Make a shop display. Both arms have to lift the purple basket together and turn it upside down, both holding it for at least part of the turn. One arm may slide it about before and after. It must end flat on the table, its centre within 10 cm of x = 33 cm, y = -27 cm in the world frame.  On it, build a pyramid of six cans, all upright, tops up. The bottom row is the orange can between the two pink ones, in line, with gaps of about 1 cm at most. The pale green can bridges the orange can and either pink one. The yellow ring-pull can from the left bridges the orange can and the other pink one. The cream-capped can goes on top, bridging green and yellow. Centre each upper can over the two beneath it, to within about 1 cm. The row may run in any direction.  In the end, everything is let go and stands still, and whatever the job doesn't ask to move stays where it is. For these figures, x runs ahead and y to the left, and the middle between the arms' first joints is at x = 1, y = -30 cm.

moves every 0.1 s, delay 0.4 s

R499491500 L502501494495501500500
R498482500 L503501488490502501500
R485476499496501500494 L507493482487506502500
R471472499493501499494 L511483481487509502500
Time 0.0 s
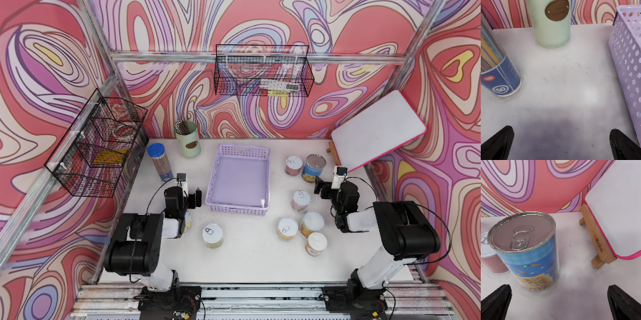C550 R597696395504530595600504494094 L448703384498545589600505499093

R473479500493501499500 L511486486490509502500
R473492497488503499491 L512491483488511502500
R474503494484506498491 L514496479486512502500
R473501494484506498500 L514492480487512502500
R466494494485505499492 L515484480488513502500
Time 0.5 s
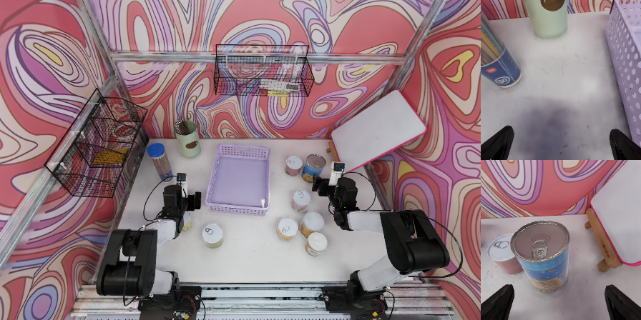C550 R588688395501533594600503498089 L449699379501554584600506495093

R470493493484507498492 L516484479487514502500
R472494492485507498500 L516487478488513502500
R471497491484507497492 L517488476487513502500
R471505490482507496492 L517490473486513502500
R475509490482507496495 L516489476487512502500
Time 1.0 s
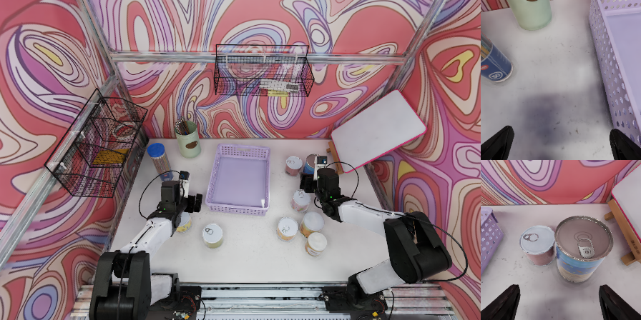C550 R576688394502548588600500497075 L452696373508565576598507484093

R473506490482506496492 L518487471488511502500
R472504489482507496492 L522488465488511501500
R475503490484506496500 L521488466490510501500
R474503489484506496492 L521490464490509501500
R476504487484506495492 L522492461490508501500
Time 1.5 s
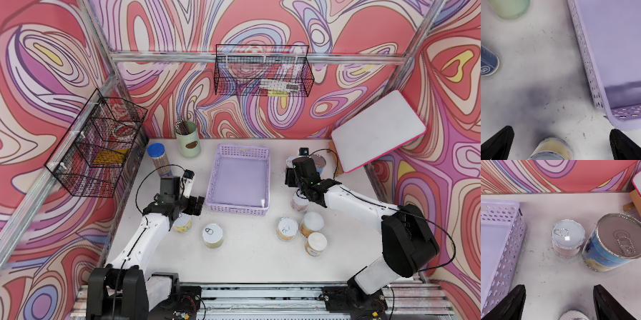C550 R559683393505563578600498495062 L457692365515577562595506470093

R477503489485505494500 L522494461491507501500
R476505488484505494494 L524491463494506501500
R480508488484505494494 L524488468496504500500
R483509490485504494500 L521488474497503499500
R492514489487503495500 L514494480498501499500
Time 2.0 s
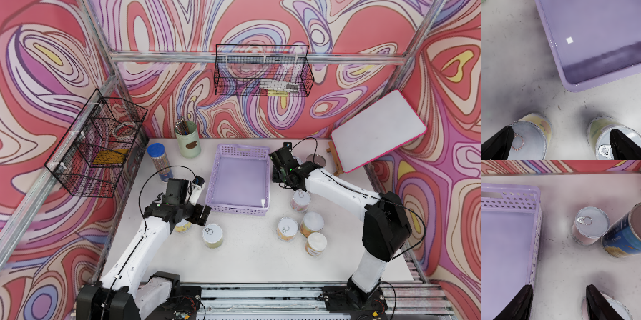C550 R543681392507575566600497493051 L466689352522584550590503456093

R498517489488503495500 L508501484498499500500
R501517491490502496500 L506506486498500500500
R499514495492502497500 L504510487
R498511496494501498500 L502511488498500501500
R498509497495501499500 L502508490
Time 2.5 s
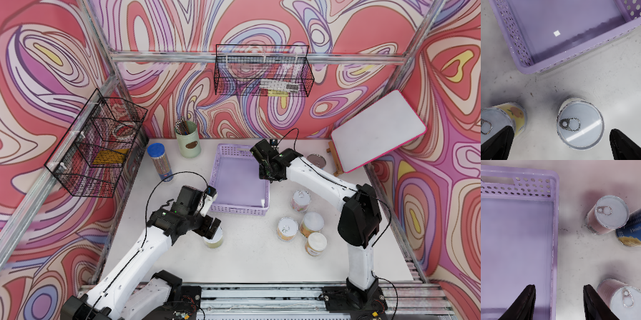C550 R535682392511582556599492491045 L475687342526585546586501449093

R498508498496501499500 L503506492499500500500
R498508498496501499500 L503505493
R498509499496501498500 L503505493
R499508499496501498500 L503504494500500500500
R499507499497501498500 L502502497
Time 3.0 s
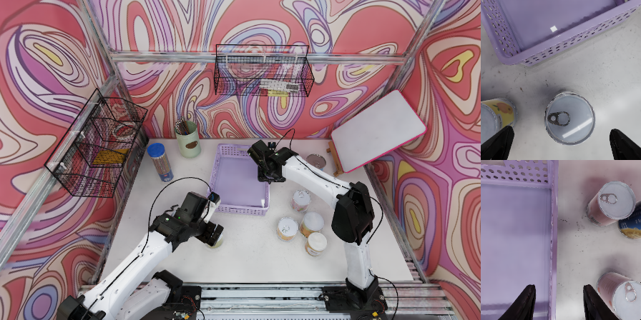C550 R535686391513586550599490491045 L477691338526587543585501447093

R500505498497501499500
R501504498
R501504498
R501503498
R501503499
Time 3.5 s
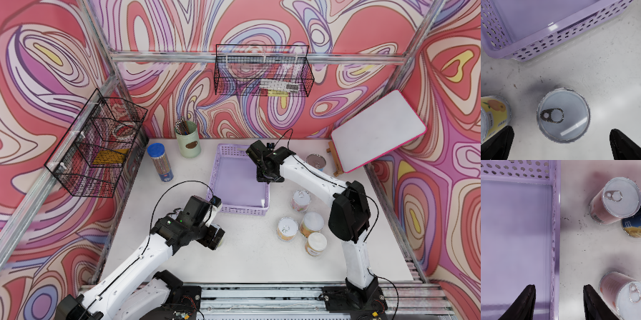C550 R534687391514587548599489491045 L478693336526587542584501446093

R501503499
R501502499
hold
hold
hold
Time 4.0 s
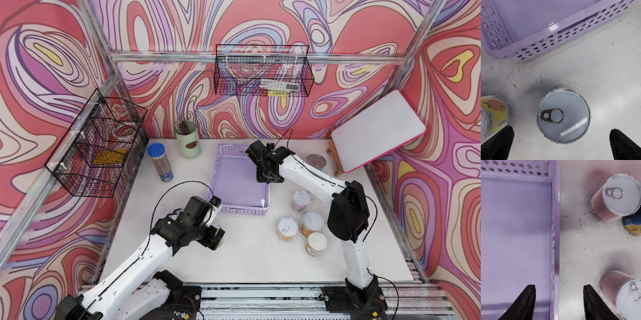C550 R534688391514587547599489490045 L478693336526587542585501447093

L505504505502500499500
L509508511504500497500
L510520512503500498500
L509528511502500498500
L506533507
L504533505501500499500
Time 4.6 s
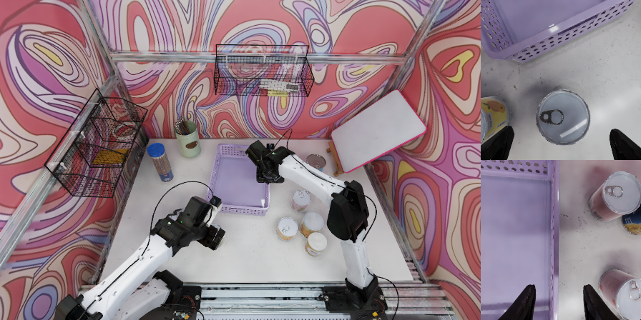C550 R534688390515587546599488490045 L479694337527586544585501447093

L503527504501500499500
L502522503500500500500
L503512504
L503505504
L503500504502500499460
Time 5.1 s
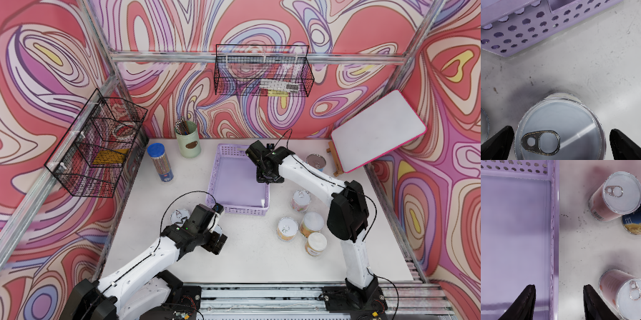C550 R534688390515587546599488490045 L479707337526587542585501447093

L501500502501500499460
L500501501500500500460
L500501500500500500460
L500501500500500500460
L500501500500500500460
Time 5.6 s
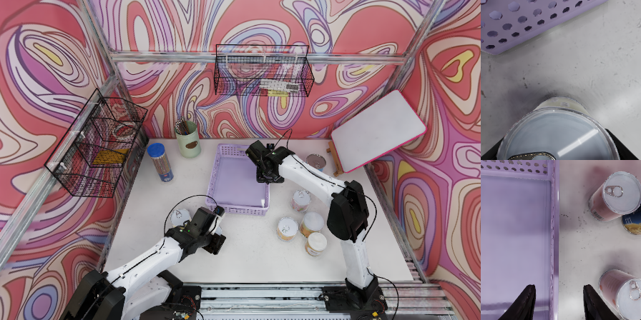C550 R534688390515587546599488490045 L480711337526587542585501447074

L498503497498500501490
L495506493496500502490
L494497491495500503490
L492489488494500504490
L491467492495497503490
L491446499497494502490
L493430513502489499490
L493426521505484498490
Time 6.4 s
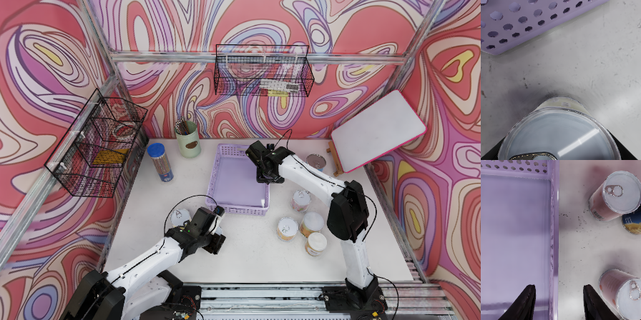C550 R534688390515588546599488490045 L479711337525587542585501447073

L485437528504481498490
L478446534503480499490
L472461538502482500490
L472470538503486500490
L473476538503489500490
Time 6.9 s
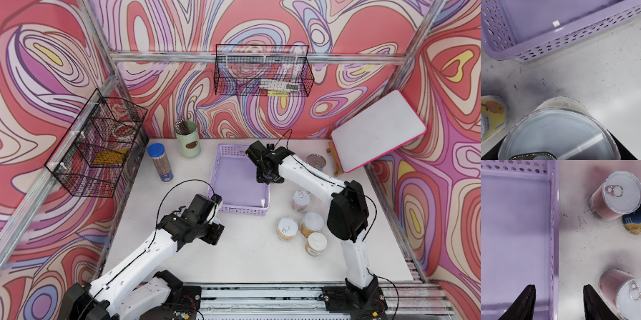C550 R534688390515588546599488490045 L478692339522588543589500454073

L482480528504494499490
L484480531505496499490
L483480534506496498490
L479479543507495498490
L484478539508496499490
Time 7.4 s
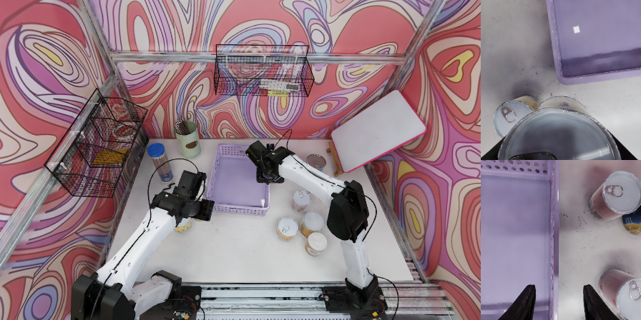C550 R534688390515588546599488490045 L467683353509588546597501478073

L485480540510497499490
L484481542510497499490
L480484548511495499490
L482483543511496499490
L484489541511497500490
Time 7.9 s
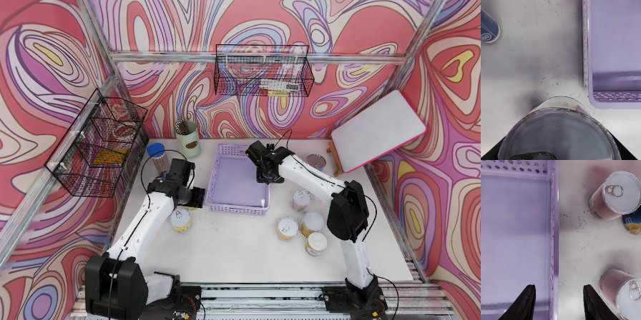C550 R534688390515588546599488490045 L458684363504589545599501488073

L484496540511497500490
L481503543510496500490
L486498535510497500490
L490505529509498500490
L493510525508499500490
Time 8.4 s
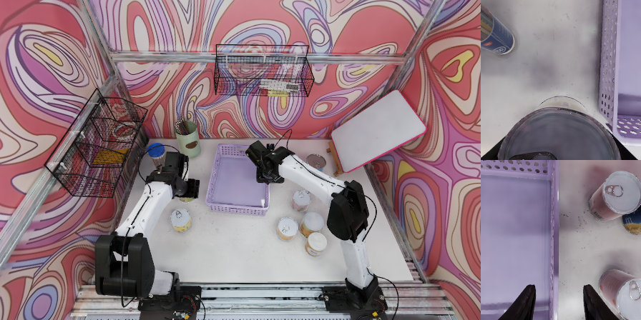C550 R534688390515588546599488490045 L451687373501588547600501495073

L492519523507498500490
L493515519505498500490
L494509515505499500490
L496502514506500500490
L496503512506500500490
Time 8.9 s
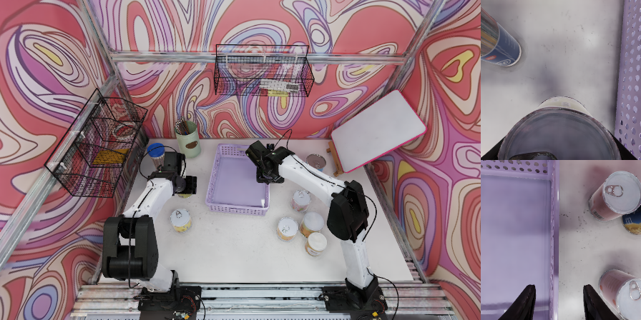C550 R534688390515588546599488490045 L447695381499587549600501500073

L496505508504500500490
L496504508503500500490
L496501509503500500490
L497499510504500500490
L497500509504500500490
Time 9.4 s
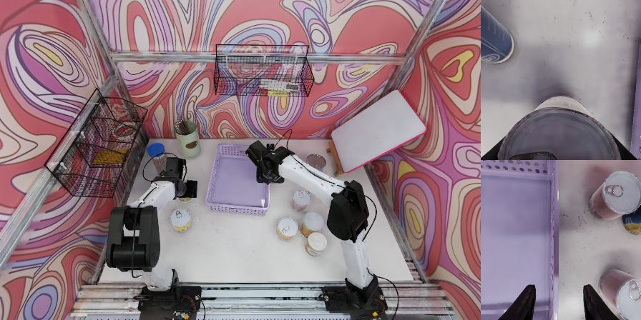C550 R534688390515588546599488490045 L446704382498588548600501501073

L497501508503500500490
L497500508
L497497509503500500490
L497494509504500500490
L497492509504500500490
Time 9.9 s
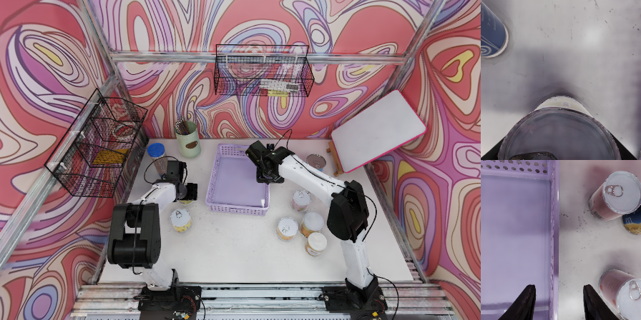C550 R534688390515588546599488490045 L446708381498588547600501501073

L497492509504500500490
L497493508504500500490
L498493508504500500490
L499493507503501500490
L500495505
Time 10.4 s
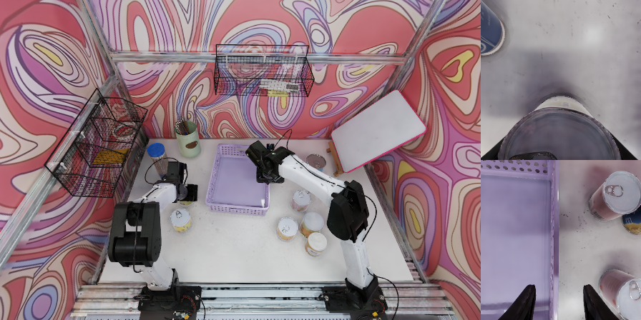C550 R534688390515588546599488490045 L446709381498589546600501501073

L500495504
L500495504
L501495504
L501496503
L500497502
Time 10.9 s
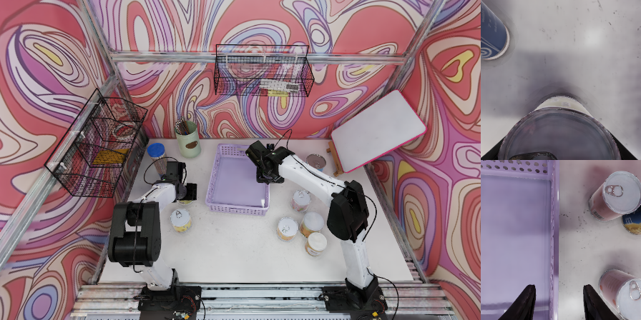C550 R534688390515588546599488490045 L445709382498588548600501502073

hold
hold
hold
L500502502
L500506503501499500490
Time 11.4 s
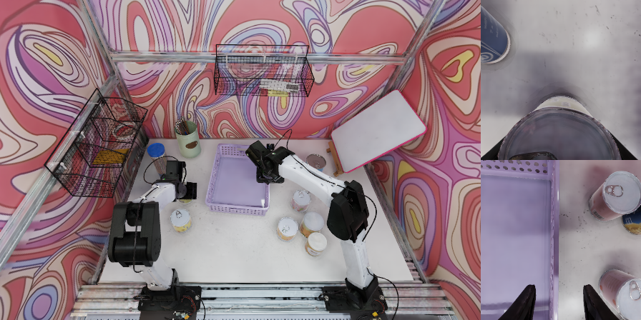C550 R534688390515588546599488490045 L445708383498587549600501501073

L500510502
L500514500
L500514497498499500522
L500514494497499500522
L500514492497499500519
L500516489495499500500
L500517487494499499500
L500518485493499499500
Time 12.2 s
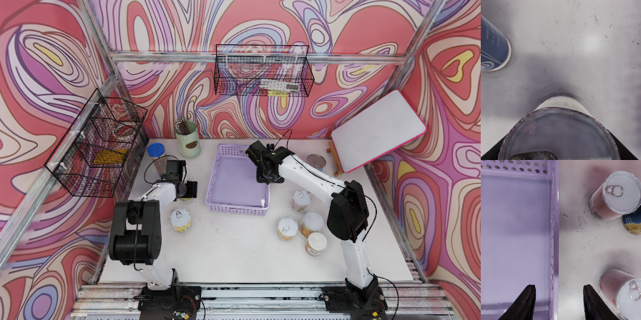C550 R534688390515588546599488490045 L445707386498585553600501501092

L501520481491500500500
L501520480490500500500
L500504483491500500500
L500489487494499500500
L502465488500498498500
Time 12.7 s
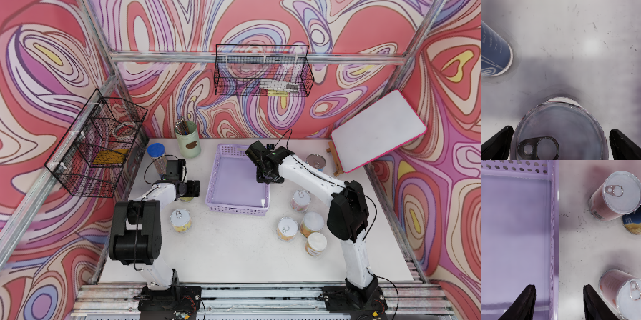C550 R534688390515588546599488490045 L445708386498584554600501501093

L504440490508496496500
L510438487513491491500
L515450484512487485500
L526473478508487482491
L537491472504490481491
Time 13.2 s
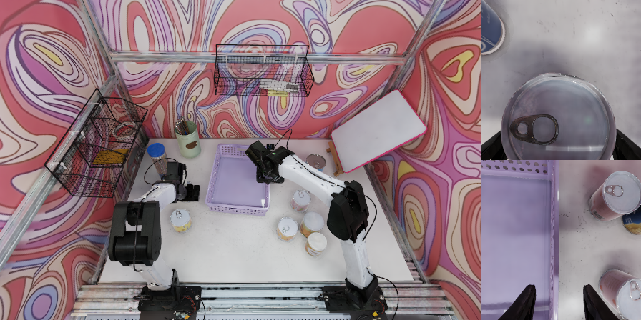C550 R534688390515588546599488490045 L445705381498588548600501502093

L539497474503492482495
L531493481505490481494
L523490488508486479494
L521491488509484477491
L523491488510483475494
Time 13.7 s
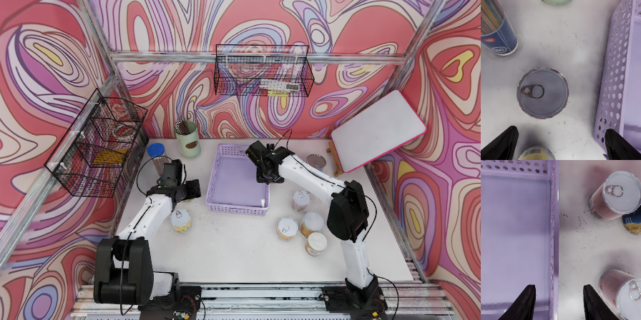C550 R534688390515588546599488490045 L453692375505580560598485512084

L525490488511483475491
L525489489512482475494
L525488488512481475491
L524488489513480475494
L522487489513480474491
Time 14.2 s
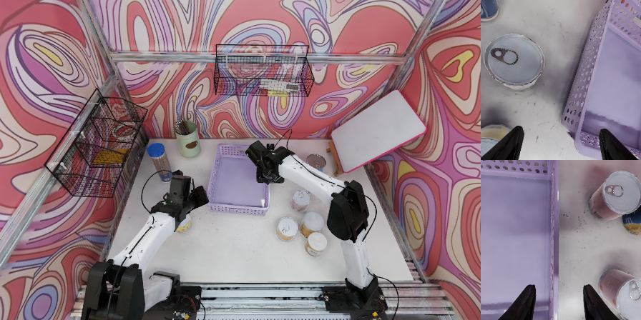C550 R534688390515588546599488490045 L464692367515572568587458525071

L521487489513480474494
L521489488511482476491
L523492486510486478494
L518493488510484477491
L514492490510481476494
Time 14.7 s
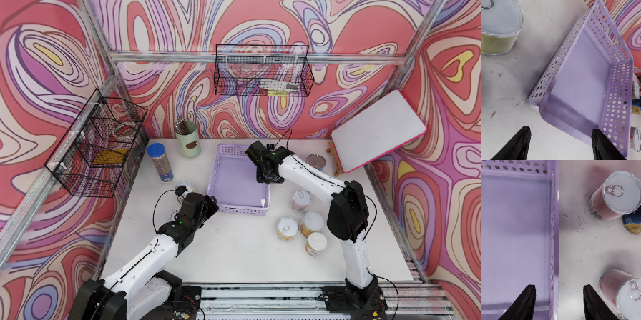C550 R534688390515588546599488490045 L476691359521558579567433532057

L517487489511480475492
L522486487511480475495
L516487490509482479500
L512488493509482478494
L508487495509482479494
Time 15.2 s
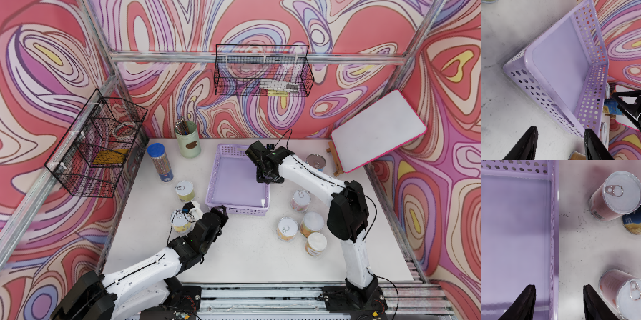C550 R534688390515588546599488490045 L488692352524545586545417531044

L511489494508485480500
L505489497507488484500
L500492503506489487500
L497496506505490489500
L498502505504492492500
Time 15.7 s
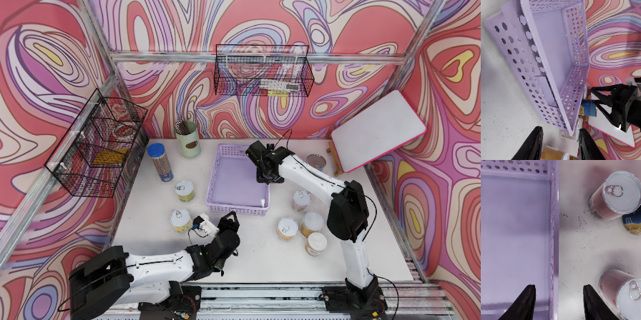C550 R534688390515588546599488490045 L498691346521534592523407529036

L498503504503494494500
L498504503503495495500
L498504503503495495500
L497506503503495496500
L496503502503495496500
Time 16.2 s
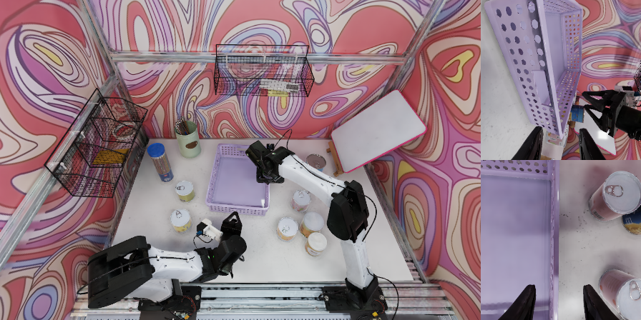C550 R534688390515588546599488490045 L499692348516528595510404526036

L496500501502496497500
L495498500502497498500
L495498500501497499500
L495500500
L495501499
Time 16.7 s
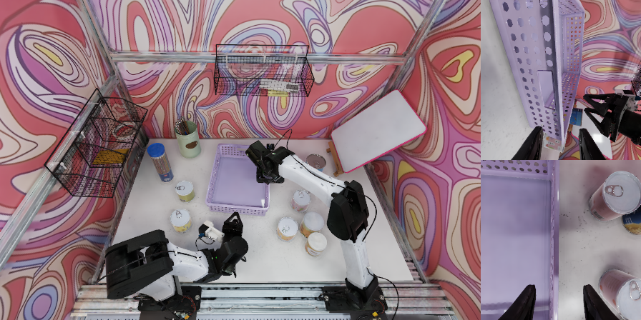C550 R534688390515588546599488490045 L500694349514525596506403525036

L496501499
L497501499
L498501499
L500502499
L500501499
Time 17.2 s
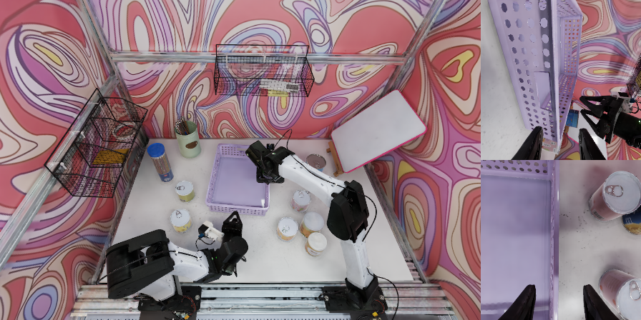C550 R534688390515588546599488490045 L499693349513524596503403524036

hold
hold
hold
hold
hold
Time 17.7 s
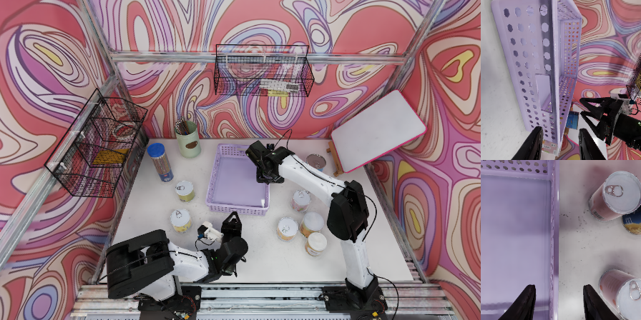C550 R534688390515588546599488490045 L498694349512524596504403524036

R497506503501499501500 L503503508501502498500
R494512505502499501500 L506506517502502497500
R494521506 L506510523501502498500
R495526507 L506509526
R496522506 L508500518502503498500
R498522509 L511496518502504497500
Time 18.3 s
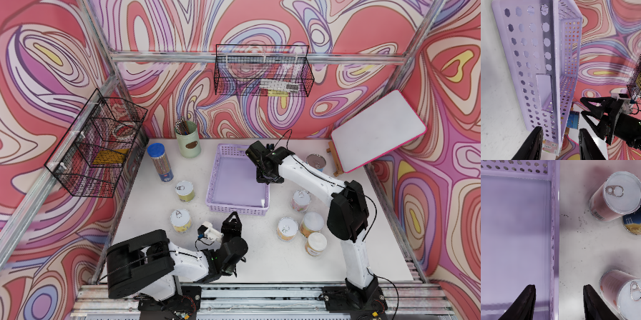C550 R534689391515587546599489490045 L498695350512524596503403524036

R499522511 L512494519502503497500
R500524510499499499500 L511496520502502498500
R502526508498499498500 L508499518
R503526507497499498500 L507500515
R503525505497499498500 L505500515501501500500
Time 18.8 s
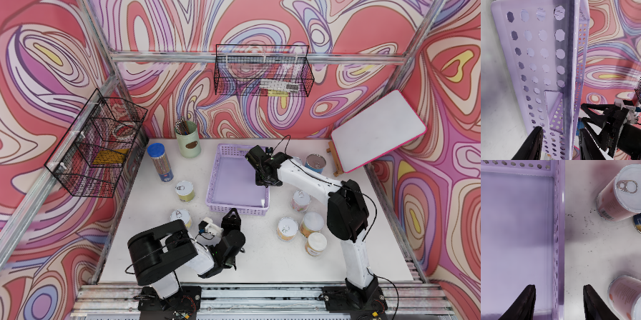C550 R533694392513586549599491491045 L498699357511525596504403525036

R502524505497499498500 L506499515
R501522503497499498500 L506498513
R501520502496500498500 L506497509501501500465
R502519500496500498500 L505496505501502500465
R501515500497500498460 L505498504501502500486
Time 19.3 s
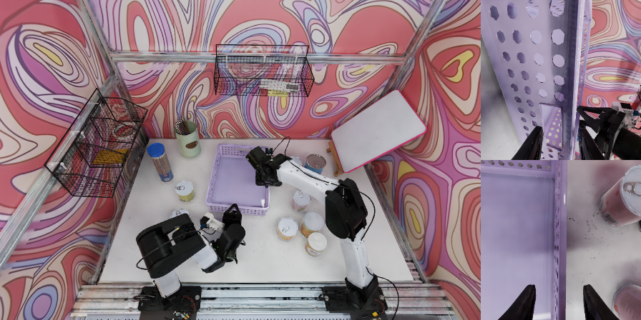C550 R534698394513586549599490491045 L498700361511526596504403525036

R500512499497500499460 L504499502500502501489
R500511499497500499477 L504499502500502501489
R500512499497499499493 L504499503500502500489
R499512499497499499493 L504499503
R499512499497499499493 L504499503
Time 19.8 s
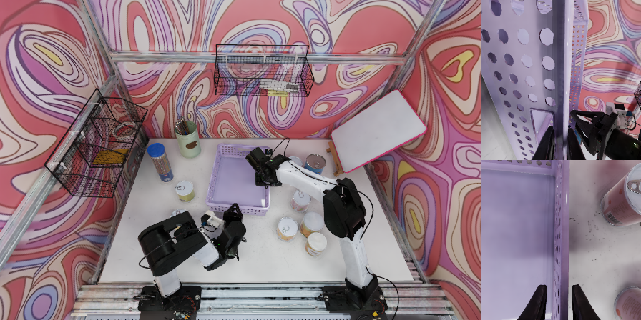C550 R534699395514586549599489491009 L499699363510524597503403524013

R499512499497499499493 L504499502
R499511499497499499493 L504499502
R500511498497499499493 L504499502
R500511498497499499493 L504499502
R500511498497499499493 L504499501
R500511497497499498493 L504499500
R500510497497499498493 L504499500
R501510496497499498493 L503499500
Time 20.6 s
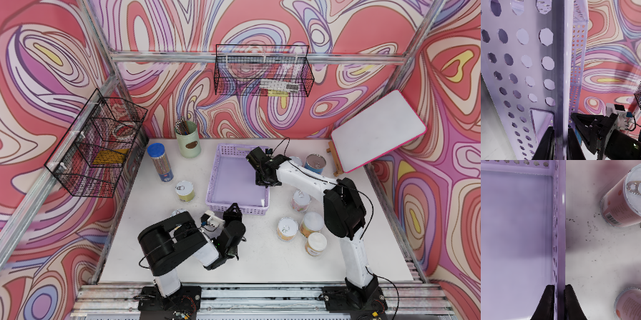C550 R534699395513586549599490491008 L498699363510524597503403524013

R501511496497499498493 L503499500
R501510496497500498493 L503499500
R501510496497500498493 L503499499
R502510496497500498493 L503499499
R502510496497500498493 L503499499
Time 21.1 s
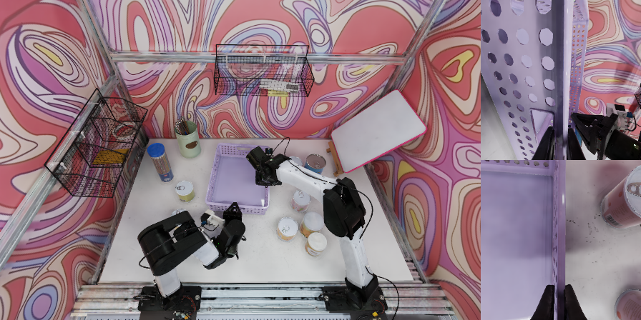C550 R534699396513586549599490491008 L498699364510524596503403524013

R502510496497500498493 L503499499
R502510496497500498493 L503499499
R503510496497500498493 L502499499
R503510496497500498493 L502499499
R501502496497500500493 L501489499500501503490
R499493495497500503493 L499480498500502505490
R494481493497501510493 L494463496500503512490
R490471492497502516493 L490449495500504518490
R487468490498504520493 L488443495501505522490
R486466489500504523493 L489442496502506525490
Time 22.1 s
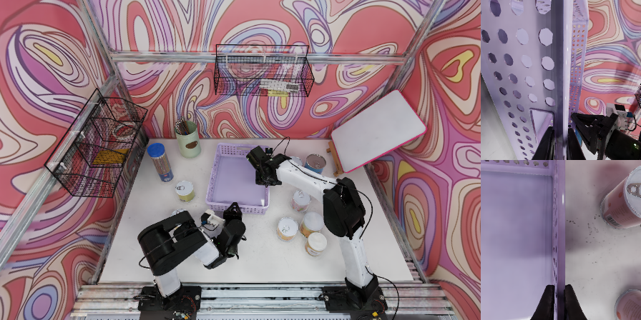C550 R534699396513586549599491491008 L498699364509525596504403525013

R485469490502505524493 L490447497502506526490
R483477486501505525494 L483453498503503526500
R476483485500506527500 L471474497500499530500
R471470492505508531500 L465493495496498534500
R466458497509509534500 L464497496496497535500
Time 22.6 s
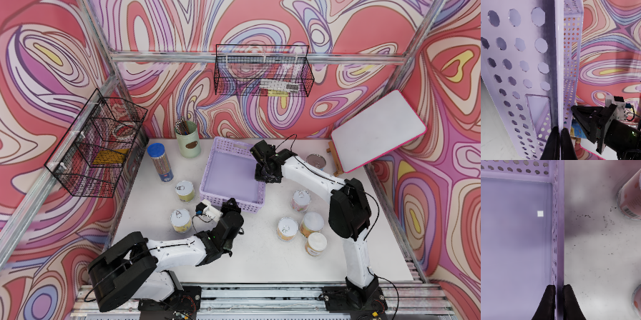C550 R530693394496589545599511488004 L497682361513528595526407524002

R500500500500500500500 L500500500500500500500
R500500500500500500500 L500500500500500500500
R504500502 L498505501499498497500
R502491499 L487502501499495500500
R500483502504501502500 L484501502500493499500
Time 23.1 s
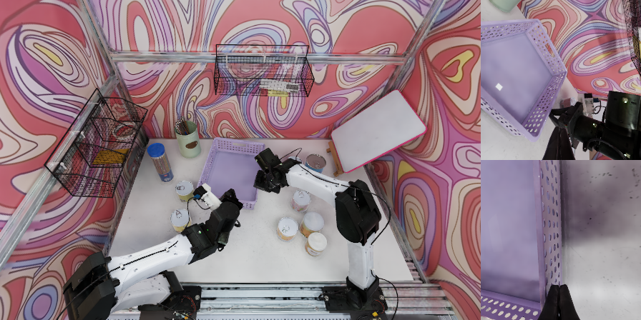C550 R525700387479590537593530480000 L496666360516527595553416515000

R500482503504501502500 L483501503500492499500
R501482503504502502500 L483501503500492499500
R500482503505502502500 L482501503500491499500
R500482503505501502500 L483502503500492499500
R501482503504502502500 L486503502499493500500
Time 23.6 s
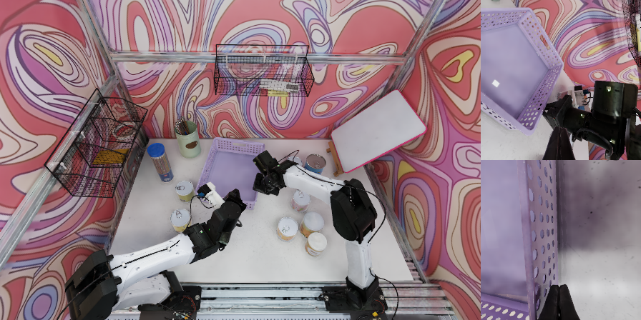C550 R525705386481592533594527480000 L500666359522527594553416512000

R501483504504502502500 L489505502499495500500
R501487504504502501500 L493506501499497501500
R501493503 L497505500
R500498502 L499504499
L500503500
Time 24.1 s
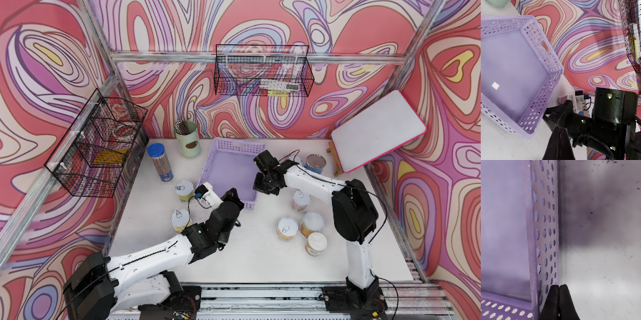C550 R525702386480592535594528481000 L497665360517526595551415514000

hold
hold
hold
hold
hold
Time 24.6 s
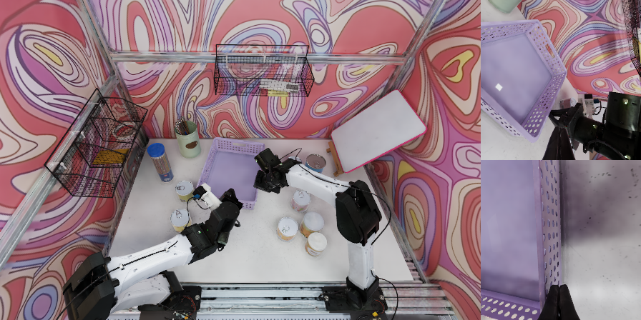C550 R526700387480591537594529480000 L496667360515527595552416516000

R507496494498499499500 L499502499500498494514
R514490487496499498500 L496505499500496488507
R519477483497500496500 L491513497499494484509
R522466480497500495500 L487516496498492482500
R520468483498500495500 L487512497499493483500
R513468492501500489514 L486514497499492481508
R506469500503500484511 L484518496499491480508
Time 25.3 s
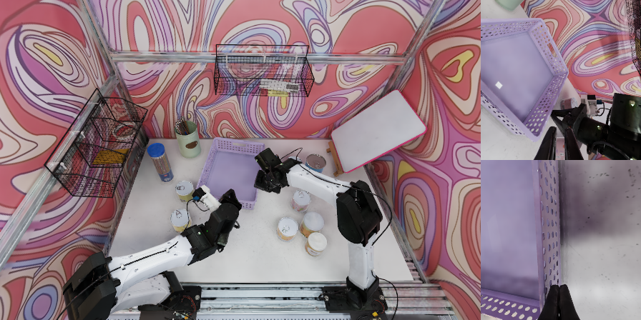C550 R527698386481591537594528480000 L495669359515528595548414518009

R499473506505500479521 L484521495499491479512
R495487507504499474512 L484520495499490478508
R492504508502499473521 L488515499501491478510
R493511510502499476515 L492510502502493480506
R495509511502499480508 L495506504502494483500
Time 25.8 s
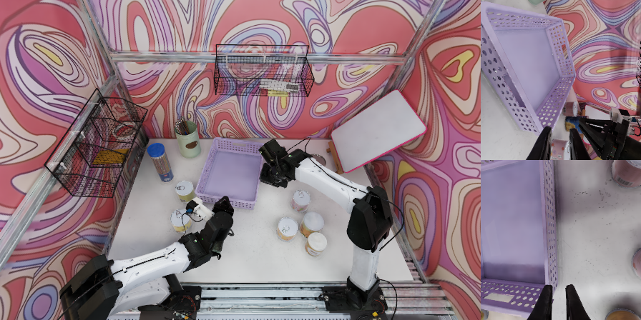C550 R530682385487590542595524479015 L489679357512530595531408525021

R500507506501499485500 L499502504502496488500
R503512504500499487505 L500504504501498492500
R506520500498499488505 L499508504500498495500
R504525500497499489500 L498511504499498497500
R502526500496499490500 L500510503
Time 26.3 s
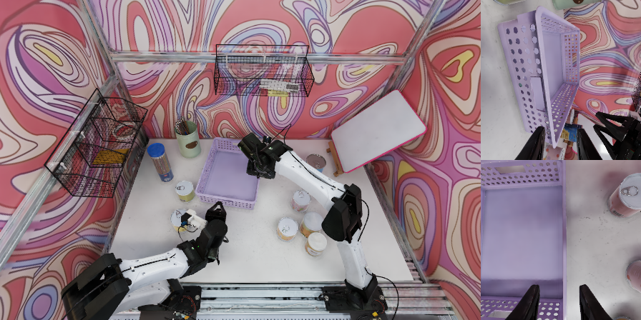C550 R522676391504585552598507481038 L484687356508529595509405528032

R500525500496498491500 L501508503499500498500
R500523500497498491500 L501507503
R500520500497498492500 L501507503499500498500
R499519500498498493500 L501508502499500499500
R499518500498498493500 L502507502
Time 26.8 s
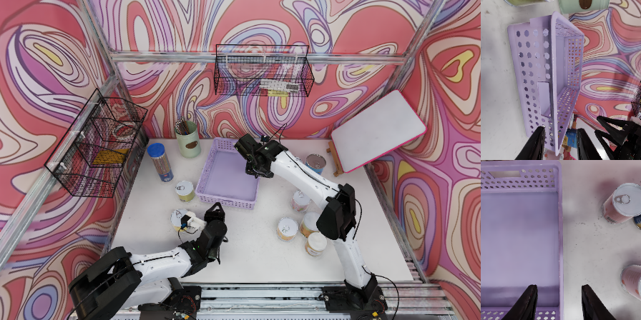C550 R523679392510585552598500480042 L482692357506530595506405530032

R499517500498498494500 L502504501
R499517500497498494500 L502501501
R499517500497498494500 L502500501
R499516499497498495500 L502500501
R499514499497498495500 L502501501
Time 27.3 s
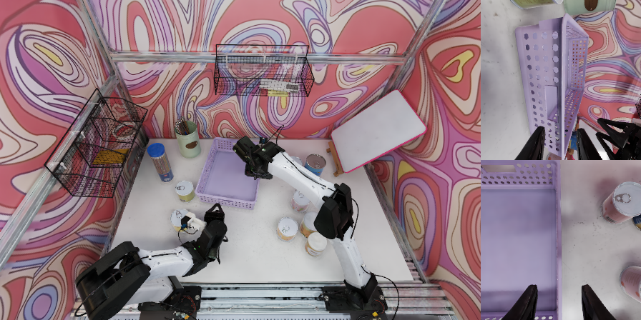C550 R523680392513584552598498480042 L482694358505532595506405531032

R500511499498499496500
R500507499499499497500
R501502498
hold
hold
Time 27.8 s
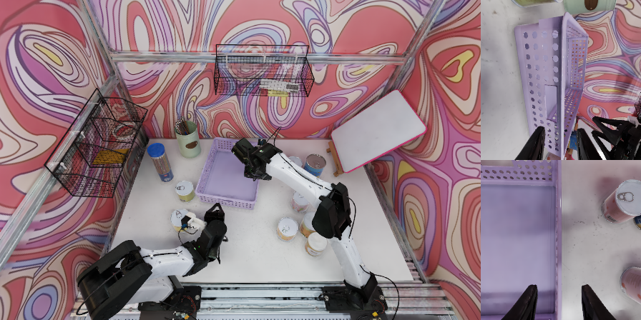C550 R523684393514585551598494481042 L482694358506531595505405531032

hold
hold
hold
R499508501499500500500 L507498507502502499500
R497517503498499500500 L514497514504504497500
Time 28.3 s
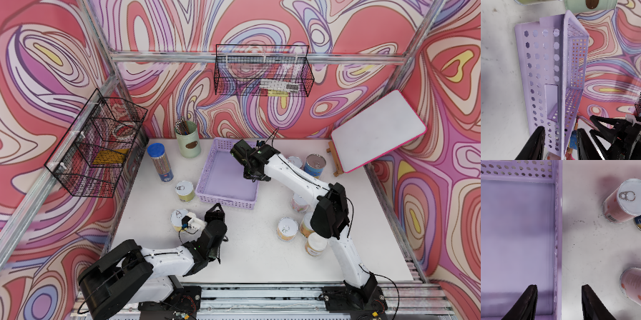C550 R523685392516585551598492482042 L483694358506531595505405531032

R498529506 L516501519503504498500
R498540509497499499500 L517499522504505499500
R500544512497499500500 L516493524505504498500
R500540515 L513491523505503498500
R501528513 L511489517505503498500
R501522514499501503500 L509491516504502499500
R501520512499501503500 L508494516503502500500
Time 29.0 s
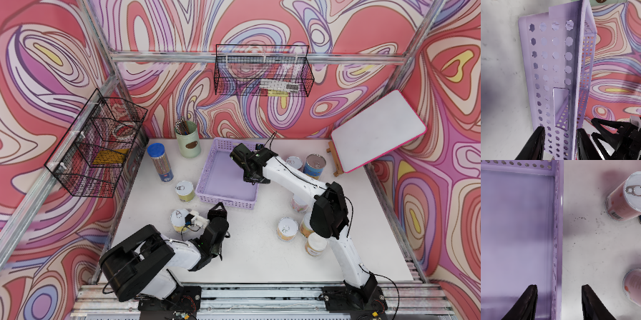C550 R523691392517585549598489484042 L485700362508533594506406533032

R501521509498500502500 L507495516503502500500
R500517507498500502500 L506496515502501501500
R500512505498500503500 L506496513
R499510503498500503500 L505496512
R499509503498500503500 L504497511
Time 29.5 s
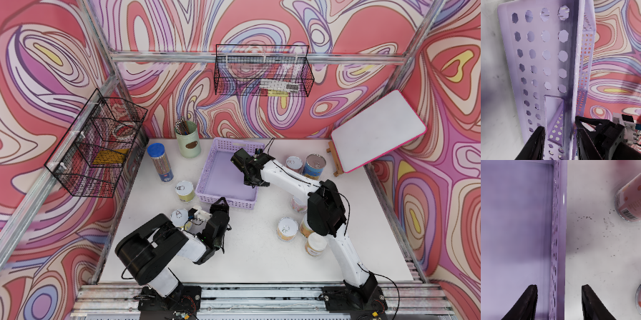C550 R524701396519585549598487484042 L486700369509532594505405531032

R500510502498500502500 L504495507502501501468
R501510501497501502500 L505492505502501501468
R501507500498501502460 L504498501499502502488
R500503499498500501460 L503499500499501502489
R498501499499500501481 L504498500499501501489
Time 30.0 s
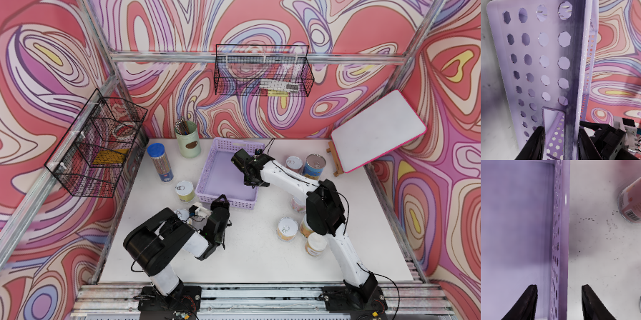C550 R524702396518585549598488484042 L486701372508531595504405530023

R502500497499499498492 L505499500499502501489
R504500496498498496493 L505499500
R505501496498499496493 L505499499
R505501496498498496493 L505499499
R505500496498498496493 L505499500
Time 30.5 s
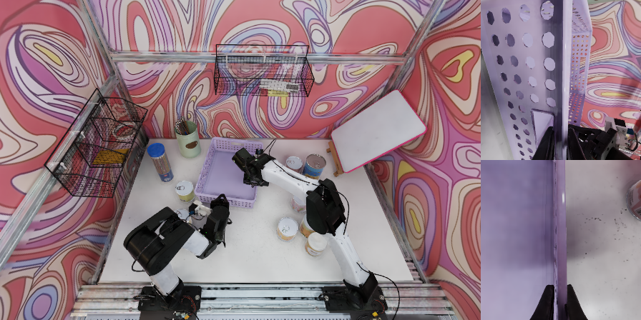C550 R523703398515586548598493482009 L486699373507529595505404529013

R505501497498499496493 L505499500
R505501497499499496493 L505499500
R505501497499499496493 L504499499
R505502497499499496493 L504499499
R506502497499499496493 L504499499
R506502497499499496493 L504499499
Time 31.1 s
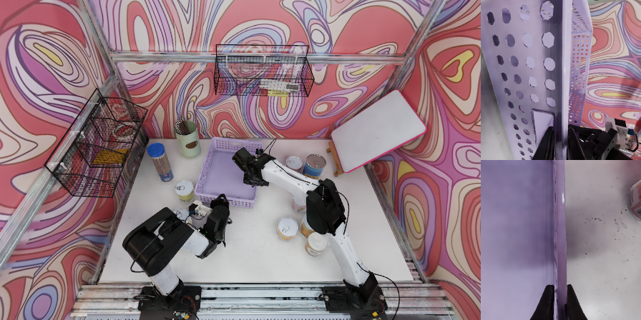C550 R523703398514586548598494482009 L486699373506530595505405530013

R506502497499499496493 L504499499
R505502497499499496493 L504499500
R505502497499499496493 L504499500
R505502497499499496493 L503499500
R505502497499499497493 L503499500
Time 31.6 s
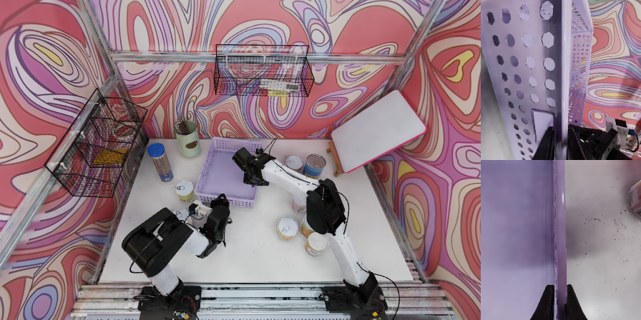C550 R523702398514586548598493482009 L486699373506530595505405530012

R505502497499499497493 L503499500
R505502497499499497493 L503499500
R505501498499499497493 L503499500
R504501498499499497493 L502499500
R504501498499499497493 L502499500
R504501498499499497493 L502499500
R504501498499499497493 L502499500
R504501498499499497493 L502499500
R504501498499499497493 L502499500
R504501498499499497493 L502499500
R503501498499499497493
R503501498
R502501498
R502502499
R502502499
R502502499
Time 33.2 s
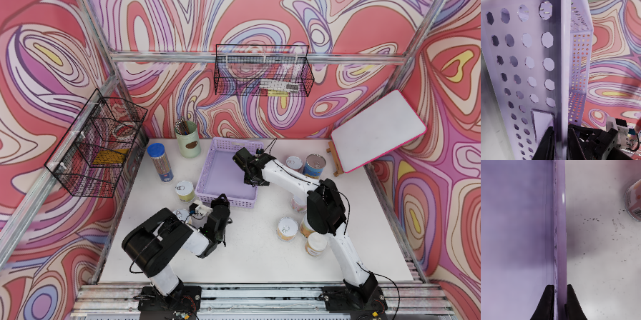C550 R524702398516586548598492482009 L487699373508530595505405530012

R502502499
R501502499
R501502499
R501502499
R501502499
R500502499
R500495497499500502493 L498490499500500502490
R499487496499500504493 L497480497500500504490
R496477491499501511493 L495463494501501511490
R492468487500503518492 L490447492503500517490
R486466487502504526492 L486438493505499523490
R480469488503506530492 L482437494507498526490
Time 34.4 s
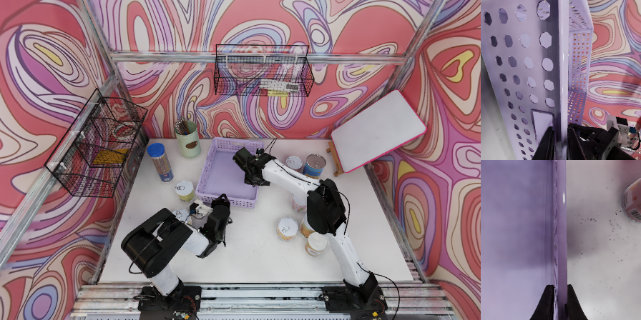C550 R524702397516586548598491483009 L487699372510532594507405532013

R478480494503505527492 L481454498506496522490
R472488494502505529492 L479459498506495523490
R469491493502505531492 L478460496506496526490
R465489490502506535492 L477455494508497529490
R462484490504507537492 L476450493510498531490
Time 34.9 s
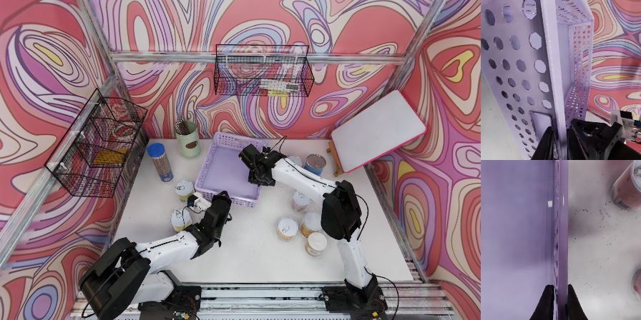C550 R525691390505588547598505481009 L488682367513535593527409530014

R458484491505507538492 L475451493511498531490
R456486491505507539492 L476454493510498532490
R455488491504507539492 L477458493510498531490
R454489491504507540492 L477459492510499531490
R452488491504507540492 L478462492511499531490
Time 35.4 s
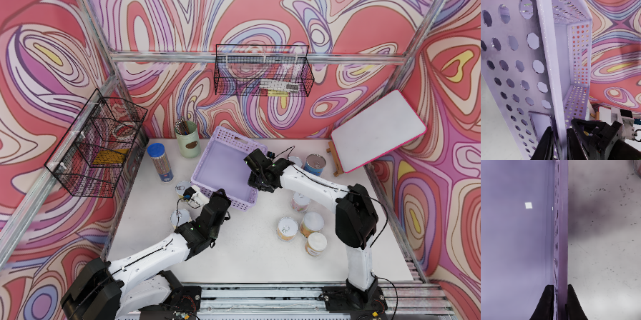C550 R521692384487587548593527476009 L486674363510536593550417527014

R451488490504507540492 L478462491511500531490
R451486491504507539492 L479464492511500531490
R452486490503507539492 L480465491511501530490
R453485490503508539492 L482467491511501530490
R453486490503508539492 L483470490511502529490
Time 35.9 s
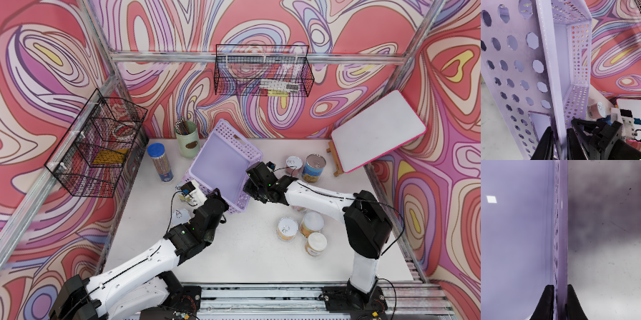C550 R511693379465576555578557472009 L482666359506533594575437517014

R453487490502507539492 L483474490510503529490
R453490489502507539492 L484479490509503528490
R456492489501507538492 L485484490509503527490
R458493489501507536492 L487488490509504526490
R460492490501506535492 L488490490509504525490
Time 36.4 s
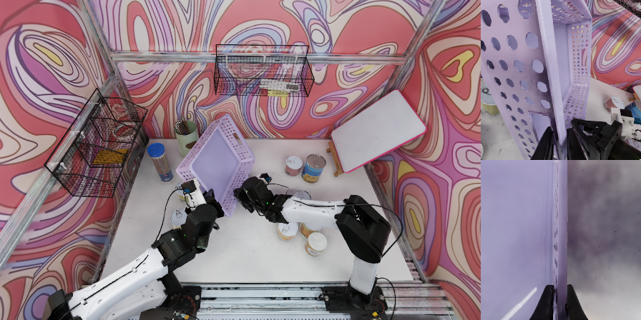C550 R497693374446554565549583472010 L477659354505525597594467504014

R462491490501506535492 L489491490508504524490
R472491493499503528492 L491491494507502516490
R474491495499502526492 L491492496506501514490
R476490495499500523492 L491493496506501511490
R475491495499499523492 L490494496506500511490
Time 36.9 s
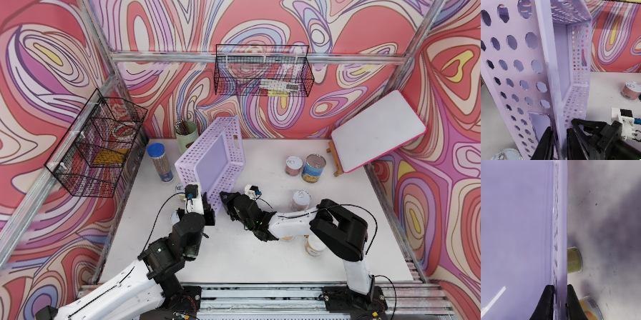C550 R485693370441531574519595476010 L474656349507520598600497493014

R478493495498498520492 L490496497505499508490
R480493496497497519492 L491497498504498506490
R481493496497496517492 L491497499504498505490
R481493496497495517492 L490497499504498505490
R480494496497495517492 L490498499504498505490
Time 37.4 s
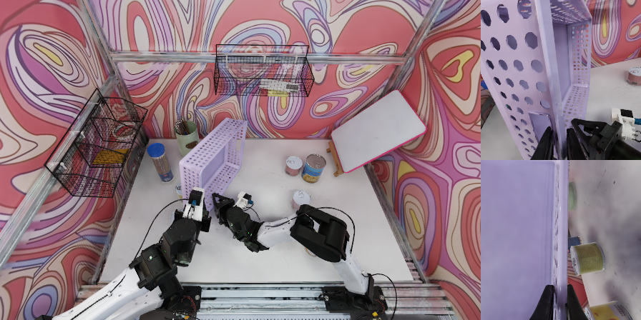C550 R477692369444512582496598482010 L473654346513516598597520484014

R479495496497494517492 L490499499503497505490
R481496495496493515492 L490499501502496503490
R484496496496492513492 L491499502502496500490
R486496496496491511492 L492499503502495498490
R485496495496489510492 L491499503501494497490
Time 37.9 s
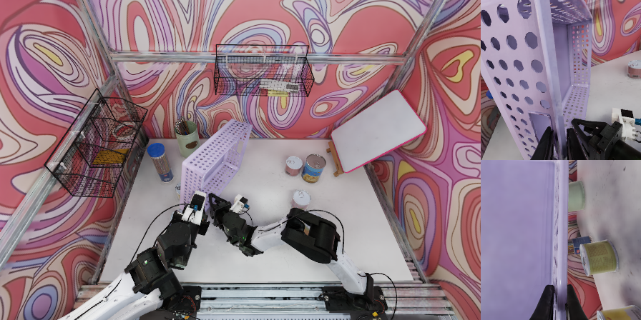C550 R474691368447505585486598486010 L472654344516514598594529481014

R484496495496489510492 L491499504501494497490
R484495495496488510492 L490498504501494497490
R484495495496488510492 L491498504501494497490
R485494495496489509492 L492498503501494497490
R487493495497489509492 L492497502502494497490
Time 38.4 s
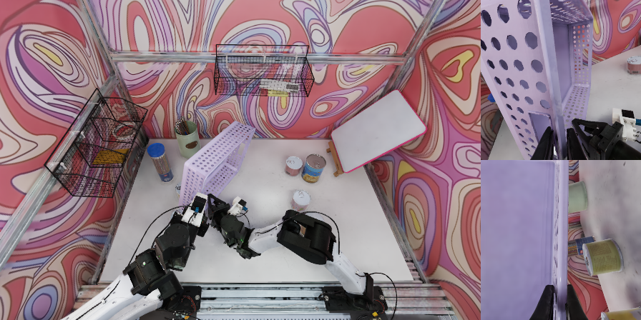C550 R474691368449502586482597487010 L472654343517514598592533479014

R488493495497490508492 L493496502502495497490
R489493494498491507492 L494496502501496497490
R490493493499492506492 L495495501501497497490
R491492494499493506492 L496495501501497497490
R494492495500495505492 L497496500501498498490
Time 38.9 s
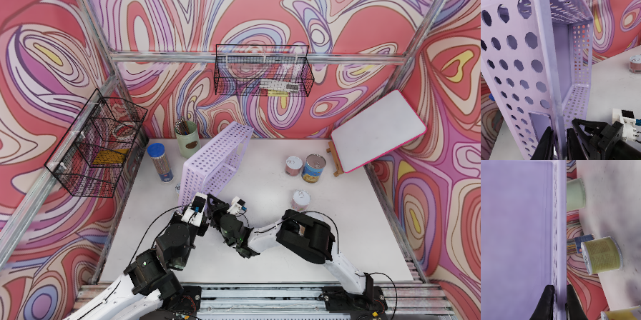C550 R472692368447503585480597484009 L472655344515514598592533481014

R496492496501497504493 L497496501
R498492497501499503493 L497497500
R499493498 L498498500
R500494498
R500494499
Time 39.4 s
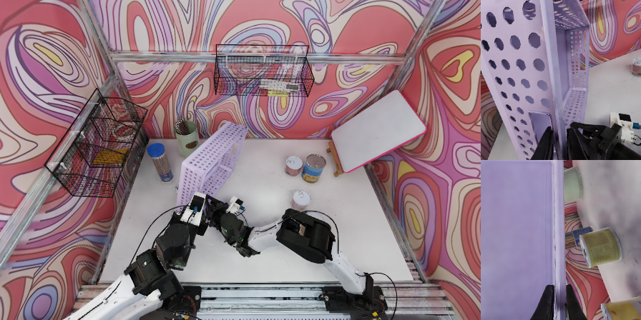C550 R470693367442504581478596480009 L471654344514513598593531483014

R500494499
R500494499
R501495500
R501495501
R502495501
R501496501
R501497501
R501497501
R501497501
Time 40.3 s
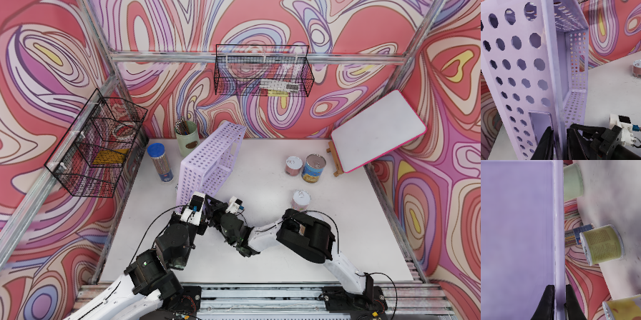C550 R470692367441503581477595480008 L471654344514512598594531483014

R501498501
R501498501
R501498501
R501498500
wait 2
R501498500
hold
R501498500
R501498501500500500536
R501499501500500500536
R500496500500500502525 L501501500499500499489
R499487500501500507500 L502495500501500492489
R498485500501500508500 L503493501502500490489
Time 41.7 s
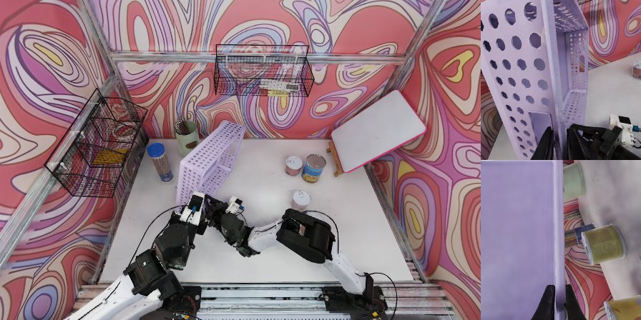C550 R470692367441503581479596481017 L470653344513512598593532483013

R498485500501500508500 L503492501502500491490
R504486492501500508500 L503493501502500491490
R511488484501500507500 L503494500501500493490
R524489479500500504500 L502496500501500495490
R532488476500499501500 L501498500
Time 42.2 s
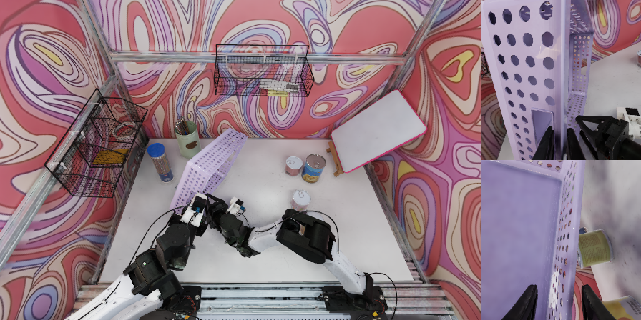C550 R471695367442506581483597480042 L470655344512515598591538483013

R533485479500499501500
R536482487500500499500
R537484493500500498500
R541487497499500495500
R528493499500499495500
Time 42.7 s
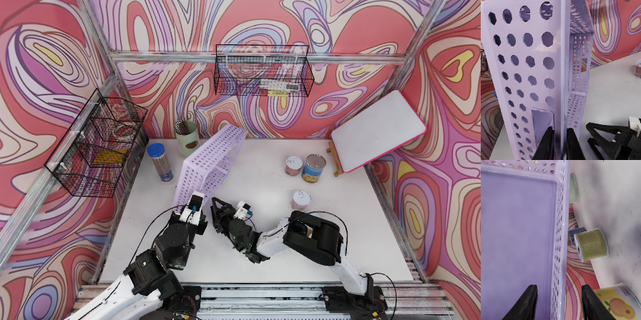C550 R481692361442506581482596480042 L470653344512512599594531484013

R529497502499499493500 L501501500500500504490
R530501501498498490500 L501501500501500506490
R538503500498497488500 L501501501502500508490
R528502501498497490500 L500500501502500507490
R526503503498497488500 L501501501503499511490
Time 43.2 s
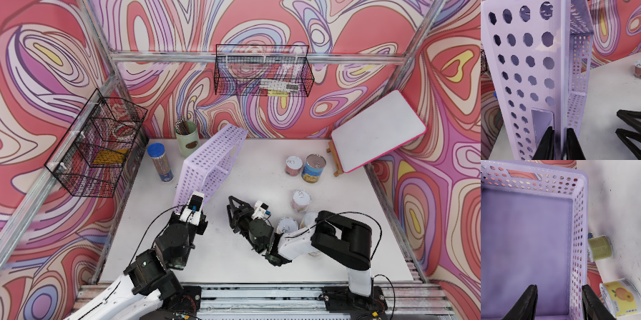C550 R494684359444506583482596481042 L470653344513512598594531484013

R528507505496497483500 L503503501503499515490
R528510505496497483500 L504504501503499516490
R529509508495497478507 L505506502504499520490
R527514508493497473507 L506507503504499524490
R530517511491497468509 L510510503504499528490
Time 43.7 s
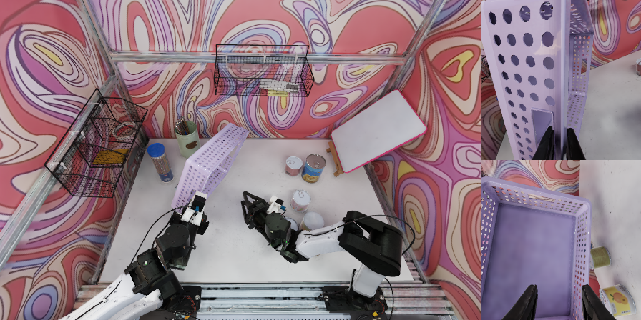C550 R509680361446512583490597480042 L471652344513510599591539484013

R531514515491497467505 L513513504504499530490
R530512517491497467507 L515515504503499531490
R531513517491496467505 L515514504503499531490
R532514515490496467508 L516514504503499531490
R532513515490496467506 L517514504502500531490
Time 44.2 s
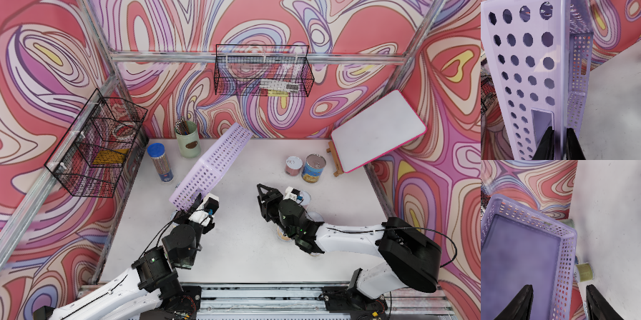C550 R523676367453527584513596476053 L476652345512508599579560486013

R532510515490496467508 L519516504501500531490
R533508515490497468505 L520517504501501530490
R534509515490497468507 L521516504500501530490
R535512516489497467505 L521514504500502528490
R536515517488498467507 L520513504499502527490
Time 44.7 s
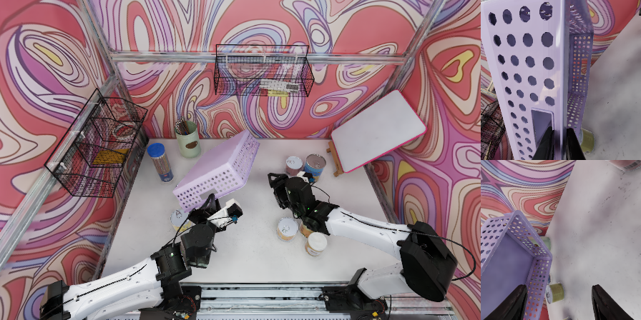C550 R535675376466545582541586470063 L484655346511509599555582487013

R537515518488499466505 L520513505499502526490
R539513517489500467508 L515515504498502524490
R540511518489500467506 L511518503498502523490
R541510518490500467507 L504518501498501517490
R541508519490501467505 L500518501499501512490
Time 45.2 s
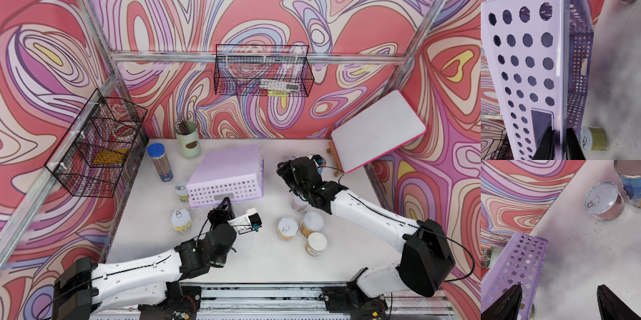C550 R548671384483559579566566465074 L494664348511515598521596482013

R541507519490501467507 L498518500498500508490
R541506520490501467505 L496521500498500506490
R541506519490501468507 L495534496493500506490
R540505518490501469505 L494545491488500506490
R528507511491501477500 L493554485484500506490
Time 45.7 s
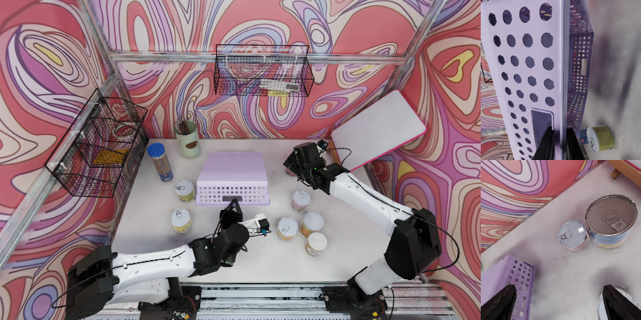C550 R563670394509566575585534460086 L500669349511519597502598480013

R517508505493501484500 L492561481481500507490
R508509501494500490500 L490557482482500506490
R505509501495500494500 L490566482478501507490
R503509501496501495500 L489571481476501506490
R503509502496501496500 L490568481477502506490
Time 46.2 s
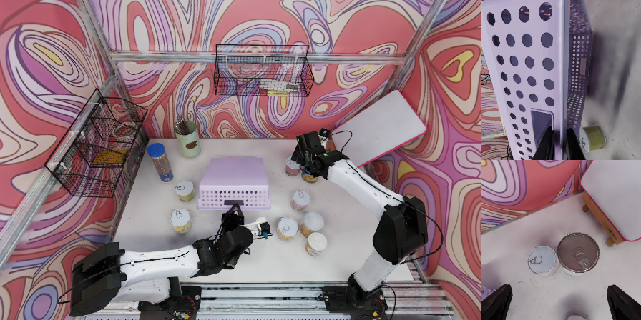C550 R574668401527565571590508458093 L500675348511525596502597475013

R503508501497501497500 L490569480475503506490
R502505500 L490568480475503506490
L489569480475503506490
L489571479473504506490
L489569478473505505490
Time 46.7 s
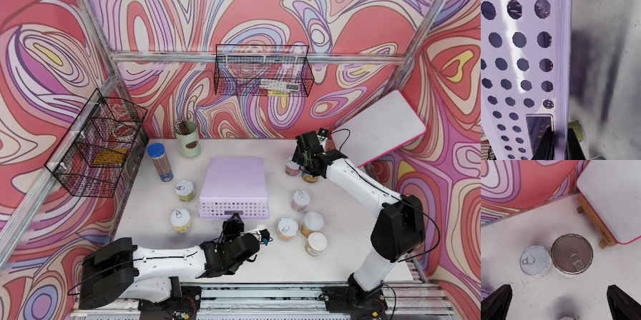C550 R575670401531565569591501458093 L500687345508536593501593464013

L489567477472506505490
L488563477473506504490
L488562477474506504490
L488561477476506504490
L488561477477506504490
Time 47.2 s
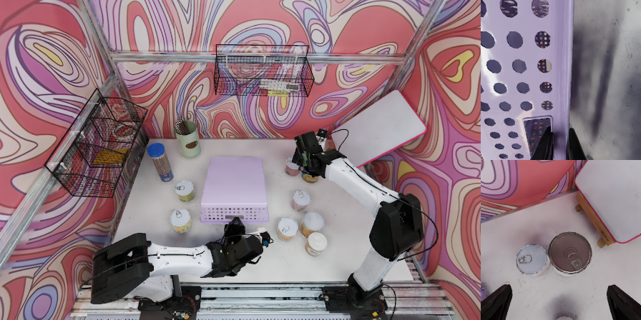C550 R575671401532566568591499458093 L501694344506541591501591459014

L489560477477505503490
L489558478478505503490
L489556478478505503490
L488552478478505503490
L488549478478505503490
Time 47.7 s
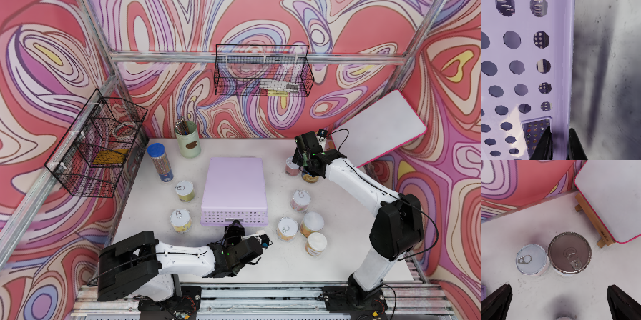C550 R575671401532566568591499458093 L500699344506545589500589455015

L488547478479505503490
L488547478479505503490
L488547478479505504490
L488546478479506504490
L490542480480505504490
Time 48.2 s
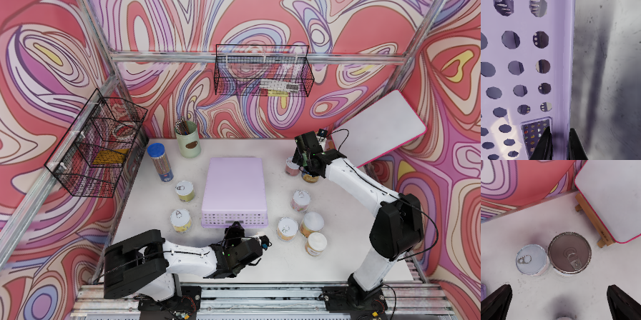C550 R575671401532566568591499458093 L501701344506545589500589455015

L493534483482505503490
L497524486486504502490
L500517488489505502490
L502512490492505502490
L503508493494504501490
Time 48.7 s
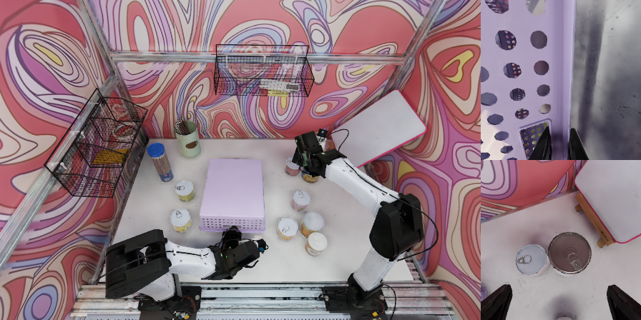C550 R575671401532566568591499458093 L498708342506552585499585448017

L504504495496504500490
L505501498498503500490
L504499499
L503497501
L502496502
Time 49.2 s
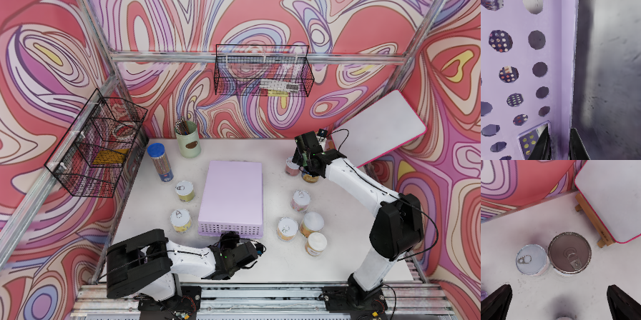C550 R575671401532566568591499458093 L496713339506561579497580440018

L502496503
L501495503
L501495503
L501495503
L501495503
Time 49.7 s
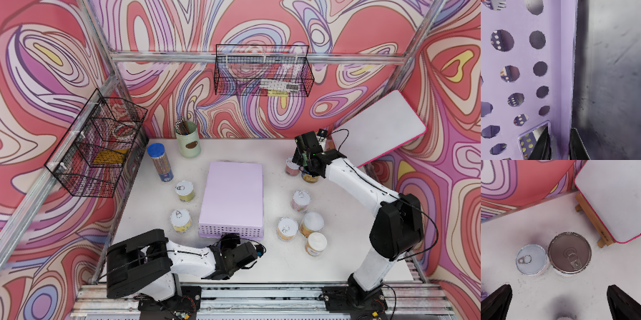C550 R575671401532566568591499458093 L497714338508563577496578437018

L501495503
L500495503
L500496503
L500496503
L499496503
L499496503503499500490
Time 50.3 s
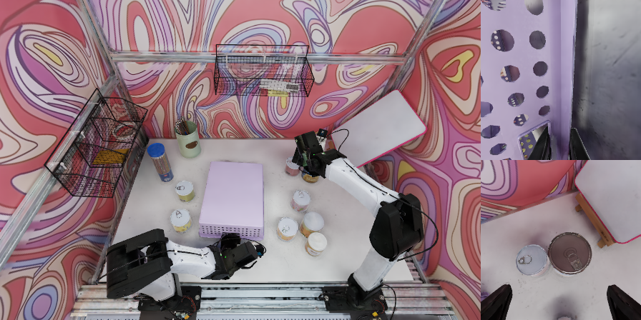C550 R575670401532566568591500458093 L497714338509563577496577437018

L499496503503499500490
L499496503503498500490
L498496502502498500490
L498497502
L499497502
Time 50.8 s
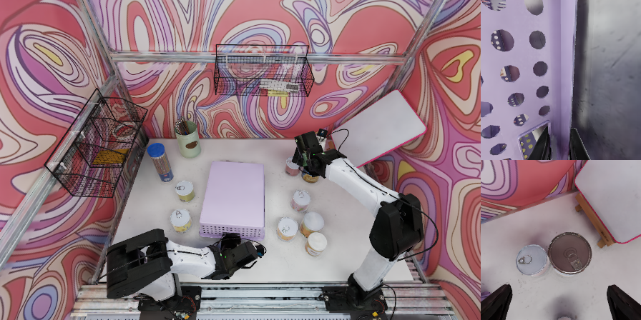C550 R575670401532566568591500458093 L498714338509563577495577437018

L497497499502498501514
L495498497502497501509
L492498493501497502507
L489498491501496503500
L489491489501497503500
L489485487501497504500
L491474488500498504500
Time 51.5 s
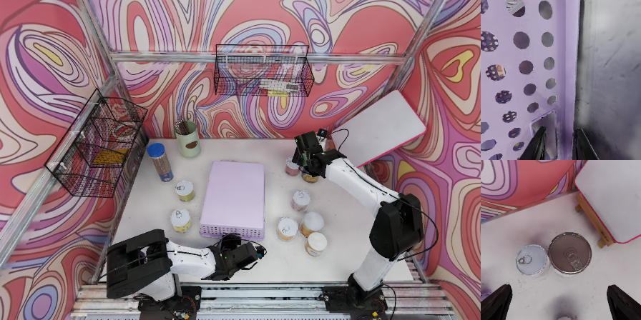C550 R575670401532566568591500458093 L498714337509564577494577437027

L492468489500498504500
L502460493497499501500
L511456496494500499500
L522467501490500498520
L529482504486500499520
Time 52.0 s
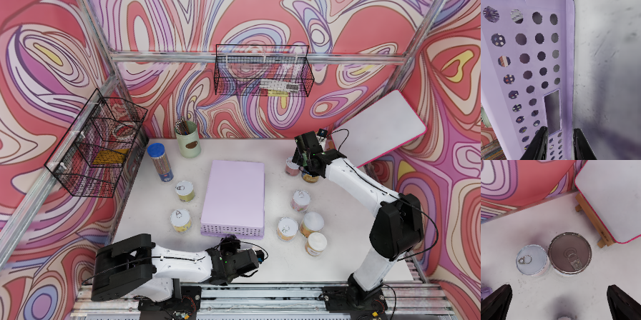C550 R575670401532566568591500458093 L498708332510564577493577437026

L528497506484500501511
L530505506482501502516
L534504505481502500515
L533503503482503499508
L528504502480504498507
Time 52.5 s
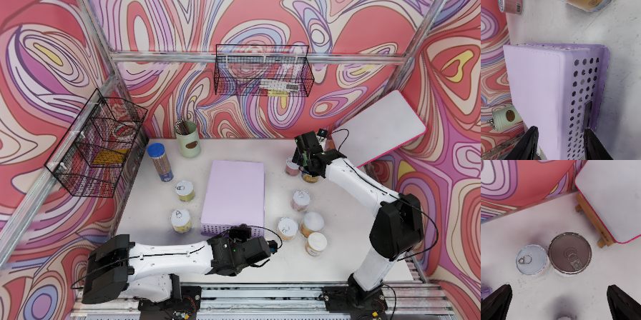C550 R575670401532566568591500458093 L508691333516567572498573432045

L522506499477504498507
L521506499474504497510
L522506497473505497507
L522507496472505496510
L522508494471506496507
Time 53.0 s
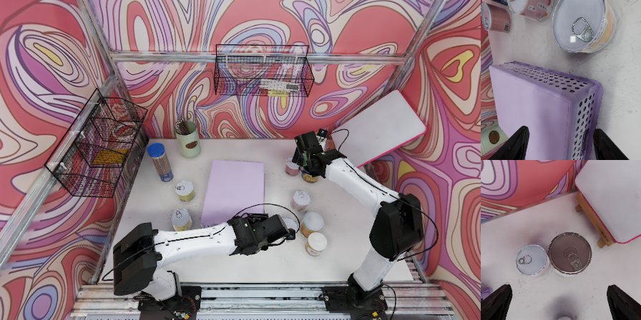C550 R575670401532566568591500458093 L522688337521579557500558419065

L522507494470506496510
L523506493470506496507
L523506497473505495510
L520507500477504495507
L514509499482503496500
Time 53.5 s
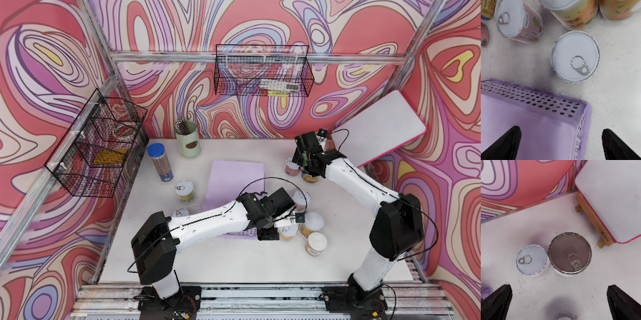C550 R575670401532566568591500458093 L532686341529590532502533406080

L511514496486502499500
L509517494490502501500
L509518495492502501500
L507518497493501502500
L507516498494501501500
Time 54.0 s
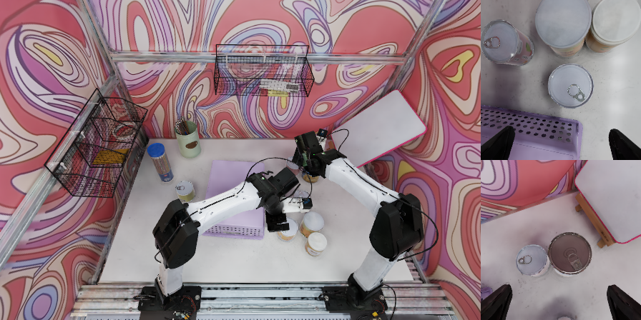C550 R575670401532566568591500458093 L541685344538592509501509400092

L509514499495501501500
L508514499495501501500
L509514500495501501500
L507513498496500501500
L505511498496500500500
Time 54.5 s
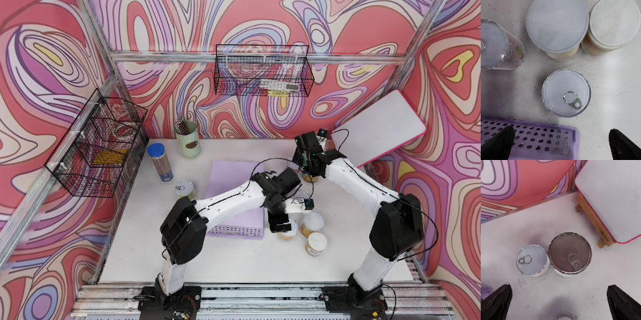C550 R575670401532566568591500458093 L543689344537593505500505400092

L504509497496500500500
L503509497496501501500
L503509496496501501500
L503509496496500501500
L502508496496500501500
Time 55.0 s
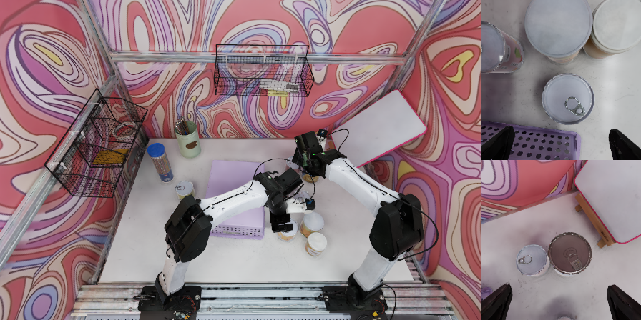C550 R575670401532566568591500458093 L545691345538593504500505400092

L501505497
L501502498
hold
hold
hold
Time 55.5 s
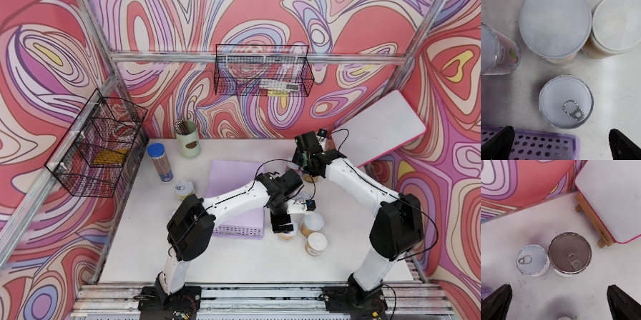C550 R575670401532566568591500458093 L545693344537593501499502400092

hold
hold
hold
hold
hold
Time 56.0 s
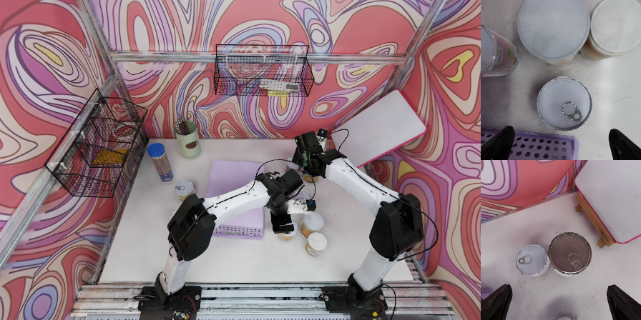C550 R575670401532566568591500458093 L546693344537593501499501400092

L508504501501500499500
L516508502502500498500
L521519501502500497500
L522526501503500497500
L514533502502500498500
L505539502
L498538502501499501500
L496533501501499501500
L499520503
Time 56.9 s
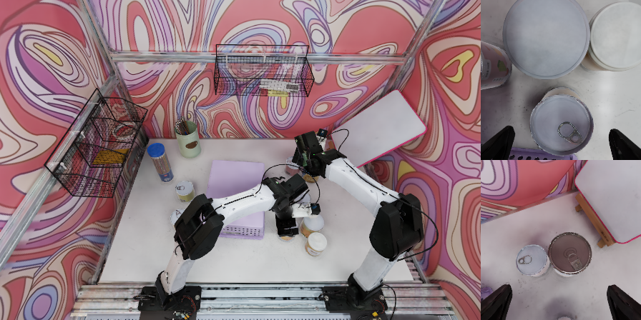C550 R575670401532566568591500458093 L552699343539592500498501400092

L500510504
L500505504502499500460
L499505503502499500460
L498505502501499501460
L497505502501499501460
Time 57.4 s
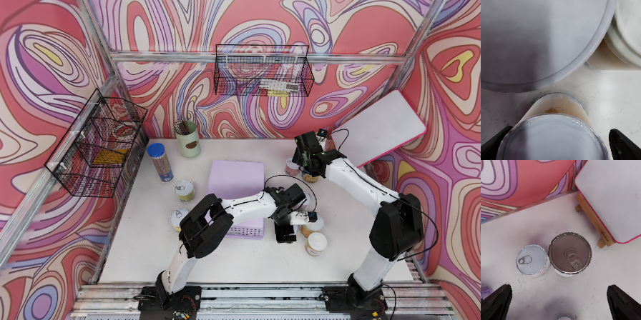C550 R575670401532566568591500458093 L551710342537593499498500400092

L497505502501500501460
L497505501501500501460
L495506500500500502490
L492507498499500503490
L489497496498500505490
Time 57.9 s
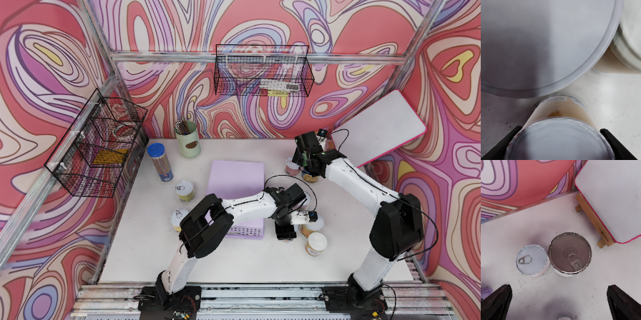C550 R575670401532566568591500458093 L551710342538593500499500400073

L486487494498500506490
L485472494498499506490
L485457496498499505490
L488444497
L495446500
R501500500500501500500 L494441502503498495490
R502500499500502500500 L488437501503498494490
R503500499500503500500 L485428501504497493490
R503500499501503500500 L489432503504497492490
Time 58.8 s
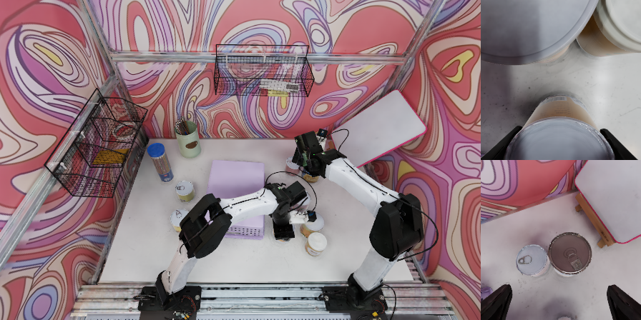C550 R575670401532566568591500458093 L547706341529596496500496400073

R502503500500506500500 L483434506505495492490
R501506501500508499500 L475440506504493493490
R501509503500511498500 L467441506504492493490
R499517505499514497500 L460446504504487494490
R495523506498516496500 L454454500503484494490
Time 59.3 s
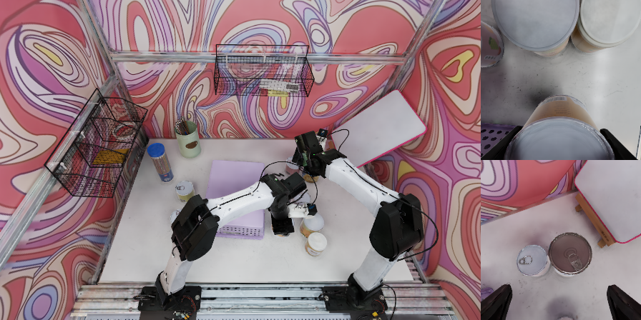C550 R575670401532566568590501457093 L544693340530595498501497400073

R493522505498515496500 L459466497502485496490
R494521503499515496500 L458474497502484497490
R496519502499515495500 L458477499502483496490
R496518503499516495500 L454478499503482496490
R496519503498515494500 L453476501504482495490
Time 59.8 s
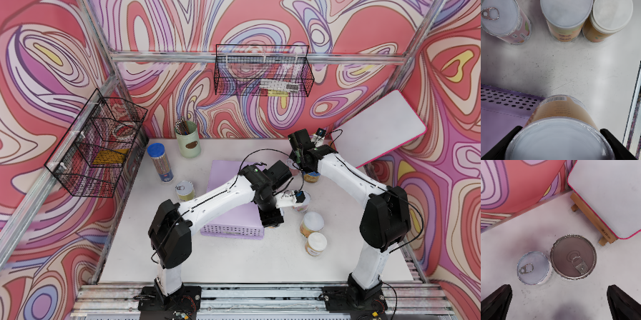C550 R574673405539566564584502446093 L531680342533594505515500401073

R497519500498515494500 L455477502505482495490
R498519498497514493500 L454480501504482495490
R501515495497511493500 L468483501504486496490
R498515499498510493500 L467485500504486496490
R495515503499510494500 L465486499504485496490
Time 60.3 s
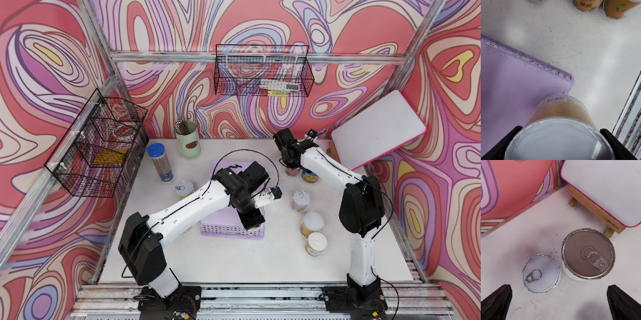C550 R569679410549565558575503433093 L514678341530595511535499406073

R494514506500509494500 L466487498503486496490
R495519502498507493500 L463486502505485496490
R499521496496505492500 L465487502505486496490
R500519496496504493500 L465490502505486497490
R500517496496503493500 L470489502505488497490
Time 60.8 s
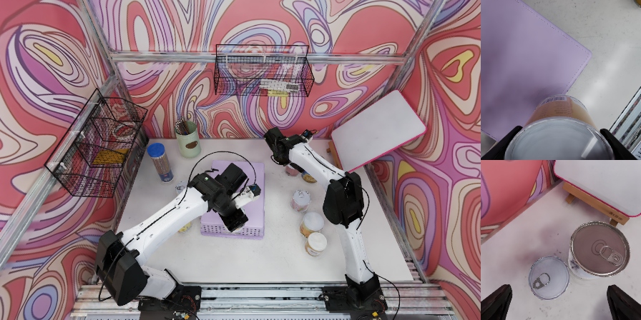C550 R564683415556564553565506424093 L497678340527595518554500416073

R501513496497502493500 L481488501505492497490
R500513496497501493500 L485491500504493497490
R500513496497501493500 L487492499504494497490
R499514498497501493500 L486493499504493497490
R499514498497501493500 L488491500504494497490
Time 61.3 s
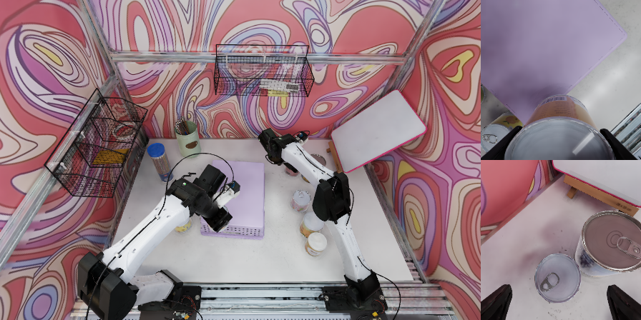C550 R563688417558564550562505422093 L486678341525594523567501426073

R500514496497501493500 L490490501505494497490
R500513495497501493500 L491490502505494497490
R500512496497501493500 L491491501505495497490
R500512497497501493500 L491490503505495497490
R501512495497501493500 L494489503506496497490
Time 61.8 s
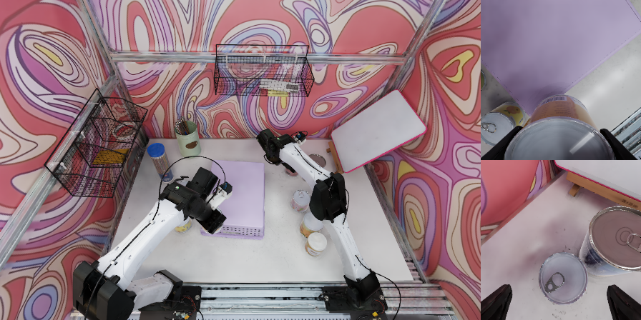C550 R562690419558564550561506421093 L481680340523594524572500431073

R502511493496501492500 L497488504506497497490
R503509493496500492500 L499487503506498497490
R502509493496500493500 L499486504506499497490
R503509493496500493500 L499486504506499497490
R503509492496500493500 L499486504506499497490
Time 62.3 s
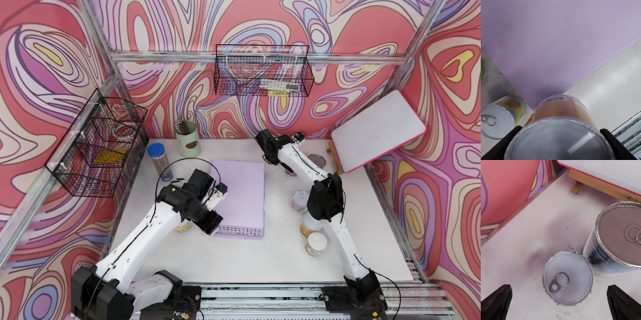C550 R561691420558564550561507421093 L478681339521595524575500434073

R503509493497500493500 L500488503505499497490
R502509495497500495500 L501491503504500498490
R502507497498501497500 L501494503
R502503499 L501496503
L501496503
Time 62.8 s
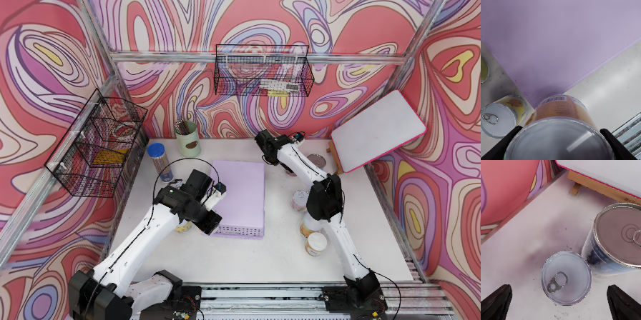C550 R561691419560563550561504421093 L477680339522594527576501435073

R500494502 L502496502
R500493502 L502497502
R500494502 L501498501
R500494502
R500494502
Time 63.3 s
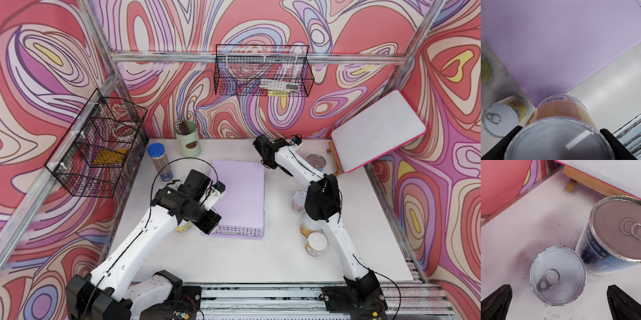C550 R561695417563562547561498421093 L477679340523593529577501436073

R500495502
R500497501
R500498500
R500498500
R500507505501499501500
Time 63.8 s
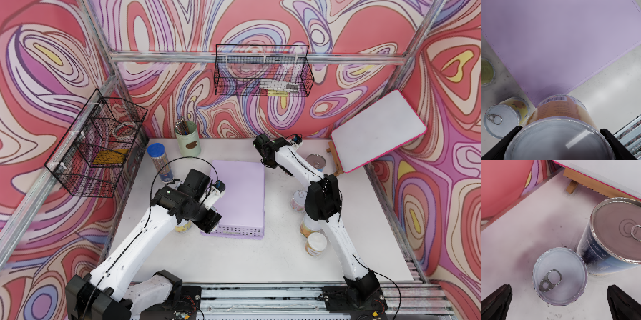C550 R561694418563562548561500421093 L477678340523593530577501436073

R500516509503499502500
R503527510502499501500
R505530510501499500500
R508523512
R510520513
R512522510499499500500
R512522508
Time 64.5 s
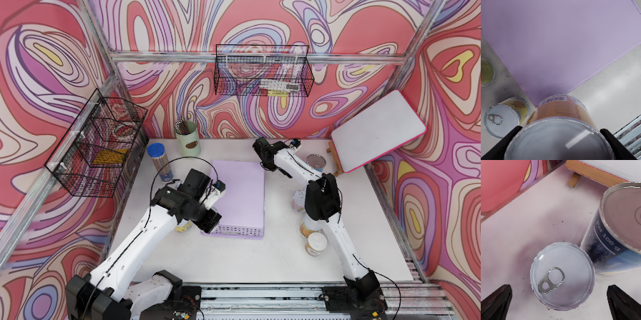C550 R561702419562562548561500421093 L477678340523593530577501436073

R508518505
R504514502497498499500
R500509501498498500460
R499507500498498500460
R499507500498499500460
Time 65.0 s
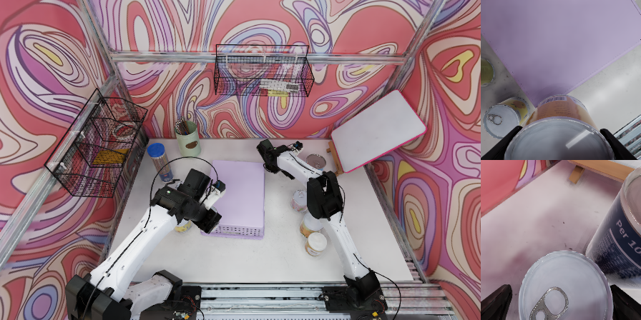C550 R566708422563561548560501420093 L477678340523593529577501436073

R499507500498499500460
R499507499498499500460
R499507499498499500460
R500507497497499500490
R502508494496500499490
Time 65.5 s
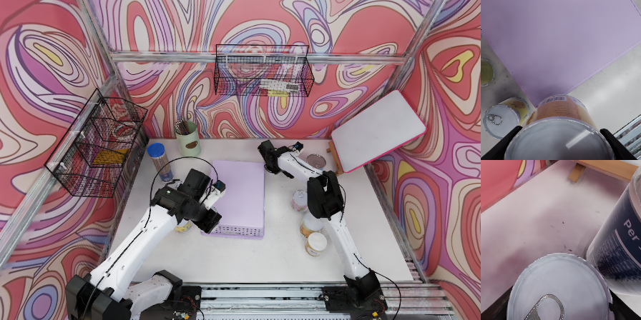C550 R566708423563561549561501420073 L477678340523593529576501436073

R496498495497499500490
R490488496497497500490
R484471493498492500490
R480454492499487500490
R471441488501480500490
R462428485503476502490
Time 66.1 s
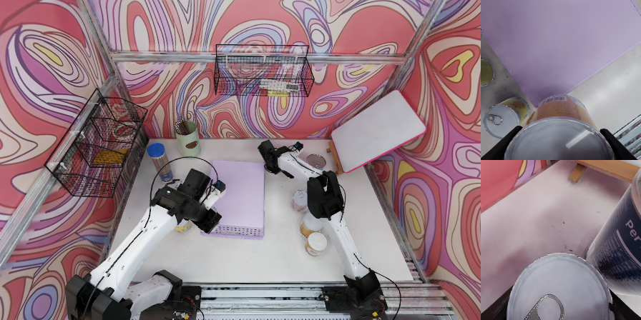C550 R566708423562561549561501421073 L477678340523593529576501436073

R469433494507482503490
R466435497509481504490
R464445496508479503490
R459450489505476502490
R452445489506473503490
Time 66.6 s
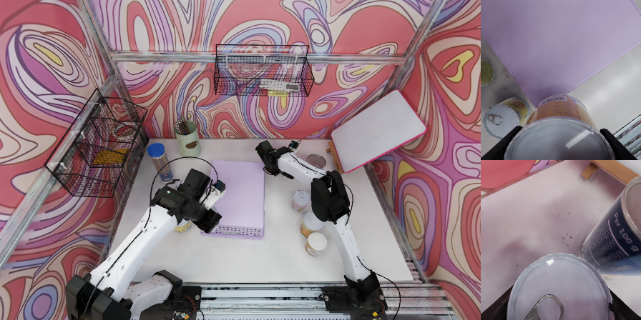C550 R559701416554565553574492434073 L477678340523593529576501436073

R448441491508473505490
R450441491509473506490
R464449496509481506490
R464454495509481505490
R461457494508479506490
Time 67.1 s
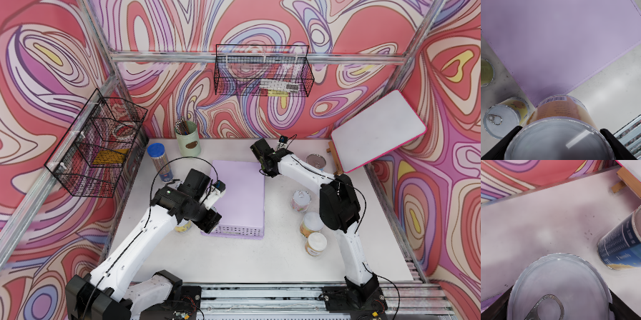C550 R546690412537566565590492457073 L477678340523593529576501436073

R467460494508483506490
R460457492509481508490
R455455492510480509490
R459456494510483509490
R455460492510481509490
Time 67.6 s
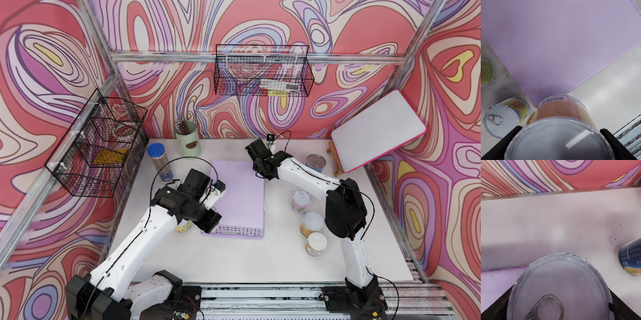C550 R532684407516568572599492485073 L477678340523593529576501436073

R453463490509479509490
R459463492509482510490
R457462492509482510490
R459460494510484512490
R460461496510485512490
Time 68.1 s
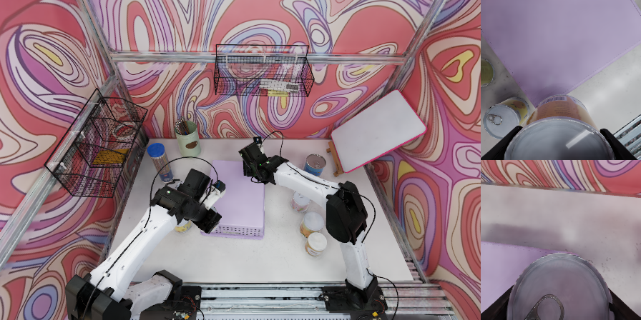C550 R519684402500568573599492508073 L477678340523593529576501435073

R469462498510489511490
R474466501509492510490
R479472503508494510490
R480475503508495509490
R481478503507496509490
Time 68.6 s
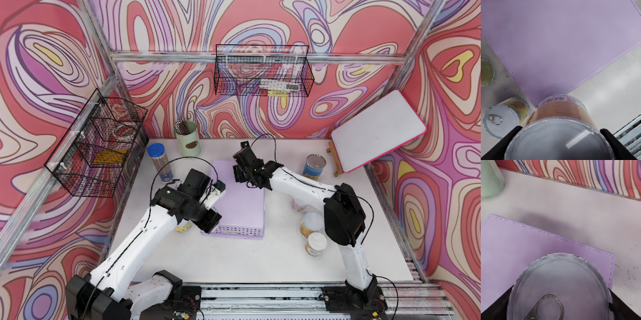C550 R508684398485568571596494526073 L477678340523593529576501435073

R481480503507496509490
R480482503507496509490
R480484503506497508490
R480485503506497508490
R481484504506497508490
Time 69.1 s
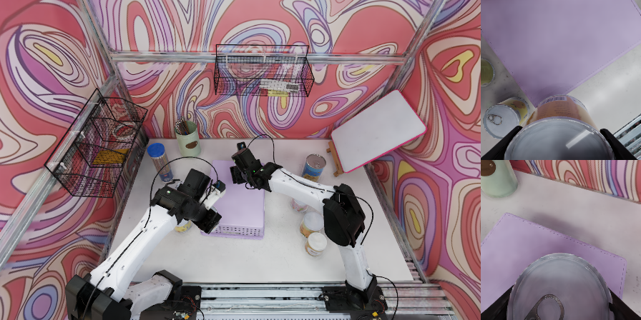C550 R506685398481568571595495530073 L477678340523593529576501435073

R482483505506497508490
R484483505506498508490
R485483505506498507490
R485483505505498507490
R485483505505498507490
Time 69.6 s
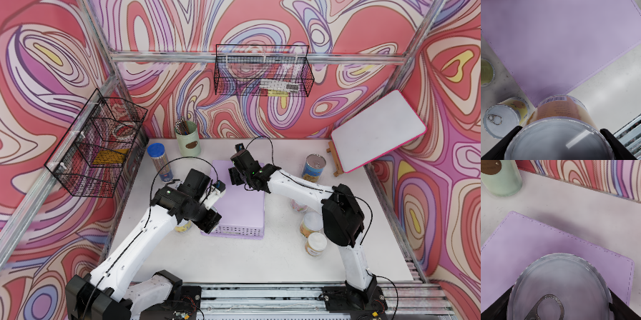C550 R504686397479567571595495532073 L477678340523593529576501435073

R487484504505499507490
R489484504505499506490
R492486504504500505490
R496490503502500503490
R499492503
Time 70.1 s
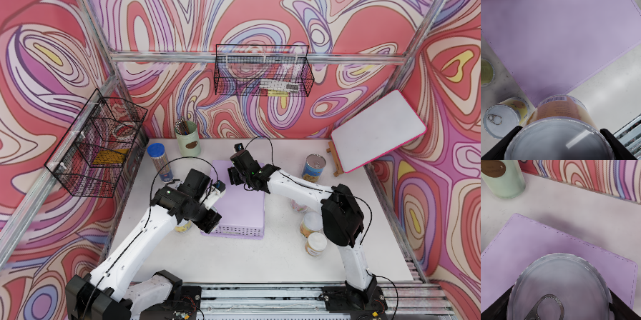C550 R503685397477566572594497533073 L477678340523593529576501435073

R500494502
R500496501
R501499501
hold
hold
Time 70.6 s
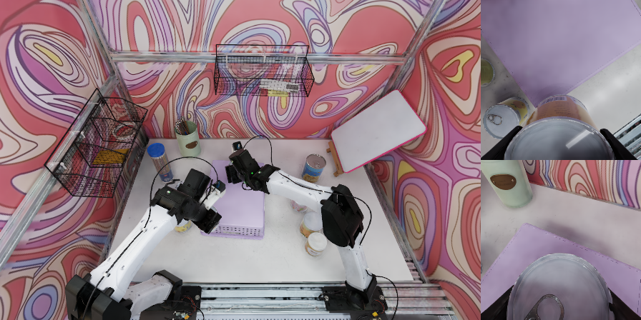C550 R500682398474563574594499534073 L477678340523593529576501435073

R502501500
R502502500
R502502499
R502502499
R502502499
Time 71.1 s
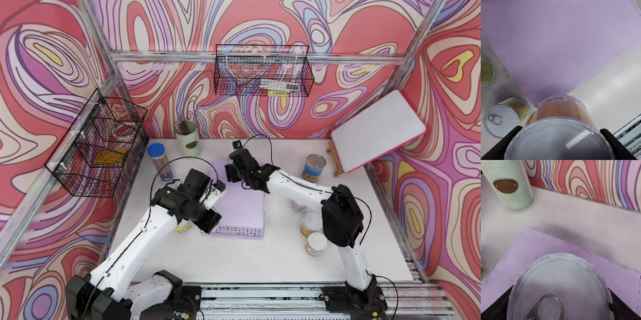C550 R500681398474562574594500534073 L477678340523593529576501435073

R502502499
R501501499
R500504500
R498506501501500501490
R497510502
R497515503
R498519503500500500490
R498523502
R499522501
R499518500
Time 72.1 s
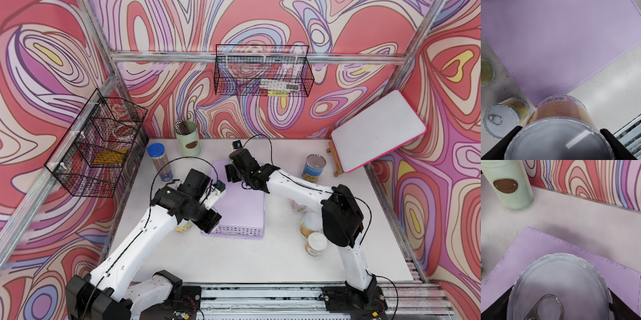C550 R500681398473562574594500534073 L477678340523593529576501435073

R500513501
R499510501
R499509501500501500522
R500510500500500500522
R500510501500501500519
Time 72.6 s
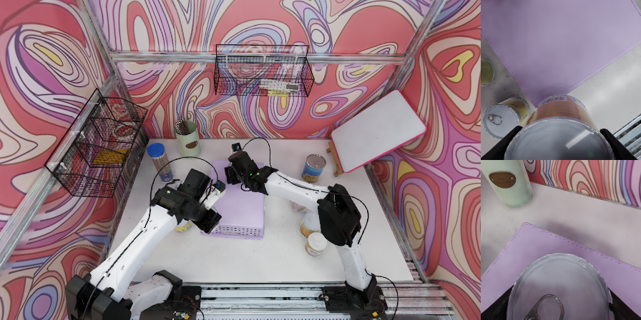C550 R499685399474562574594499534073 L477678340523593529576501435073

R503514499498501498500
R504517496496500496500
R505518496496500496500
R506518495495500495500
R507517494495500494500
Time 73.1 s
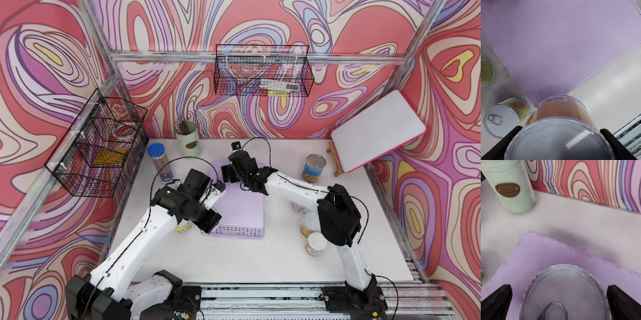C550 R498683400471559576594502534093 L477678340523593529576501435073

R505500496497501496500
R504484498
R505469493500500499500 L499501498499500501490
R505454488502499501500 L498502496498500501490
R506452486503499502500 L498502496
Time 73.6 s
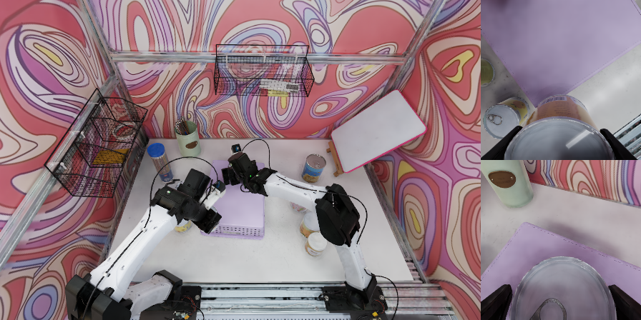C550 R499687399473562574594500534093 L477678340523593529576501435073

R518453481501499501500 L498495498
R529458477498499501500 L499489500499498500490
R540469474495499499500 L500483502
R544478475492498497500 L505482511501497500490
R546484478490498497500 L509484517501496500490
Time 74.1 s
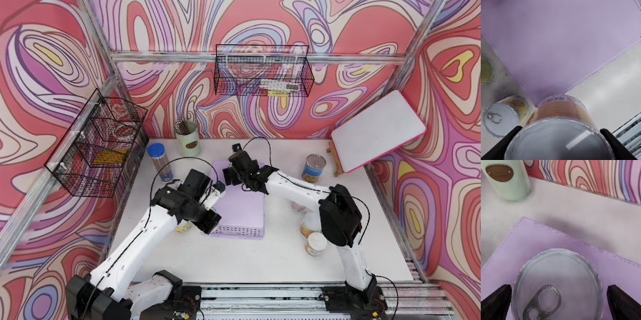C550 R501684397475564572594498534093 L477678339523593528576501435073

R547487480489498497500 L512486523501495500490
R547490478489497497500 L515495526500494500490
R546492476489496497500 L517502528499494500490
R544493475489495497500 L518508530499493501490
R543495475489495497500 L520509533500493501490
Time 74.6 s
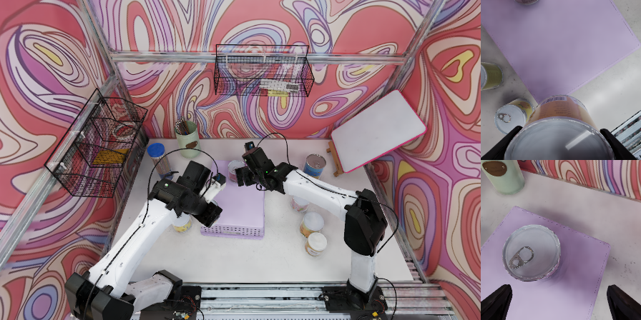C550 R516677389478571567594499533093 L479670344524592532578502437073

R543497475489495497500 L521507535502493500490
R542499475489495496500 L520506535502493499490
R542501476489495496500 L520507535503493499490
R541503476489495496500 L520507535502493500490
R541505475489495497500 L521507535502494500490
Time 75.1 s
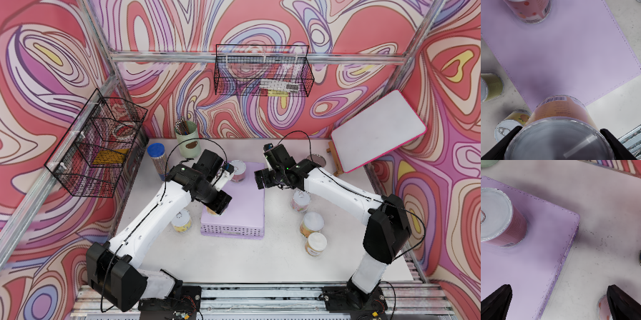C550 R532678384481580557594499533093 L485672353521593529580501440073

R541505478490496498500 L521509536503494500490
R540504482492496498500 L520511535503494499490
R534501485494496499500 L517511530503495500490
R526503485495496500500 L512511524502496500490
R518503484496496501500 L508510518502497500490
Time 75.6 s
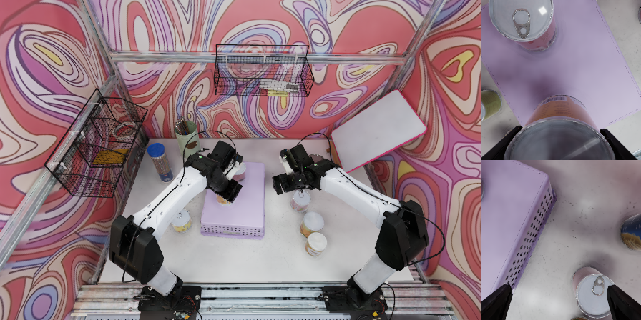C550 R550683379486588546595498532093 L493675365520593530583500445073

R513504484497496501500 L506509513502497500490
R509501486498496501500 L504509512501497501490
R507497490500497502500 L503509511501497501490
R505494493501497502500 L503509510
R504493494501497502500 L502507509
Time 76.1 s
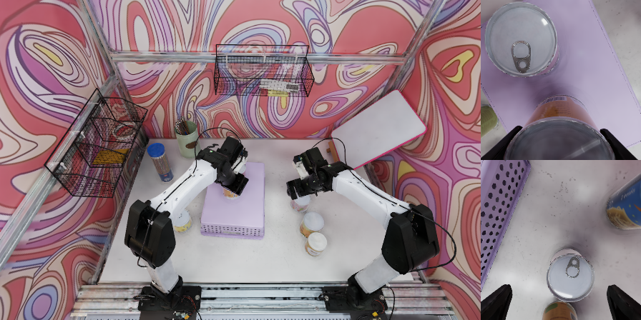C550 R563689376490592538595498531093 L498679373520593532585500447073

R504493494501497502500 L502507509
R504493494501498502500 L502508509
R504494494501498502500 L502509509
R502492495502498503500 L501508508
R500490496502497503500 L501507507
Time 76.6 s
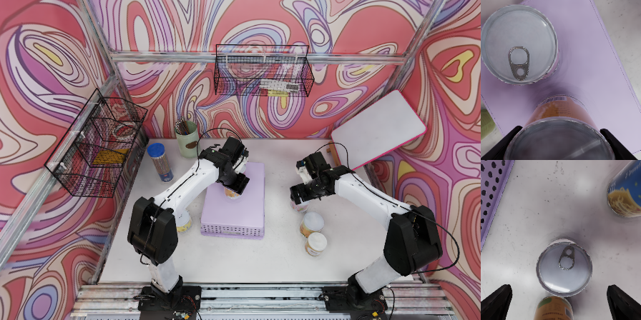C550 R566693373491593534595497532093 L498680375519593532585500448073

R499488497502497503500 L500506506
R498487498502497503500 L500506506
R498487497502498503500 L500505505
R498487497502498503500 L500504503
R499489497502498502500 L500502501
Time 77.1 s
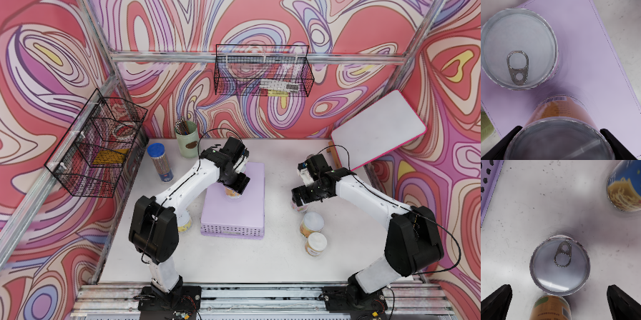C550 R568695372492594534595497531093 L499681376519593532585500448073

R500493497
R500499498
R501501498
hold
hold
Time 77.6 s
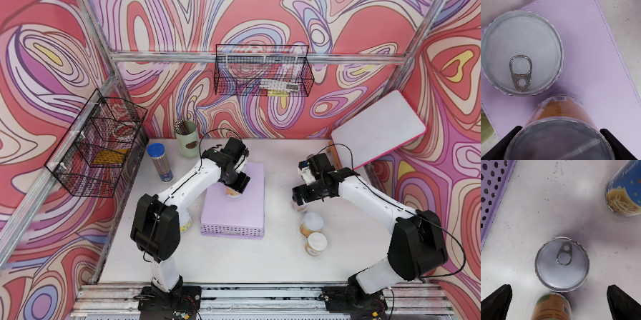C550 R568692372489592536594499533093 L499682377518593533587501450073

hold
hold
hold
hold
R497504510502500501500 L503505503
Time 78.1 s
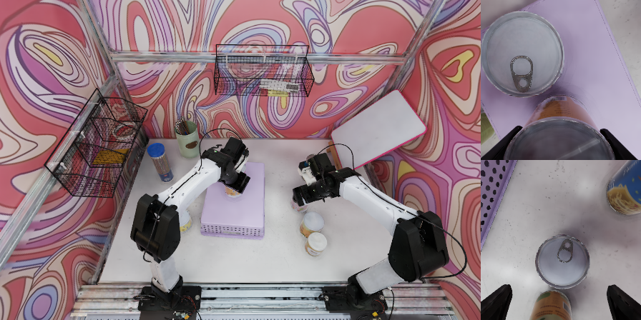C550 R568692371488593535594499534093 L499682377518593533587501450073

R495508519504500501500 L506509506
R494520524504500501500 L507514508
R493529525503500501500 L507516508
R494524519503500501500 L505510506
R497525510 L503507504
R499525504 L501507502
R499527501500500500500 L500507501
R499526501 L500508500
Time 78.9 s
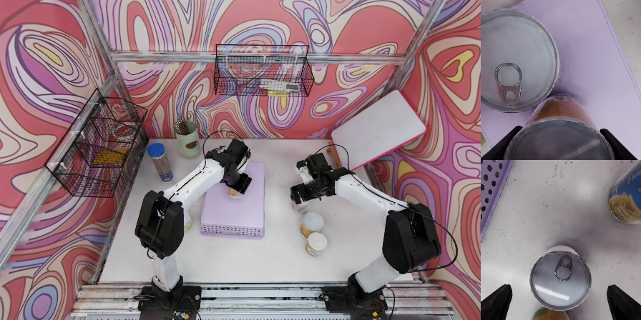C550 R566698377488592537594499533093 L501687379518593533586501449073

R499520501 L500506500
R499517500499500500500 L500504500
R500516499 L500504500
R500518498 L499503500
R501520496497500500500 L499503500
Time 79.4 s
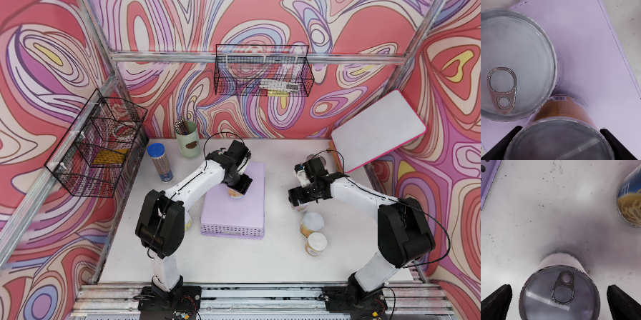C550 R566704378488592537594499533093 L501688379518593533586501449073

R501520495497500499500 L499503500
R501518496 L500502500
R500515496
R500513497
R500511498499500500460
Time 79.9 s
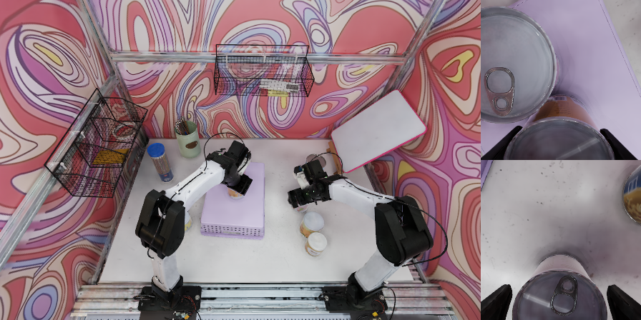C550 R566707378488592537594499533093 L501688379518593533586501450073

R500511497498500500460
R500512496498500499460
R501512496498500499460
R501512497498500499460
R501511497498500499460
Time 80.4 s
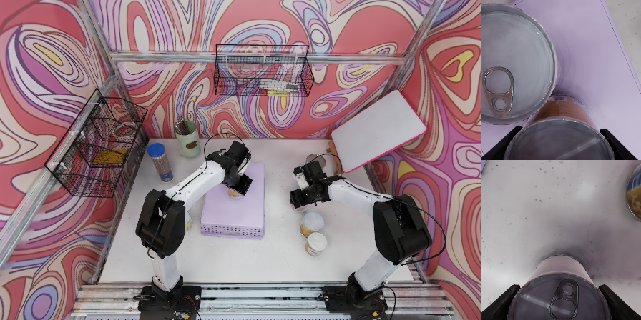C550 R566708378488592537594499533073 L501689379518593533587501450073

R501511496
R501511497
R501511497
R501511497
R501511496
R501511496
R501511496
R501511497
R501511496
R501511496
R501511496
R501511496
R501511496
R501511496
R501511496
R503503491495501498490 L500500500499500500522
R506496485493502497490 L500500500499500500522
R500482484493503498490 L499501498499500501519
R494468483494504498490 L497502496497500501500
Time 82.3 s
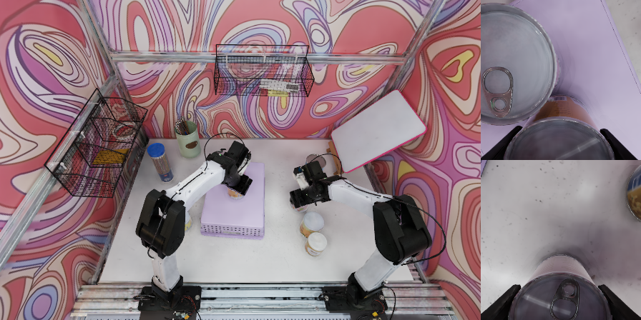C550 R566708378488592537594499533073 L501689379518593533586501450073

R492461486496505498490 L496503494497500502500
R481452490501504499490 L496496494496500502500
R476445495505505501490 L496489493496500502500
R475443496506505501490 L496485493496500502500
R469440494507506502490 L495471492499500500500
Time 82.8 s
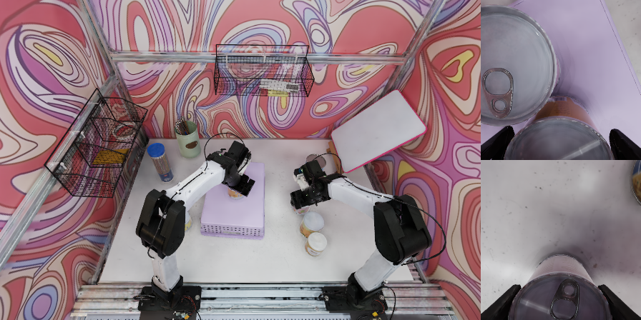C550 R566707373491596528595500532073 L501689379518593533586501450093

R465439492507507501490 L493459489502500499500
R463445490507506501490 L479460488503496499500
R465452490506507501490 L465463487504493498500
R473463491504507501490 L457471488503491499500
R476473492503508500490 L450484493502488499500
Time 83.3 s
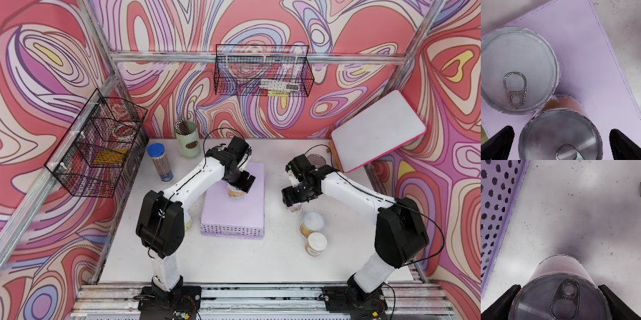C550 R553693370491595529595499531073 L502682380518592534587501450093

R474477492503507499490 L449494497500487500500
R472477492504506500490 L451499499500487500500
R470477492505506500490 L452501502502486500500
R471478493505506501490 L453503503503486499500
R473480494505506501490 L455505504504486499500
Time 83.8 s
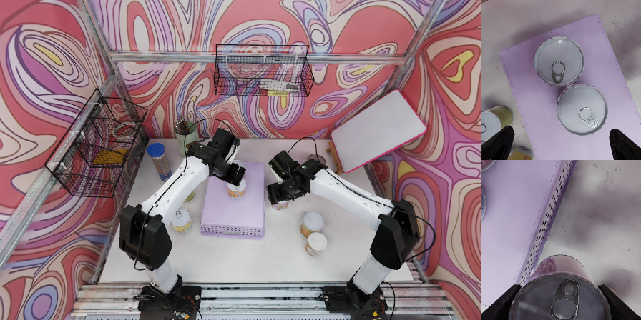C550 R539684365490594531596500529073 L491670379519588543591501458093

R472482494505505501490 L456510505504486499500
R471482494505505501490 L457514505504486499500
R470481495506504501490 L459517504504486499500
R471483498506504502490 L460519504505487499500
R474486500506504502490 L462519504505488499500
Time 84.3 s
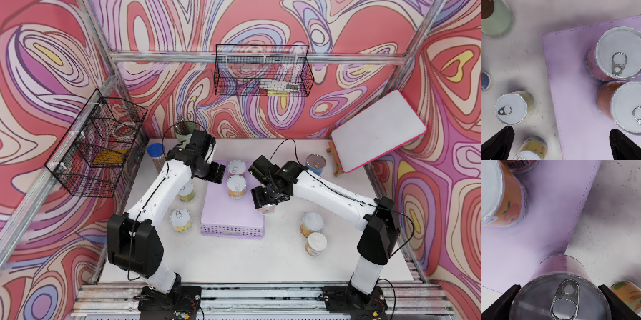C550 R526682360491595531596500528073 L473672381511588547597501475093

R478488502505504501490 L464518505505489499500
R486487503505504501490 L475509505505492500500
R490487504505504501490 L482509501504495500500
R493486504506503501490 L485510498502497500500
R492485505506503501490 L485513495500497500500
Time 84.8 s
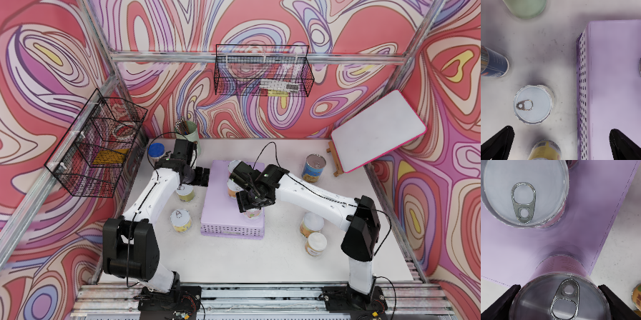C550 R512683357491595531596500528073 L456683383502587550600501494093

R491486505506502501490 L485511495
R491485505506502502490 L488510495499499500500
R493484505506502501490 L491509495
R494483505506502502490 L492509494499500500500
R494483506506502502490 L492510494
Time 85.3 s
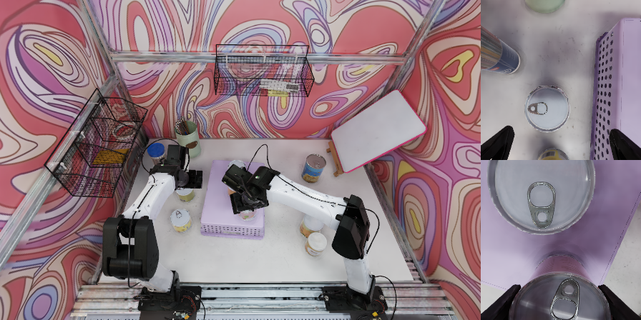C550 R509685357492595531596499526073 L450687383499586551600501500093

R495484505506502502490 L492512493498500500500
R494484505506502502490 L493510494
R494484505506501502490 L495508494
R494482505506501502490 L496507495
R495482506506502502490 L497505495
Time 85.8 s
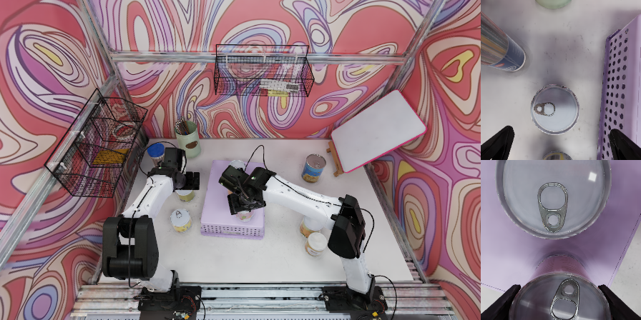C550 R507686357492595531596499526073 L447690383497586551600502503093

R496482505506502502490 L498505495
R497482505506502502490 L498505494
R498481504506501502490 L498505494
R498483504505501502490 L499504495
R500487503504501501490 L500502496
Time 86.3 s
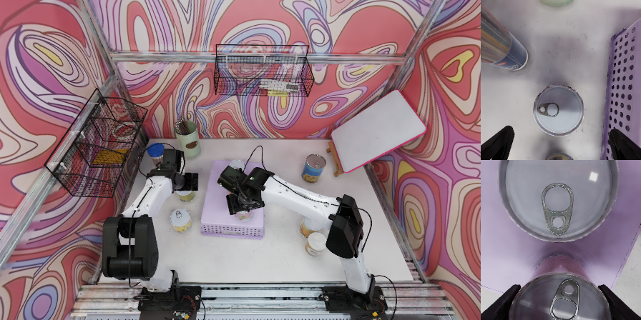C550 R506687357492595531596499526073 L446691383497586551600502503093

R502490502 L500500498
R502493500 L500499498
R502495499
R500495499
R500495500
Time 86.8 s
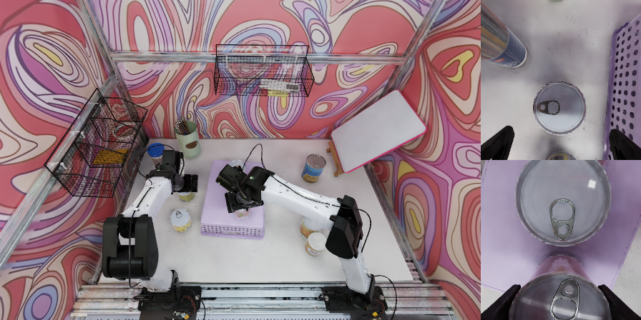C550 R505684358492593535597499526073 L446692382498586550600502502093

R500495500
R500495500
R500495500
R500496500
R500498500
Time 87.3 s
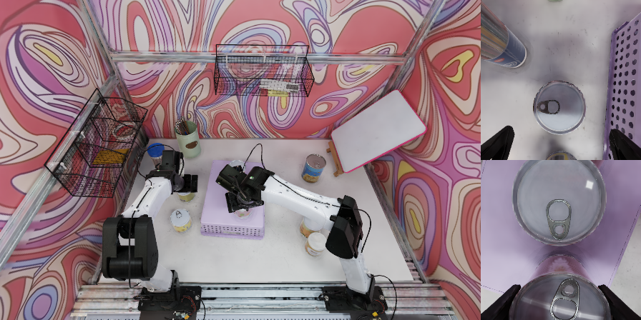C550 R506684358493593535597498525073 L446692382498586550600502502093

hold
hold
hold
hold
hold
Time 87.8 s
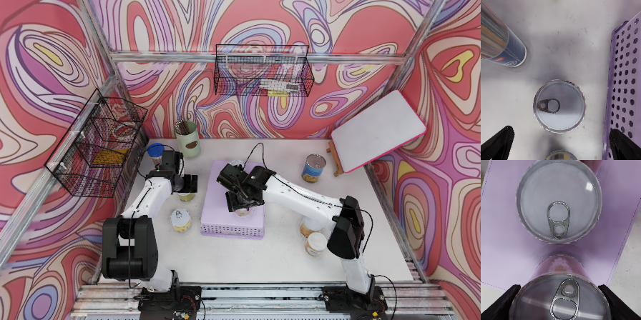C550 R506682358492593536597499525073 L446692381498587550600502502093

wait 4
R495503502 L499504510502500500500
R491506503 L499508519503500500500
R487508506 L498519525503500500500
R484512507 L497530526
R487517505 L498525521
R490521503497500496490 L499524514
R492521501497500496490 L500523508
R492518501498500497490 L500525506
R493517500498500498490 L500526504500500500500
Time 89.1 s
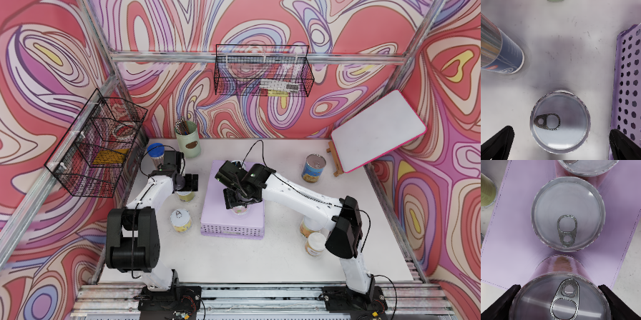C550 R502680360488592538597502525073 L445698386497586551600502502093

R494516500498500498490 L500518506
R494516500498500498490 L500515505500500500500
R494517500498500498490 L500514504
R494517500498500497490 L500517502498500500500
R494518500498500497490 L500519500
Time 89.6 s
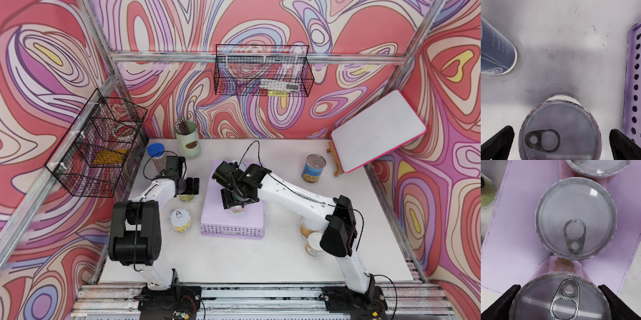C550 R501682361489592538597501525073 L445705387497586551600502502093

R495516500498500498490 L500519500
R498510500 L500518499
R499503500 L500515500
R499502500 L500512501
R500503500 L500510503498500500460
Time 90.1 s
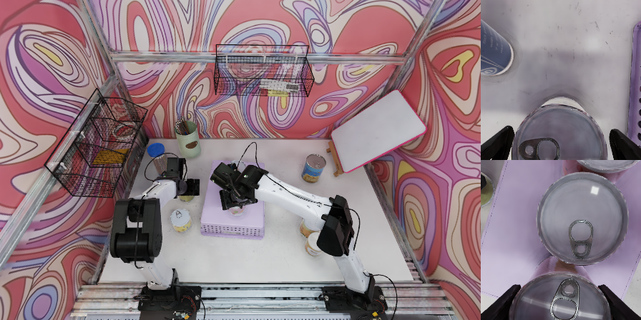C550 R500685361491593537597499525073 L445707387497586551600502502093

R500503500 L500510502498500500460
R500503499 L500508501498500500460
R500503499 L501508500498500500460
R501503499 L501508500498500500460
R501503499 L501508500498500500460
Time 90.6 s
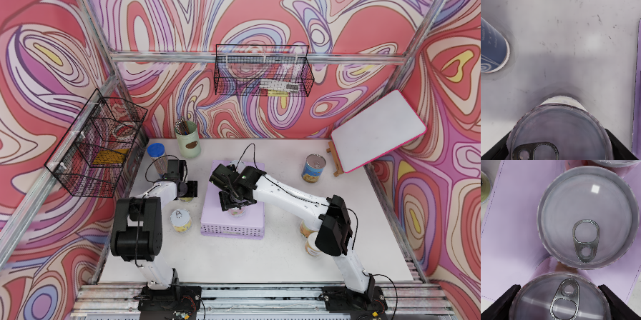C550 R499686361491593536597499526073 L445709387497586551600502502074

R501503499 L500508499
R501503499 L500508498
R501502499 L501508498
L501508498
L501508498
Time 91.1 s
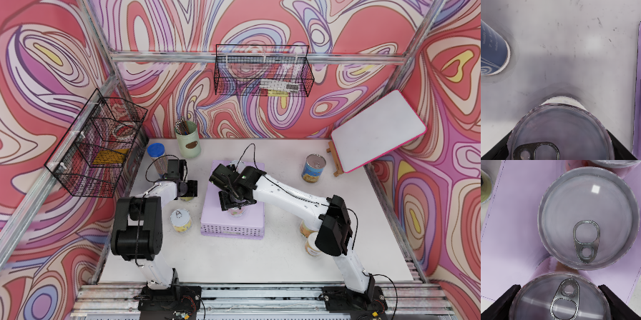C550 R499686361491593536597500525073 L445709387497586552600502502073

L500508498
L500508496497501500490
L500508495496501500490
R500500500 L500500500500500500490
hold
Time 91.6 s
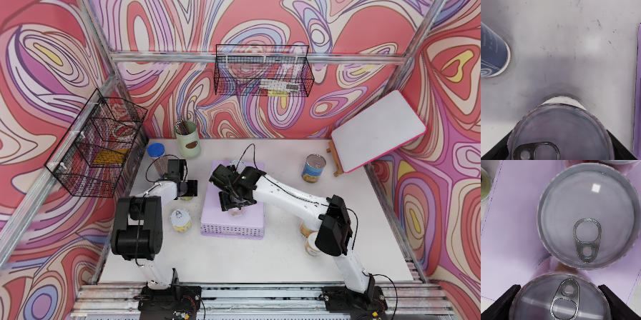C550 R499686361491593536597500525073 L445709388497585552600502502073

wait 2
R500500500500500500522 L500494493497499500490
R500500500500500500522 L500487487494499500490
R502500499499500499519 L503473487494499500490
R505501497499500498500 L507459488495499500490
R506502496498500497500 L509451492
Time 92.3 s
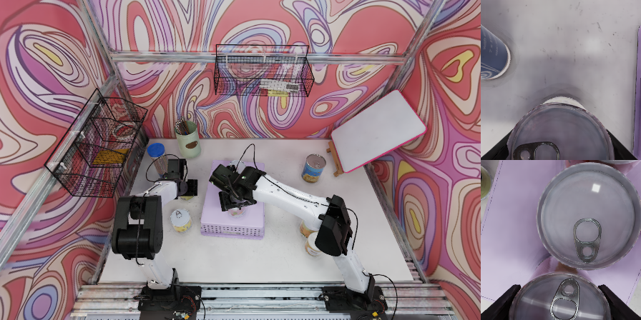C550 R499686361491593536597500525074 L445709389497585553600502502073

R508495496498500497500 L515440498503499500490
R509488496498501496500 L518430505508499500490
R508483497499501496500 L518429507510498500490
R500466500504502502500 L521425507510498500490
R495456501509503505500 L523423504510498500490
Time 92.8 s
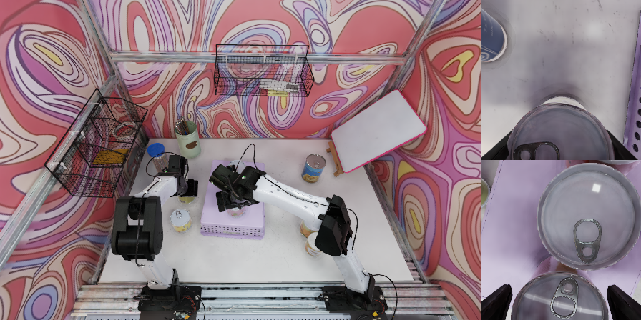C550 R500686361491593536597499525093 L447705383497591541600502502073

R509465492510504503500 L524426503509498500490
R525476483510504500500 L522431501510498500490
R541486476509505498500 L519437499509497500490
R531482486509505501500 L510450498508497500490
R528480492511506504500 L511451500509496499490
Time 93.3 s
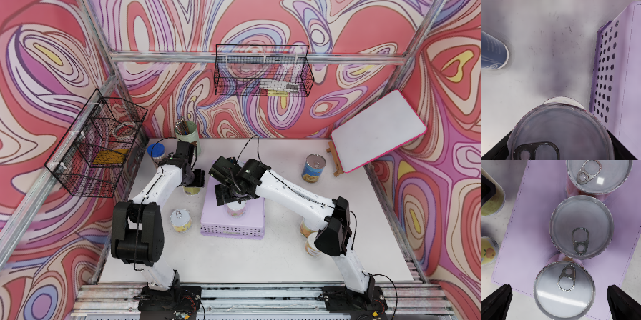C550 R497673361486590542597505523093 L457688386498590542600502500073

R530485494511507504500 L513452502510496499490
R541493488510507501500 L519448504511497499490
R531490492509506501500 L516453506511498499490
R530488493510506503500 L517461505509498499490
R532490492511506503500 L518468503507497499490
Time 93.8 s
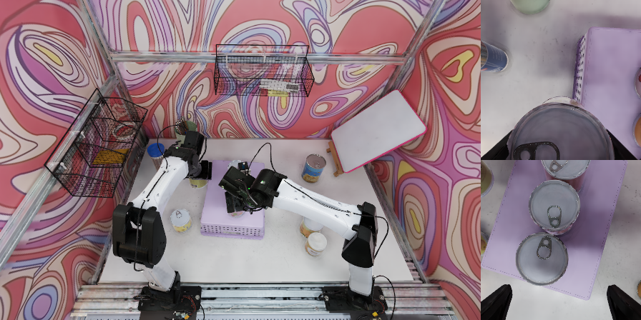C550 R509672353490588547598500520093 L462678385497590543600503501073

R543496487511507501500 L524469502507498499490
R531493492509506501500 L519470503508498499490
R530492493510506502500 L518469503509497499490
R533496493511507502500 L517468504509497499490
R544503487511507500500 L522468505509497498490
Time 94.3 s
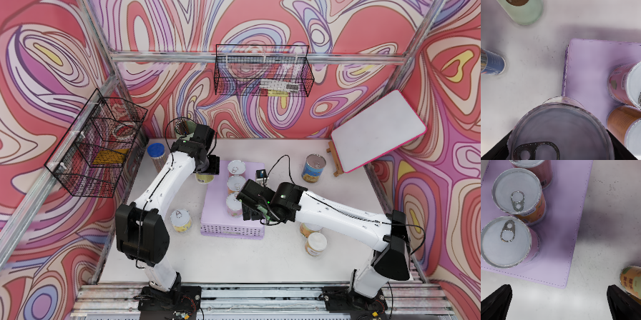C550 R523672348494584554599499514093 L471671386497589545600503500073

R533498492509506501500 L517469504509498498490
R531497493510507502500 L516471504509497498490
R533500493511507501500 L516472504509497498490
R543507487511508500500 L521472505510498498490
R534502492509507500500 L517472504510498498490
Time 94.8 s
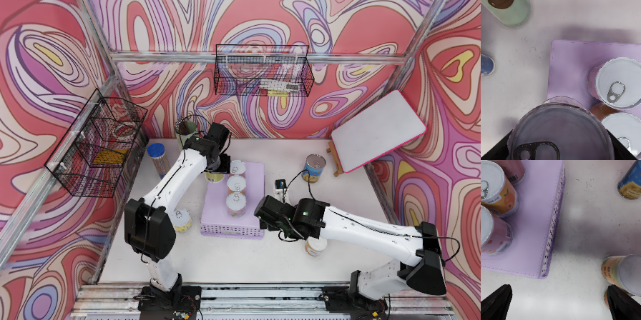C550 R538673341497578562600498507093 L481669386498589545600503499073

R534501493510508501500 L515473504510498497490
R537504493510508500500 L513473506510497497490
R546511488510509498500 L515474507510497497490
R537506492509507498500 L513474507510498497490
R536507491509507499500 L513477506509498497490
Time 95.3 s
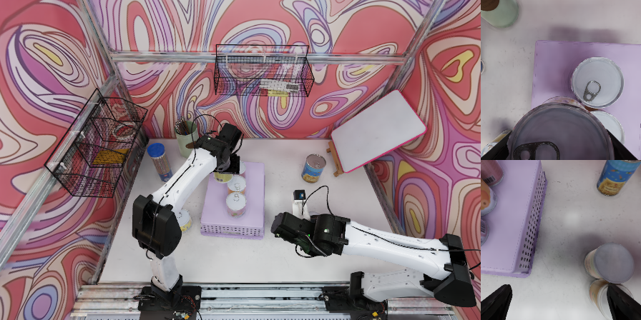C550 R548675337499572569600501500093 L488669385498589545600503498073

R536510490510506499500 L511477507509498497490
R539513487509505498500 L512478508510498497490
R531507492508505498500 L510476508510498497490
R526507496506504497500 L508475508510498497490
R523509498505503496500 L508475508510498497490
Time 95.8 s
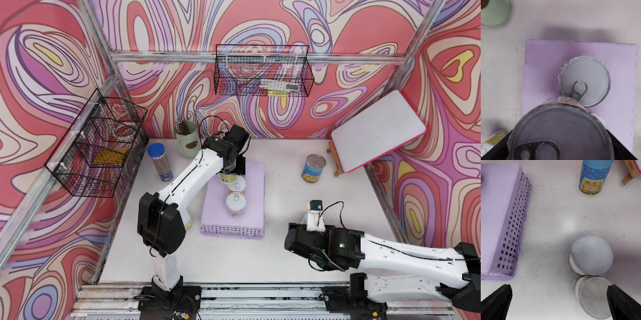C550 R560680332502567574600503494093 L493671386498589545600503498073

R522512497504502495500 L508476508510498497490
R519510498504501496500 L508477507509499497490
R517508499504501496500 L508477507509499497490
R516506499504500496500 L507477506508499497490
R515505499504500496500 L507478506508499497490
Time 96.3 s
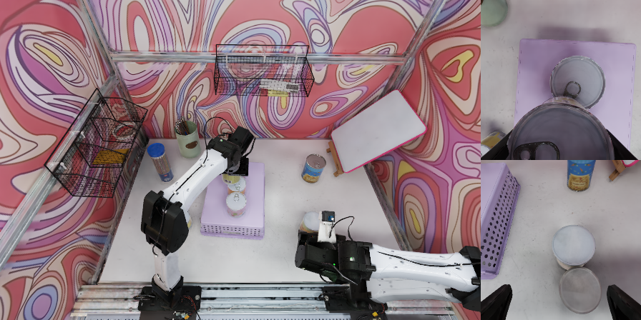C550 R567685329503564577600505492093 L495672386497589546600504498073

R514505499504500495500 L507479506508499497490
R515506499504500495500 L507479505508499497490
R514505500504501495500 L507479505508499497490
R513502501503501495500 L506479505507499497490
R511500502503501496500 L505479505507499497490
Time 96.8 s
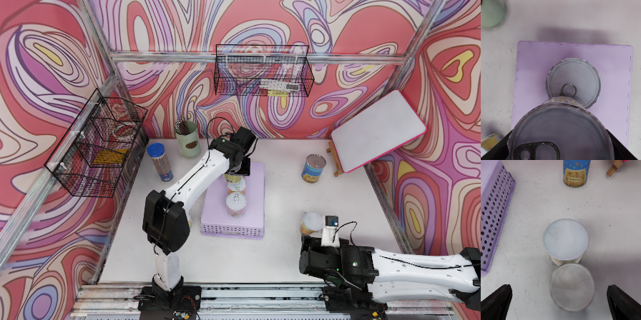C550 R570688327503563577600505492093 L497672386497588547600504498073

R510499502503500496500 L504479504507499497490
R510499502503500495500 L504479504507499497490
R510499502503500495500 L503480504507499497490
R509500502503500495500 L501480504506499497490
R507500501502500496500 L499483504506499498490
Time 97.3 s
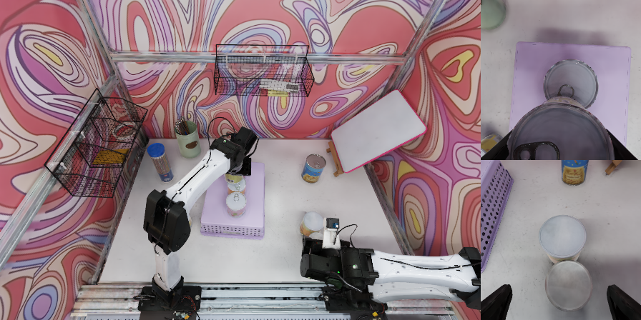C550 R571689327503563577600505492093 L497672387497588547600504499073

R504499501 L498486502505499498490
L498489501503499499490
L498491499
L499494499
L499497499
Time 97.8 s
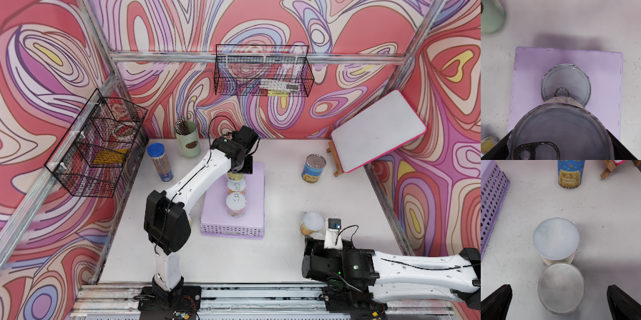C550 R573689327506561579600501492093 L499670388498586550600503499073

hold
hold
hold
L499502499
L499502499
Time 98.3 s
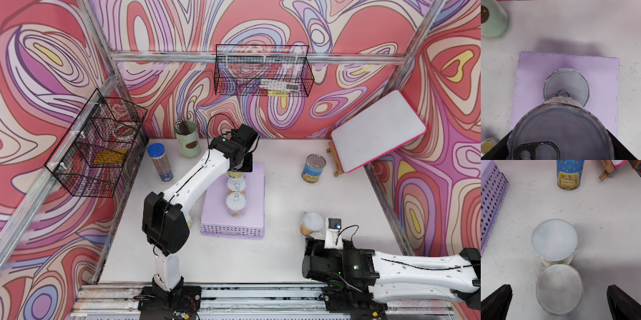C550 R573689327506561579600500492093 L499667388499585552600502500073

L499502499
hold
hold
hold
L503505502501501499490
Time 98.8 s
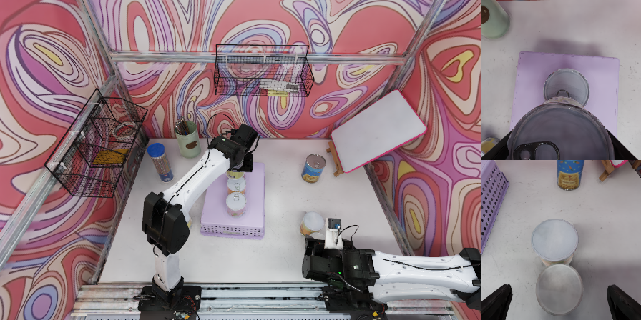C550 R573689327506561579600500492093 L498667388499585552600502500073

L505507504
L506509505
L506511505
L506515504
L506518503
L505518502
L505517502
L505517501498501501490
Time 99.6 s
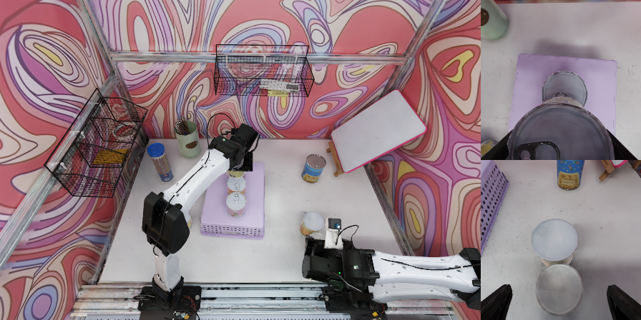C550 R573689327506561579600500492093 L499667389500584554600500500073

L505516501
L505514501
L505514501
L505515501
L505514501
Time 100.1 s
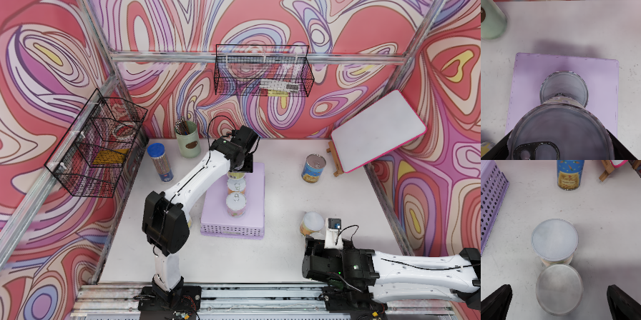C550 R573689327506561579600500492093 L499669389500584554600501500073

L505515501
L504514501
L503513501
L502510501
L501505501
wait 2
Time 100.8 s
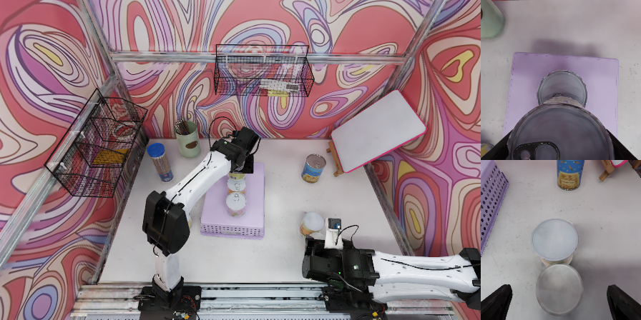C550 R573689327506561579600500492093 L500671389500585553600501499073

hold
L500500499500500500521
L500500499500500500521
L500500499500500500519
L499501497
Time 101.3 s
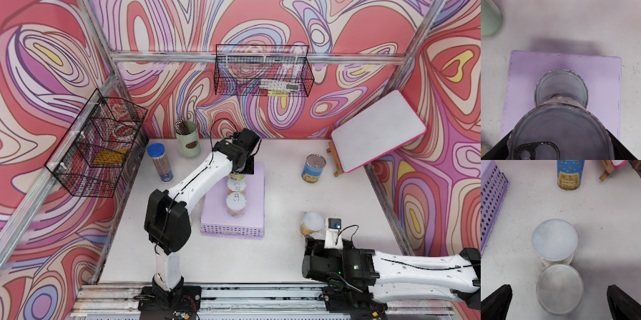C550 R573689327506561579600500492093 L500673389499585552600502499073

L498502496
L498502496
L495504494497500502500
L494506491495500503500
L493495492496499503500
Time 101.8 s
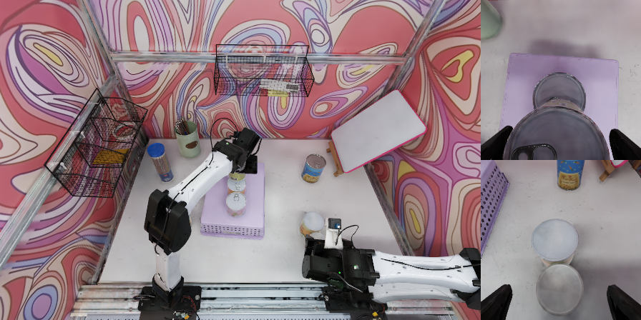C550 R573689327506561579600500492093 L501672390500584554600501499093

L493483493497499503500
L499460493503501500500
L504446491507503498500
L492461481505504499500
L476474472502505500500
L462484466500505502500
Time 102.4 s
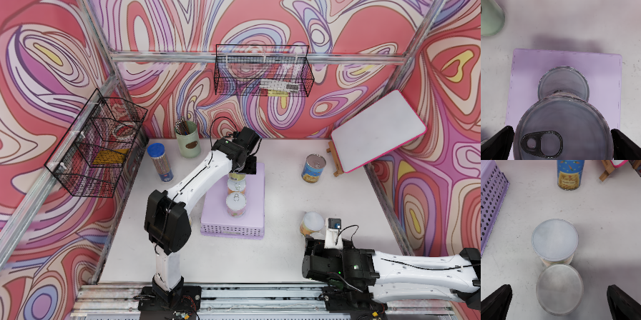C550 R573689327506561579600500492093 L500669388499585552600502499093

L471490475500504501500
L471496480499504501500
L470503481498505501500
L464506478498506500500
L463505477500506499500
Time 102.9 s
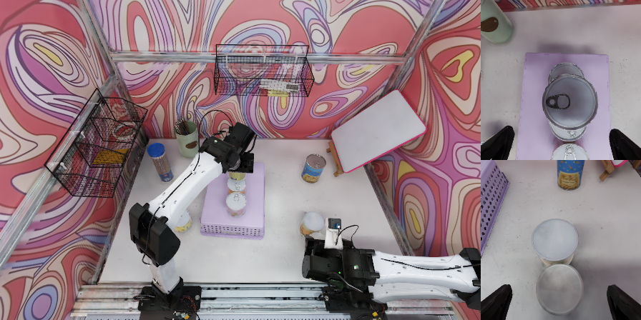C550 R573689327506561579600500492093 L496657380503583556600501495093

L466504478502507498500
L470508479502508498500
L472515482501508499500
L474520484501509499500
L475523484501509499500
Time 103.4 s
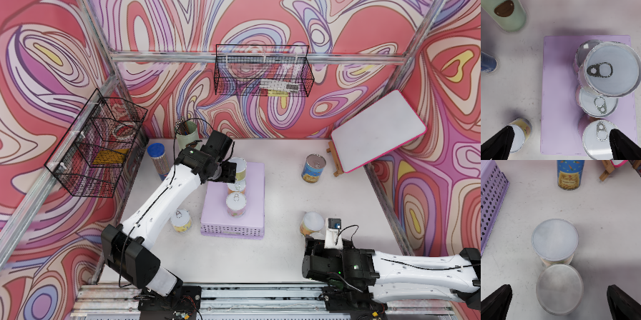C550 R573689327506561579600500492093 L481659371503584553600502492093

L485514491502508499500
L487513492502508499500
L486516492503508499500
L479526486501508499500
L485518490502507499500
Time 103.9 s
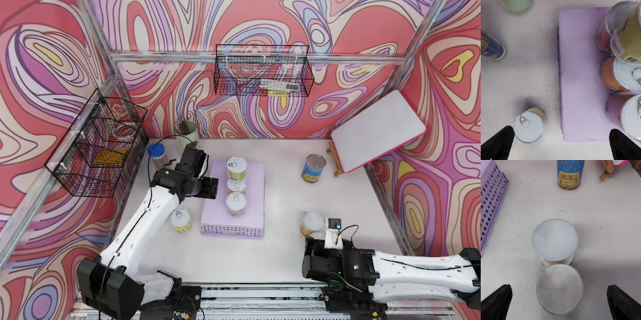C550 R573689327506561579600500492093 L466669361505586551599502487093

L486516493503507499500
L484518494504507498500
L479525491503506499500
L485518493503506499500
L492513496503506499500
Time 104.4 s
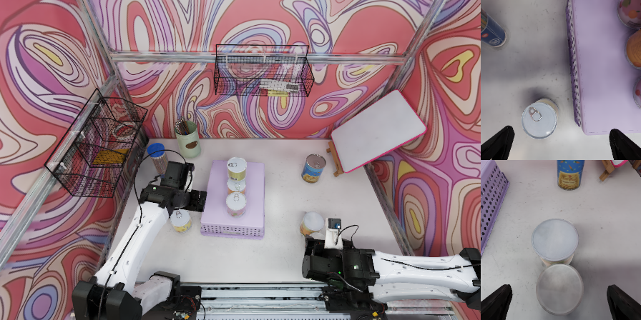C550 R573689327506561579600500492093 L459677356506587550599503483093

L495511497503504498500
L494513495501502498500
L494513495
L495510497
L497508498502502498500
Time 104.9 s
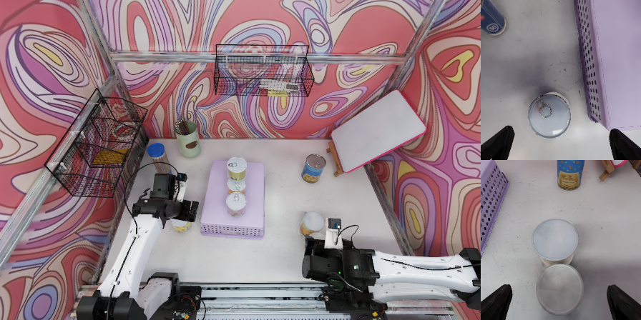C550 R573689327506561579600500492093 L452685352507587549598503481093

L498506498502502498500
L499505499
L498505498502501498500
L498505498
L499504499
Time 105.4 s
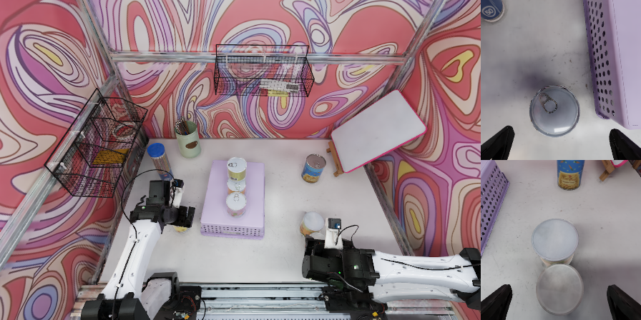C550 R573689327506561579600500492093 L448691349507588548598502482093

hold
L502500501
L502499501
L502500501
hold
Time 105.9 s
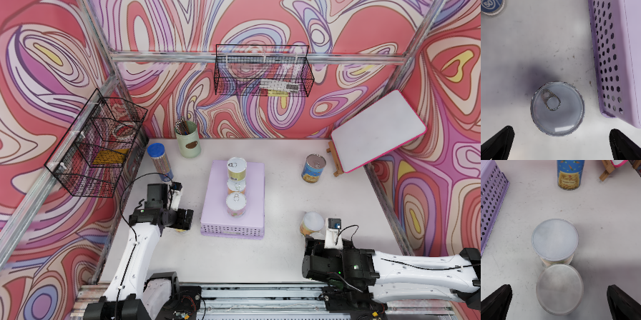C550 R573689327506561579600500492093 L447693348507588548598502482093

hold
hold
hold
hold
hold
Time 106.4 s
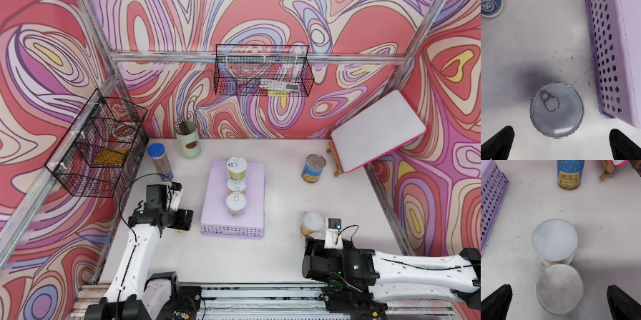C550 R573689327506561579600500492093 L447693348509587549598501481093

hold
L498503510502500501500
L497506519504500501500
L496518522503500501500
L496528520
L497534513
L498535508501500501500
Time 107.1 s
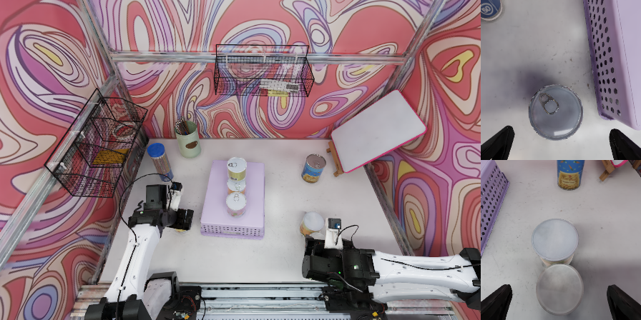C550 R573689327506561579600500492093 L447693350509586550598501480093

L499529505501500500500
L499525503500500500500
L499513504
L500506505
L500500505502500500460
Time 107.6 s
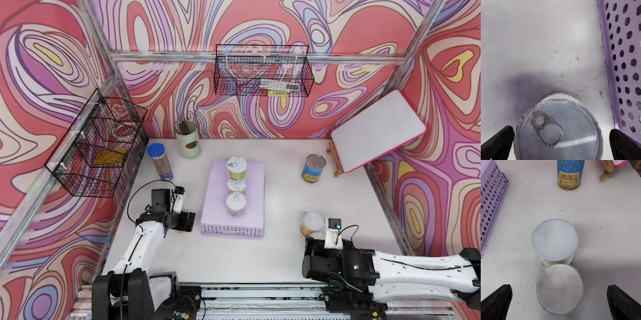C550 R573689327506561579600500492093 L447708352509587548598500480093

L500500503501500500460
L500502501499500500460
L501502501499500500460
L501502501499500500460
L500502501499500500460
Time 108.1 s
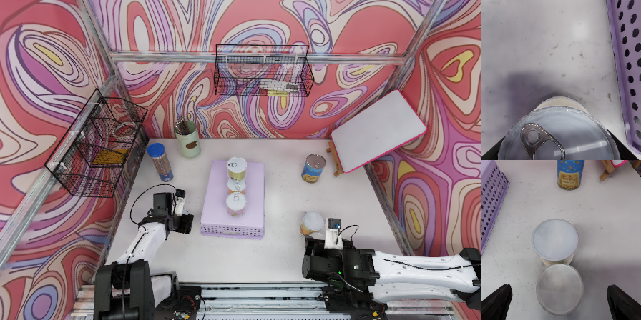C550 R573689327506561579600500492093 L446711353509587549598501481074

L500504496497499500490
L501506491495499500490
L501498486493499500490
L500489483491498500490
L501466487493497500490
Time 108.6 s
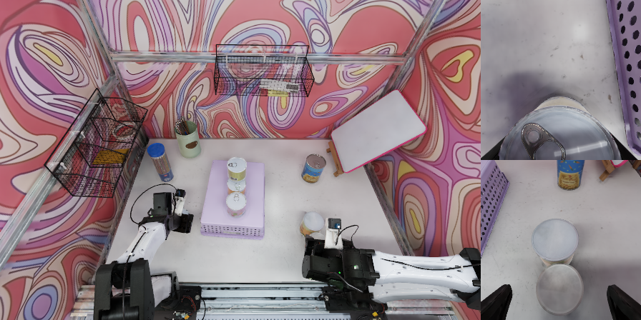C550 R573689327506561579600500492093 L446711353509586550598501481073

L501443495498495500490
L511424505503495501490
L521417510506494501490
L528422505504493500490
L528429499501490500490
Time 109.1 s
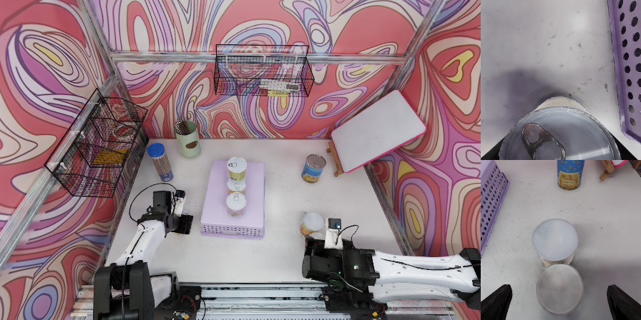C550 R573689327506561579600500492093 L447707350509590542598499482073

L530434498500487500490
L533437500500486500490
L534452501501486500490
L531465501501485500490
L528474501502485501490
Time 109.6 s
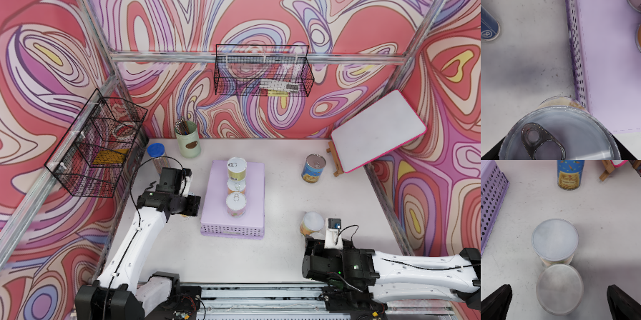C550 R573689327506561579600500492093 L460677355509587548598500482073

L514480502502487501490
L517481505505488500490
L522482507506490500490
L529482508507492500490
L529482509507493499490
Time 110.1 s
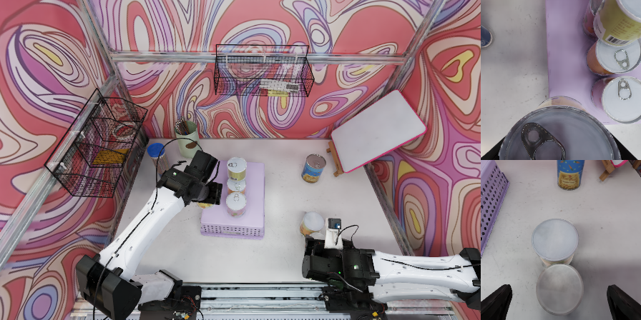C550 R573689327506561579600500492093 L476667356506589545599500488073

L518486511507492499490
L511488512507492499490
L507490512507493500490
L507489513507495500490
L508486513508496499490
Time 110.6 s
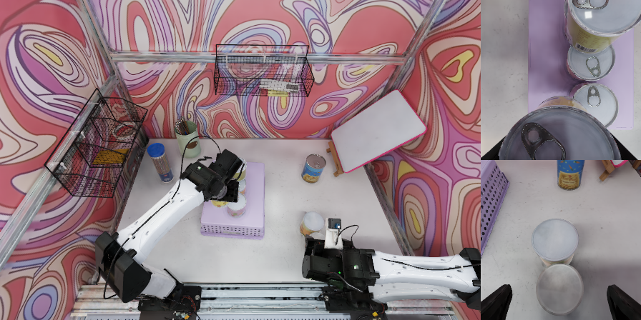C550 R573689327506561579600500492093 L489667358503589545600501493073

L507485513508496498490
L506484512508496498490
L506485511508497499490
L507485511508497499490
L506484510508497499490
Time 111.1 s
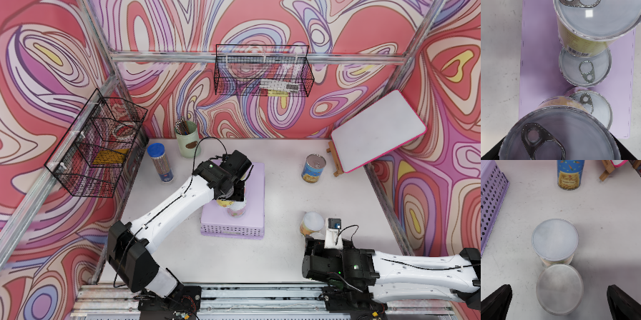C550 R573689327506561579600500492093 L492670359500590543600502496073

L503483510508497499490
L501481509508497499490
L500480508508497499490
L500480508508497499490
L499481507508497499490
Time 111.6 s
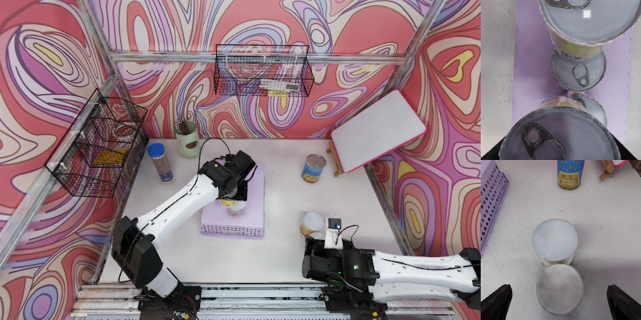C550 R573689327506561579600500492093 L494672361500590543600502496073

L499484506507498499490
L498489503505498500490
L498492501503499499490
L499493500
L499495499
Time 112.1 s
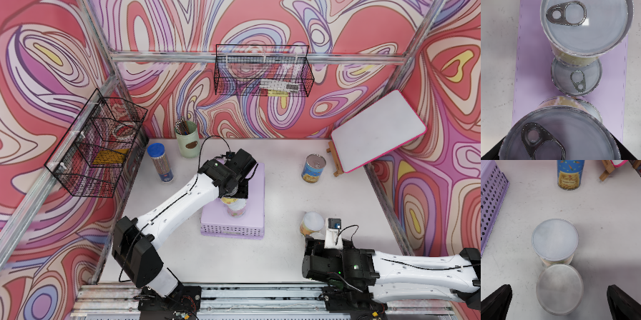C550 R573689327506561579600500492093 L495670362500589546600502498073

L499496499
L500497500
hold
hold
hold
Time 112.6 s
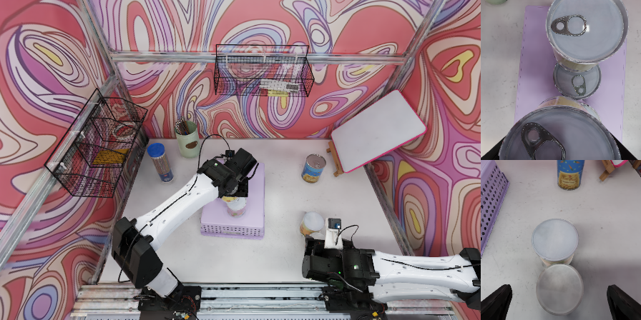C550 R573689327506561579600500492093 L494668363499587549600502499073

R494507504501499502500 L506504506
R489513509501498505500 L511507512501500499490
R491523511501499504500 L515511516
R495531511 L517518518
R495533507 L515521517
R493532505500499502500 L513521514498500502490
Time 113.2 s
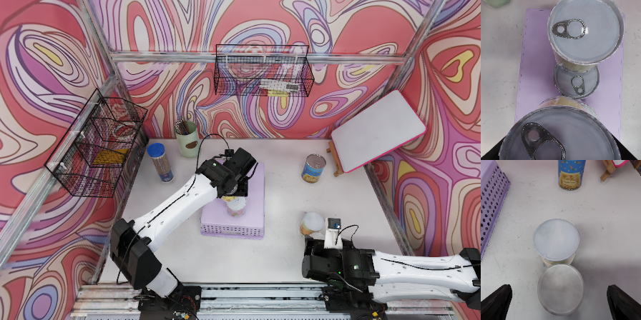C550 R572689328505560579600502492093 L495667363500586550600501499073

R493522503 L510515510
R494520502 L507512506
R497519501 L504511504
R500521500 L503512503
R501518500 L503512502
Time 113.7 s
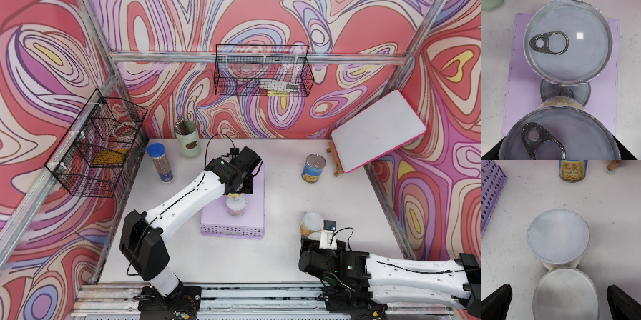C550 R572699331504560580600504492093 L499671368500586551600500499073

R501515500499500499500 L502513501497500502490
R502513500 L501514500497500503490
R505515499499500497500 L501514500497500503490
R506515498498499496500 L501513500497500503490
R506515498498499496500 L501513500497500503490
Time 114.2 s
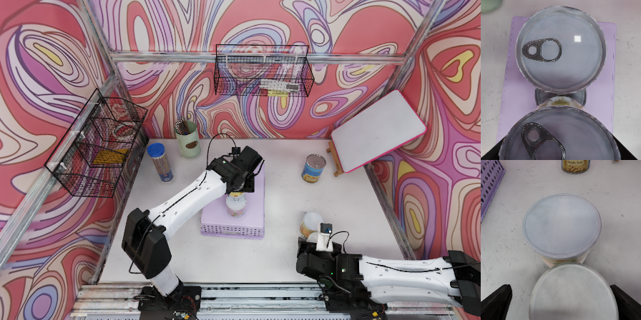C550 R571704331503560580600506492093 L500671370501586552600499499073

R506513498499500497500 L500512500497500502490
R505511499 L500507499
R505509499 L499504498
R504507499499500499460 L499503498
R504506499499500499460 L499503498
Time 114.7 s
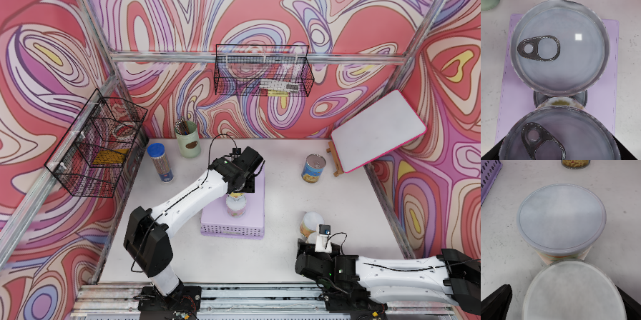C550 R571708331504560580600504492093 L501673370500586550600500499073

R504507499499500498460 L499503498
R504506499499500498460 L500502499
R504506499499500499460
R504505499499500500460
R504505498
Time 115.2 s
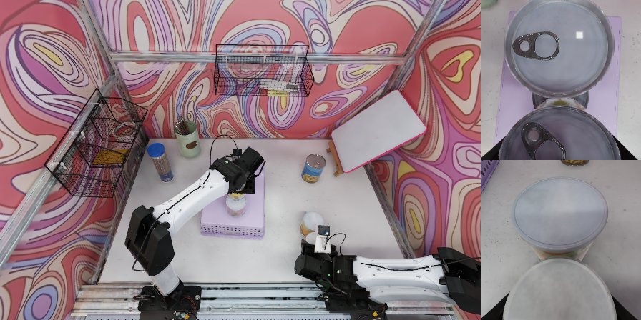C550 R571709331505560580600502492067 L500674370499587550600501499073

R504506498
R504506498
R504506498
R504506498
R504506497
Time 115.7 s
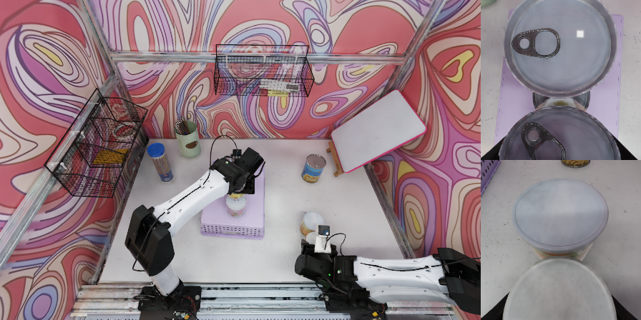C550 R571709331504560580600502493067 L500674370499587549600501499073

R504506497
R504505497
R503505497
R504505497
R504505497
R503505498
R503505497
R503505497
R503505498
R503505498
R508496496497500495490 L500500500500500500522
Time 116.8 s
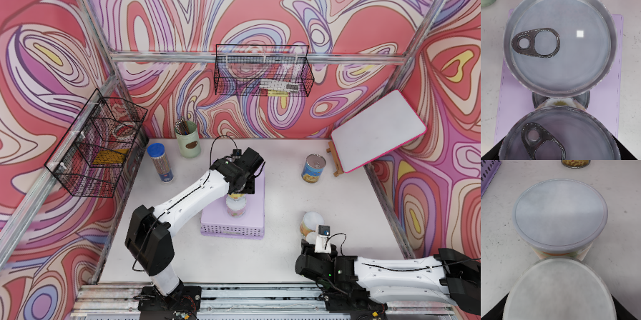C550 R571709332504559580600503493067 L500674370499587549600501499073

R513486494496500492490 L500500500500500500522
R505473496496499493490 L499500498500500501520
R494461499498497495490 L496502496498500502500
R482450504502496499490 L495503494497500503500
R482455506504497502490 L494503494497500503500
R479455507505496501490 L493498494497500503500
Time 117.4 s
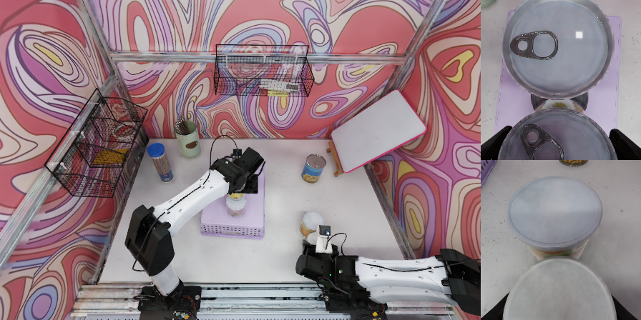C550 R573709330506562578600499493067 L501674370500587550600500499093

R476455507505494500490 L492493493497500504500
R469448509505492500490 L491488493497499504500
R472454509505494501490 L491492493497499504500
R468448509505492501490 L495480493500501503500
R463440509505491500490 L500468492502503502500
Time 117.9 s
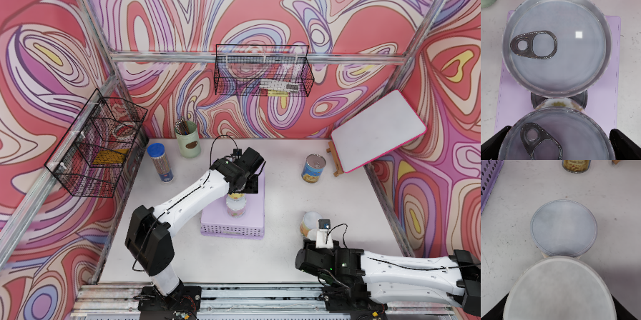C550 R569697330506565575600497495067 L501673370500587550600500499093

R459435510506490501490 L494468488504505502500
R459436510506491503490 L484479483503506503500
R466444508506492502490 L472493477501507505500
R475456506505494501490 L473498479500507505500
R474455507505493501490 L472501481500507505500
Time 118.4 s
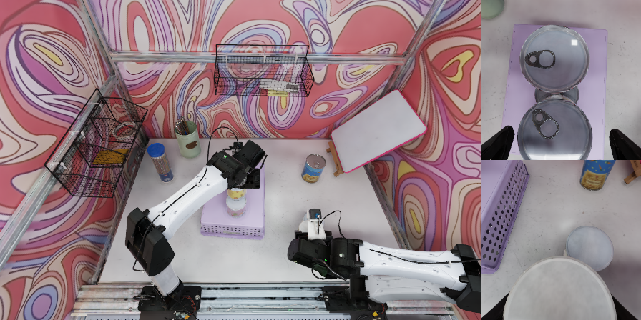C550 R559684332500566575600497503067 L503663370503585553600498498093

R472453509505492501490 L470505483500508504500
R467447512506492502490 L467508482500509504500
R472452511506493503490 L474505485500508503500
R473454514506493504490 L477503486501509502500
R473455518506493503490 L477506487500510502500
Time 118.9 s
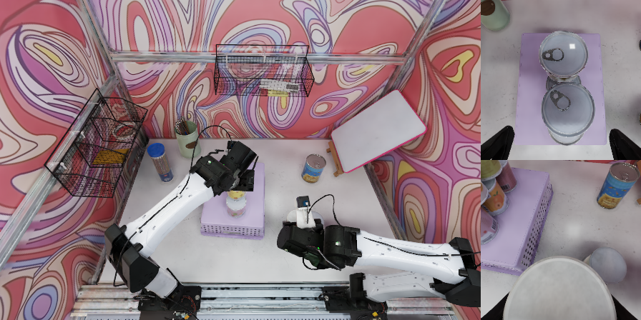C550 R547671334494566575599498511067 L496657364507582557600498491093

R468450523506493504490 L471510485499511502500
R472454519506494505490 L478507487499509502500
R471457522506494505490 L481506487500510501500
R470460526506493505490 L482508487500511501500
R464458532507492506490 L477511484499511502500
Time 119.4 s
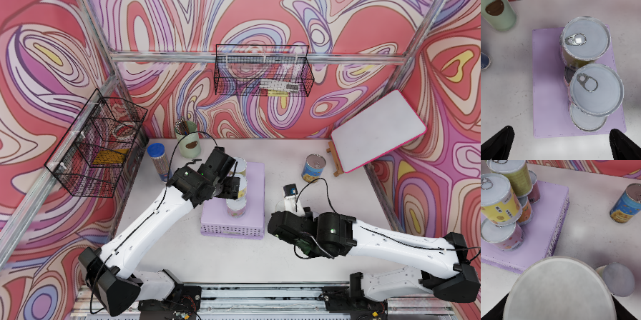C550 R537661337487566574598497519067 L485657358509581558599500484093

R468460527507493507490 L482508487499510502500
R467462530508492507490 L484506487500511501500
R466464534508491507490 L482509486499511501500
R463465542508491508490 L478511484499511501500
R469466534509492508490 L486509486499510501500
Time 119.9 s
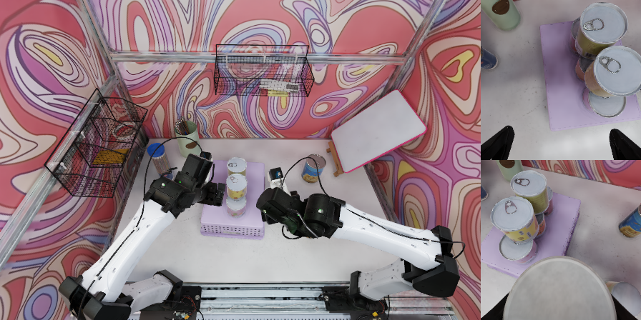C550 R527654346483568571596496526067 L475657354514579560597500477093

R469464534510493510490 L489509486499511501500
R469462537510494510490 L489511485498511501500
R467459542511495511490 L485512485498510501500
R470460541511496511490 L489511485498510501500
R474467531511497510490 L491510486498508500500
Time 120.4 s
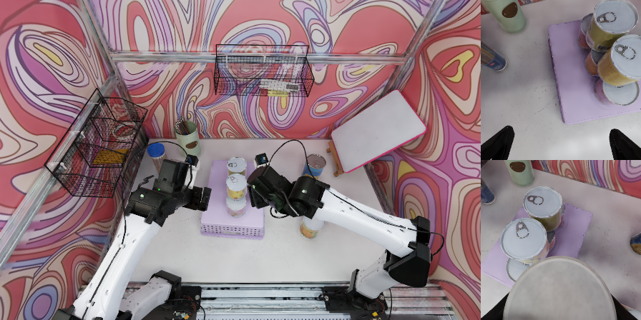C550 R519655357479570568594496534067 L467656351518577561596501471093

R476470524510497509490 L492511488497507500500
R477472521510498509490 L492512489497505500500
R478470520510498509490 L494511490497504500500
R480469520510499509490 L496511490497504499500
R482471518510499508490 L497510491497503499500
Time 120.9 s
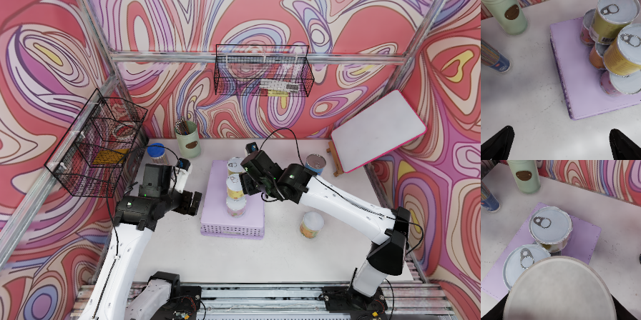C550 R513655367476570568593497536067 L460657349520576562595502467093

R483472517509499508490 L497511492497503499500
R484474516509499508490 L498511492497503499500
R484475516508499507490 L497511492497503499500
R485476515508499507490 L499510492497503499500
R487476513508499506490 L501510492497503499500
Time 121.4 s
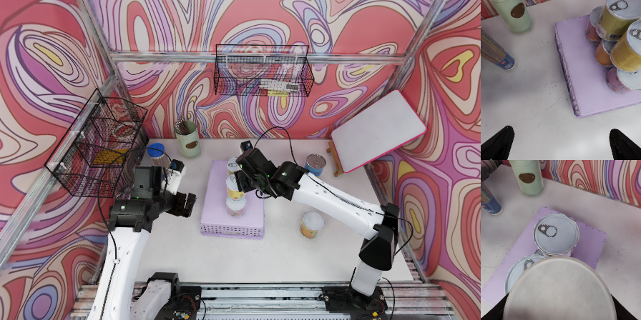C550 R509656371474569568593498537067 L456657348519576563595503468093

R489475511508499506490 L503510492497504499500
R490475510508499506490 L503510493497503499500
R490475510508499506490 L503510493496503498500
R490476510507499506490 L503510493496503498500
R491476509507500506490 L503508494497503499500
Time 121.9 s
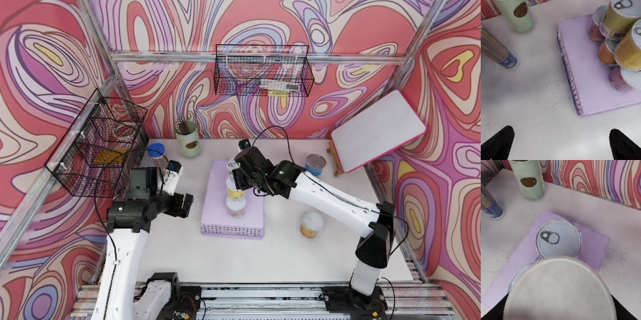C550 R507656373473568568593499537067 L455657348519575563595503468093

R493477507506500506490 L502505496
R496482504505501504490 L502502498
R499488503503501503490
R501494501
R502497500
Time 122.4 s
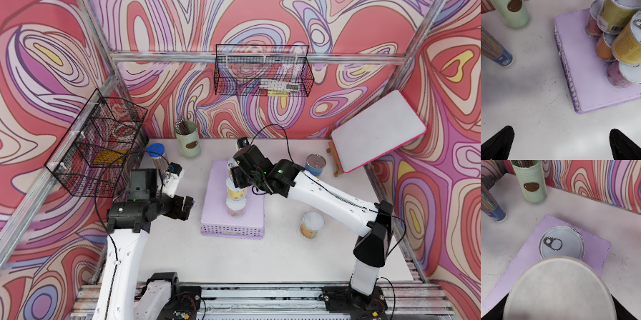C550 R505654374471566570592499539067 L455659346521577561594501466093

R502498500
R502498500
R502498500
R502499499
R501499499
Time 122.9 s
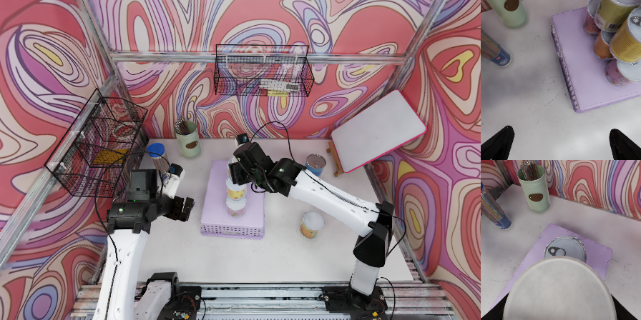C550 R504651375469562572592501539067 L455659346522577560594501465093

hold
hold
hold
hold
hold
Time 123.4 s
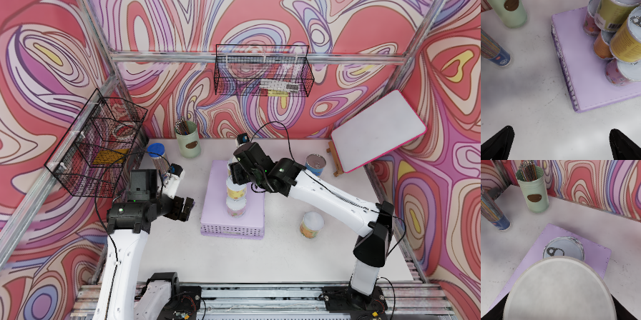C550 R504651376470562572592501538067 L455659346522577560594501465093

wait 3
R497501503
R492504507
R489507510
R486513512
R487520512
R488522512
R489519511
R490514511
R491511510
R491512509
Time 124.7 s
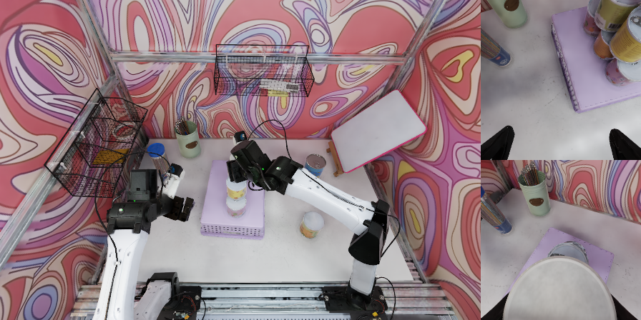C550 R502651377469561573592501538067 L455659346522577560594501465093

R492514507
R492515506
R493516506
R494517505
R495517505
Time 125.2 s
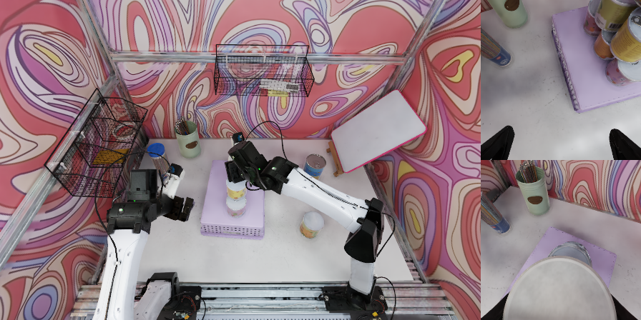C550 R501653379470562573593501538067 L455659346521577560594501465093

R495518505
R495518505
R496517504499499498490
R498512502
R499506500
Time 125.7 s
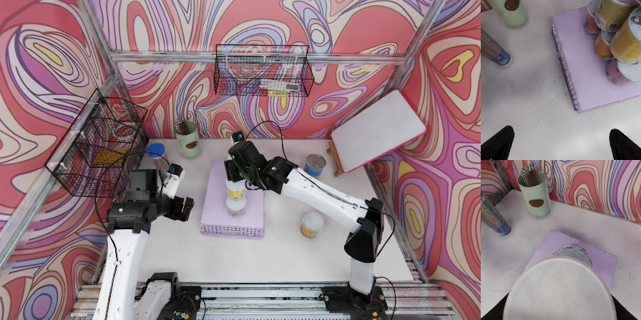C550 R500652380469560573593502538067 L455659346521577560594501465093

hold
hold
hold
hold
hold
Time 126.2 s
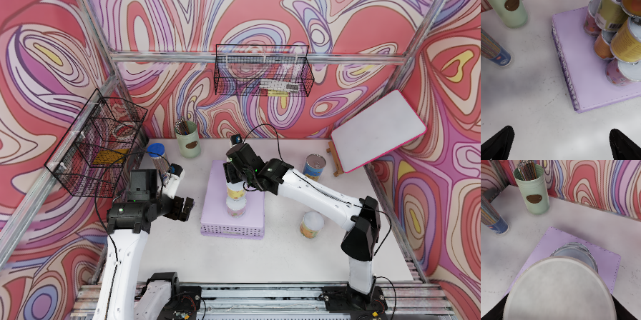C550 R499657381470562573593501537067 L455659346521577560594501465093

hold
R501501499499500499528
R501500499499500499528
R501500499499500499525
R502501499
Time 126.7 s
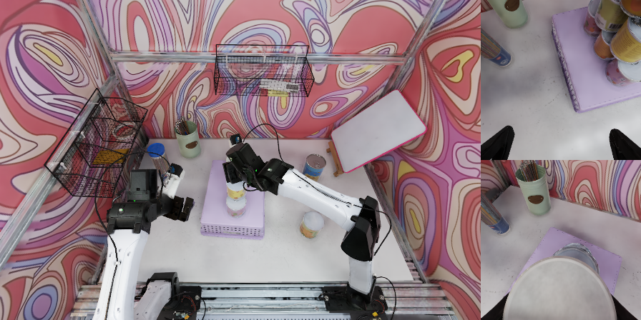C550 R499657381469561573592501538067 L455659346521577560594501465093

R502502498
R502502498
R504507497498500497500
R505510496497500496500
R506503495496500495500
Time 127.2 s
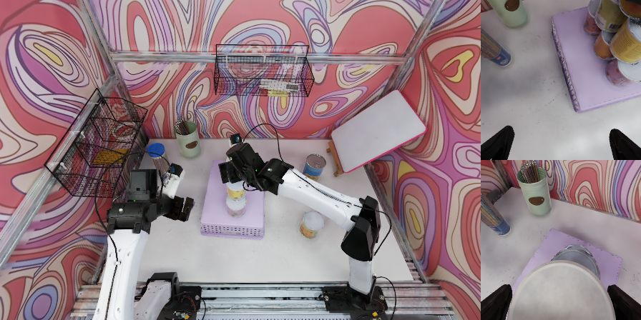C550 R498656381469561573592502538093 L455659346521577560594501465093

R508495494496500494500
R502470497500500499500
R497452499504500503500
R504461487503497502500
R515479474502495499500
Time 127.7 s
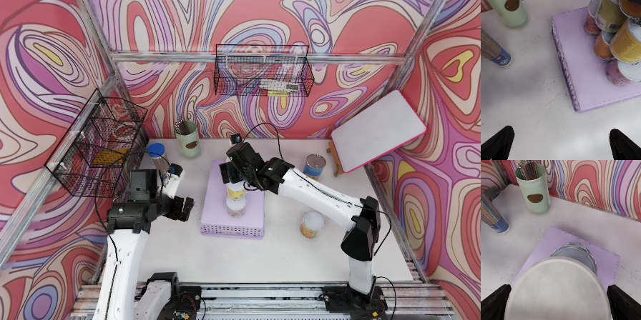C550 R499655380470562572592500538093 L455659346521577560594501465093

R522498468499494495500
R527498463499493496500
R527490462500491499500
R529492463499490499500
R529492464499490500500
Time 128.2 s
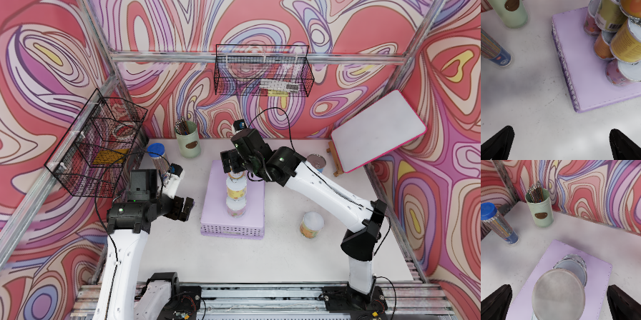C550 R503642377467559574592501540093 L455659346521577560594501465093

R527495466499490500500
R525499469498491499500
R518500475498492499500
R515501479498493499500
R514504481498495499500
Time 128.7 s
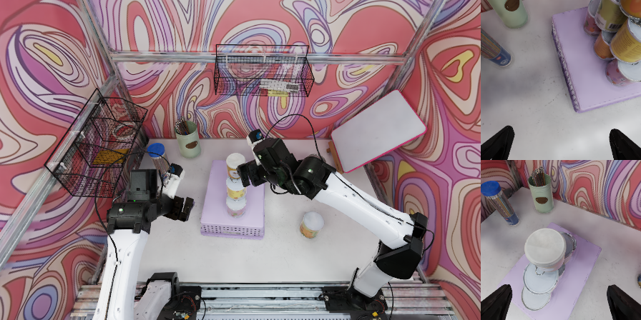C550 R515638365462561570588500548093 L455659346521577560594501465093

R514505482498496499500
R513504484499496499500
R511503486499496499500
R510503488499497499500
R510503489499497499500
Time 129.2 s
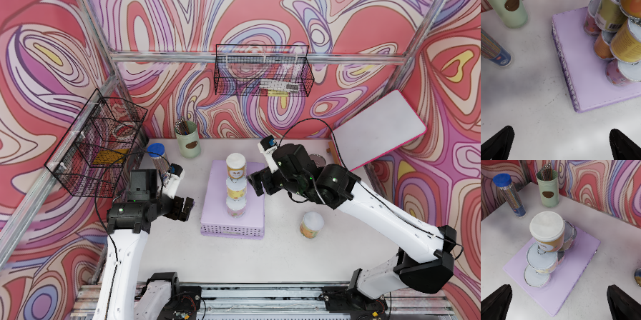C550 R521637358457561567585501553093 L455659346521577560594501465093

R510504489498498499500
R510505489498498499500
R508505491
R506506493
R505506495
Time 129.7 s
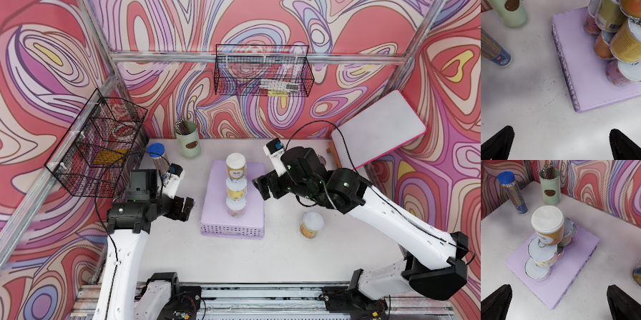C550 R524636355455561566583501556093 L455659346521577560594501465093

R504506495
R504506495
R504506495
R503504496
R502501497
hold
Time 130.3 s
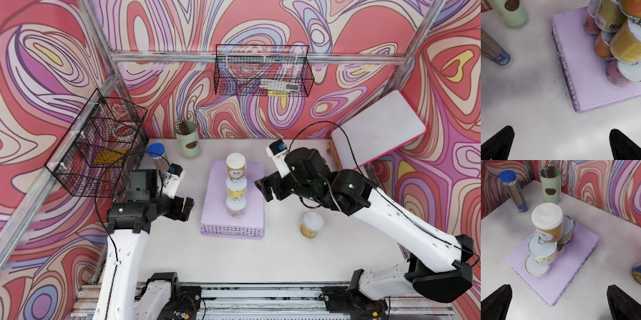C550 R526636354455561565583501556093 L455659346521577560594501465093

hold
hold
hold
hold
hold
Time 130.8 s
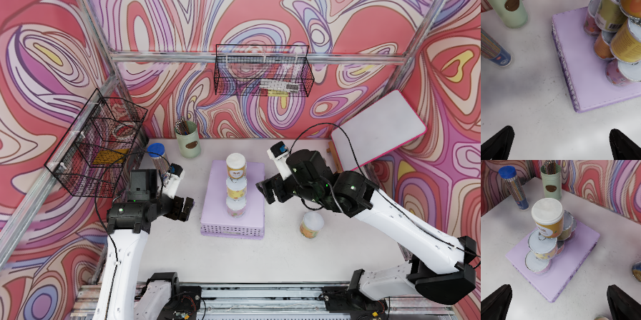C550 R526637353455562564582501557093 L455659346521577560594501465093

hold
hold
hold
hold
hold
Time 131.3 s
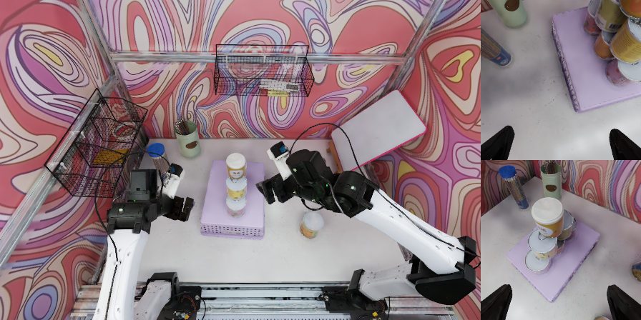C550 R527637353455562564582501557093 L455659346521577560594501465093

hold
hold
hold
hold
hold
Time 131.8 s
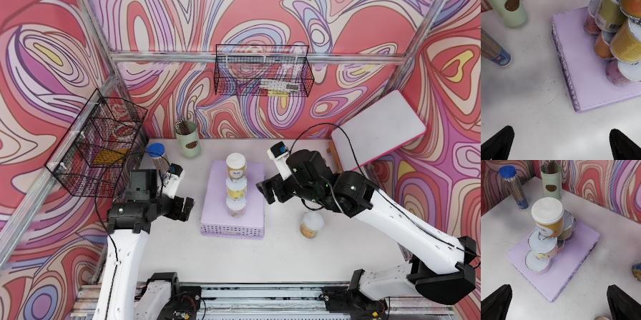C550 R527637353455562564582501557093 L455659346521577560594501465093

done
